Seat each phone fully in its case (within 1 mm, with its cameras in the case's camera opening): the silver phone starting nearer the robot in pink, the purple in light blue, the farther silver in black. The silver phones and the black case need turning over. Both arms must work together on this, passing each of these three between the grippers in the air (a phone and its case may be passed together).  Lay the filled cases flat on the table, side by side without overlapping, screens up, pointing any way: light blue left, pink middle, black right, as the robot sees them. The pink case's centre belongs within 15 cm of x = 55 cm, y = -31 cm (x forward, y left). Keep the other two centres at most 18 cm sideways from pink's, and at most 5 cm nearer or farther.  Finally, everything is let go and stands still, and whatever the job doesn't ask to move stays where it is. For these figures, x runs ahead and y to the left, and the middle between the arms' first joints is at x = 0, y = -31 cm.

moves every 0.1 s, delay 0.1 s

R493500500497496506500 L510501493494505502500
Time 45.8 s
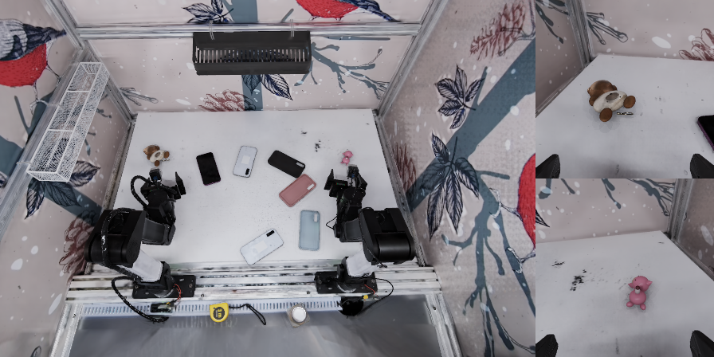C561 R570723377517519597599500483093 L402723374471520594596506528093

R486499500493491512500 L521501486487509504500
R480497501491488516500 L531501479483513506500
R475494503491485519500 L539506474479515508500
R478501503491488516500 L531519478478512508500
R476506501489487517500 L529524477476511508500
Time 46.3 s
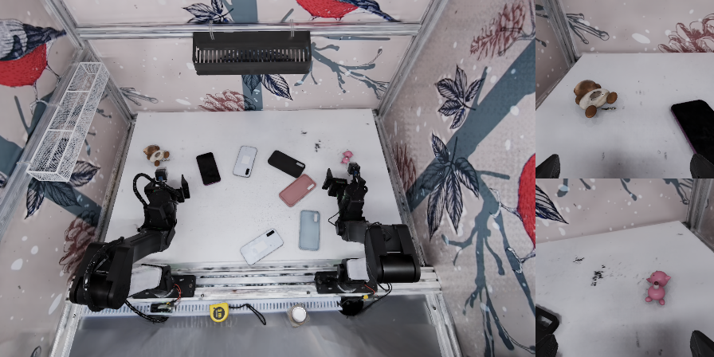C561 R565721377505527596599511492093 L411719368481528594598511516093

R473504500488487517500 L530519476477510509500
R475497502491488516500 L527510479482509508500
R473491502493488517500 L527506478483509508500
R470493501492487518500 L526508475481508508500
R473493500493488516500 L523507477483507508500
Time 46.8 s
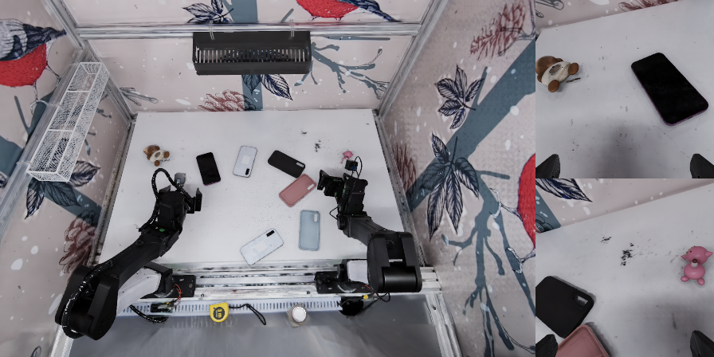C561 R557723377488539591596528501093 L425724360494548587598520496093

R471490501493488517500 L524504476484507507500
R469489501493487518500 L524504474483506508500
R472488501494488516500 L522502477485506507500
R470488500493487516500 L523502477485506507500
R467491499492486517500 L522505474483506508500
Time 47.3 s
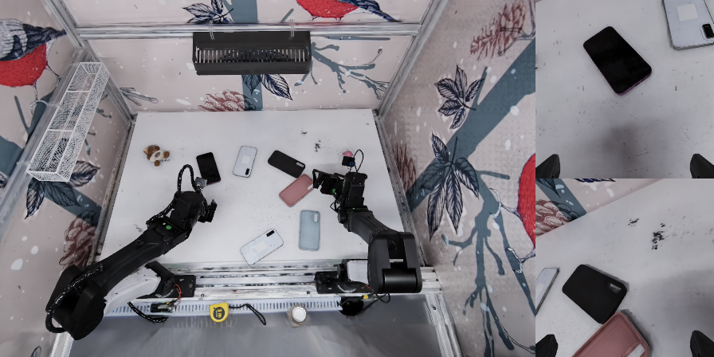C561 R550723377471543585589545508093 L438724352503564577594524477093

R469492499492487516500 L520505476485505508500
R468493499491486517500 L522503475484506507500
R467493499491486518500 L522503474484506508500
R469491499492487516500 L520502477485506507500
R467490498492486517500 L523503475484507507500
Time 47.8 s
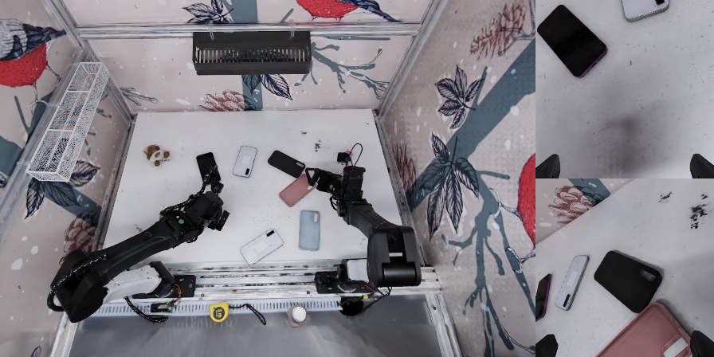C561 R542722377455545577580559512093 L449725344505576565589525463093

R466489498492486517500 L524504472483508507500
R470490498493487516500 L523503474484508507500
R469490497492486517500 L524503472484509507500
R468488497492485518500 L525503471483509507500
R470486499493486516500 L522503473484508507500
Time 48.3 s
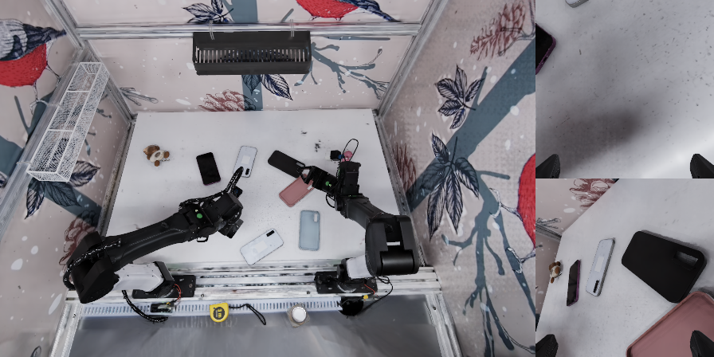C561 R533722376439543566567573514093 L461726337507586550582523448093

R468484499494486517500 L523503472483508507500
R467483498494486518500 L524503470482509508500
R470485498495487516500 L521502472484508507500
R470484499495486517500 L522503470482509508500
R469481499495485518500 L522503468481510509500
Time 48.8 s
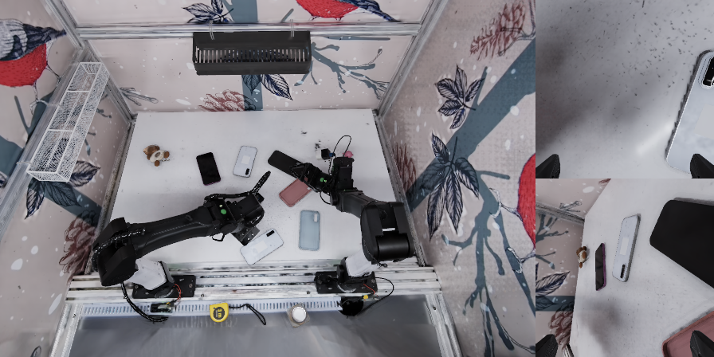C561 R522722376423537551549586511093 L476726328508595531572516433093

R472481500496486516500 L519502472483509508500
R469481498495485518500 L517503471482511509500
R467481497495484519500 L512503471480513511500
R473482497496486516500 L508502476483511510500
R474482497496486516500 L504503477487509508500
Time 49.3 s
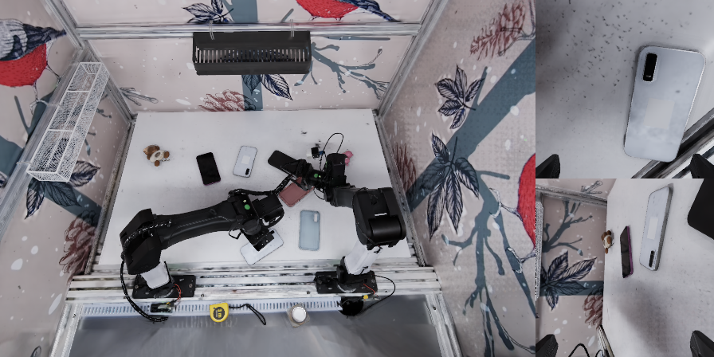C561 R513720376411526538531595506093 L488727321505599512563506423093

R475479498497487516500 L499503478490507508500
R474481498497487515500 L501502480492506507500
R480484497498489512500 L500502485493504506500
R484483497499491510500 L495505489495503505500
R486483498500491509500 L492507492496502505500
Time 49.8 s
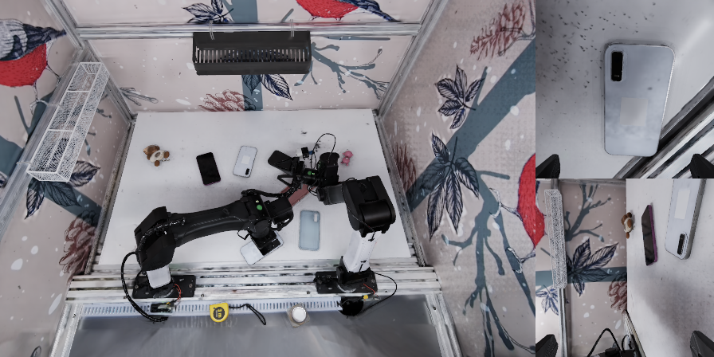C561 R505719376405515527515599500093 L492728317502600504558502419093

R485486498500491509500 L492509493497502505500
R485488497499491508500 L492512493497502505500
R486489497499492508500 L491515493497502505500
R486488497499492508500 L491516493496502505500
R489489497500493507500 L491514493497502505500
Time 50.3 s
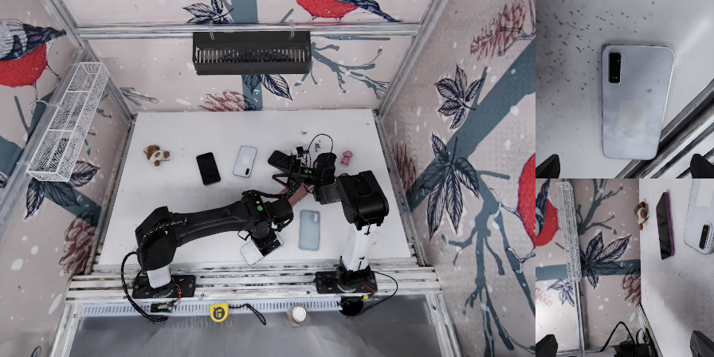C561 R501717376402507521506600497093 L492730316502600503558501419093

R492490497501494504500 L492510493497502505500
R494491497502495503500 L491508493497502505500
R495492498503496502500 L491507493497502505500
R495494498503496501500 L491507493497502505500
R496496498502496501500 L490507493497502505500
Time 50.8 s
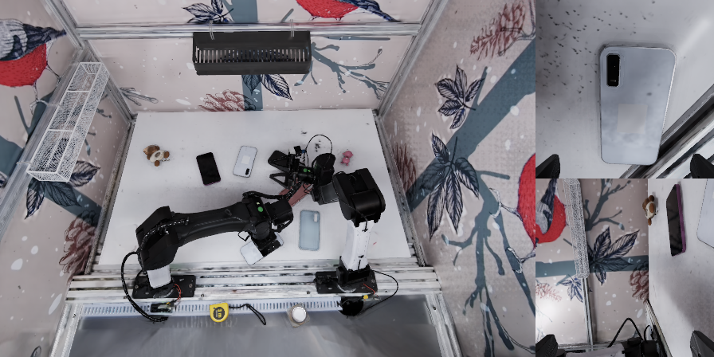C561 R500715375402503519502600496093 L492732316503600503558501419093

R496497499501497500500 L490507493497502506500
R498499499 L491506493497502505500
L493503495498501504500
L494501496498501503500
L496499498
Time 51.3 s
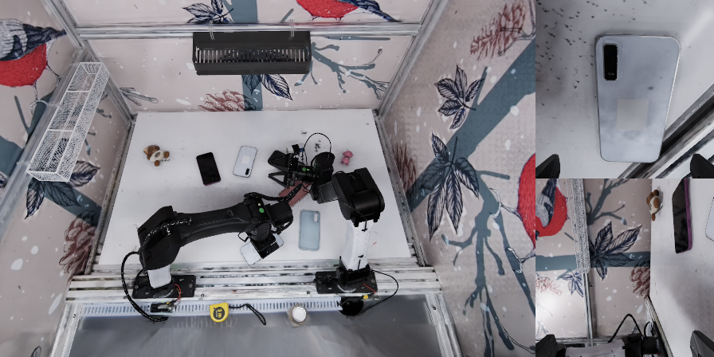C561 R499714375401501515501600498093 L490733315499600501557501418093

L498499499
hold
hold
L502499501
L502499501
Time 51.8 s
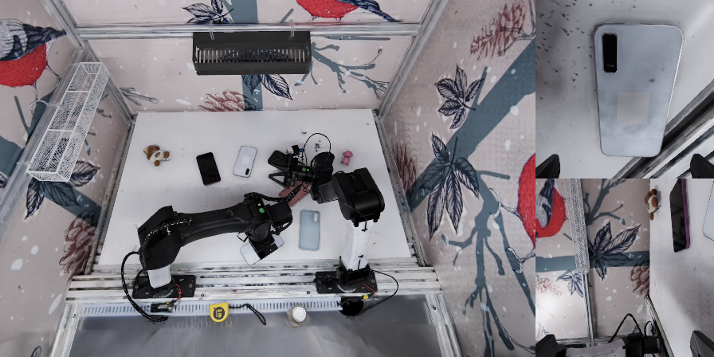C561 R499714375401502515501600497093 L489733314497600500556501417093

L502499501
L502498501
L502499501
L502499501
L502499501
L502508498
L502517496501501499500
L501525494
L499529492500502500500
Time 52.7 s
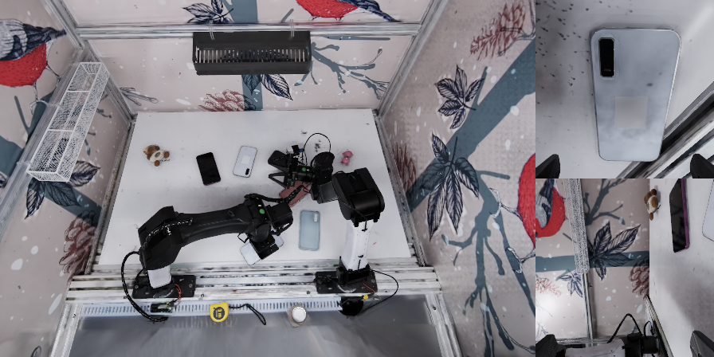C561 R499714375401502515502600497093 L490735314498600500555501417093

L500523495
L501519498
L502516499
L500516499
L499516499
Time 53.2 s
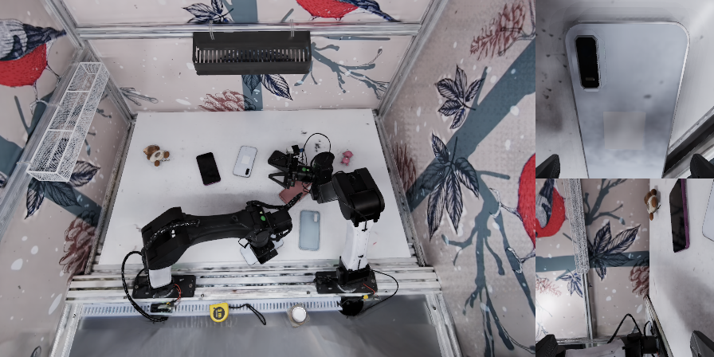C561 R499714375401502515502600497093 L490742312498600500554501416093

L498515499
L498514498
L498513498
L497513498
L497511498
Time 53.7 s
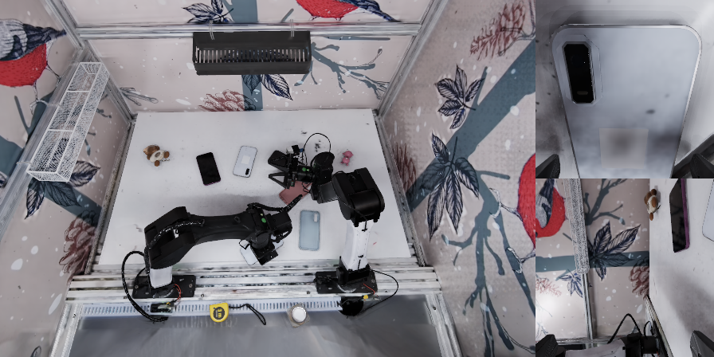C561 R499714375401502515502600497093 L490746313499600500554501416093

L497508498
L497506498
L497506498
L496506498
L496506498
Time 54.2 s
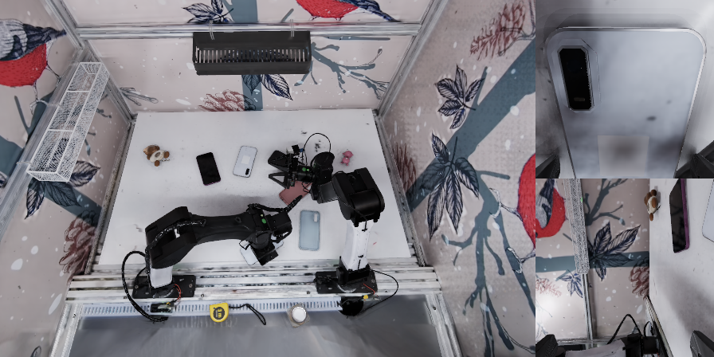C561 R499714375401502515502600497093 L490747313499600500554501416093

L497504498
L498503499
L498502499
L498502499
L499502499
L498502499
L498502499
L498502499
L498502499
L498502499
L498502499
L498502499500500500460
L498502499500500500460
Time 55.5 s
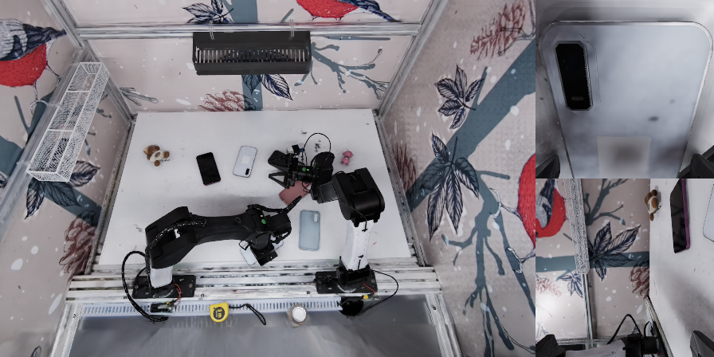C561 R499714375401502515502600497093 L490748312499600500554501416083

L498499499500500501460
L497499500501500501460
L497499500501499501460
L497499500500499501460
L497498500
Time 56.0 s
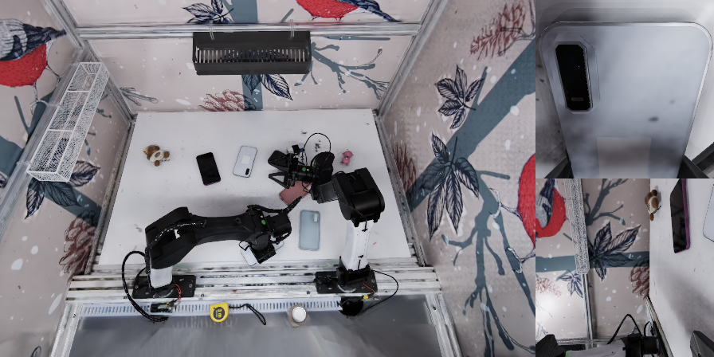C561 R499714375401502515502600497093 L490748312499600500554500416072

L497498500
L497492501
L497486501
L497477501499498499490
L498469503499498497490
L500462505496494490490
L505457507493491482490
L509454513492489476490
L508457514491488475490
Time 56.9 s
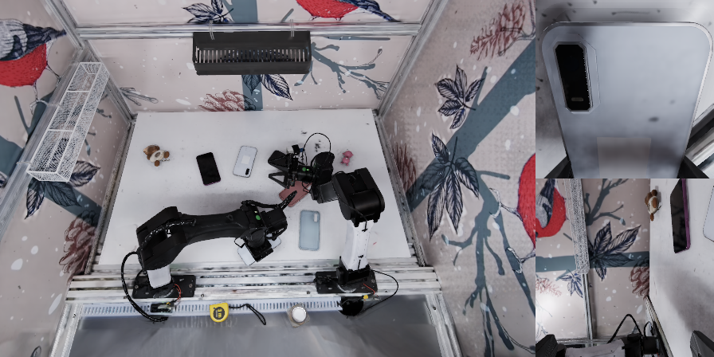C561 R499714375401502515502600497093 L488741312504600494558493419072

L509462516490489475490
L511463518490490474490
L512464522490490473490
L513464524491490471490
L514465526491491470490
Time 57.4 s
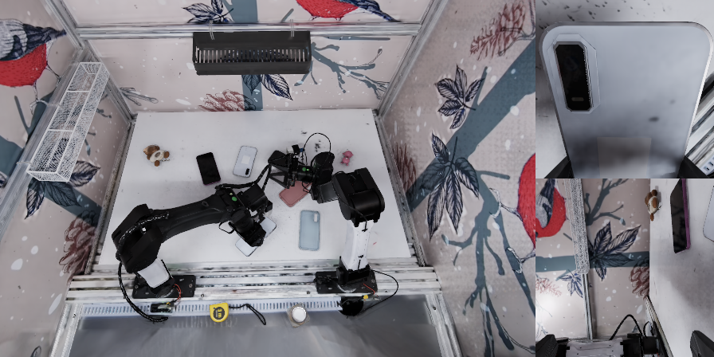C561 R499714375401502515502600497093 L486733319528595484568469434072

L515465527492492470490
L516464529493492469490
L516464529494492468490
L515464530494492468490
L514463531494492467490
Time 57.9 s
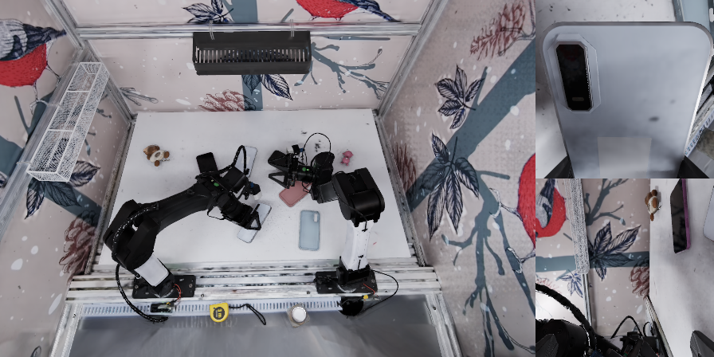C561 R499714375401502515502600497093 L485730329554582479568444453072

L515462533494492467490
L514464533494492467490
L513467534494492468490
L512468534494492468490
L511467535495492468490
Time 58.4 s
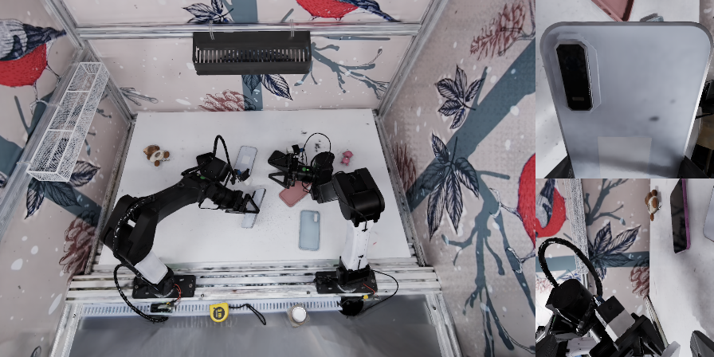C561 R499714375401502515502600497093 L485725340577561483556422473072

L510464536496492468490
L509462537496492467490
L508461538497492467490
L507462529501496474490
L506460528504497475490
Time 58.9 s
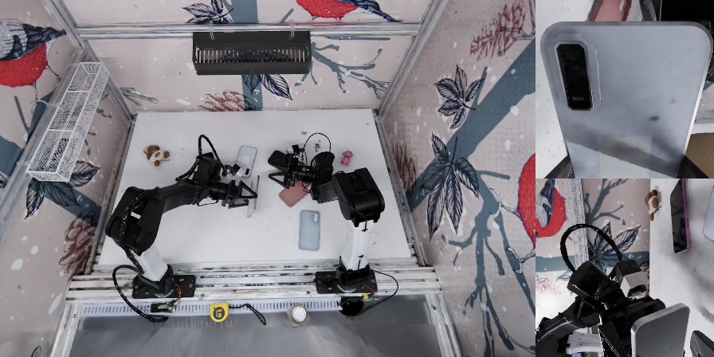C561 R499714375401502515502600497093 L485725351593537492537407496072

L505458526506498476490
L503461525506498477490
L502465520507499482490
L502463517509500484490
L501463515510500485490
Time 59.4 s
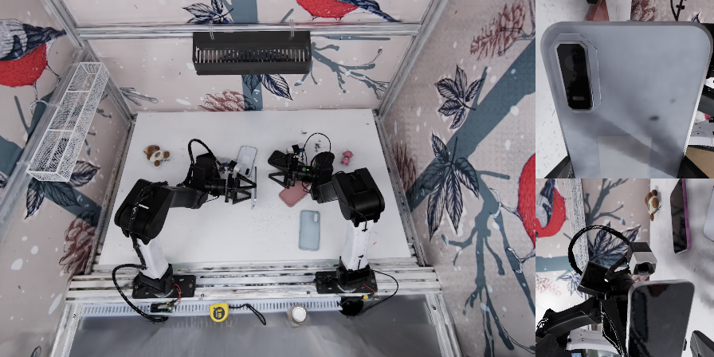C561 R499714375401502515502600497093 L486722358598520499520402507072

L499467515510500486490
L498471514509499487490
L498471514509499487490
L498470514510499487490
L498470512512499489490
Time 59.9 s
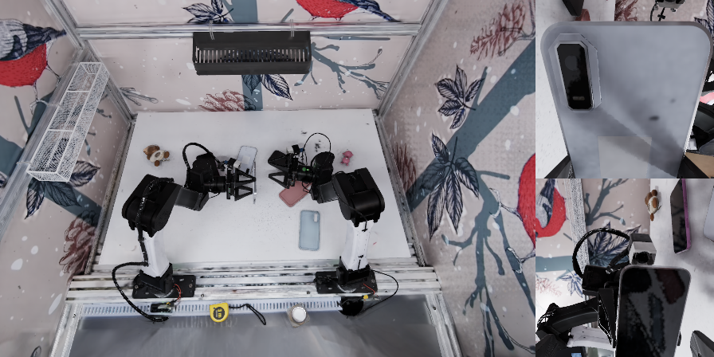C561 R499714375401502515502600497093 L487720362600510502509401512072

L497470509513500491490
L498470507514500493490
L498473506514500494490
L498476506514500495490
L498477506514500495490
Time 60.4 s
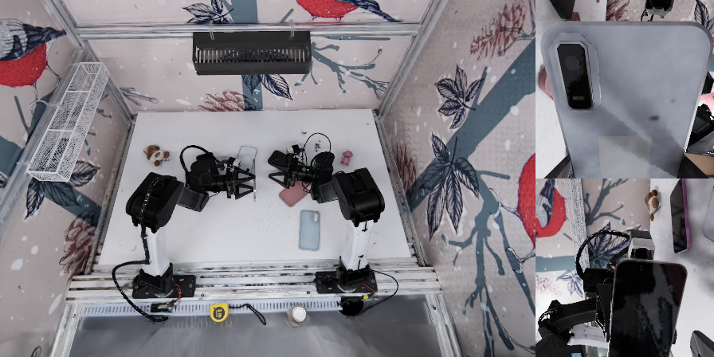C561 R499714375401502515502600497093 L487718364600505504505401513072

L498479505513501496490
L499481504511501496490
L500485503509501497490
L501489502506500498490
L500494501
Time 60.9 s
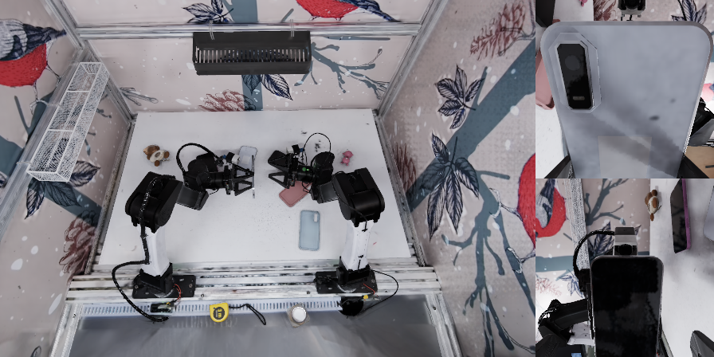C561 R499714375401502515502600497093 L486714365600501503501400504072

L500497501
L500498501
L500498501
L500498501
L500498501
L500498501
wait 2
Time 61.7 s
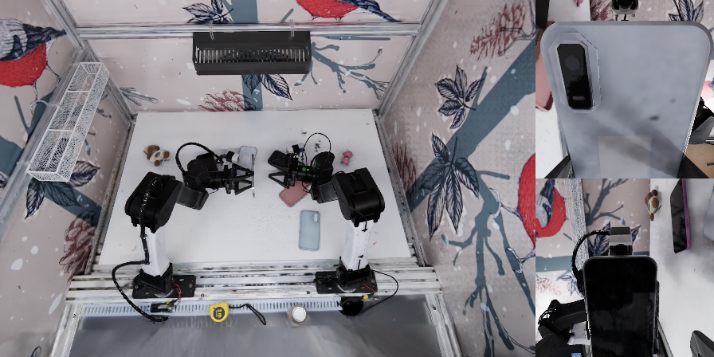C561 R499714375401502515502600497093 L486713365600501503500400502072

hold
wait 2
R491499498
R482498495
R475497494
R475497494
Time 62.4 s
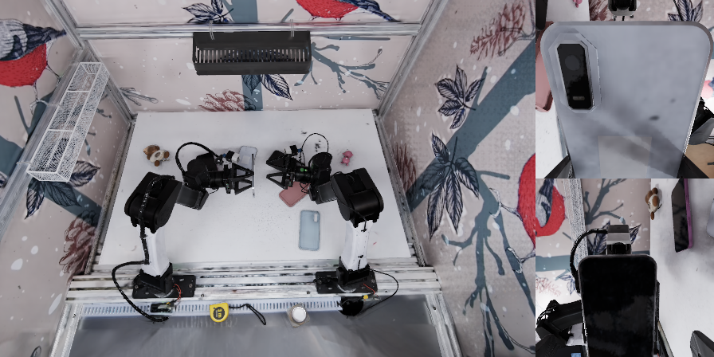C561 R496714374401502514502600497093 L486713365600500503500400501072

R484497499
R488498501
R490498501
R489499500
R492498500
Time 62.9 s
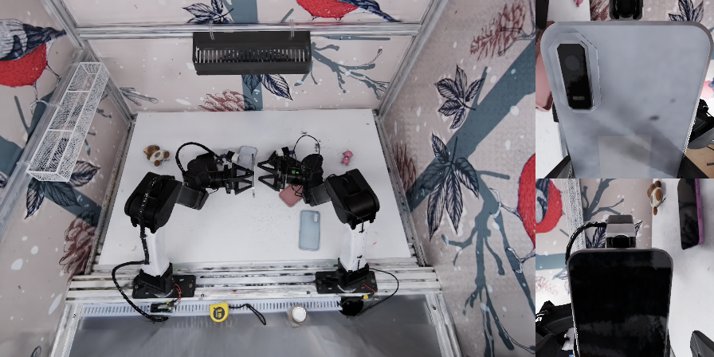C561 R489714371401502514502600498093 L486713365600501503501400502072

R493499500
R492499500
R491499499
R491499499
R492499500
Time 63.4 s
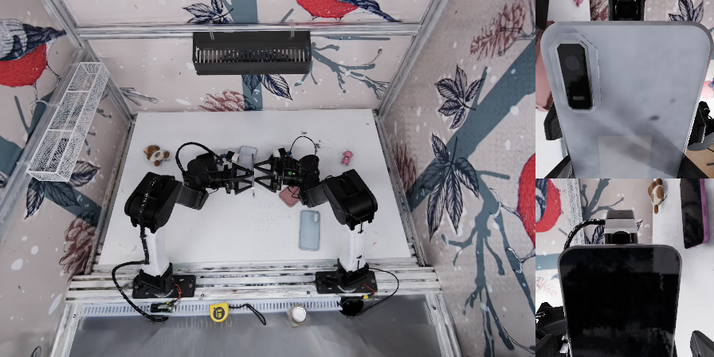C561 R486714370401502514502600498093 L486713365600501503501400502072

R495499501
R497499501
R498499502
R498499502
R498499501
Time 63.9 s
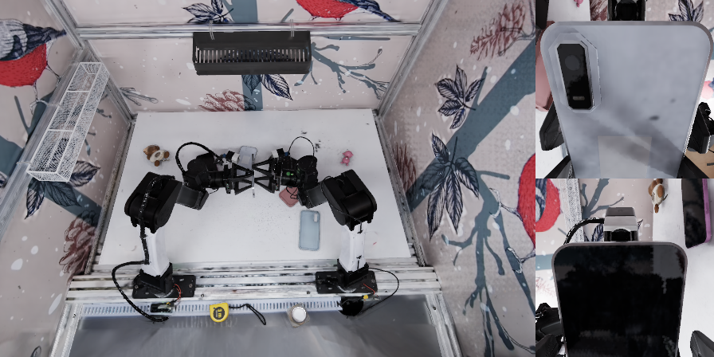C561 R485714370401502515502600498093 L486713365600501503501400502072

R498499501
hold
hold
hold
hold
hold
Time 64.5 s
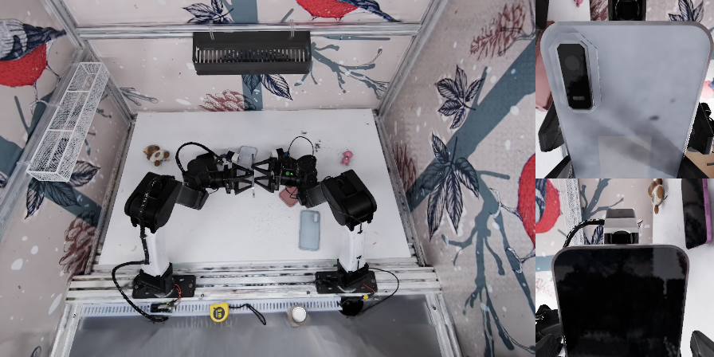C561 R484713370401502515502600497093 L486713365600501503501400502072

R500500500501500500460
R500500500501500500460
R500500500501500500460
R500500500501500500460
R500500500501500500460
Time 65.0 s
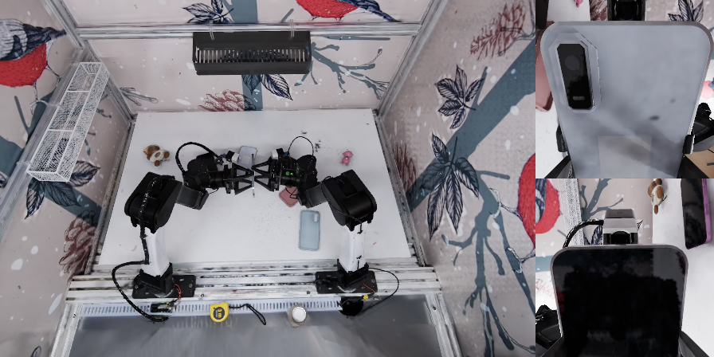C561 R484713370401503515502600497071 L486713365600501503501400502072

R500500500501500500460
hold
hold
L500500500500500500522
L500500500500500500522
L500500500500500500520
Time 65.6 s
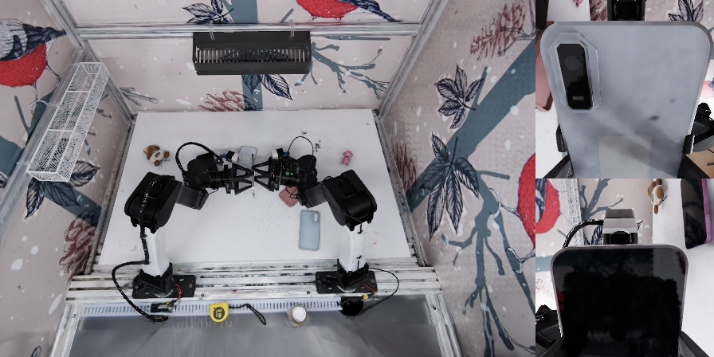C561 R484713370401503515502600497071 L486713365600500503500400502082

hold
L500502499
L500502499
L497502499
L494502499
R502499500 L486502499
R504499500 L479502499
R510499500 L469503496
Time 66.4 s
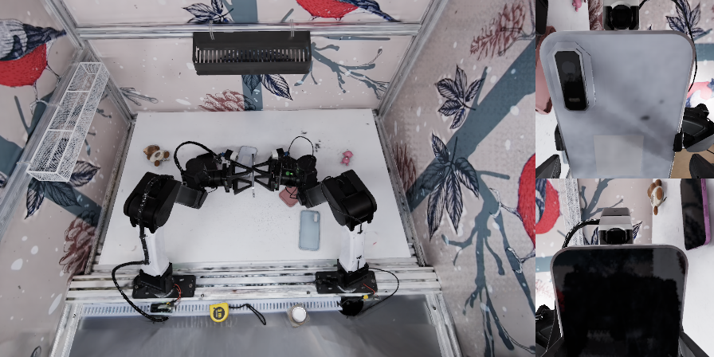C561 R484714371401503516502600498071 L484712366600500505500400500092

R516499500 L464504493
R519500498497502494490 L470506495498496504500
R522502497494505487490 L480507498498489506500
R522503495491507481490 L491509503498485511500
R522509496489509477490 L496516512497482514500
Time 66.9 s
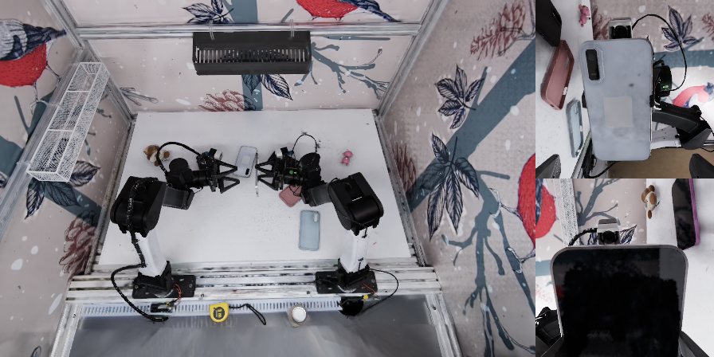C561 R488712371402508518508600497071 L472710367599502513502400496092

R525522497485511474490 L498525518495481519500
R527529499483512473490 L500532519493482522500
R530529498483512473490 L501533521494484524500
R532526497484512473490 L501530522495486526500
R534523496485512473490 L500529521496488527500
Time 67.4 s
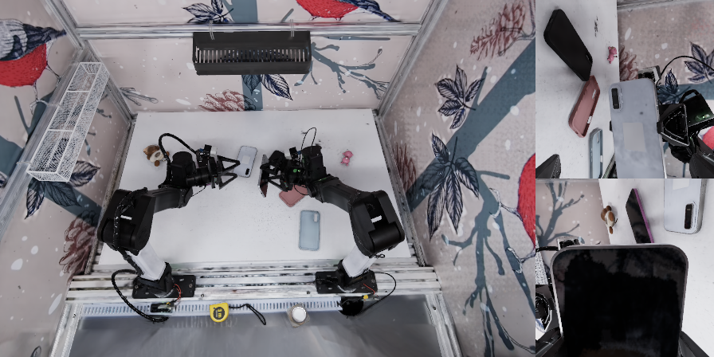C561 R496714370412538528535592483071 L472711374592521534523403497092

R534521495485512474490 L499528518496490528500
R535520494486512474490 L498527515496492529500
R535519493486511474490 L497526513496494530500
R535518492486511474490 L497526512496496530500
R534517491486511475490 L496529511495497531500
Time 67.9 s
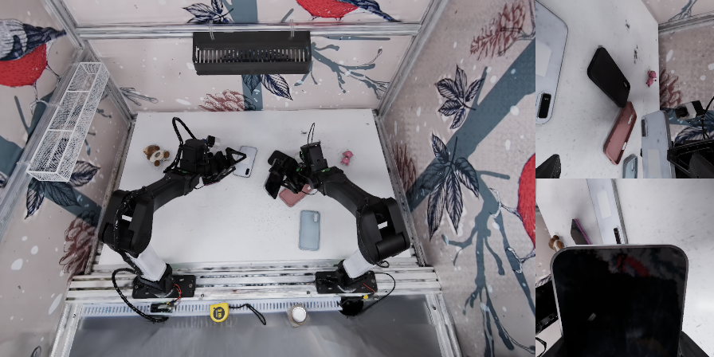C561 R506720370433567532558574466071 L473714384577546545552415498092

R533518490486512475490 L496534509493499531500
R532520489485512475490 L495540507492500532500
R530523488484512474490 L494540504491501532500
R529527489483513474490 L494537503492502532500
R528533488482514474490 L493534501492503532500
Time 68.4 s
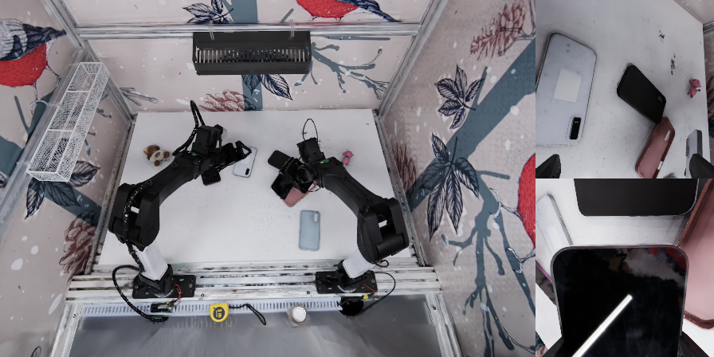C561 R516723370460586532571551452071 L474716391557567547577436498092

R528536487482514473490 L493533500492504532500
R525536487483515473490 L491532498491506532500
R522535487483515473490 L491532496491506532500
R519534488484516473490 L490532494490507532500
R519533487484516473490 L489532493490508532500
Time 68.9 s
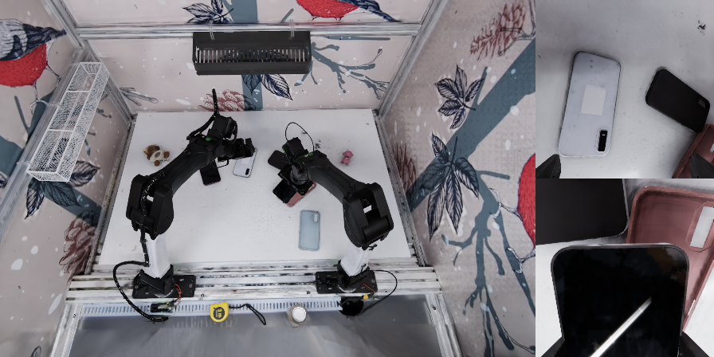C561 R520734370490597522575522437072 L475718396535582544593464493092

R519524486487513479490 L489531492489509532500
R519515486490510485490 L487530491489509532500
R520508484492508489490 L488532492489507526500
R517506486493506491490 L488534493490505520500
R514506487493505493490 L488533492490502515500
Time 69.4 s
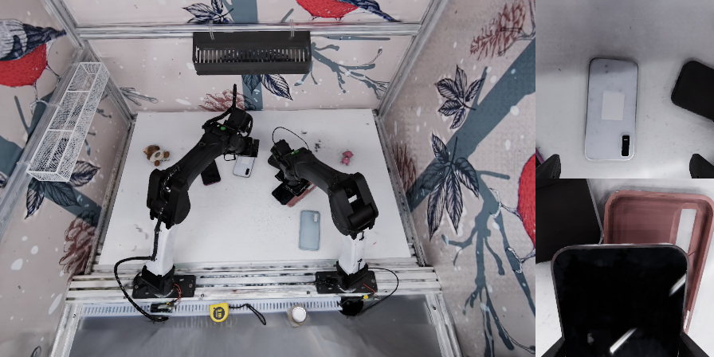C561 R522739370507598516571507430071 L476721399515591540598491483092

R513506487493504493490 L490532492491501511500
R511506488493503494490 L492530492492500508500
R509506490494502495490 L494529492493500506500
R506504492496501497490 L495531492493499506500
R504501495 L495533493493499506500
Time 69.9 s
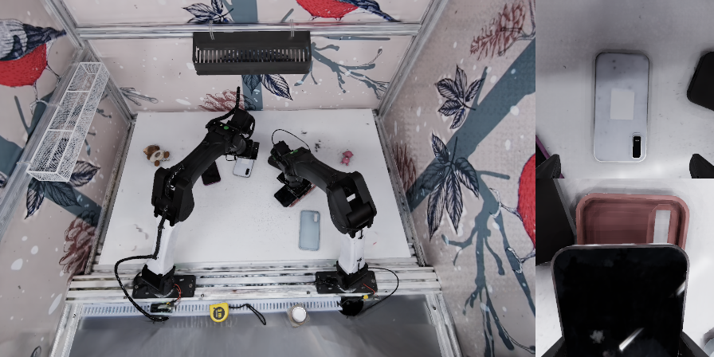C561 R524741368513599511569500427071 L474724399510592537598497481092

R502500498 L495536493493499506500
L495536493493499506500
L495533492493499505500
L495530492494499505500
L495528492494499505500
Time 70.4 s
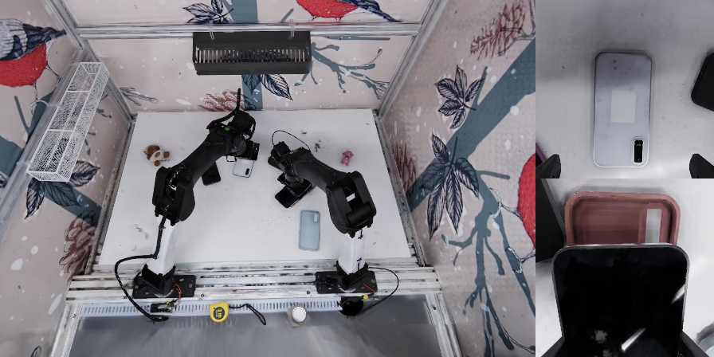C561 R525741367514599510568498427071 L474726400509592537598498481092

L495527492493499505500
L495524492494499505500
L496523492494500504500
L496516492495500503500
L498508494497500502500
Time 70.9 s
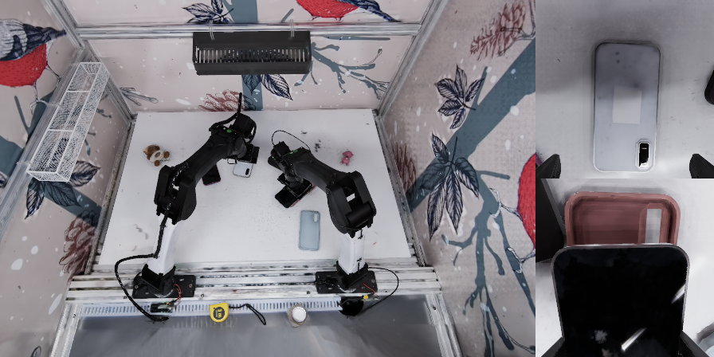C561 R525741367514599510568498427071 L473731399507594534598500482092

L499502496
L499501497
L500500498
hold
hold
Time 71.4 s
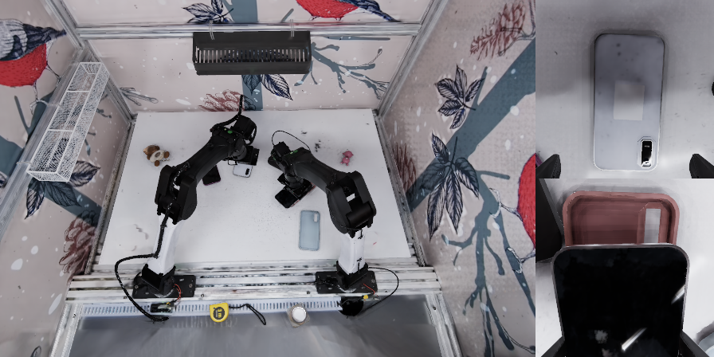C561 R525741367514599510568498427072 L473733398505595532598501482092

hold
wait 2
L501508502
L502517504500502500500
R504499505500501501490 L503525505
R508500509500502501490 L504528507501503499500
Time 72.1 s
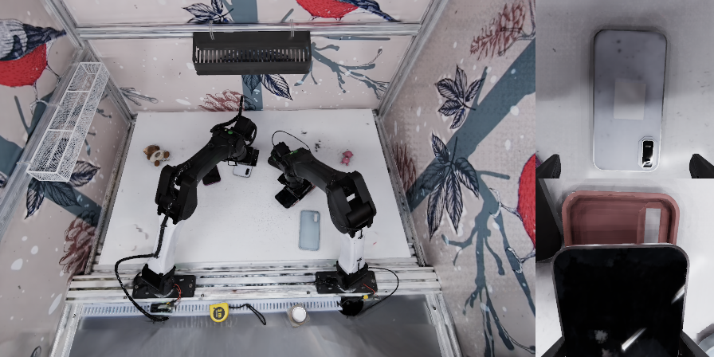C561 R525741367514599510568498427072 L473735398505595531598501481092

R508500509 L503520507501503499500
R509500512500503501490 L504513508502503498500
R507500512 L504508509503502498500
R506500513501502501490 L504509508503502498500
R502501511 L502508506502501498500
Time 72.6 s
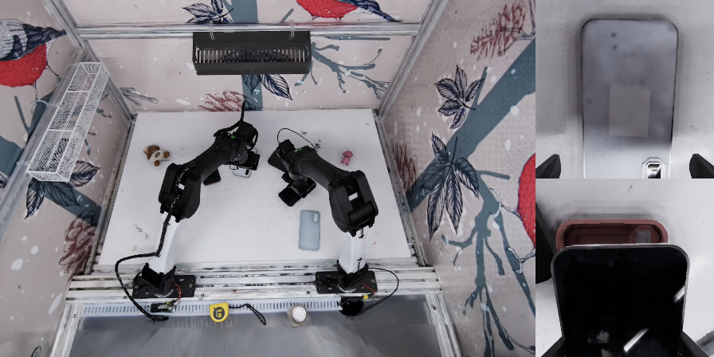C561 R529741369514599510566498425071 L473743398504595531598502480092

R500503510 L502509505
R499505509 L502509505
R500507509 L502509505
R500509509 L502510505
R500511507 L501511505
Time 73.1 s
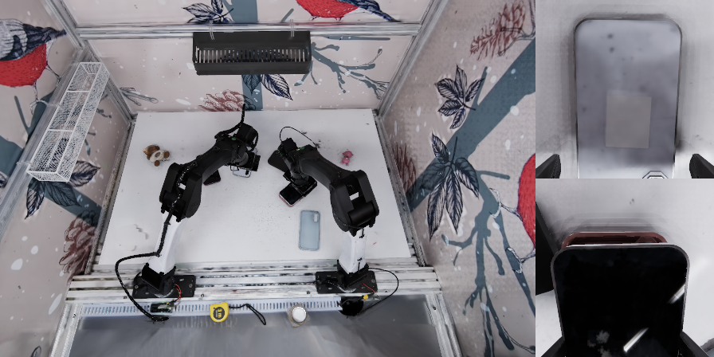C561 R530741371514598511566499425072 L474745399505595531598502480092

R499510505 L501508505
R500509504 L501505504
R500509503 L501502504
R500509503 L501502504
R500508502 L501502503
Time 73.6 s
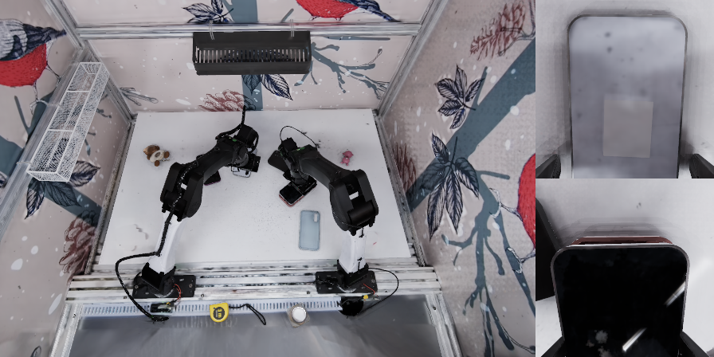C561 R530742372513598512566500425072 L474747399505595531598502480092

R501508502 L500502502
R500506502 L501502501
R499502503
R498499503
R498498503
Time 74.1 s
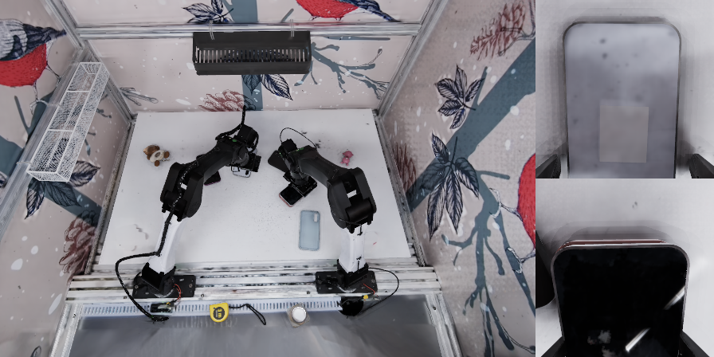C561 R530744371514599510566498425072 L474747400506594532598501479092

R498498502
hold
hold
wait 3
L499501499499500500460
L499501499499500500460
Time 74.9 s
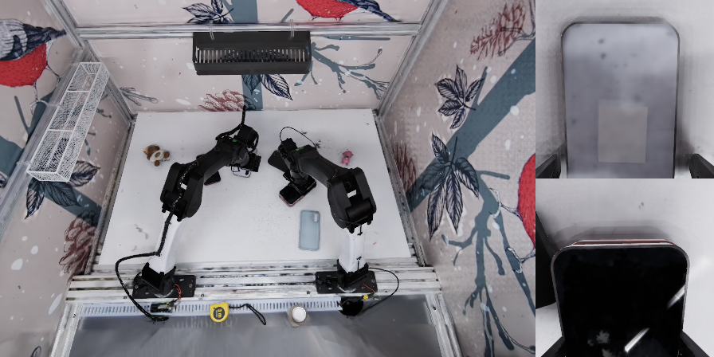C561 R530744372513599510566499425072 L475747400506594532598501479083

L499501499499500500460
L499501499499500501460
L499501499499500501460
L499501499499500501460
L499500499
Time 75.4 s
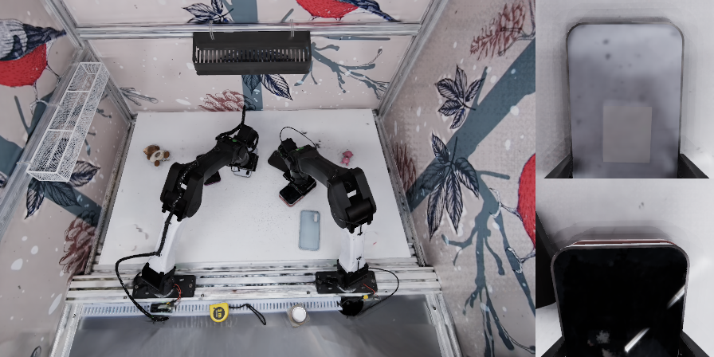C561 R530744372513599510566499425072 L475747400506594533598501479072

L499499499
L499484499
L499469499
L499466499
L501457500
L502451502504500498490
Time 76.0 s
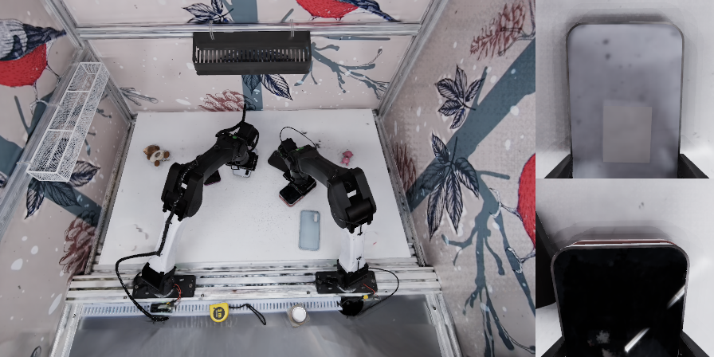C561 R530744372513599510566499425072 L474745398504596528598502478072

R501500500 L505446494505499497490
R501501500 L507442484506497497490
R501502500 L507441480507496497490
R501502500500500500521 L511441472509495496490
R501501500500500500521 L512446467510494496490
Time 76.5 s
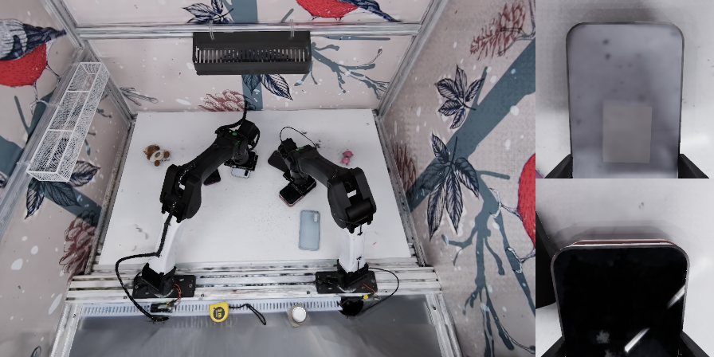C561 R530744372513599510566499425072 L474738392502597523598503479072

R501502500500500500519 L510454464510493496490
R501499500 L510461466510492496490
R501497500 L510466469511491495490
R501495500 L511467471512491494490
R501490499 L511469471512491494490
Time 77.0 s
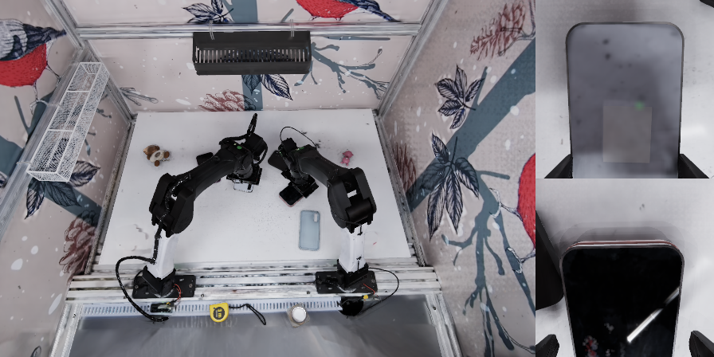C561 R530744372513599511566499425091 L477733373499598522598505482072

R501487498 L512470470512491494490
R502485496 L512472471512490494490
R498483493 L511475470512490494490
R495482490 L511478470512490494490
R492480488 L510480470511490493490
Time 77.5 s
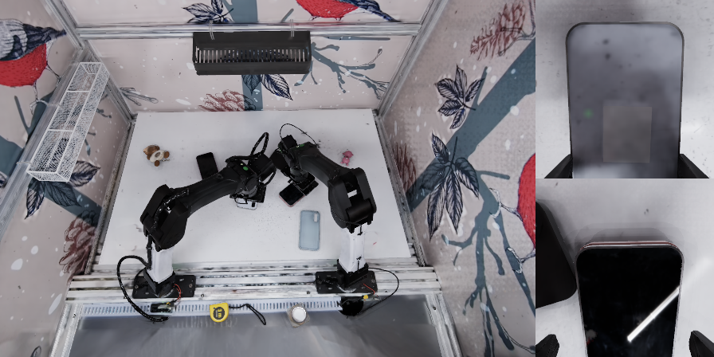C561 R530741373513599511566499425091 L481733356497597524599506487072

R493484489499500500460 L510485471511490493490
R494488490499500500460 L510489472511490493490
R497493492499501500474 L510492474510490493490
R498500493500501500494 L509499481510489493490
R498504494 L508501490510489493490
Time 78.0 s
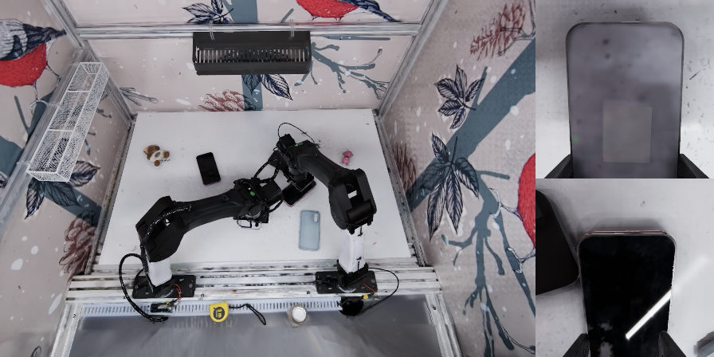C561 R528738372514599510566498425048 L484737339495597525599508492072

R498507494 L506501497510489493490
R498511493 L506500504510491493490
R498512493 L506501507509493493490
R498512494 L506501508508495495490
R498513494 L505500508508496496490
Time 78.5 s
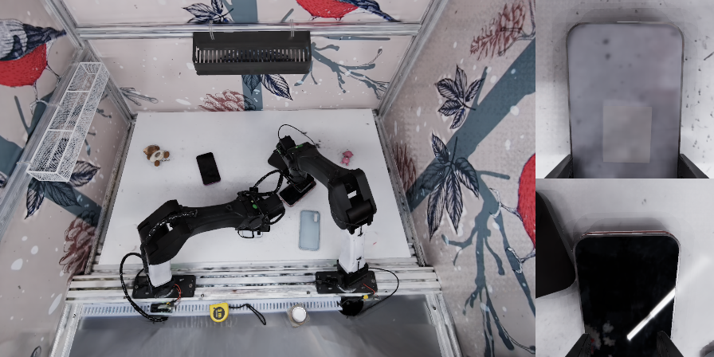C561 R528741372513599511566500424047 L485743335495596527600505499072

R498513494 L505500508507497496490
R498514493 L503500507507498497490
R498513493 L503498507507498497490
R499515492 L504497507507498497490
R499517491497500498500 L503498506506498498490
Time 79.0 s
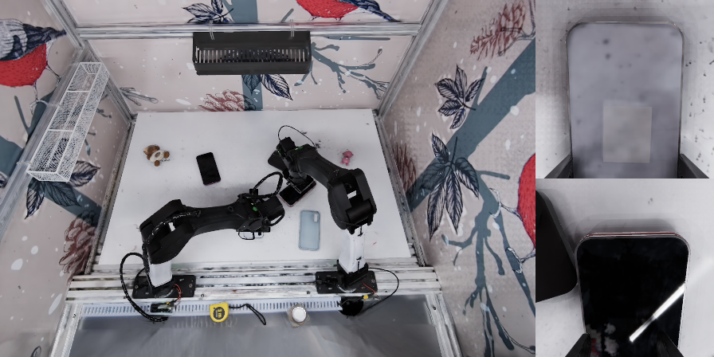C561 R528742373512598512565501424047 L485746336496596529600504501072

R499518491497500498500 L502499505505498498490
R500516491497500498500 L501498504505498499490
R500514491497500498500 L500497503504498499490
R500512491497500498500 L500497503504498499490
R500511491497500498500 L499497503503498499490
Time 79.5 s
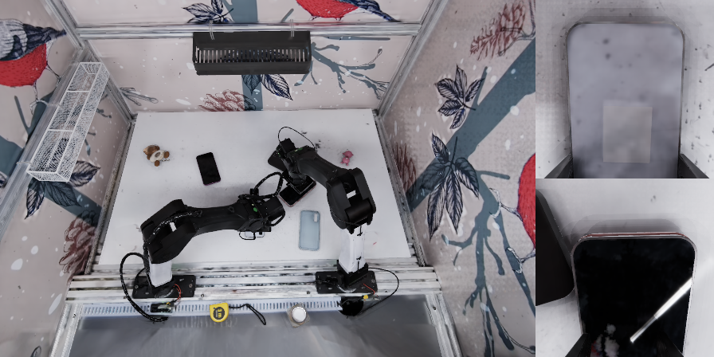C561 R528744373512598513565502424047 L486747337497595531600502501072

R500511491497500498500 L499497502503498499490
R500511490497500498500 L499496502503499499490
R500510491497500498500 L499496502
R500509492496500499500 L499496501
R500508492496500499500 L499496501
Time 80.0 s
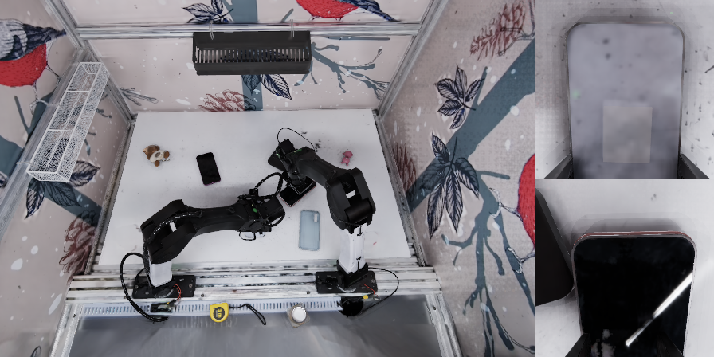C561 R528744373513598514565502424047 L486747337498595532600502502072

R500508492496500500500 L499496502
R500505493497500500500 L499496502
R501504495 L499496501
R501504495 L499496501
R501504495 L500497501
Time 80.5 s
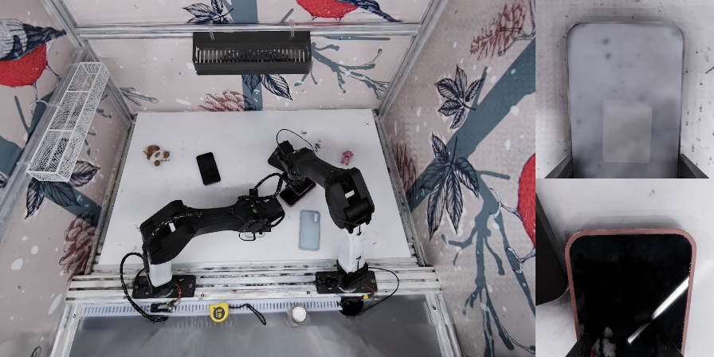C561 R528746372514598513566500424047 L486747337498594533600502503072

R501504495 L501497501
R501504495 L501497500
R501504495 L501497500
R501504495 L502497500
R501504495 L502497501
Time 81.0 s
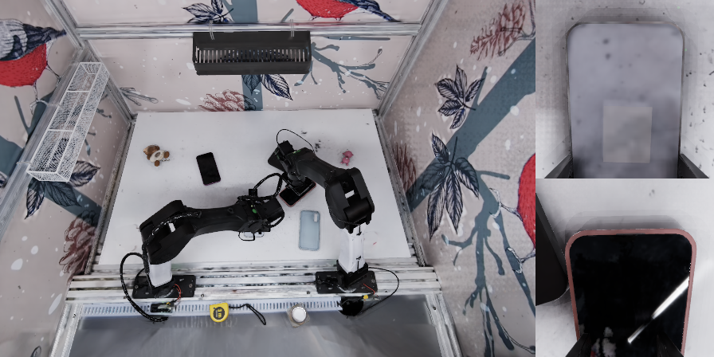C561 R528746372514598513566500424047 L485747337497594534600502503072

R501504495 L503498501
R501504495 L503498501
R501504495 L503499501
R501504495 L503499501
R501499495 L503499501500500499522
R501495495 L503499501500500499522
R501488495 L503498501500500499520
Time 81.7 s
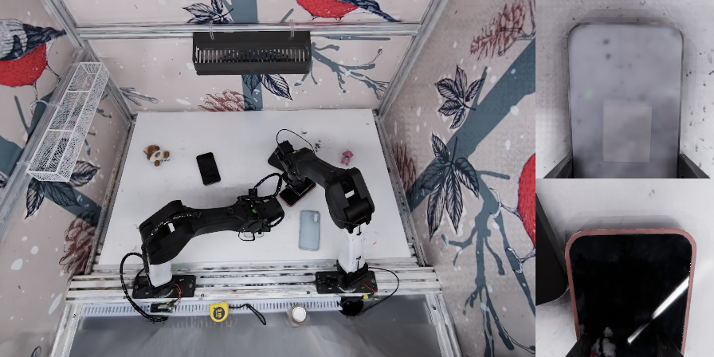C561 R528746372514598513566500424046 L485747337497594534600502503082

R501481494 L502498500
R500473494498500499540 L501494500
R498465497501500499540 L500491500
R494455501508499494526 L499485500
R492448504516499489507 L496482500
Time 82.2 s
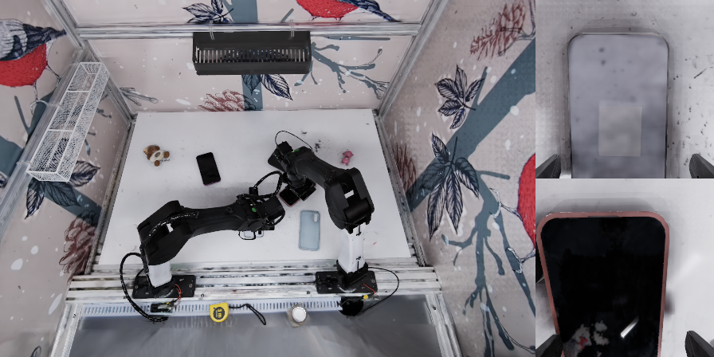C561 R528744368516598506566494425087 L487744338499594535600500503092

R494446505517499489500 L490477502497498502500
R498445507516501492500 L485474504496496503500
R506460513513503496500 L476475511494495503500
R510477515511503498500 L468480516493494503500
R510487514509502499500 L466487514493495503500
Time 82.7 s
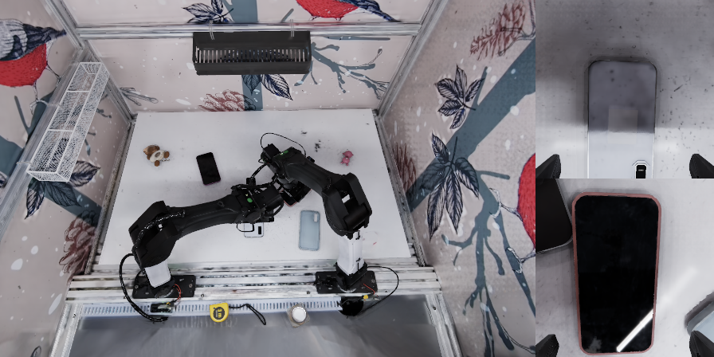C561 R523736365525596514568493427092 L484732342499593535600498507092

R509487513509502499500 L466493514492497502500
R507484515509502500500 L468496515492498502500
R506481516510502500500 L466496520493498501500
R506481516509502501500 L476498513494499500500
R506481515509502500500 L477499513494500500500
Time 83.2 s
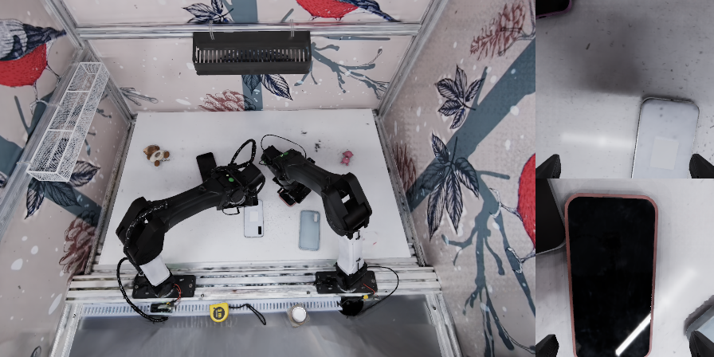C561 R524738365526595514568492427092 L470727352494595531599501516092

R506481514509501500500 L476500515494500499500
R504481513508501501500 L472500520494499499500
R502483510507500501500 L477501516494499499500
R500489507504500501500 L479501515494499499500
R499495504 L478503517494499499500
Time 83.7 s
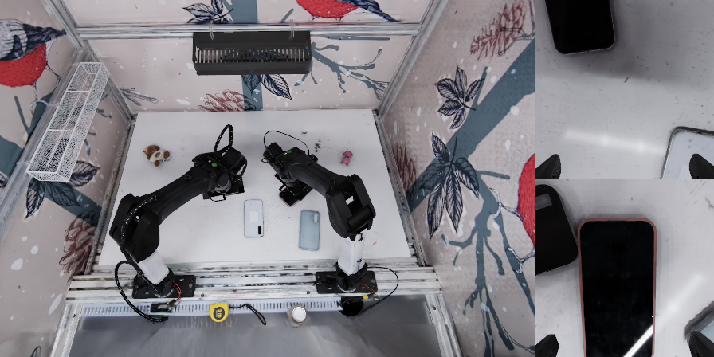C561 R526734368527594520566497425092 L458725360493596528598501520092

R498498503 L473506521493499499500
R498499502 L477509516493499499500
R498499501 L478513515492499500500
L478514516491500500500
L474514521491499499500
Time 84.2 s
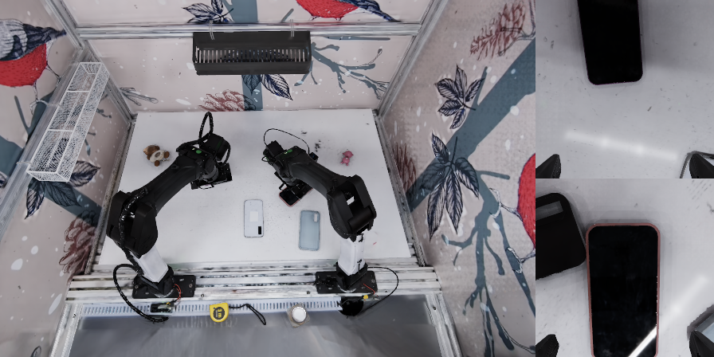C561 R525733369526594522566499425092 L448723369493596527597500524092

L478513516492499499500
L478514515492499499500
L478514516492499499500
L476514520492499498500
L479515516492499498500
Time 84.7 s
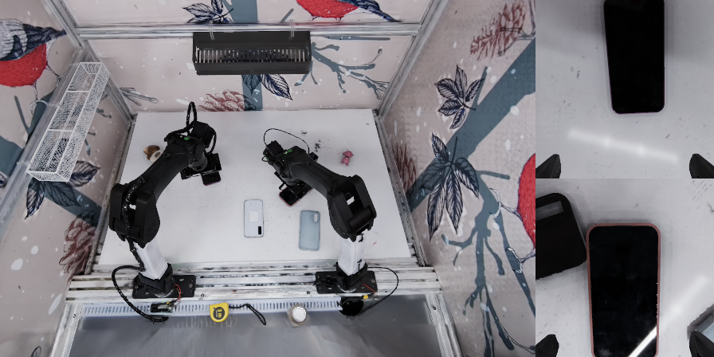C561 R525733369526594522566499425092 L437722378493597524596500529092

R500502499 L482516512492499498500
R500502499 L488517508492500498500
L489517508492500498500
L490517507493500498500
R500502499 L491516505493499498500
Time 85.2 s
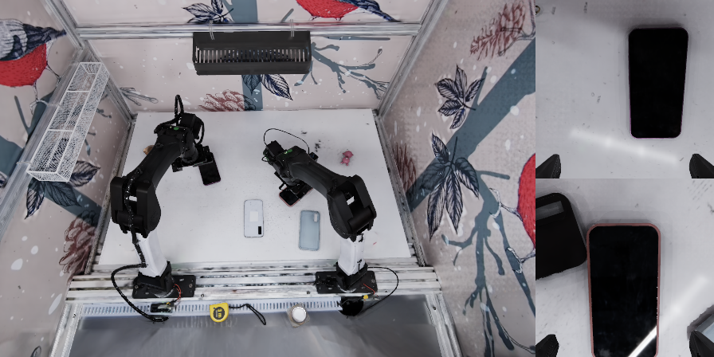C561 R525733369526594522566499425092 L429723385492597521595501531092

R500502499 L494516503493500498500
L496516503494500498500
L496516503494500498500
L495517503494499498500
L495516504494499498500
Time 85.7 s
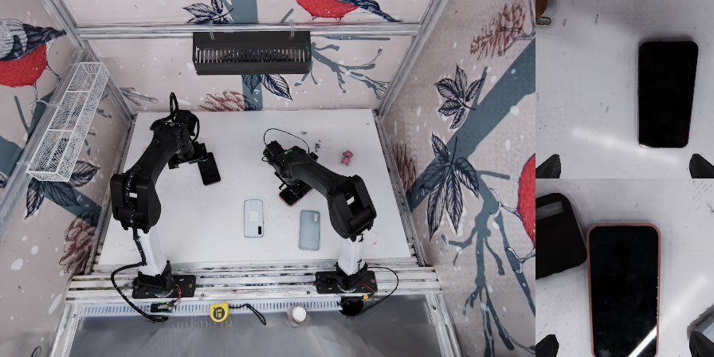C561 R525733369526594522566499425092 L425723388492598520595501532092

L497516501494499497500
L499516499494500497500
L501516497494500497500
L502516498494500498500
L503516498495500498500
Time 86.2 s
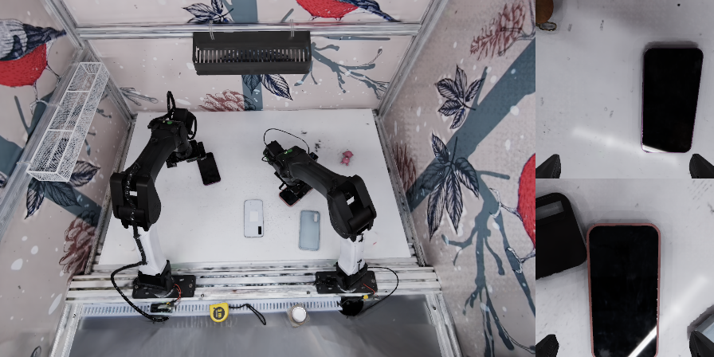C561 R525733369526594522566499425092 L424723389492598519594501533092

L502516498495500498500
L502514498495500498500
L501509498497500499500
L500504498
hold
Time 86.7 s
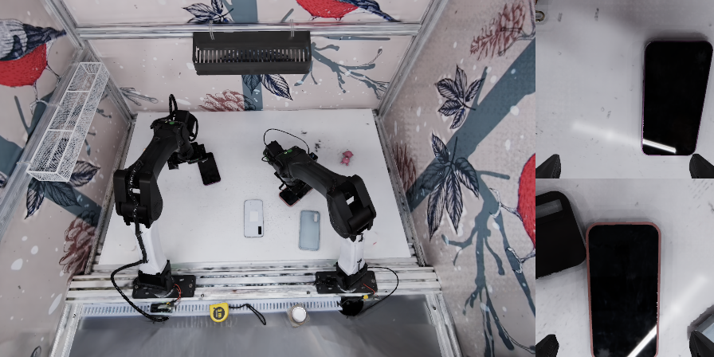C561 R525733369526594521566499425092 L424727388494599514594501533092

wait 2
R502509501
R503518502
R505525503
R505527504
R502519505
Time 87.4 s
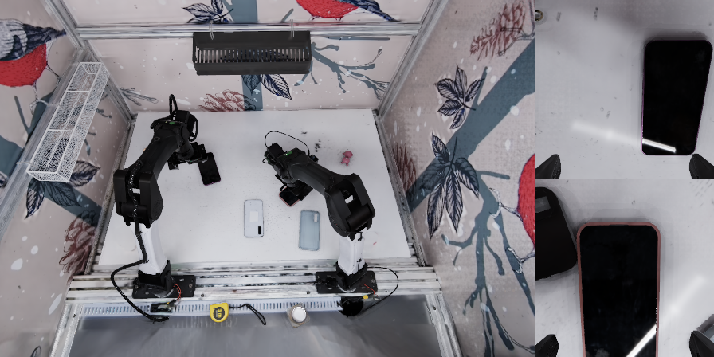C561 R526736369527594520566497425092 L424727388494599514594501533092

R499515506
R499513506503499501500
R500514504
R501514503
R501513503 L500498501
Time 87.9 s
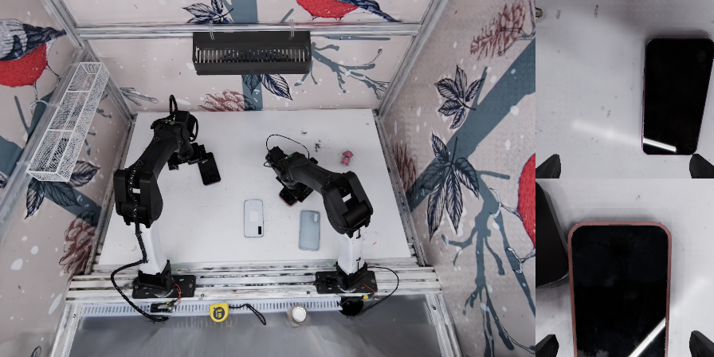C561 R527743370527594520567497426092 L424728388494599514594501533092

R501511503 L500498501
R501511503 L500498501
R501510503 L500498501
R501508502 L500498501
R501506502 L500498501
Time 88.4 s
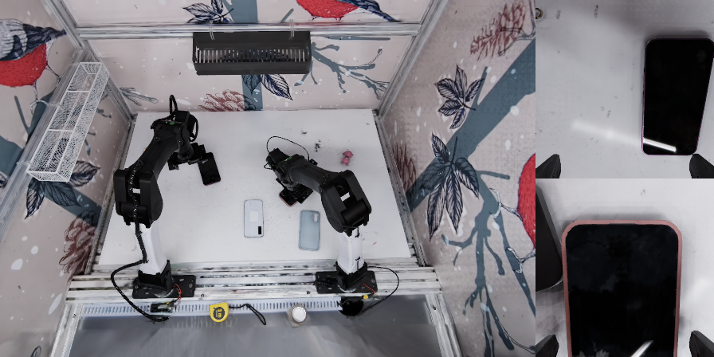C561 R527746370526594521567498426092 L424728388494599514594501533092

R502504501
R502504501
R502504500
R501503500
R501502500
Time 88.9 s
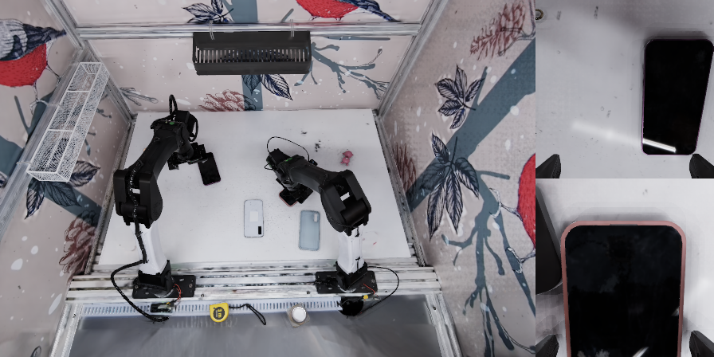C561 R528747370526594521567498426092 L424727388494599514594501533092

hold
hold
hold
hold
hold
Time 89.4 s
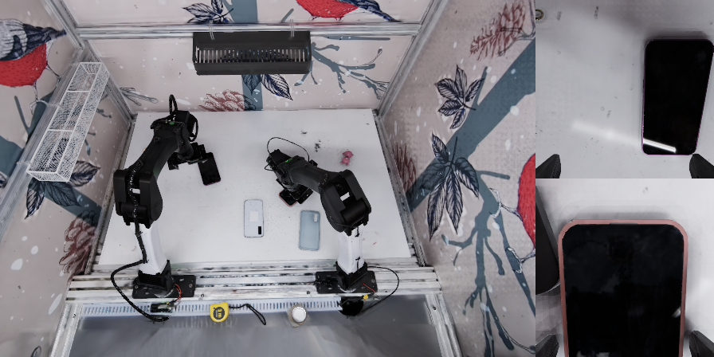C561 R527747370526594522567499426092 L424727388494599514594501533092

R501500500500500500460
R501500500500500500460
R501499501500500500460
R501499500500500500460
R501499500500500500460
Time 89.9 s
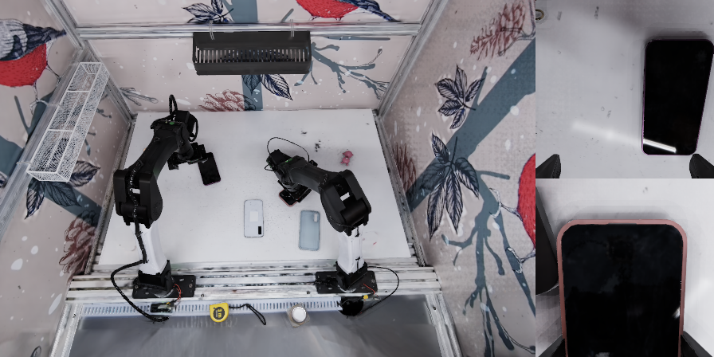C561 R528748370526594521567499426074 L424727388494599514594501533092

hold
R501498500
R500492501
R500487500
R499477501500499500490
R498466501500497500490
R487451506501490501490
R475439511503483502490
R463442514503479503490
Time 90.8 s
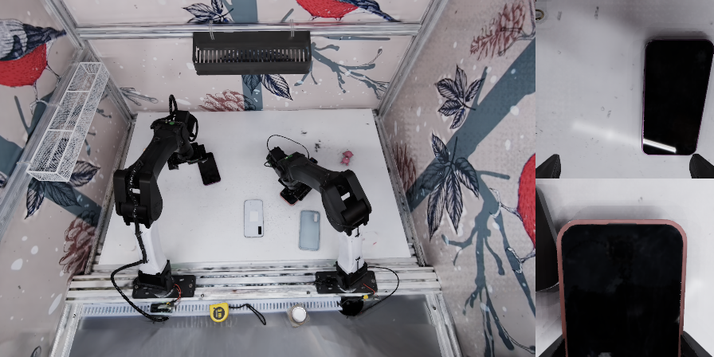C561 R528743371527594519570495429074 L424727388494599514594501533092

R456452513503479503490
R453464510501479502490
R453478508499480501490
R452490509498481500490
R452494509498481500490
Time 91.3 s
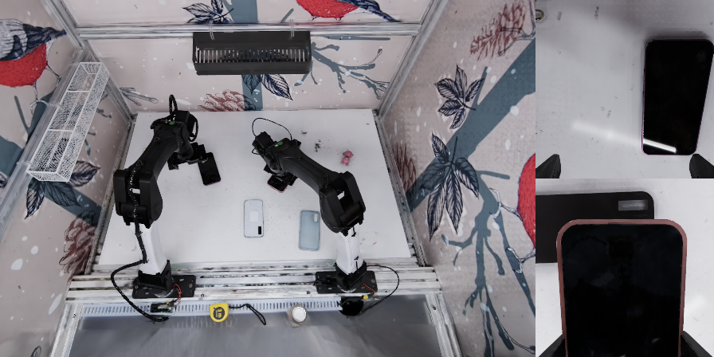C561 R513729378519594529585499447074 L424727388494599514594501533092

R450494510499481501490
R448492511500481501490
R448492512500481502490
R449497511500481502490
R450501510500480502490
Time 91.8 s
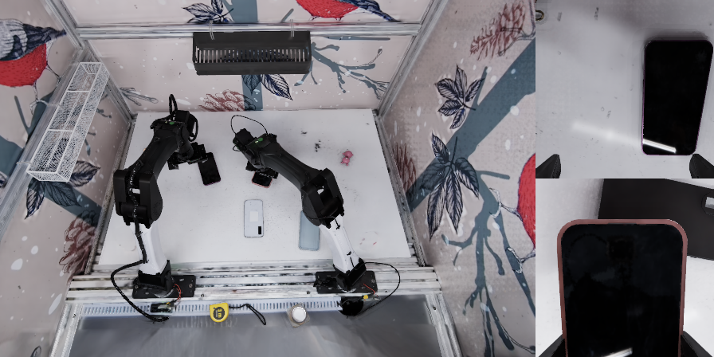C561 R496730384514594531594497467074 L424727388494599514594501533092

R451504508500480502490
R457511506500479502490
R464514504500479503490
R471514502500481503490
R476512503502485504490
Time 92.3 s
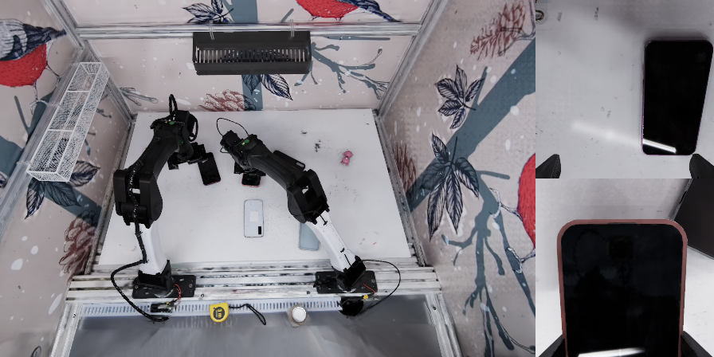C561 R484737387509595530599494490074 L424727388494599514594501533092

R479513502502489505490
R482512501502492505490
R481503502503494506490
R481499504504496506490
R482499503503497506490
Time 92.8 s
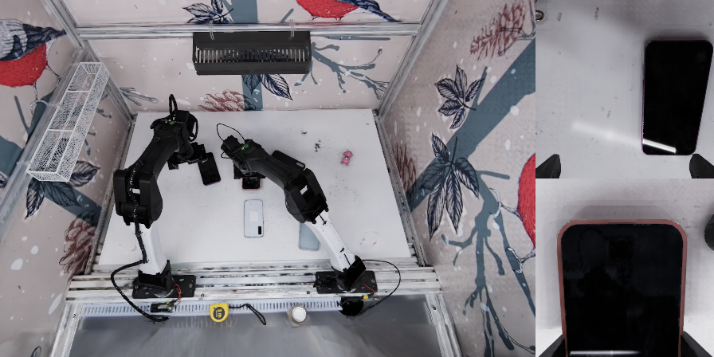C561 R483744387507595530600493500074 L424727388494599514594501533092

R484501502503498505490
R485501500502498505490
R486503500502498505490
R485503501502498505490
R485500501502499505490
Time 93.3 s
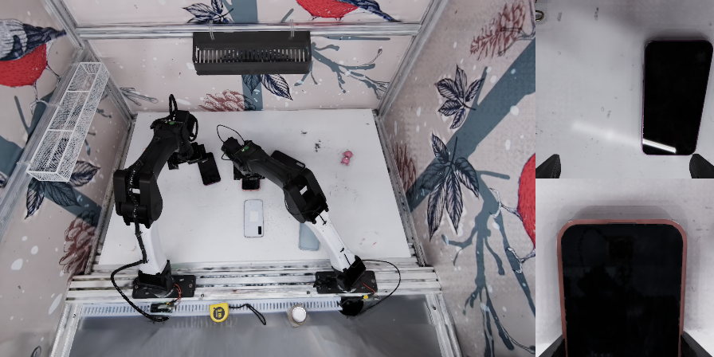C561 R482746387506595530600494501074 L424727388494599514594501533092

R484496502502499505490
R485496502502499505490
R485496501502499505490
R485496501502499505490
R485496501502499505490
R487496501502499504490
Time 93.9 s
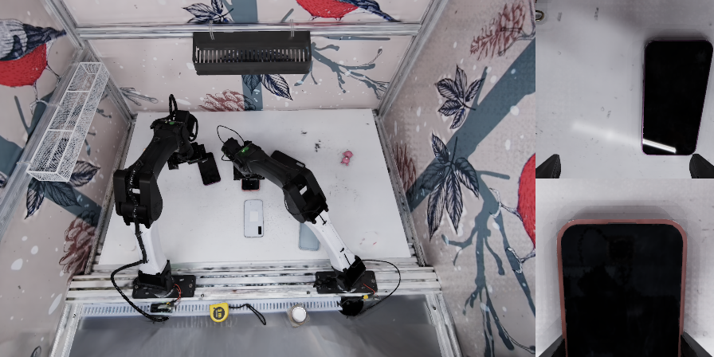C561 R482747387505595531600495501074 L424727388494599514594501533092

R489496500502499503490
R492496501
R495495502
R498496503
R500496503
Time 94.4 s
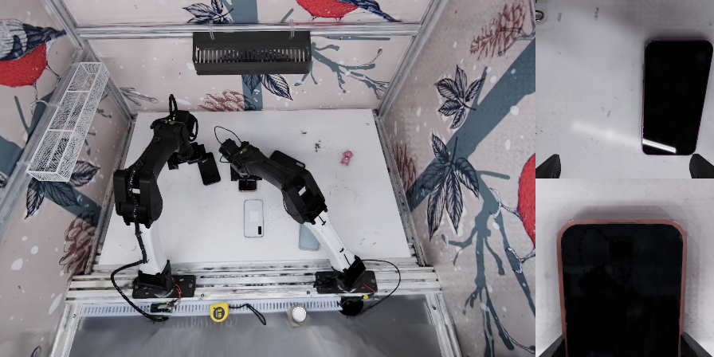C561 R479747387502595532600497503074 L424727388494599514594501533092

R500498501
hold
hold
hold
hold
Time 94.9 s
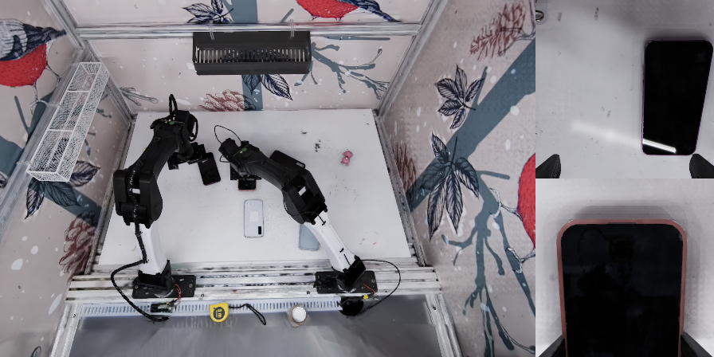C561 R478746387501595532600498502074 L424727388494599514594501533092

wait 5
R501499501500500500519
R501499501500500500519
R501499501500500500517
R502501500
R503502499
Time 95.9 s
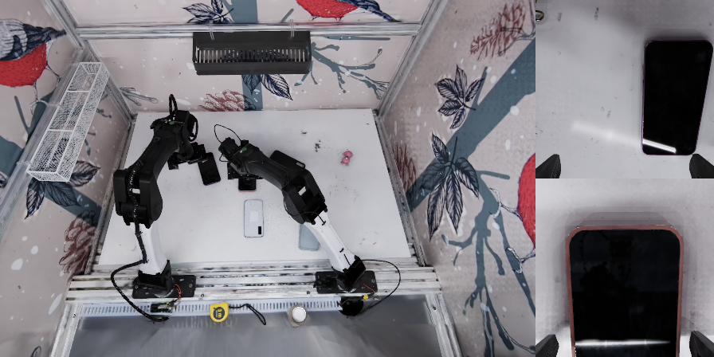C561 R478746387501594533600498502092 L424727388494599514594501533092

R503502499
R502501498
R502500498
R502485496
R502471493
R502468493
R502462493
R504460491
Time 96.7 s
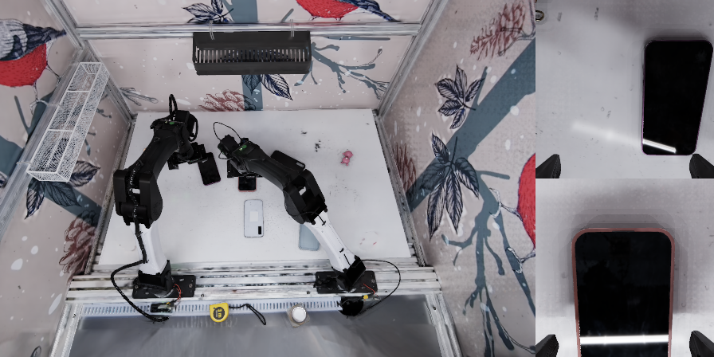C561 R478742387501595533600498502092 L424727388494599514594501533092

R511455483503501500500
R518452475506501500500
R518459475506501500500
R518468475509502501500 L508501503
R520480475510503501500 L515501506
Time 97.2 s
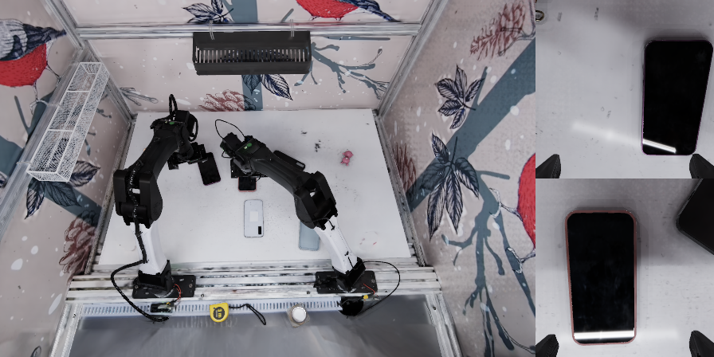C561 R484729380503594535600497502092 L424727388494599515594501533092

R527490468509503500500 L520503508
R516488480508502501500 L518509504
R514485483510503503500 L517517501494499501500
R516487482512503503500 L515521500493499501500
R526492470511503501500 L517520503494499501500
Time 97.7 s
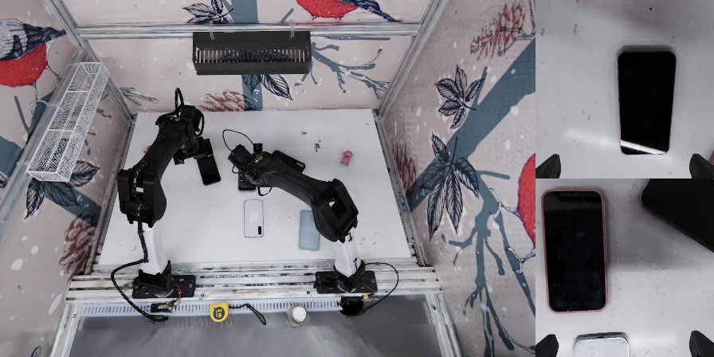C561 R493726370505591541600495500092 L431723393495598520595499532092

R518491479509503502500 L514518500494499501500
R516489482510503503500 L512517500495499501500
R519492480511503503500 L510517499495499501500
R527497470510503501500 L510517500495499502500
R520495478508503501500 L509517499494499502500
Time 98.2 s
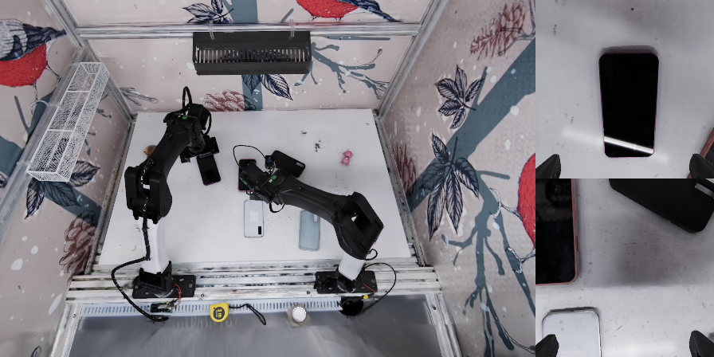C561 R503725358505587549600495498092 L436724395495598519595498532092

R518494481509504501500 L505524498494499502500
R521497479510504501500 L501531496494499502500
R529501469510504500500 L499536496494499502500
R523498478508503500500 L499535496494499502500
R522496481509504501500 L499530497495499502500
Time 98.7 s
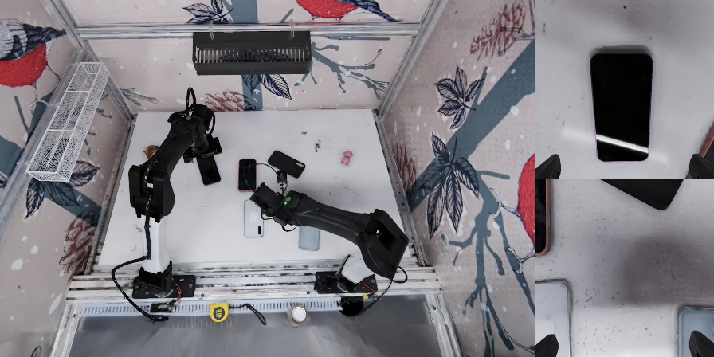C561 R512725347506582556600496496092 L437727396495598519595499533092

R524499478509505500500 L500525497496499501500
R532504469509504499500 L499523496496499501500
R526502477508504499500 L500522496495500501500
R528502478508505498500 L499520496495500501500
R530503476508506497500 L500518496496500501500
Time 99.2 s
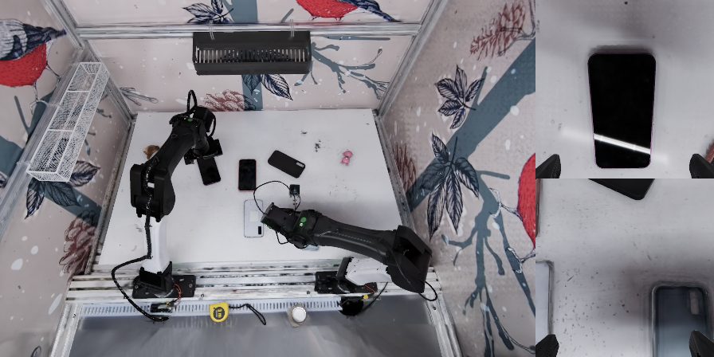C561 R519724338504577563600499494092 L437729396495598518594499533092

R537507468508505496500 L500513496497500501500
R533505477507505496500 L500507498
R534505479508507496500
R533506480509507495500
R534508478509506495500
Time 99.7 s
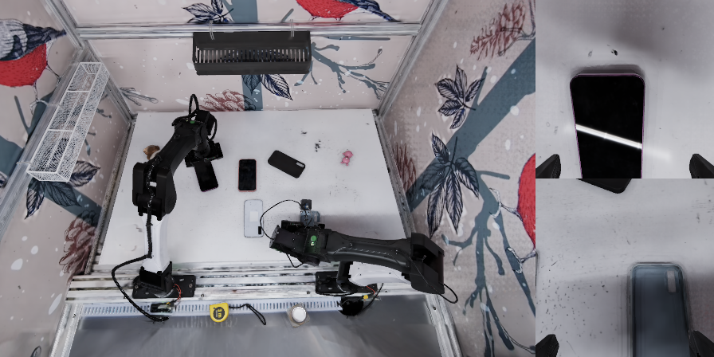C561 R526725329504572569600502492092 L437734395494599515594501533092

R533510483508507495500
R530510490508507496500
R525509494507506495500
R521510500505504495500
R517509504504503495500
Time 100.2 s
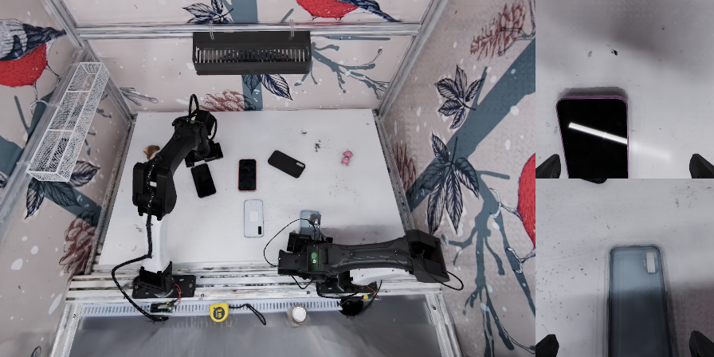C561 R532729320507568573599503488092 L437734395494599515594501533092

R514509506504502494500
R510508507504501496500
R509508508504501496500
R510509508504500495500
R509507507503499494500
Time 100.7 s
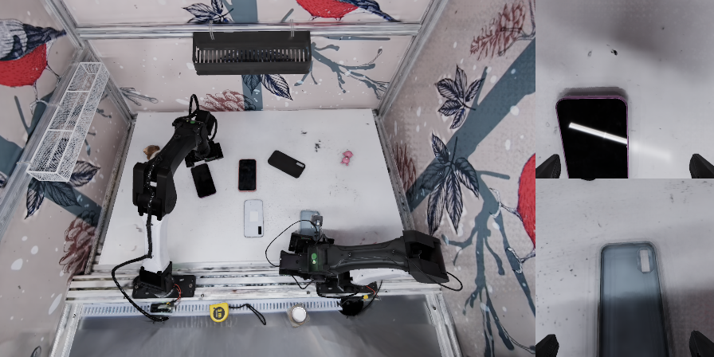C561 R534732321508567574599503486092 L437734395494599515594501533092

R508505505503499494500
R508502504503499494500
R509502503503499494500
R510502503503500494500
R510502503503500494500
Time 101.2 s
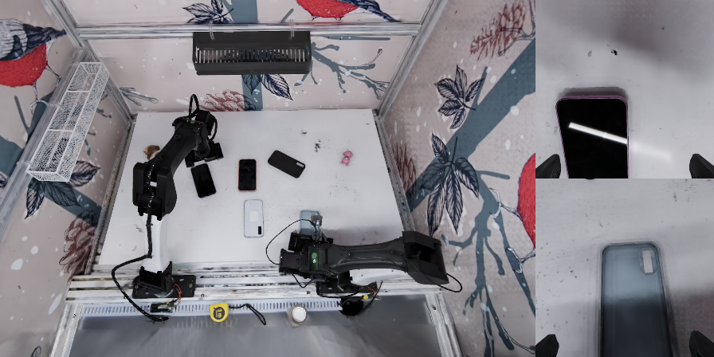C561 R534733322507567574599504487092 L437734395494599515594501533092

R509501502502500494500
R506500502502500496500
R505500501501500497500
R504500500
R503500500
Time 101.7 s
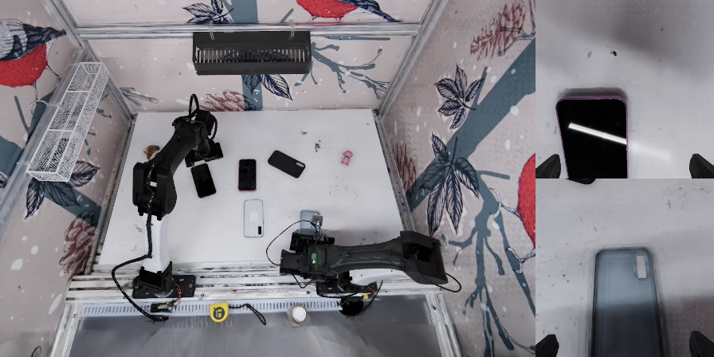C561 R536734323510564576599500487092 L437734395494599515594501533092

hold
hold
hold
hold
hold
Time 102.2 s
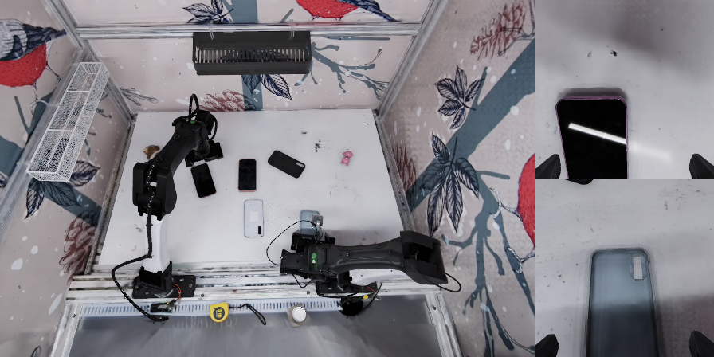C561 R536734323511564576599499487092 L437734395494599515594501533092

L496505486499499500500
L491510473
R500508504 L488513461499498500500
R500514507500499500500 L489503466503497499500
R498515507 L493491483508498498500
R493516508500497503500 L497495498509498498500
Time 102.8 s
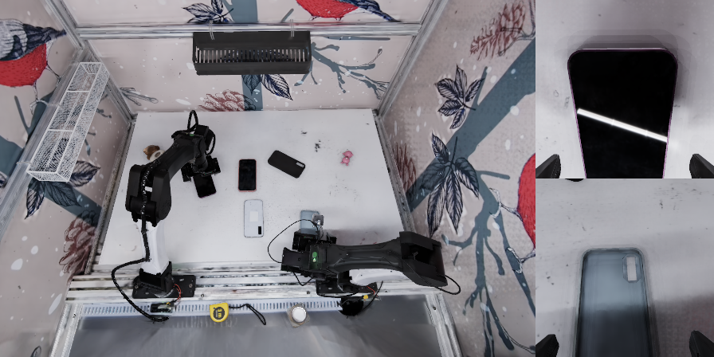C561 R539736324514564575599496486092 L434741381492599507594506534092

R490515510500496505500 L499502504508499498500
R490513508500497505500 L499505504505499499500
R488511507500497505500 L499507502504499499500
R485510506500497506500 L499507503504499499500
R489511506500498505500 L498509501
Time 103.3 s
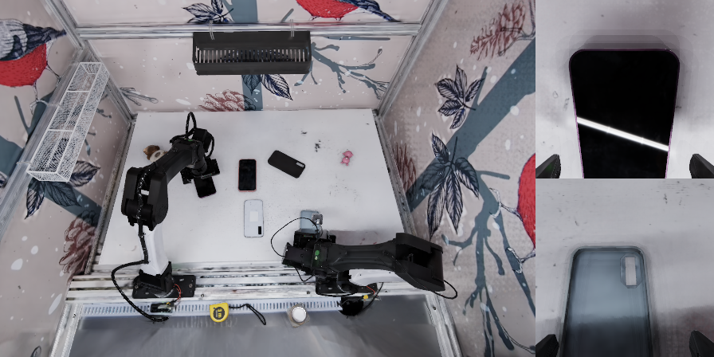C561 R539742327513564576599494487092 L434743382493599512594502535092

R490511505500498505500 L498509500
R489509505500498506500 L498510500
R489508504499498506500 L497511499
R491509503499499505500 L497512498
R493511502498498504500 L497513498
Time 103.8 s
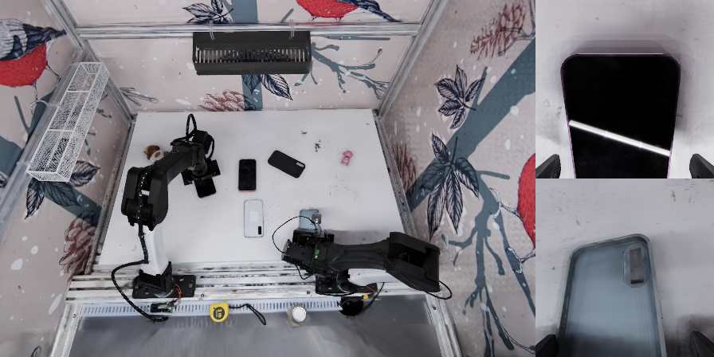C561 R539744329512563577599496488092 L434745382493599515594501535092

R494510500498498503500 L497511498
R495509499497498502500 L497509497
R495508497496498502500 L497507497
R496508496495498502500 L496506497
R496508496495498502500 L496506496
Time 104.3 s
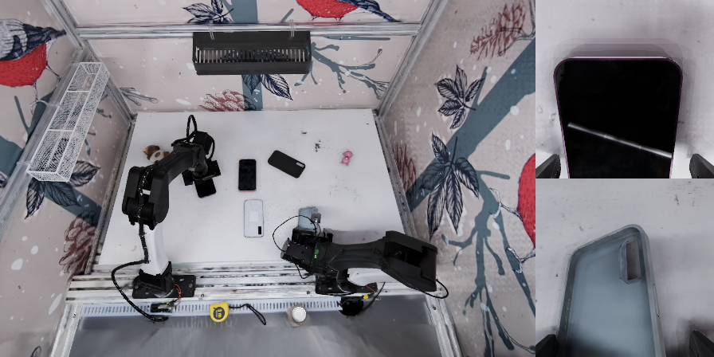C561 R538745331511561578599498487092 L434747383493599515594501535092

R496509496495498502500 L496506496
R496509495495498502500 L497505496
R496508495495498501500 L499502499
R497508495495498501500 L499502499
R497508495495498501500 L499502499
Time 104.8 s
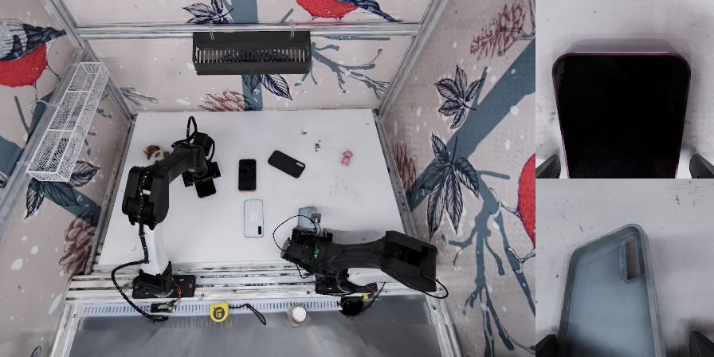C561 R538745331511561578599499487092 L434748382493599515594501535092

R497508495495498501500 L499502499
R497508495495498501500 L499502499
R497508495495498501500 L499502499
R497508495495498501500 L499502499
R497508495495498501500 L499502499
R497508495495498501500
R497508495495498501500 L499502499
R496504493495498501500
R496500491495498501500 L499502499
R496496490495498501500
R497492489495498501500
R496489490496499501500
R495486491498500502500 L499502499
R494487494 L499502499
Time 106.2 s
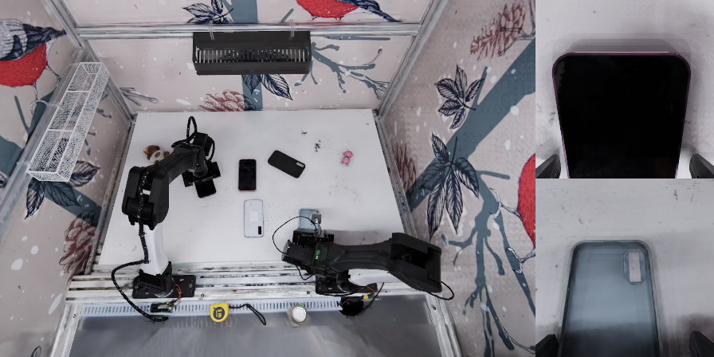C561 R538744328511564576599496489092 L434748382493599515594501535092

R494489497500501504500
R495491499501501504500
R493492500501501505500 L499502499
R491492501501501505500
R490492501502501506500
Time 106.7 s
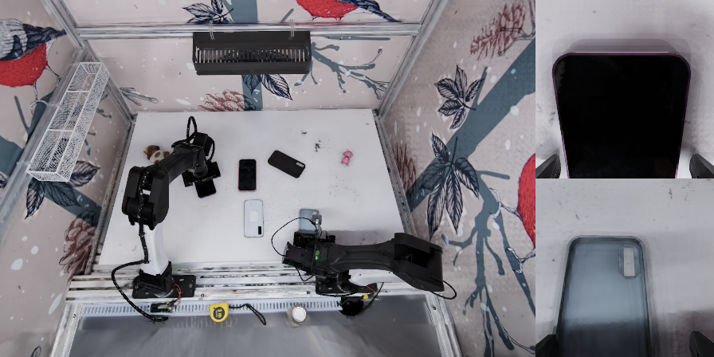C561 R539743327512565575599494489092 L434748382493599515594501535092

R491493501502500505500
R495495501501500503500
R498497501
R499498501
hold
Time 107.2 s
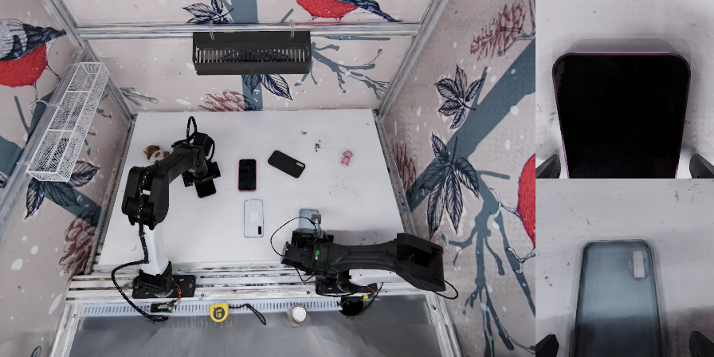C561 R537741327509565575599499489092 L434748382493599515594501535092

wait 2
R498501504
R495502506500499500500
R494503506 L499502499
R493504506
R495506505
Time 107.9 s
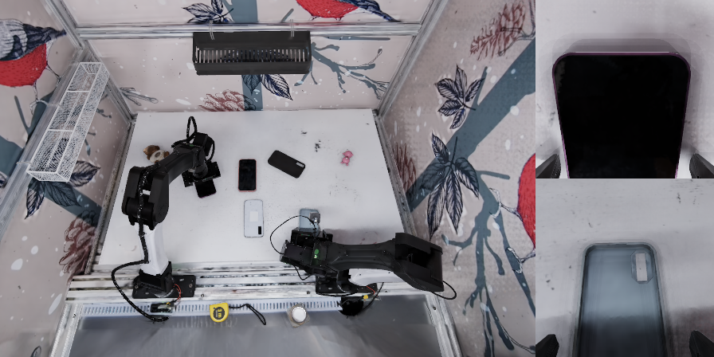C561 R536741328510565576599498489092 L434748382493599515594501535092

R497509504 L499502499
R499510504
R501513503
R502513502
R502513502
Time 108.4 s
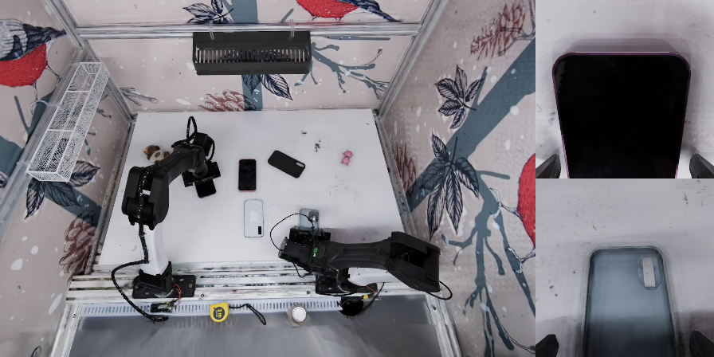C561 R535742330509564576599499489092 L434748382493599515594501535092

R502512502
R503512502
R503511501 L500502499
R502510501 L499501499
R502508500
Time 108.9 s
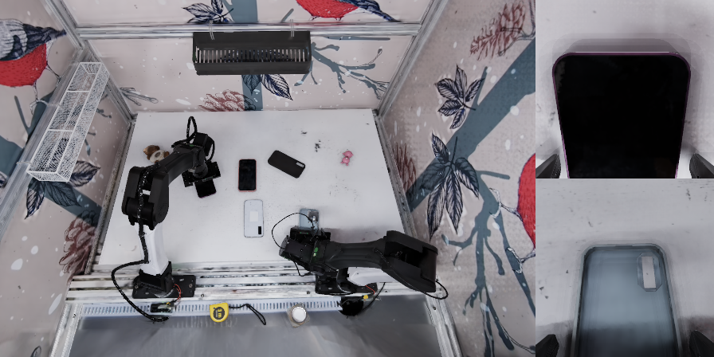C561 R536745331509564576599499489092 L434748382493599515594501535092

R502507499
R502507499
R503507499
R503507498
R503505498
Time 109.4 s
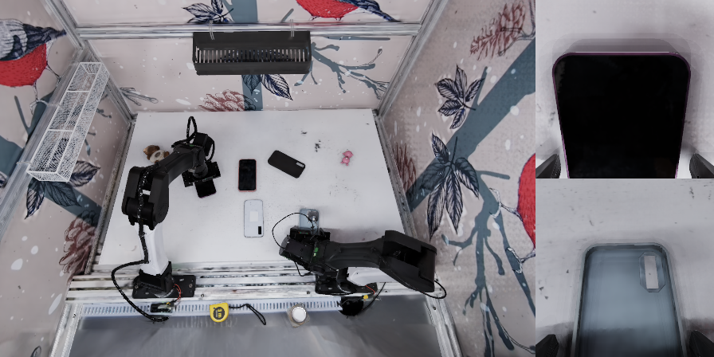C561 R536746331509565576599499490092 L434748382493599515594501535092

R501502499
hold
hold
hold
hold
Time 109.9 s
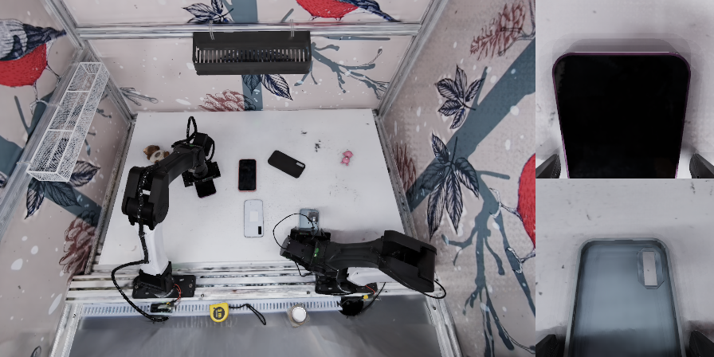C561 R536747331508565575600498490092 L434748382493599515594501535092

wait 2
R500500500500500500460 L500501499499500500460
R500500500500500500460 L499501499499500500460
R500500500500500500460 L499501498499500500460
R500500500501500500460 L499501498499500500460
R500500500501500500460 L499501498499500500460
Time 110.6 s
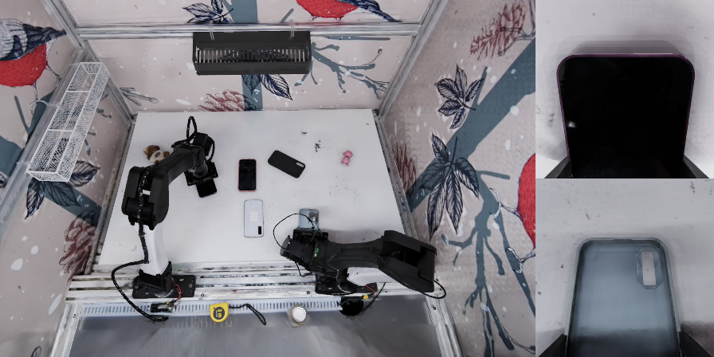C561 R536747331509565575600498490074 L434748382494599516594501535072

L499501498499500500460
R500499500 L499501498
R500498500 L499500498
R500492501 L499495498
R500487501 L499490498
R498476502 L499483498
R495468504 L499475498
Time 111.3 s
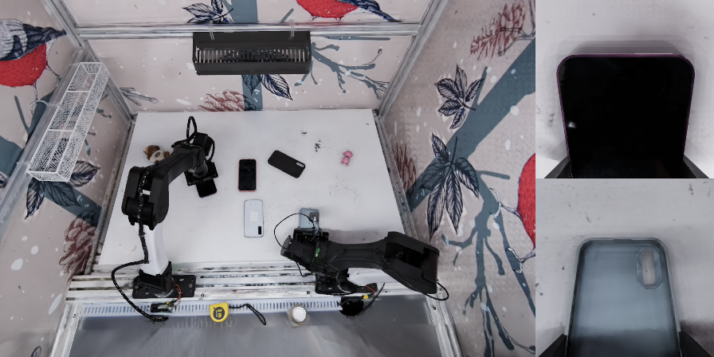C561 R536746330508565576600499490074 L434748382493599515594501535072

R482459512500499499490 L495461500499503500490
R474456518 L493448504501506500490
R468464522499498497490 L482444511504510499490
R466475522498497497490 L474445513506512498490
R465484522498497497490 L467448512506514498490
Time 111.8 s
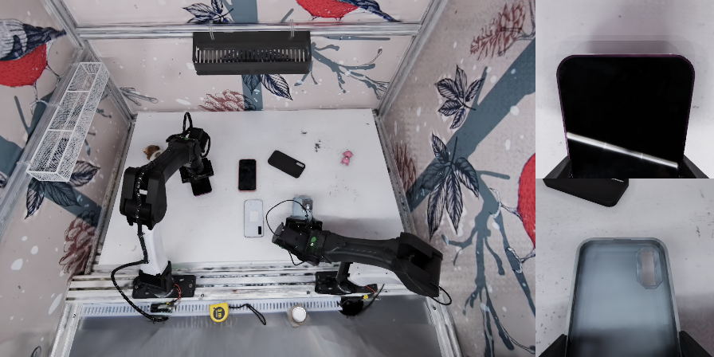C561 R527732336507564576600500490074 L429741381492599509595505531072

R475490515499497498490 L478456511506512498490
R470489518500497501490 L478462513506513498490
R466489521500497502490 L475466514507514497490
R457487527500498503490 L468467516507516497490
R464488521501498504490 L474469515508513498490
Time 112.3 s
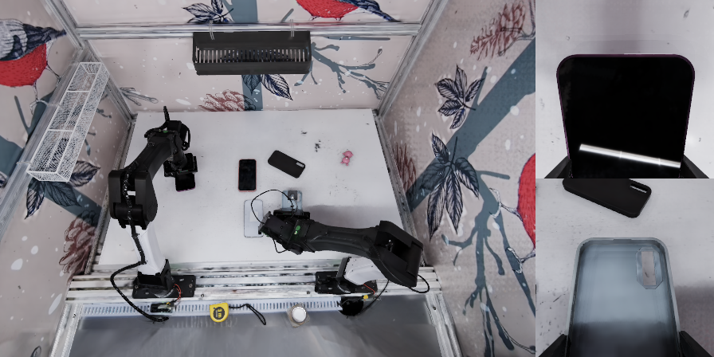C561 R518730343509566575600494492074 L416735382495600508598503521072

R464489521501498504490 L473470516508513499490
R464491522501498503490 L473473517508515499490
R457491527501498503490 L468473519508517498490
R465490521501498504490 L475477518507513498490
R466490521501498504490 L487482514506510499490
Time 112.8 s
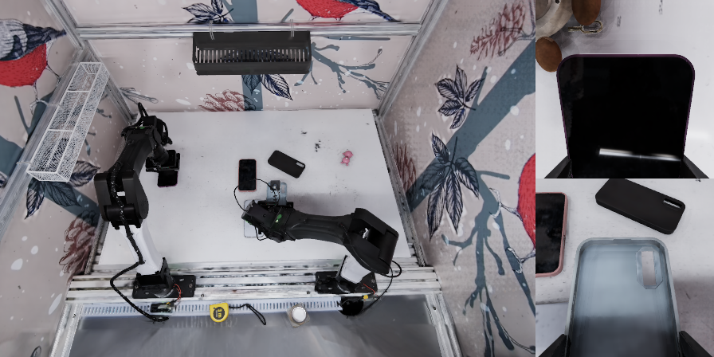C561 R505729351508566575600494494074 L401731385497599511600502510072

R464491523501498504490 L501486510505508499490
R457493528500498503490 L509486510505507499490
R467494521500498503490 L508486511505505499490
R467493521501498503490 L508486511505504499490
R466494522501498503490 L507486510505503499490
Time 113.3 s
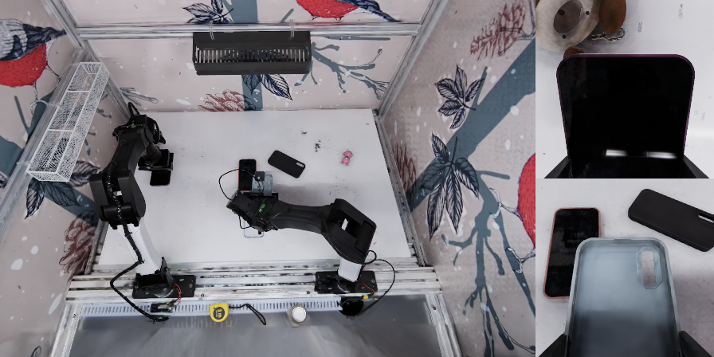C561 R494728358506566575600496496074 L397731385497599511600502506072

R457494528500498503490 L506487510505503499490
R468495521 L504490507504502499490
R470496520 L501493505503501499490
R469498520500498500490 L500495503
R461499526 L500495502
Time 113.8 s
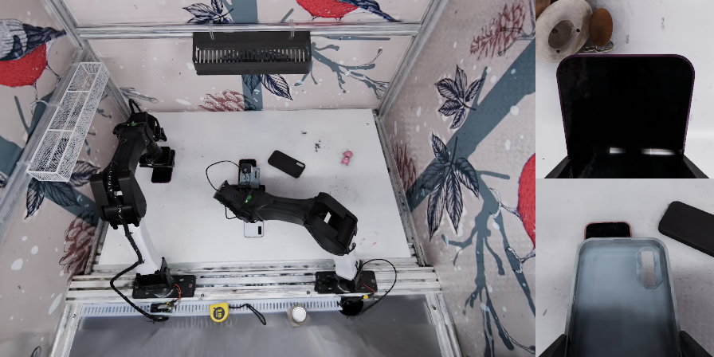C561 R481728366504565576600497497074 L399728387499599514600501502072

R471499519 L499496501
R473499518499498501490 L499496501
R471500520 L499497501
R461500526 L499496501
R471502519 L499497501
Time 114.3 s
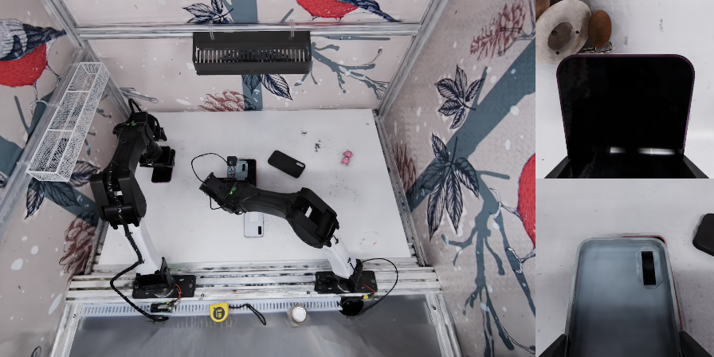C561 R468729374503565576600498498074 L399728387499599514600500502072

R474505517499498500490 L499497501
R473507518499497499490 L499497501
R464508525 L499497501
R474507518 L500497501
R481514514 L500497501
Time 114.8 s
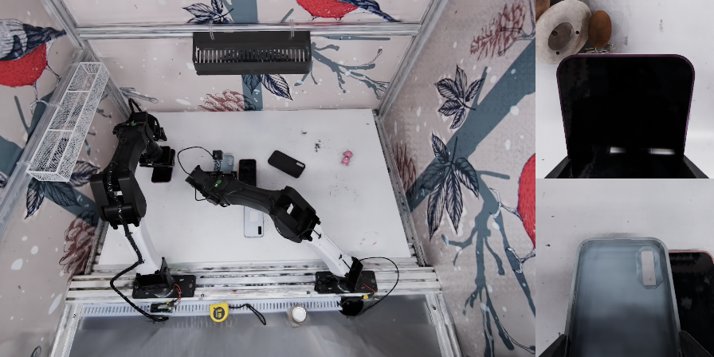C561 R457731381501564576600498500074 L399728387499599514600500502072

R485518511498498499490 L500497501
R482518513 L499498501
R487514509
R492512506
R494509504
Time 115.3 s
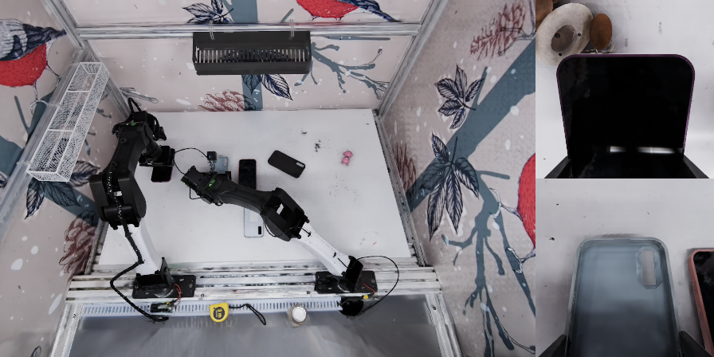C561 R451740385502566575600496501074 L399727387499599515600500502072

R493508505
R493507505501499503490
R493508505501499503490
R494509505501499503490
R495512504
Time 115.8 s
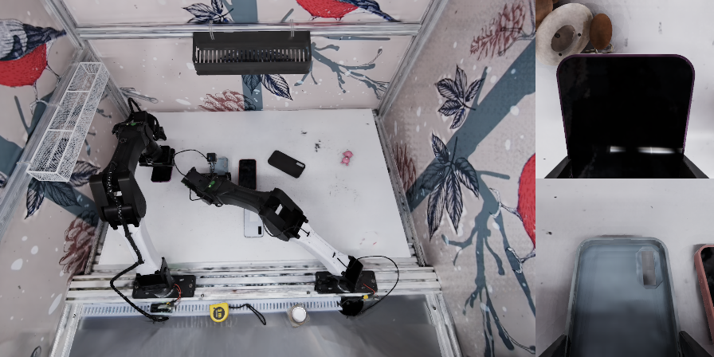C561 R450742385502566575600496502074 L399727387499599515600500502072

R497513503
R497513503
R497513503
R496511504
R496509503
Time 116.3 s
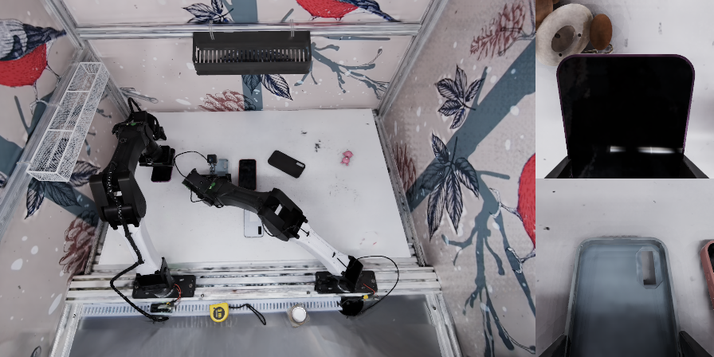C561 R450745385501565576600496502074 L399727388499599515600500502072

R497507503
R497505503
R497505503
R497505503
R497505503
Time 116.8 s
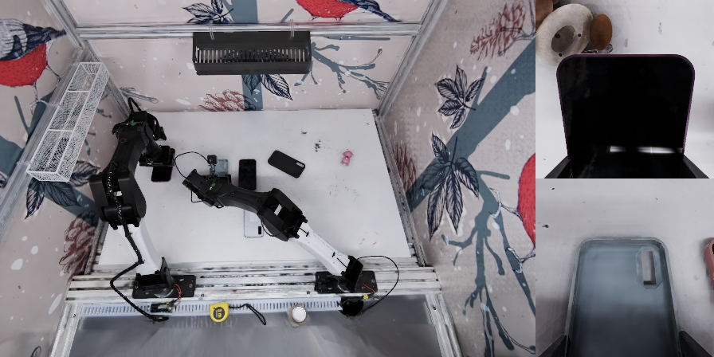C561 R449746385501565576600497502074 L399727388499599515600500502072

R498504502
R498501501
R498499500
R499499500
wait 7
R499498500500500500519
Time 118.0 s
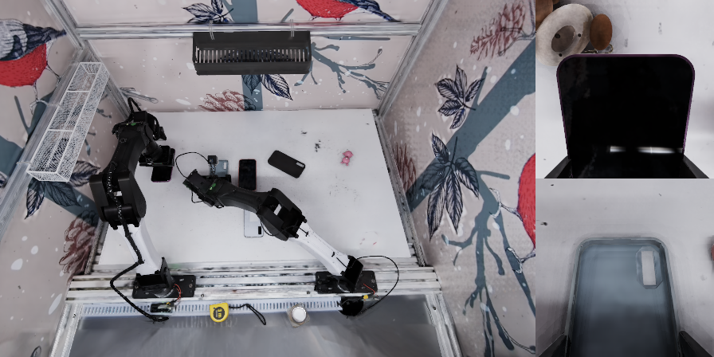C561 R449747386500566576600498502074 L399727388499599515600500502072

R499499500500500500519
R499498500500500500517
R500499500
hold
hold
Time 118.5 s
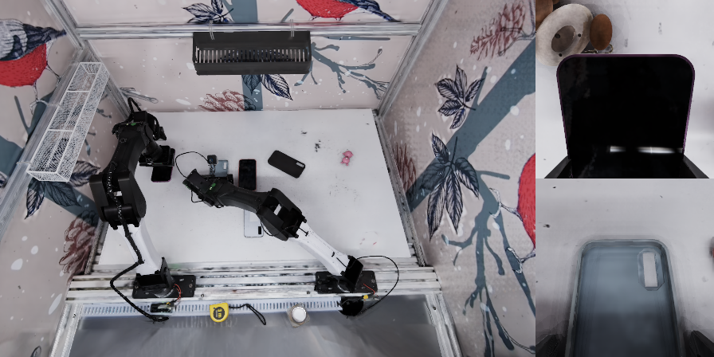C561 R449747386500565576600498502092 L399727388499599515600500502072

R501499500
R501499499
R501485493
R501472487
R501465485
R502453489
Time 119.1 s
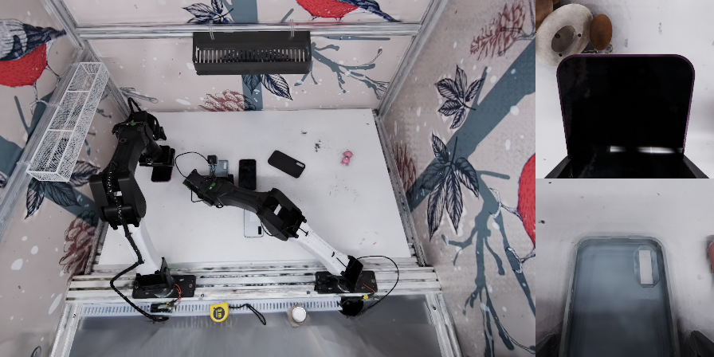C561 R450747385501567575600495502092 L399727388499599515600500502072

R501443491502500503500
R508434497500495503500
R517430502497489503500
R516442501497490502500
R527458505496488500500
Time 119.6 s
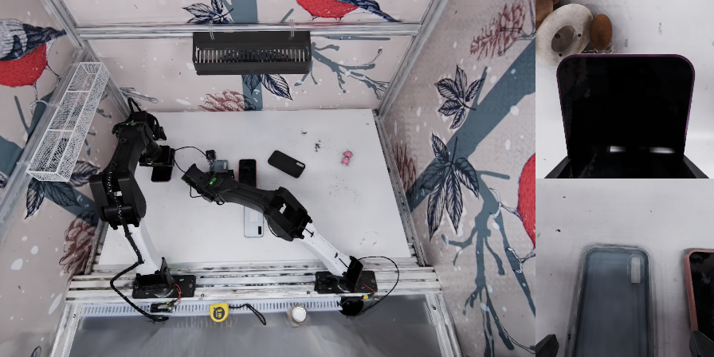C561 R452734383498569572599494508092 L399727388499599515600500502072

R534475506494486498500
R535486503493484496500
R533481507494483499500
R531474508496481502500
R527474506496481502500
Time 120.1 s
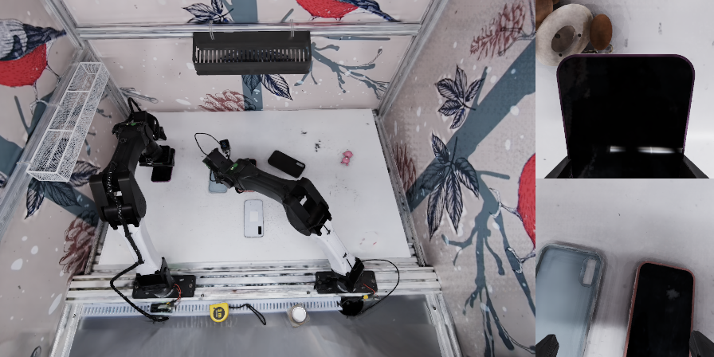C561 R468731387494577563597489523092 L399727388499599515600500502072

R528475506496480502500 L511500498
R529479507496479502500 L522499496
R528484503496480501500 L526499495
R530485503495480501500 L535499492
R530484503495479500500 L538501488
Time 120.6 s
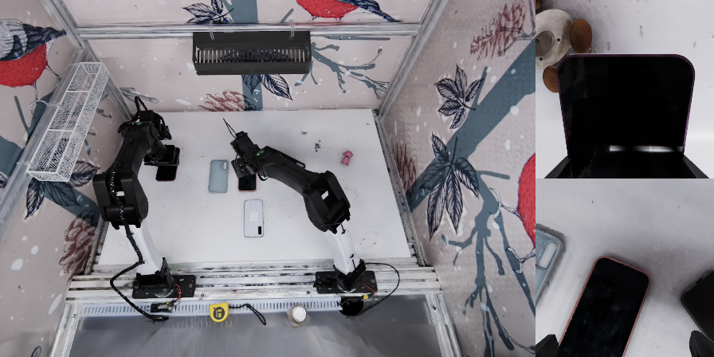C561 R483729392485584553590490542092 L405727388500599517600500500072

R529485500495480500500 L536503487499497501490
R533487498494480499500 L537504487498496501490
R534489497494479499500 L537504488499496501490
R532489496494480499500 L534504489499495502490
R533488497494479499500 L536505488499496502490
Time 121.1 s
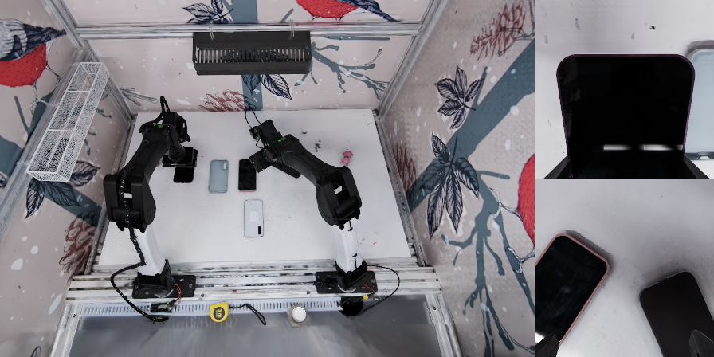C561 R498729396479589541580492559092 L422726386501599517600499498072

R532486498494478499500 L536506488499495502490
R528485499495479500500 L533507488499495502490
R525491498493479499500 L533511488498495502490
R522501494490478498500 L534515488498495502490
R518508492489479498500 L531518489498496502490
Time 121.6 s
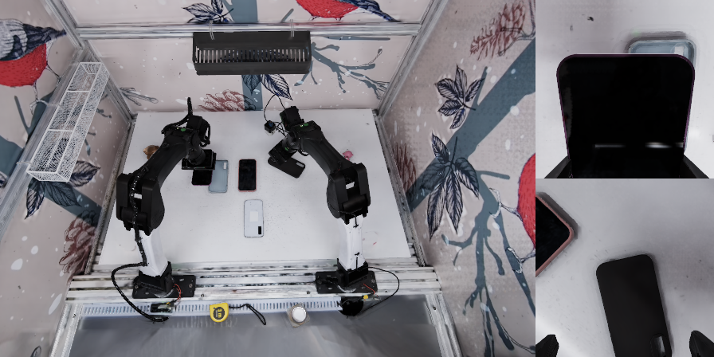C561 R513725401475592531567493574092 L439727383502598518600499499072

R515510488490484499500 L523529491498496503490
R511508486492488500500 L512538492497496503490
R506505488494491501500 L504544494496495504490
R502502492495493502500 L501542495496496504490
R501502494496495502500 L502536497497497504490
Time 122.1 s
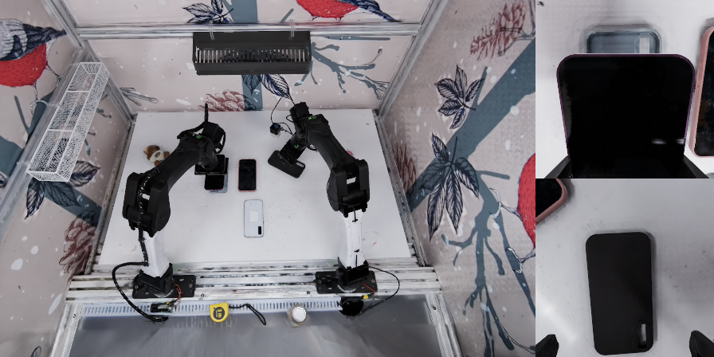C561 R520728401475595521555497583092 L448732381502598518600498500072

R500506494497497502500 L501528496497498504490
R498508493497498502500 L499522496497498504490
R496511493497498502500 L496519494497498504490
R496514493497498503500 L495519493496498504490
R496516493496498503500 L495519492496499504490
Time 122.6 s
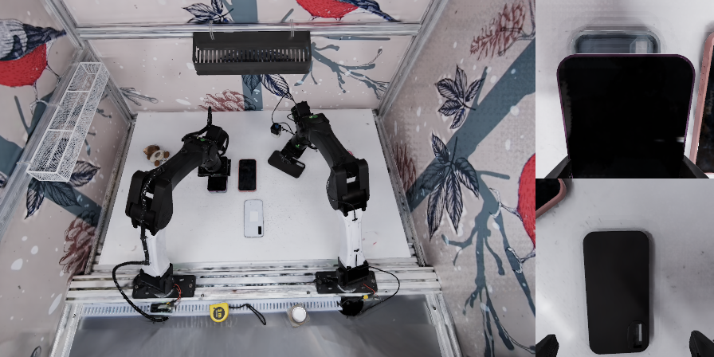C561 R520728401475595520553496584092 L450735382502598520600498501072

R495517493496498502500 L495519492496499504490
R495514494497499502500 L495517493496499504490
R496511494497499503500 L497511495497499503490
R496508493497499503500 L499504498
R496507493497499502500
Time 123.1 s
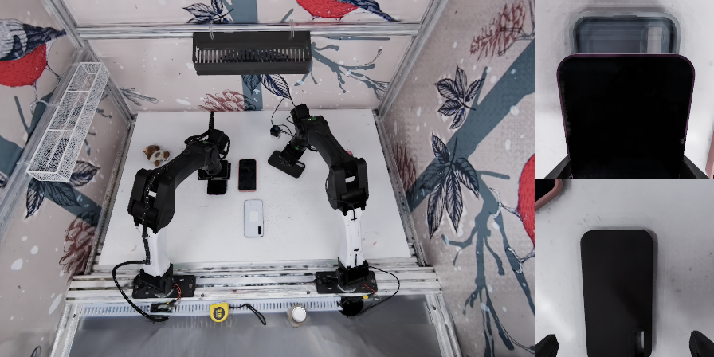C561 R520732401475595519553497585092 L449740381499599516600501502072

R496507492497499502500
R496507492497499502500
R496505493497499502500
R497502496
R498500498
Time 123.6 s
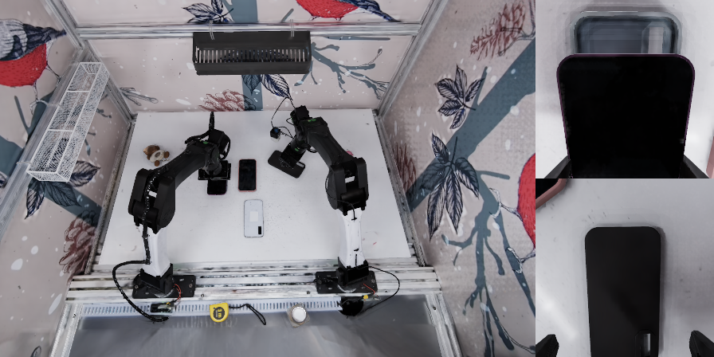C561 R520733400474595517553499585092 L449740381498599516600501503072

R499500498
hold
hold
hold
hold
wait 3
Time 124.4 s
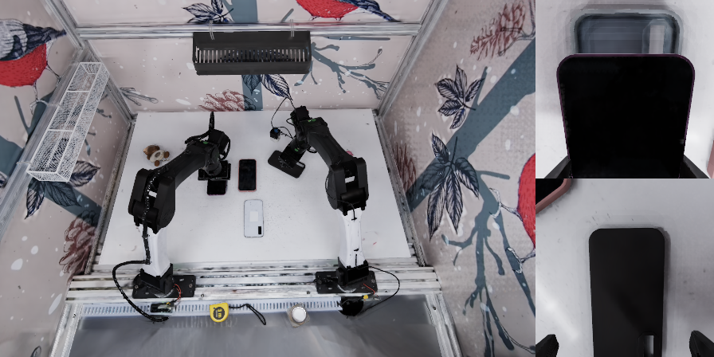C561 R519734399473595516552500585092 L449740380498599516600502503072

R499507502
R498516504
R497523506 L499500506
R497527507 L499500511
R497521506 L499500512
R497517506 L500501515
R497513507 L499503514
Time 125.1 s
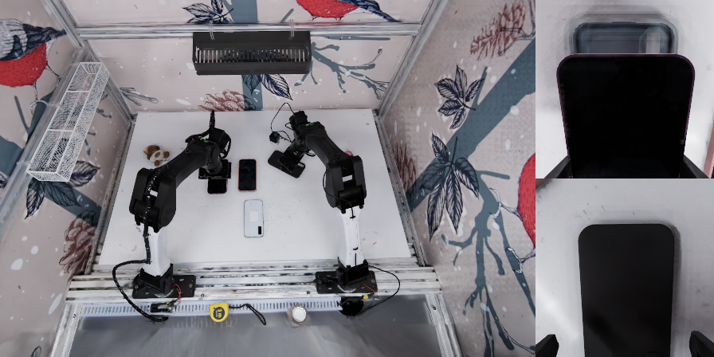C561 R519741400473595515552501585092 L449740382498599516600501503072

R497512506 L497504513
R497514504 L496506511
R497514503 L496507509
R497513502 L497508508
R497512503 L499509508
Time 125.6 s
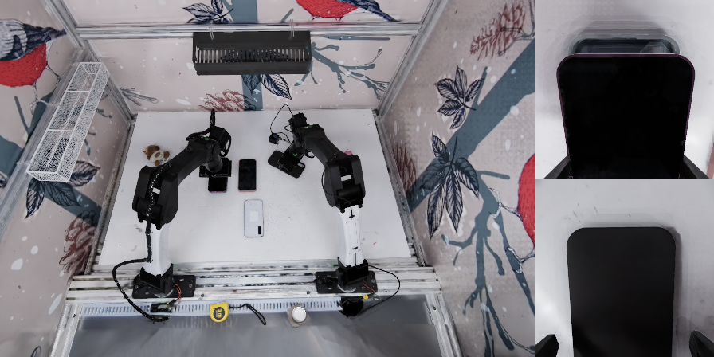C561 R519744401473595516552500585092 L449741384498599515600502503072

R497511502 L499509508
R497509502 L499508508
R497507501 L499506508
R497506501 L498506507
R497505501 L498506506
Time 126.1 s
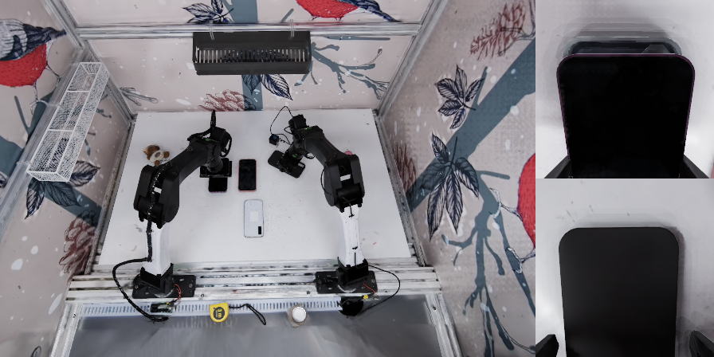C561 R519746402473595517552500585092 L449743385498599515600502503072

R497506500 L498506505
R498505500 L498506505
R498503500 L498505505
L499503503
hold
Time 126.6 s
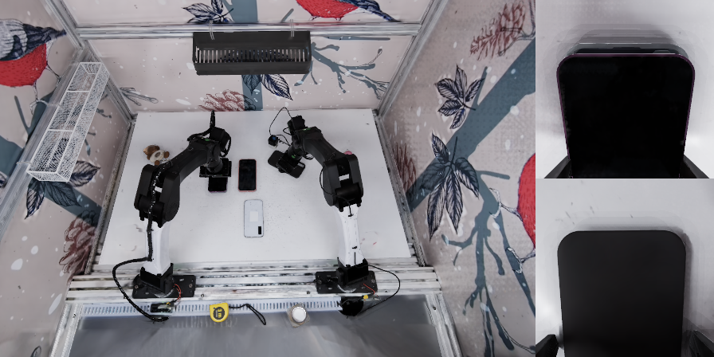C561 R518748402473595516552501585092 L449744386498599516600502503072

L502499501
L502499500
hold
hold
R501499501500500500460
R501499501500500500460
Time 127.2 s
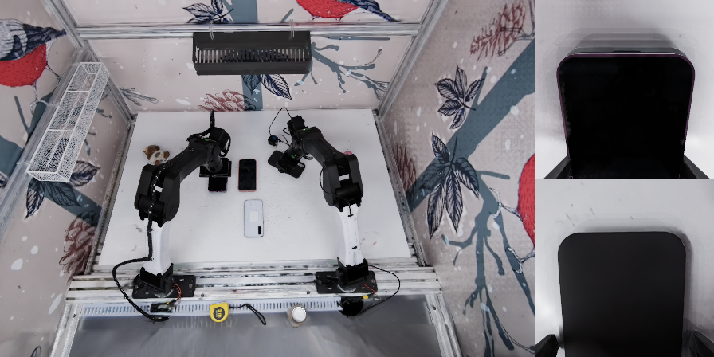C561 R518748402472595516553501585083 L449745386498599516600502502072

R501499501500500500460
R501499500500500500460
R501500500500500500460
R501499500
R501498500
R501484500 L500500501
R501471500 L500501502
R500460501 L500501501500500499522
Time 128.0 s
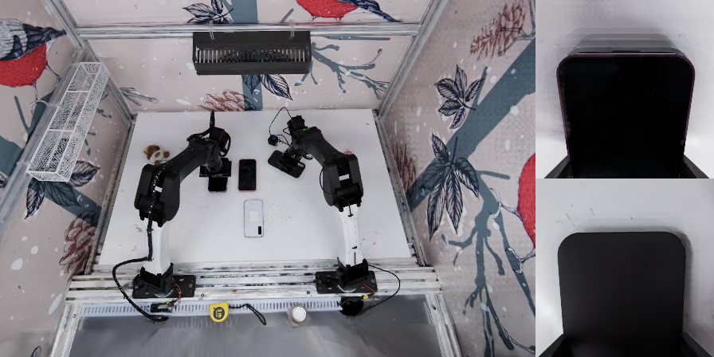C561 R518747402472595516553501585074 L449745386498599516600501502072

R500454500 L500501501500500499522
R496453489502505500490 L500498501500500499520
R492451478501510500490 L500495501
R490451476502511500490 L499494500
R486455470503513501490 L499490500
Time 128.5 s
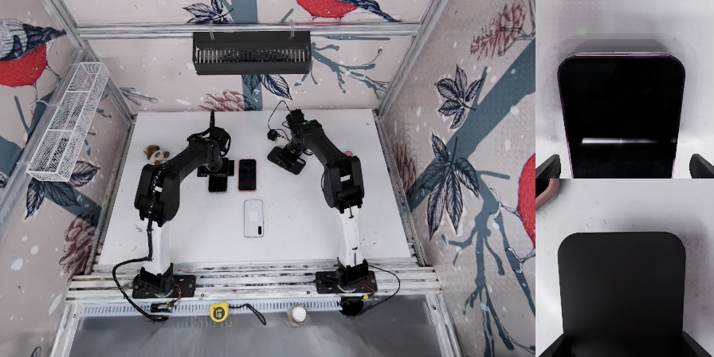C561 R516737399474595516556502583074 L449744387499599517600500502092

R486464466503516501490 L498489497
R487473462502518500490 L497486497
R483476465504519501490 L498483495
R482477468506520501490 L499481493
R483478469507520502490 L499479491
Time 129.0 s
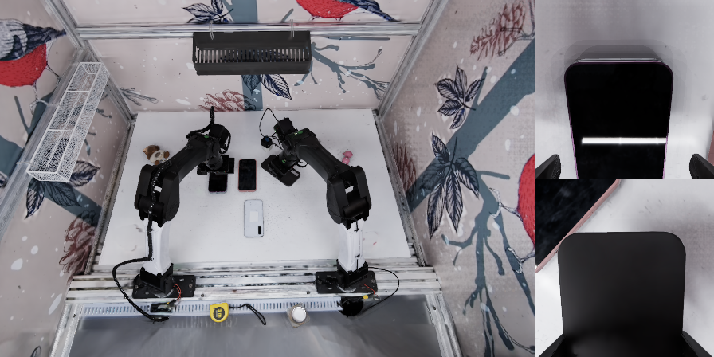C561 R510730382480596516569502573074 L449741387499599517600500502092

R483479470507521502490 L499483492499500500460
R483481470507521503490 L499486494500500500460
R483482471507521503490 L499489496500500500474
R483485470507522503490 L499495496500500500493
R483486470507522503490 L499500497
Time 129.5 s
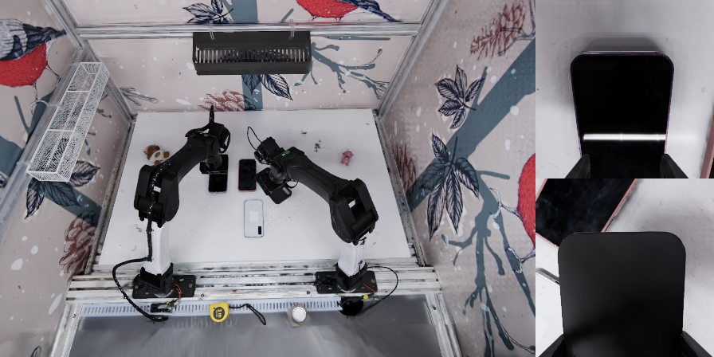C561 R502729366485597521581500558074 L449739386499599515600501502049

R484487470507522503490 L499505497
R485488470507522503490 L499509497
R485490470507523503490 L498513496
R486491470507523504490 L498514495
R486495470506523503490 L498514496
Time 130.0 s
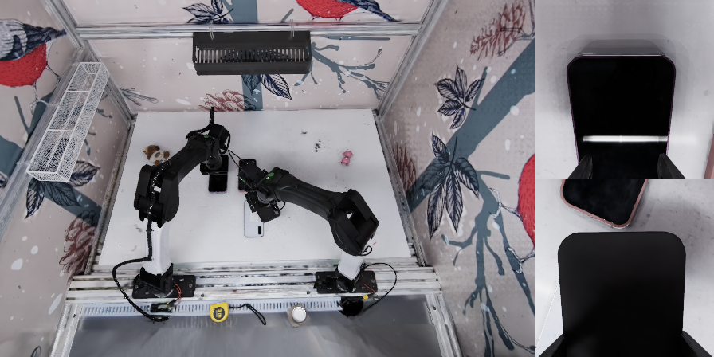C561 R494731350492596526591497540074 L449741387499599516600501502047

R488498471506523503490 L499515496
R490499474506522503490 L499515496
R496500482505518502490 L498514495
R501506491504516501490 L498514494
R503511497504515500490 L498514494
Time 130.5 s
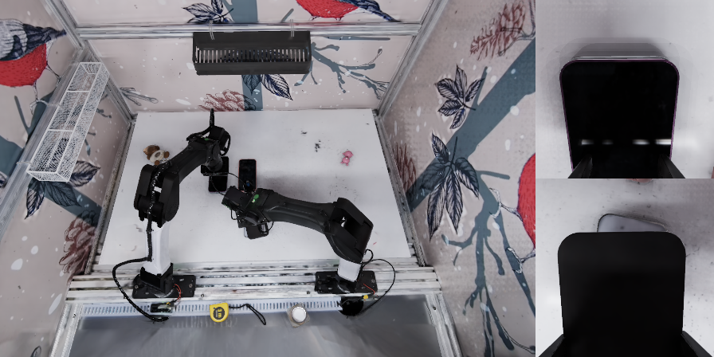C561 R486732337494595530598499522074 L449743387500598518600500502047

R504515498503513499490 L498514494
R502515498503510499490 L497515493
R501511500504508500490 L497515493497499501500
R500507501504507501490 L497516492497499501500
R500506501504506500490 L497516492497500501500
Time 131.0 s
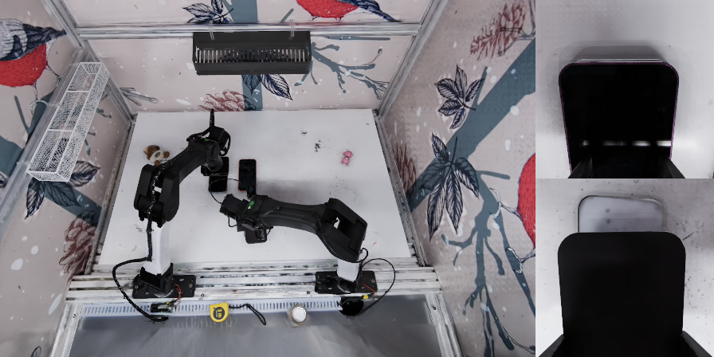C561 R487738334499595530600498509074 L449744387500598519600500502047

R500507501504505500490 L497516492497500501500
R501507501504505499490 L497516492497500501500
R501506501504505499490 L498514493496499501500
R502503502504504499490 L498513493497499501500
R502501503504502500490 L498512493497500501500
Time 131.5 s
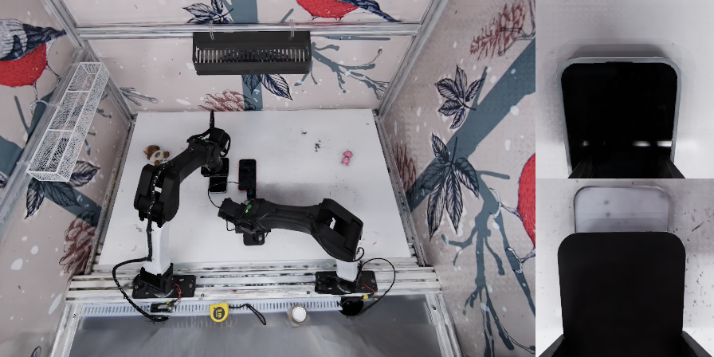C561 R486741333500595530600499504074 L449745387500598519600500502047

R503499504504502500490 L498512493497500501500
R503498504504501499490 L497512493497500501500
R503497504504501499490 L498512493497499501500
R503497504504501499490 L498512494497499501500
R502497503503501500490 L498512494497500501500
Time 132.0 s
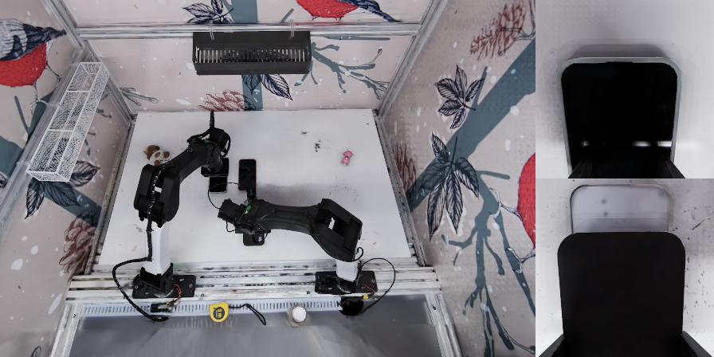C561 R486742333500595531600499503074 L449745387500598519600500502047

R502498502 L498512493497500501500
R501497501 L498512493497500501500
R500497501 L498512493497500501500
R499496501 L497512494497500501500
R499496500 L498512494497500501500
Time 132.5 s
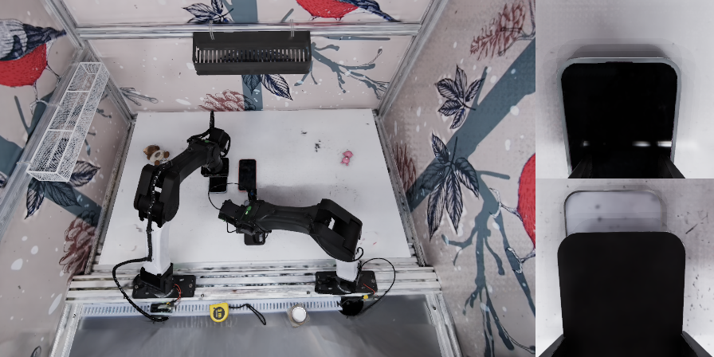C561 R487742334502594533600497502074 L449745387500598519600500502047

R499496500 L498512493497500501500
R499496500 L498512493497500501500
R499497500 L498512493497500501500
R499498500 L498512494497500501500
L498512494497500501500
L498512494497500501500
L498512494497499501500
L498503494497499501500
L497494494497500501500
L498488494497500501500
L498481494497500501500
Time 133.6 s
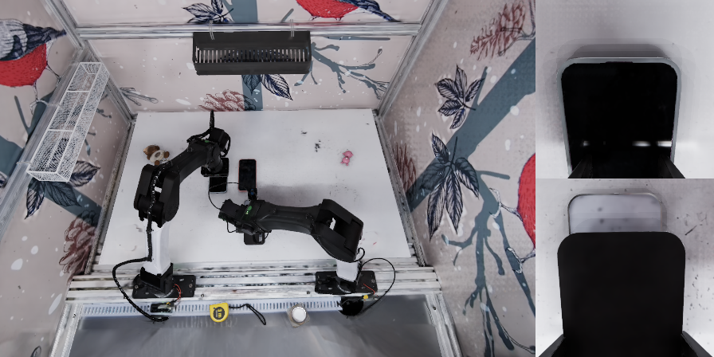C561 R486741334501594534600498502074 L449745387500598518600500502047

L499474495
L499468497
L500465496500499497540
L500461496501499494540
L502461496503497486527
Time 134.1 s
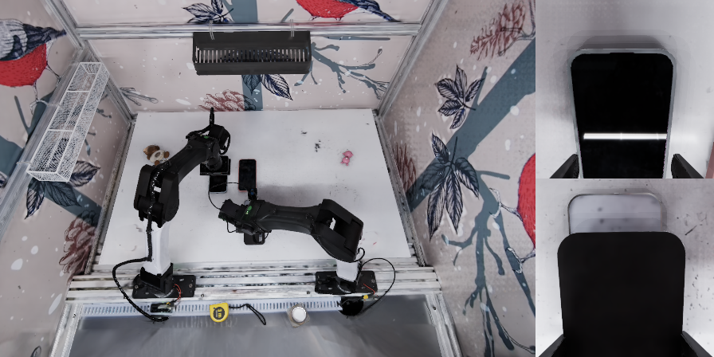C561 R486741334501594534600498502074 L449741386499599515600500502076

L504461498505496480507
L504464498506495475500
L506470496506495473500
L512473496507496472500
L516472497508496471500
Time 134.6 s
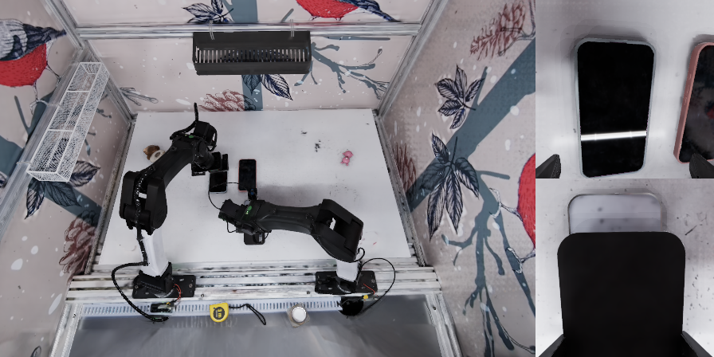C561 R486741334501594534600498502074 L449733383520596518597478508092

L519469498509496470500
L520467499510496469500
L521467499510496469500
L522468499511496469500
L522468499511496468500
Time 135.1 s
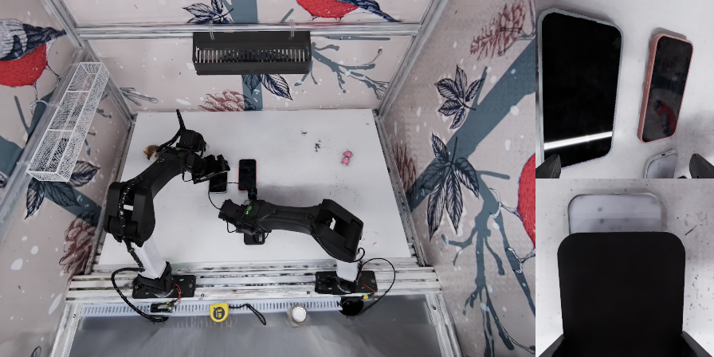C561 R486741334501594534600498502074 L453729379548584525585448513092

L522467500511496468500
L521464501512496468500
L521462502513496468500
R499500508 L521461501513496468500
R498501516 L520460502514496468500
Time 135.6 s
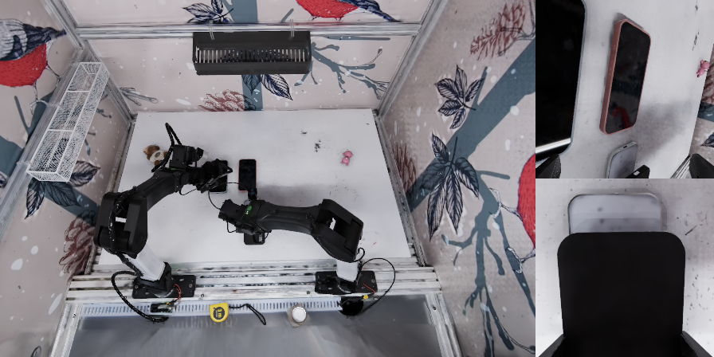C561 R486741334501594534600498502074 L459728374569564534562423517092

R497501522 L520459502515496468500
R496502525 L519457502515496469500
R498507520 L515457504515498475500
R499512513499498497490 L514456504515499477500
R500514508499498497490 L515460502515500478500
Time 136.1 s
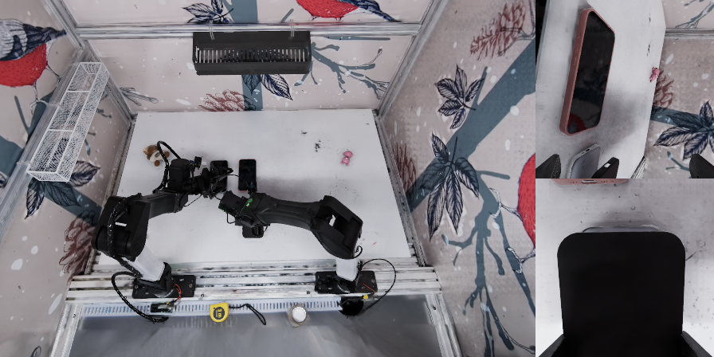C561 R485739340499594534600500501074 L463724373581538545534407517092

R499513508499499497490 L515469497512500479500
R500511507 L512475497510501484500
R500511507 L510472498511500485500
R501510506 L510470499512500485500
R501511506 L510473496511499484500
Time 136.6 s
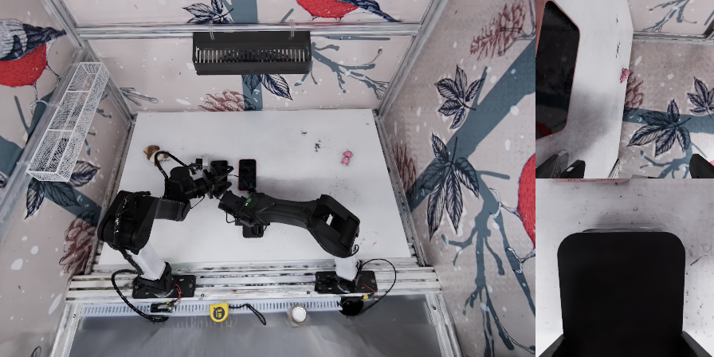C561 R485741340500594534600499502074 L466720372585521549517402513092

R501512506 L509476496510499485500
R502512505 L506476498510498488500
R502512504 L503474501510499492500
R503511504 L501476501510499494500
R503511504 L501481501508499496500
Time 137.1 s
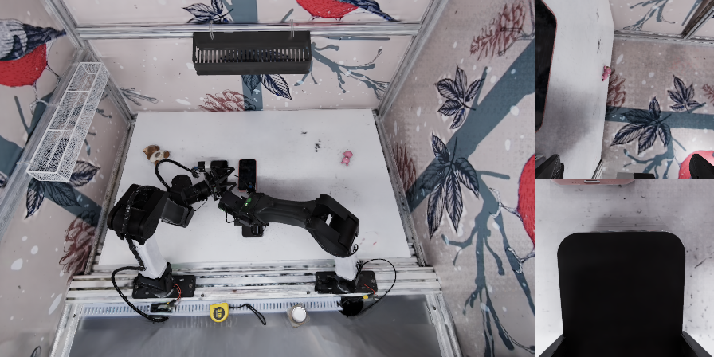C561 R484741341499594534600500502074 L468718371586508550504401510092

R503511504 L501484501507499497500
R503511504499499497490 L501487500506500498500
R503509503 L501489500505500499500
R502504502 L501492500504500499500
L501494500
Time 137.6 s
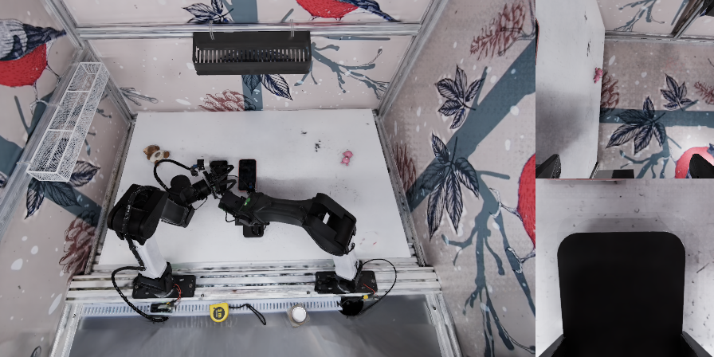C561 R485744342501594533600498503074 L468715371586503551501400504092

L500496500
L500498500
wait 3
R501502501
R501504502
R500506501
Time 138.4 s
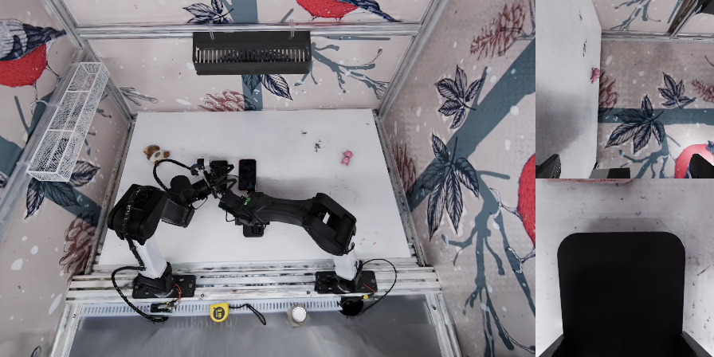C561 R485744342501594534600498503074 L469714371586502551501400502092

R501508500
R501510499
R501511499
R501511499
R501511499
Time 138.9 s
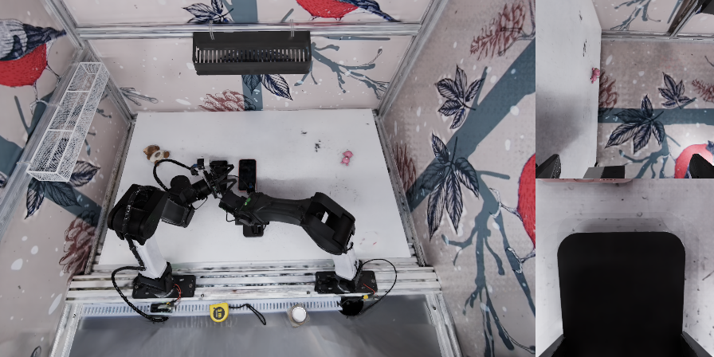C561 R485746343501594534600498503074 L469714371586502551501400502092

R501512499
R501514499
R501513499
R501513499
R501512499
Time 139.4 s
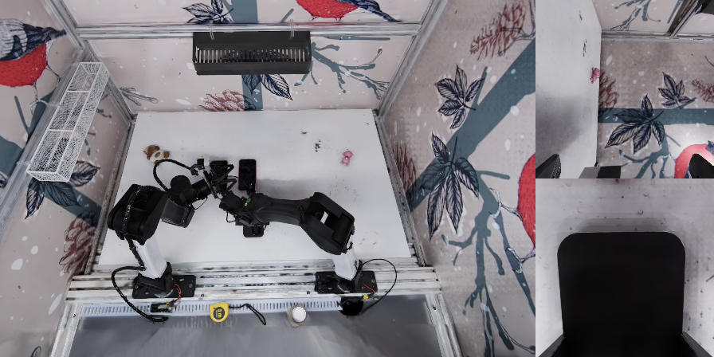C561 R485747343501594534600498503074 L469714371586502551501400502092

R501511499
R501511499
R501511499
R501510499
R501509499
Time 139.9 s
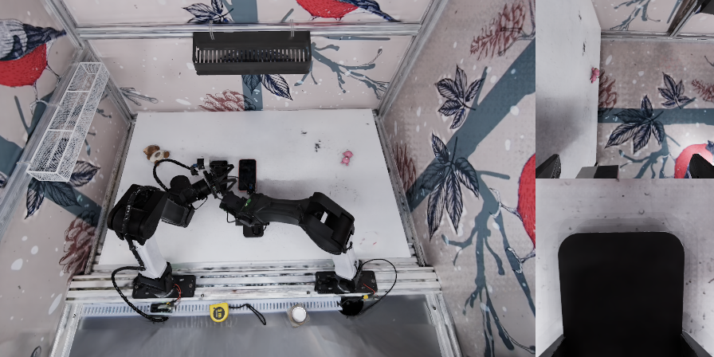C561 R485747343500594534600498503074 L469713371586502551501400502092

R501509499
R501509499
R501509499
R501509499
R501509499
R501509499
R501509499
R501509499
R501502499
R501495499
R501488499
R501481499
R500473500499501502490
R499466500500501504490
R496463502501501513490
R494459503501500521490
R494456504502500528490
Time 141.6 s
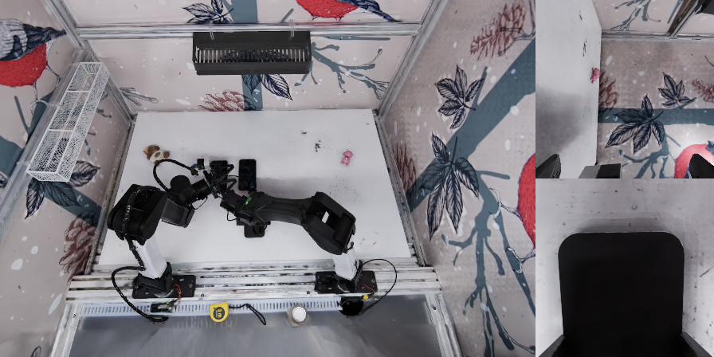C561 R486745342500595531600500503074 L469714371586502551501400502092

R491456505503500531490
R486457508503499533490
R481456510503498534490
R480454514504498535490
R479452516505498536490
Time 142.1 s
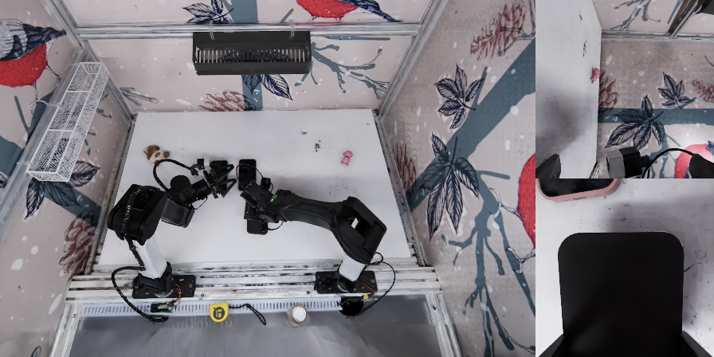C561 R489739343474592529596528498074 L469714371586502551501400502092

R478451519506497537490
R477450521506497537490
R476450523507497538490
R476448524508496538490
R476447524508496539490
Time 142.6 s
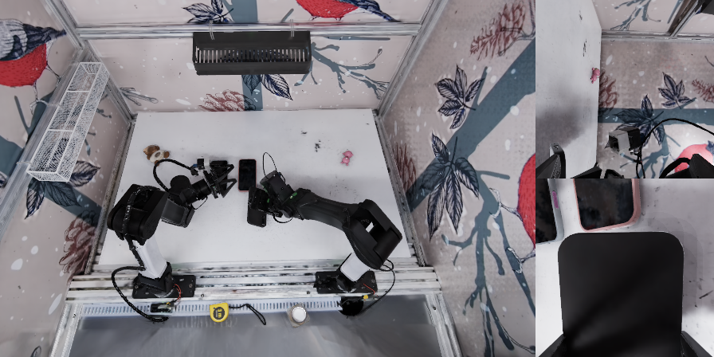C561 R489735349447580528582556493074 L469714371586502551501400502092

R476444526509496540490
R476444526509496541490
R477446526509496540490
R478450526509496539490
R480450525510495539490
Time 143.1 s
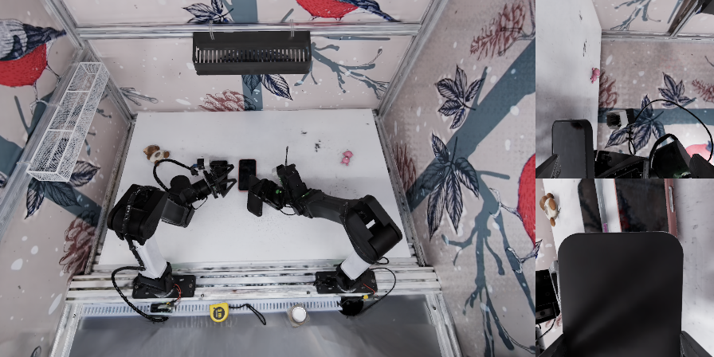C561 R487730358424557531557581489074 L469714371586502551501400502092

R481447523511495538490
R483444521512495535490
R484442517513495531490
R486444511514495525490
R489448508513495522490
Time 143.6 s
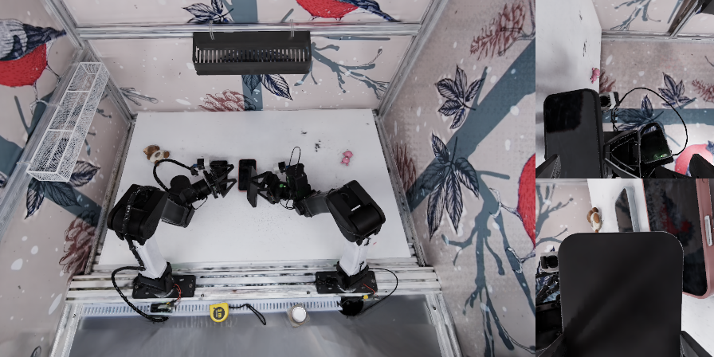C561 R484728367411532533529595486074 L469714371586502551501400502092

R491453508513495520490
R493457509512496519490
R494459509511496519490
R493456510512497519490
R493455507513497517490
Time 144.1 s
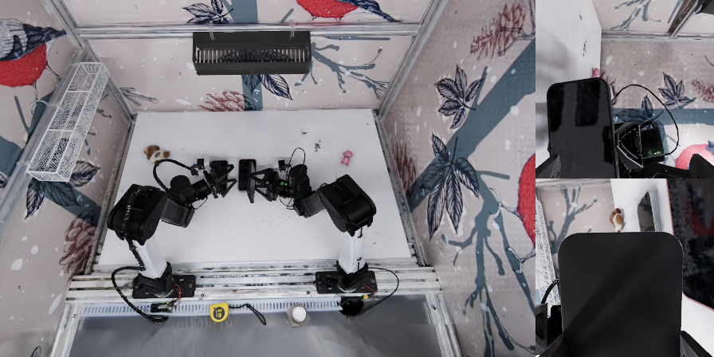C561 R483726370408519533515598486074 L469714371586502551501400502092

R493454506514497514490
R493453504514496511490
R494456504514496510490
R494459504513497508490
R494459504513497508490
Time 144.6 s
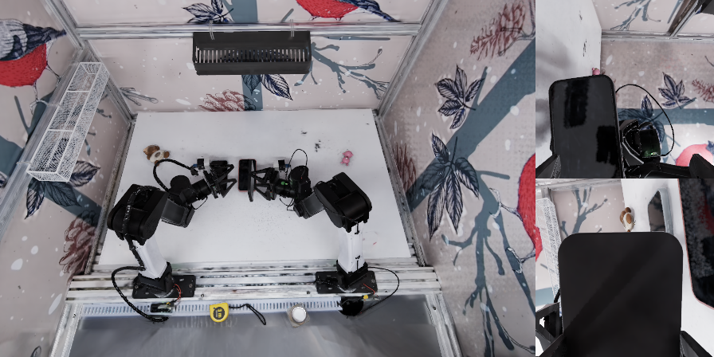C561 R483724370406513533508599486074 L469714371586502551501400502092

R495464504512498507490
R497470501510498506490
R499478500507499504490
R500485499504500502490
R500491500
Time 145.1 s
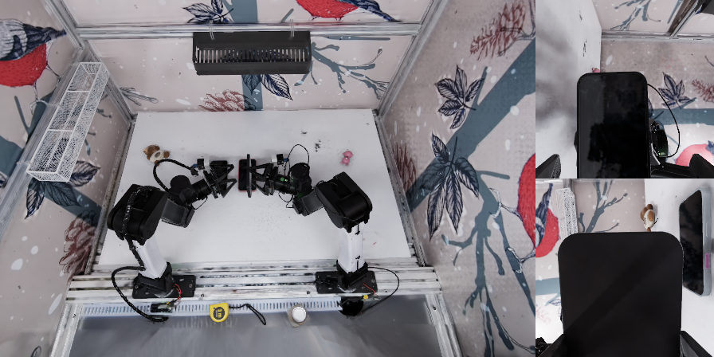C561 R481717371405504531503600495074 L469714371586502551501400502092

R500497501
R500502501
R500504501
R500504501
R500504501
R500504501
R500504501
R500504501
R500504501
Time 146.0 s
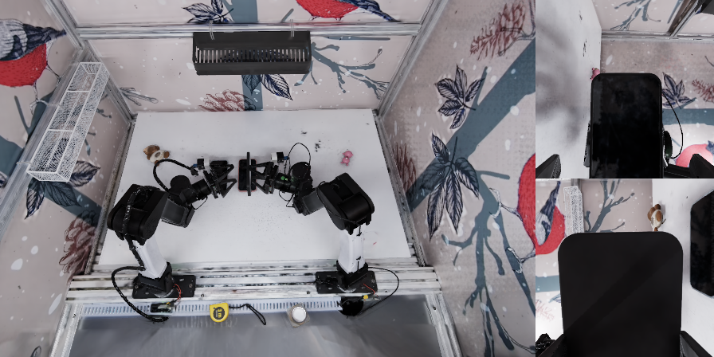C561 R481714371405502531501600498074 L469714371586502551501400502092

R500503501
R500502501
hold
hold
hold
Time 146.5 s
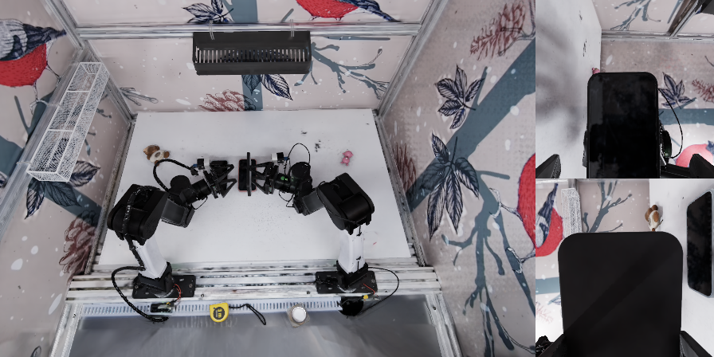C561 R481715371405503532502600496074 L469714371586502551501400502092

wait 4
L508500496
L517500493
L522500490
L521500491
L511500496
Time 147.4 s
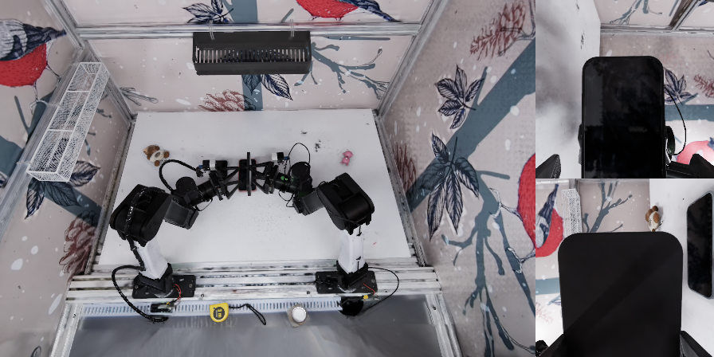C561 R481714372405503532502600497074 L475713368587502549501400502092

L508500497
L507501497
L509501495
L506502496
L505502497
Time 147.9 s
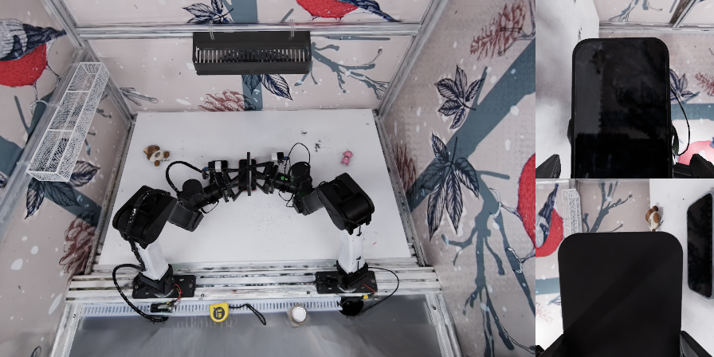C561 R481714372405503532502600497074 L479713367587502550501400502092

L505502497
L507502496
L507502496
L506502497
L503502498
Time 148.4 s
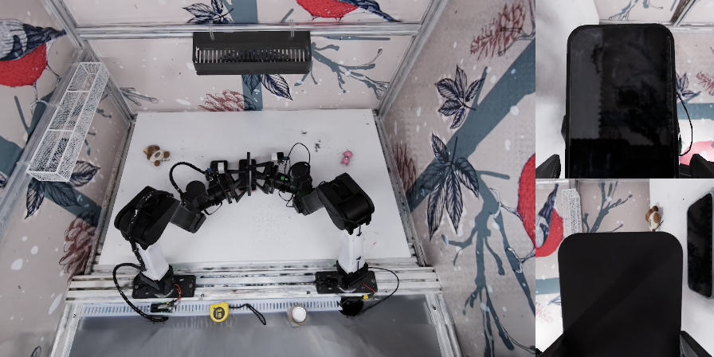C561 R481714372405503532502600497074 L482713365586502550501400502092

L501502499
hold
hold
hold
hold
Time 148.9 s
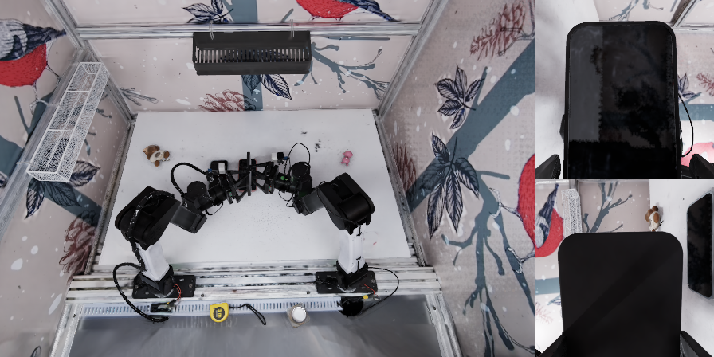C561 R481714372405503532502600497074 L482713365586502551501400502092

L500501498
hold
hold
hold
hold
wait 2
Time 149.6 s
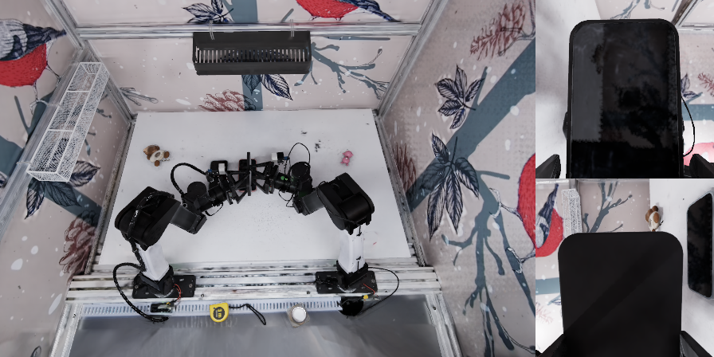C561 R481714372405503532502600497074 L482714365586502551501400502092

hold
hold
L500500500500500500460
L500500500500500500460
L500499500500500500460
L500500500500500500460
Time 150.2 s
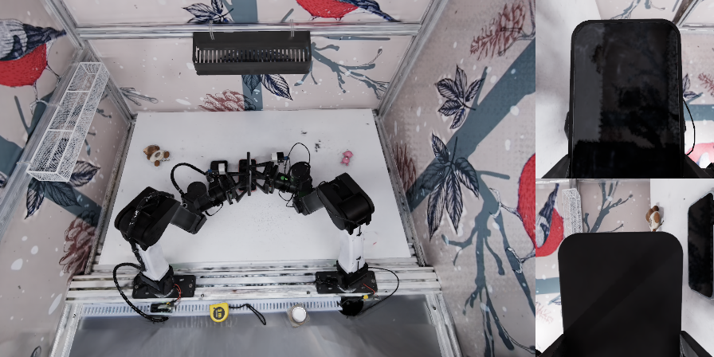C561 R481714372405503532502600497074 L482714365586503551501400503074

L500500500500500500460
hold
hold
R500501499500500500519
R500501499500500500519
R500501500500500500517
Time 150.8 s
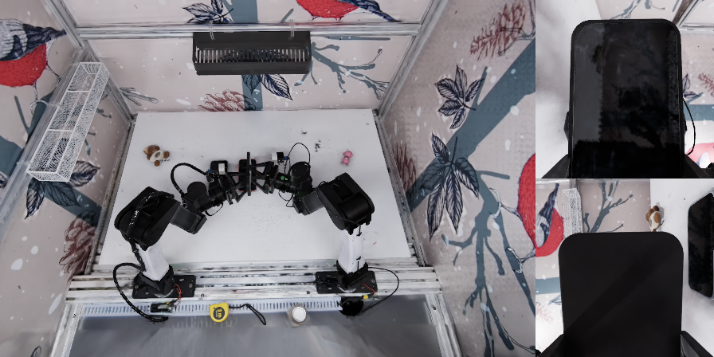C561 R481714372405502532502600497083 L482714365586504551502400504074

R501503500 L501495501
R501503500 L501494501
R500503499 L500494501
R503503499 L501495501
R506503499 L501495501
R514503499 L499495501
R521503499 L496495501
R532503499 L490495501
R537503495 L485495501
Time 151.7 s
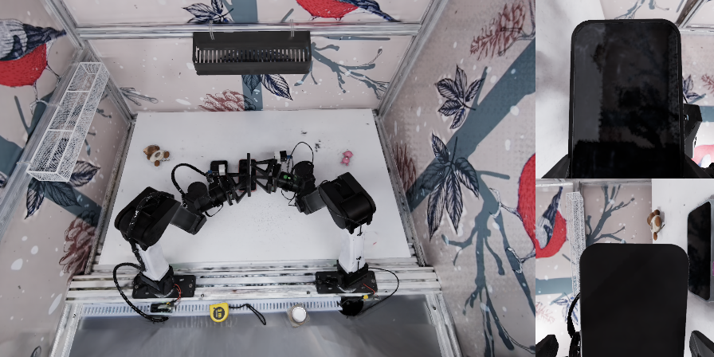C561 R485714373406502533501600498092 L482715365586504551502400504074

R533501490500498492500 L487495500
R527498487501497484500 L491494500
R523500482501496477500 L497494498503502499490
R524511479498497473500 L498494497503502499490
R529526478494498470500 L498497501502502507490
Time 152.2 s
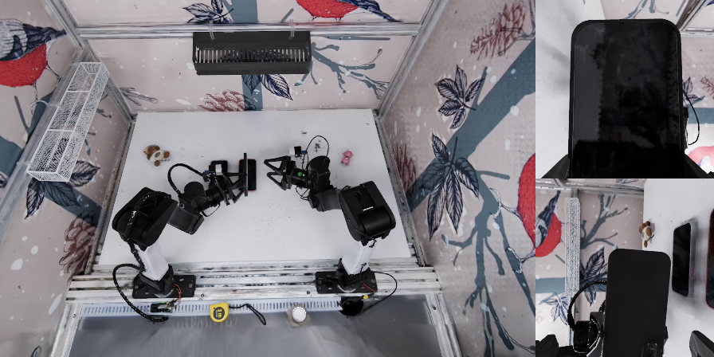C561 R497710373407511536514599505092 L480715365585505552503400505074

R532533477492499469500 L498499505502501515490
R535533476492500468500 L504503509502501522490
R536530474492501468500 L511509513500501526490
R537528473493501468500 L517520516498500529490
R539526471493501468500 L519529514495499531490
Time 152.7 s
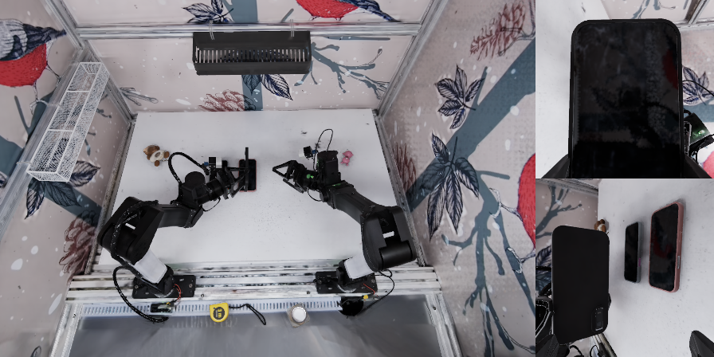C561 R509713368417541538547588507092 L481711368584516552519402498075

R540526471493501468500 L520532512494499532490
R541524470493502468500 L518530514495498532490
R541523470494502469500 L517529515496498533490
R542521470494502469500 L517533515495498533490
R542519471494502469500 L515538514494498534490
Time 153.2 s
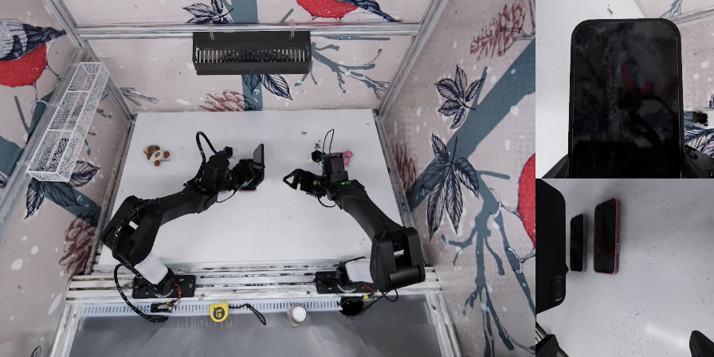C561 R521718362438567540575566506092 L492714374575542551550413498075

R543517472494502469500 L514539512494497535490
R543516471495502469500 L512538512495497535490
R543516470495502469500 L511535511495497534490
R543516470495503469500 L508536510496497534490
R542516469495503469500 L506537509496497534490
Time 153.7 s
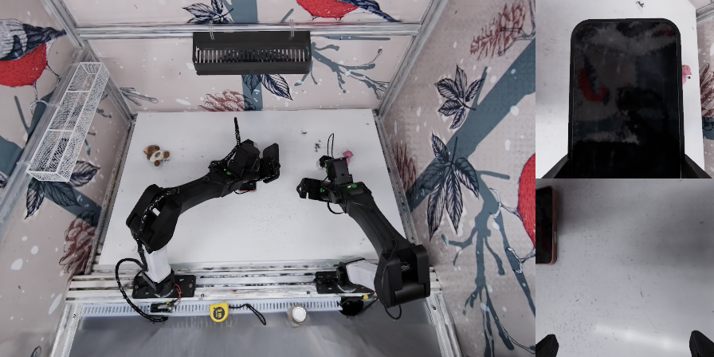C561 R536721356466583543593536505092 L503720380556566550576436500075

R541519468494503469500 L502540507496497535490
R542522467494503469500 L499542506495497536490
R533523470492503476500 L493542502495497536490
R524520475492502484500 L488541500496497536490
R516515480492502491500 L482538496496497537490
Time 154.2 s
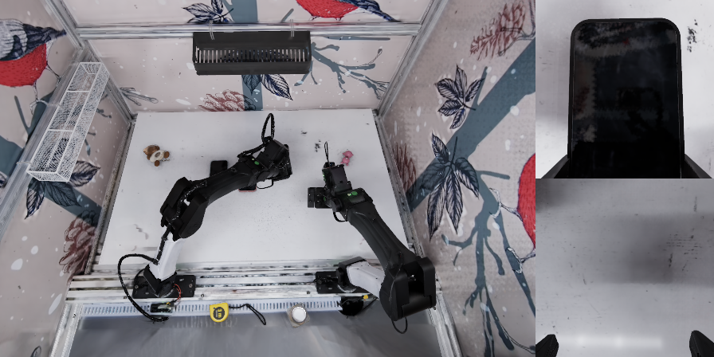C561 R547723352493588546600506504092 L511729385531581550593464500075

R511513482493501494500 L479535495496497537490
R508513482493501496500 L478534494496497531490
R507513482493501496500 L475532492496497526490
R506511484493501497500 L474530492496497521490
R503507489495501498500 L477526494497497516490
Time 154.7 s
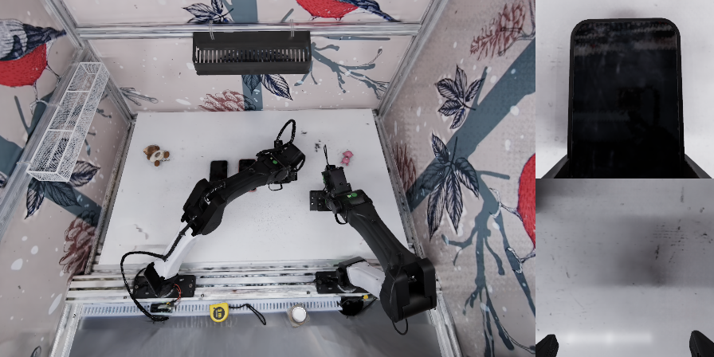C561 R549725350498589545600500503092 L512737385511586550599488500075

R501504494 L481522496498497512490
R500502497 L484521496498498511490
L484522495498498510490
L484525495498498510490
L484528495498498510490
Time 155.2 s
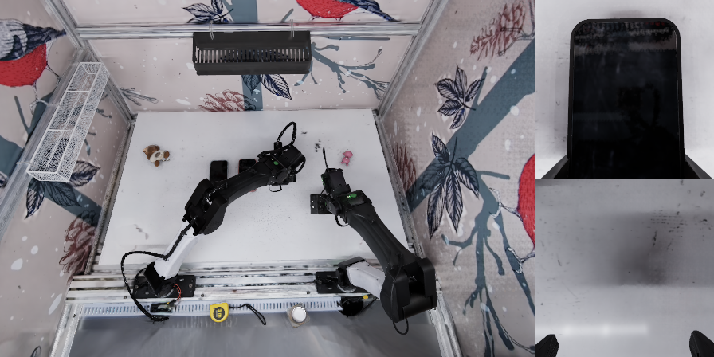C561 R550727347501592540600498503092 L510740385506587549600493500075

L484525495497498510490
L485521496498497510490
L485520496498497510490
L485520496498497510490
L486518496498497509490
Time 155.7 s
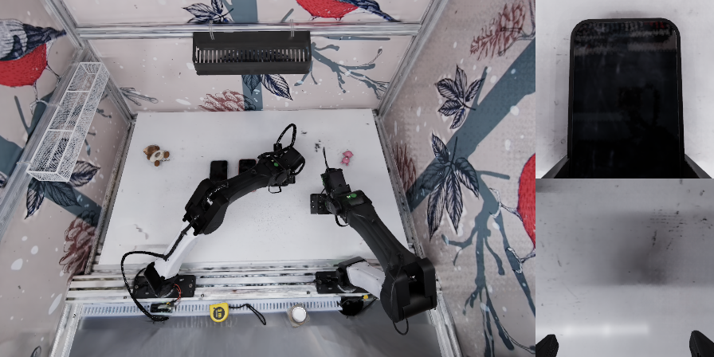C561 R550727347501591540600498502092 L510742385505587549600494500075

L486518495498498509490
L487515495498498508490
L489510495498498506490
L492505496498499504490
L495503497
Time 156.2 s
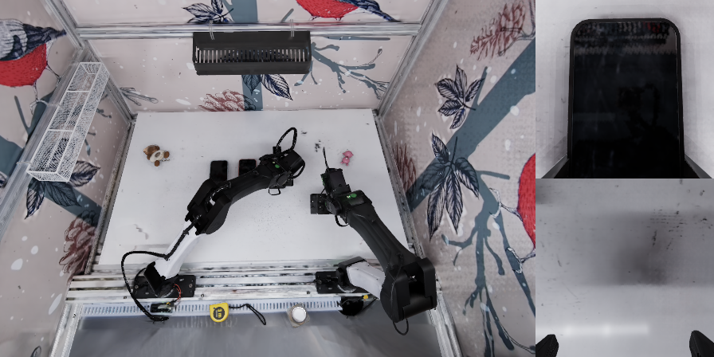C561 R550727347501591540600498502092 L507746384499588548600501502075

L498502498
hold
hold
hold
L500501500500500500519
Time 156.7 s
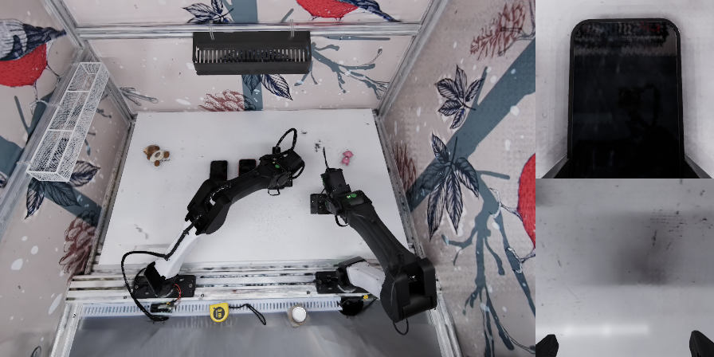C561 R550727347501591540600498502092 L506746384497588547600502502075

L500501500500500500519
L500501500500500500517
hold
L501501499
L501501499
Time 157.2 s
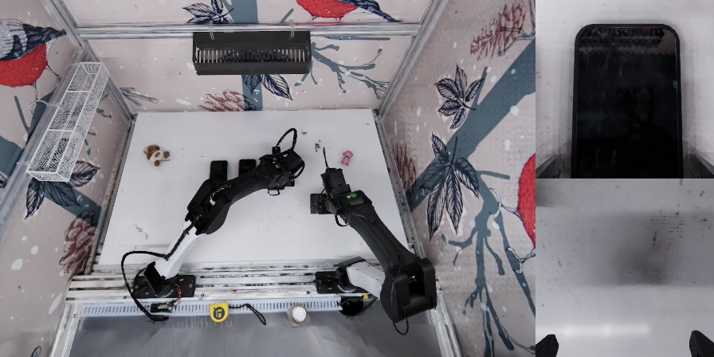C561 R550727347501591541600498502092 L506746384497588548600503502092

L501500499
L501499499
L501481494
L501462489
L500454489
L499448492
L488449487
L478451481
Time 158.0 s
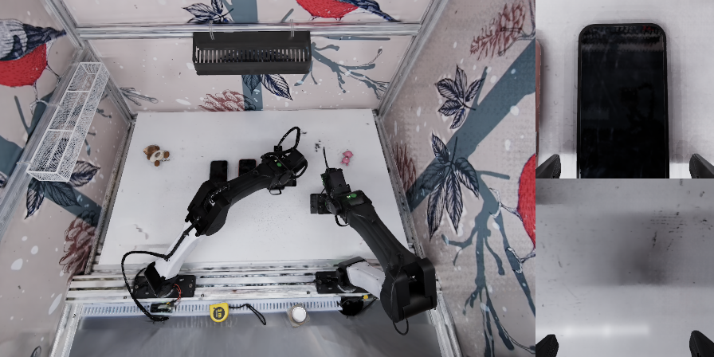C561 R550727347500591541600498502092 L507740381496588547600504501092

L469459473
L468468472
L473476475
L485483486502500497500
L490485489502500496500
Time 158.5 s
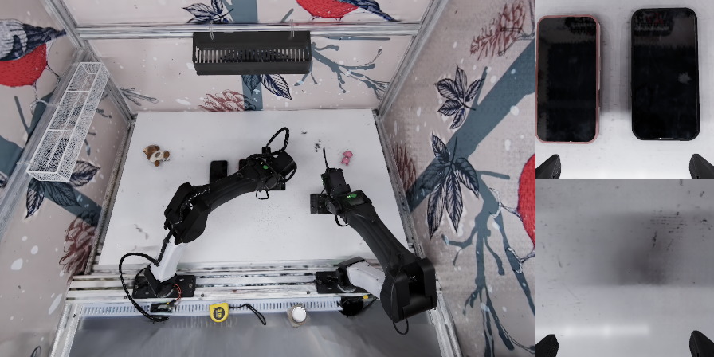C561 R550727347500591541600498502092 L495730371495589545600505502092

L491486490502500496500
L488486488502500497500
L490483490502500497500
L493483492503500496500
L494485493502500497500
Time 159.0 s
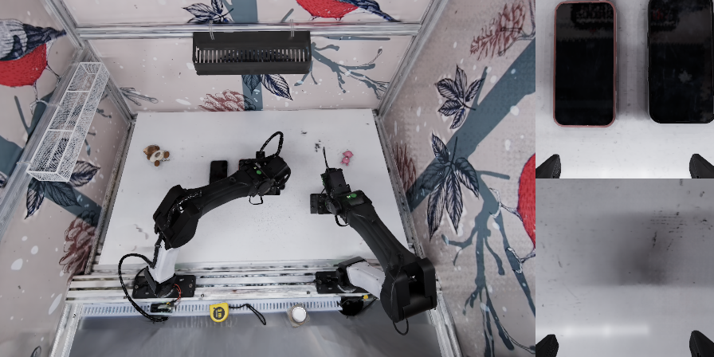C561 R550727347500591541600498502092 L491730367495589546600505502092

L493487493502500497500
L493488494502500498500
L493488493502500498500
L495487495502500497500
L497487497502500497500
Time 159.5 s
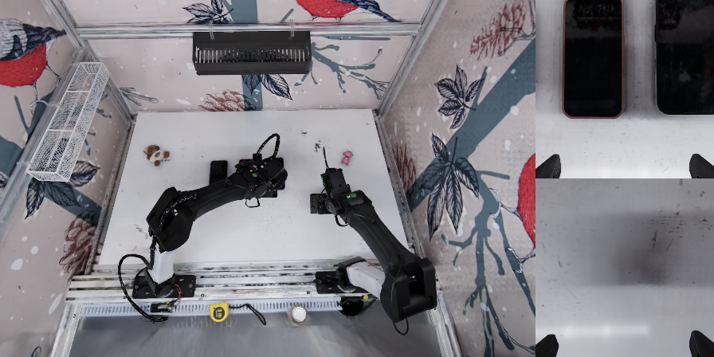C561 R550727347500591541600498502092 L488729364495589546600504502092

L498487499502499498500
L499488499
L498489499
L498489499
L498489499
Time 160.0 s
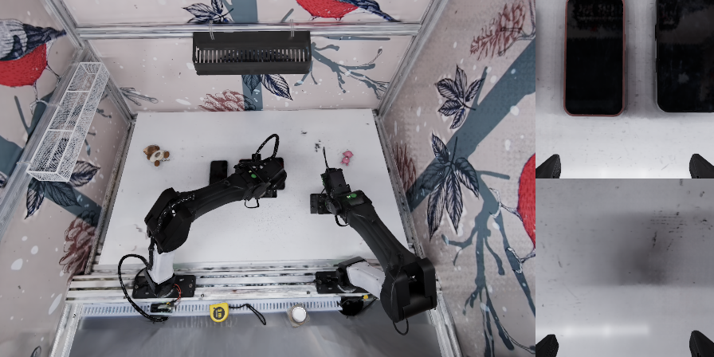C561 R550727347500591541600498502092 L488728364496589546600503502092

L498492499
L498497499
L498501499
L498502499
L499502499
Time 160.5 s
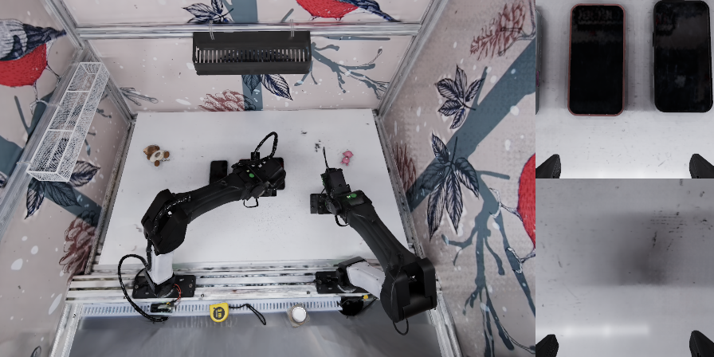C561 R550727347500591541600498502092 L488726364497588548600502503092

hold
hold
hold
hold
hold
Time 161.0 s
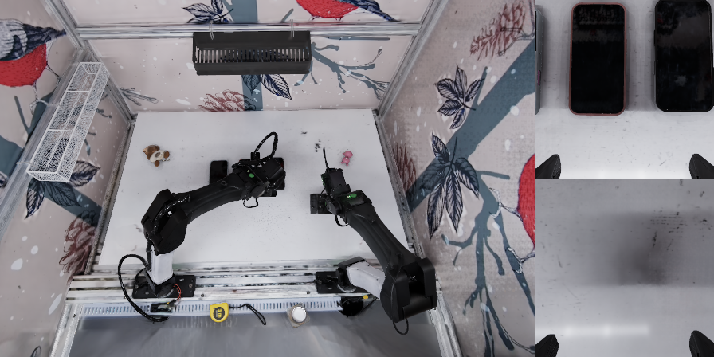C561 R550727347500591541600498502092 L488726364497588548600502503092

hold
hold
hold
hold
hold
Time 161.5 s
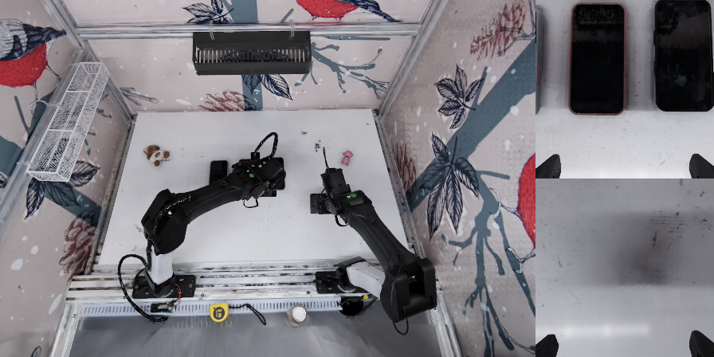C561 R550727347500591541600498502092 L488726364497588548600502503092

hold
hold
hold
hold
hold
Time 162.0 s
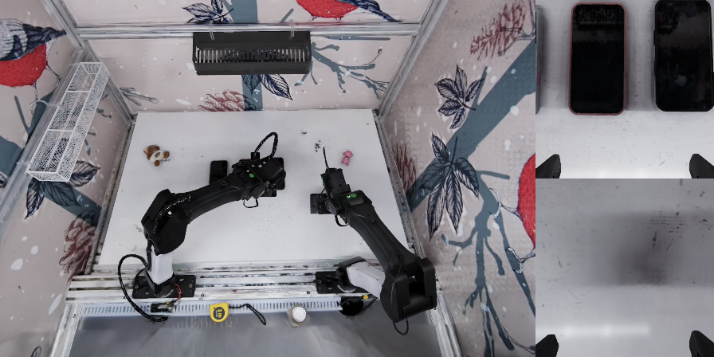C561 R550727347500591541600498502092 L488726364497588548600502503092

done
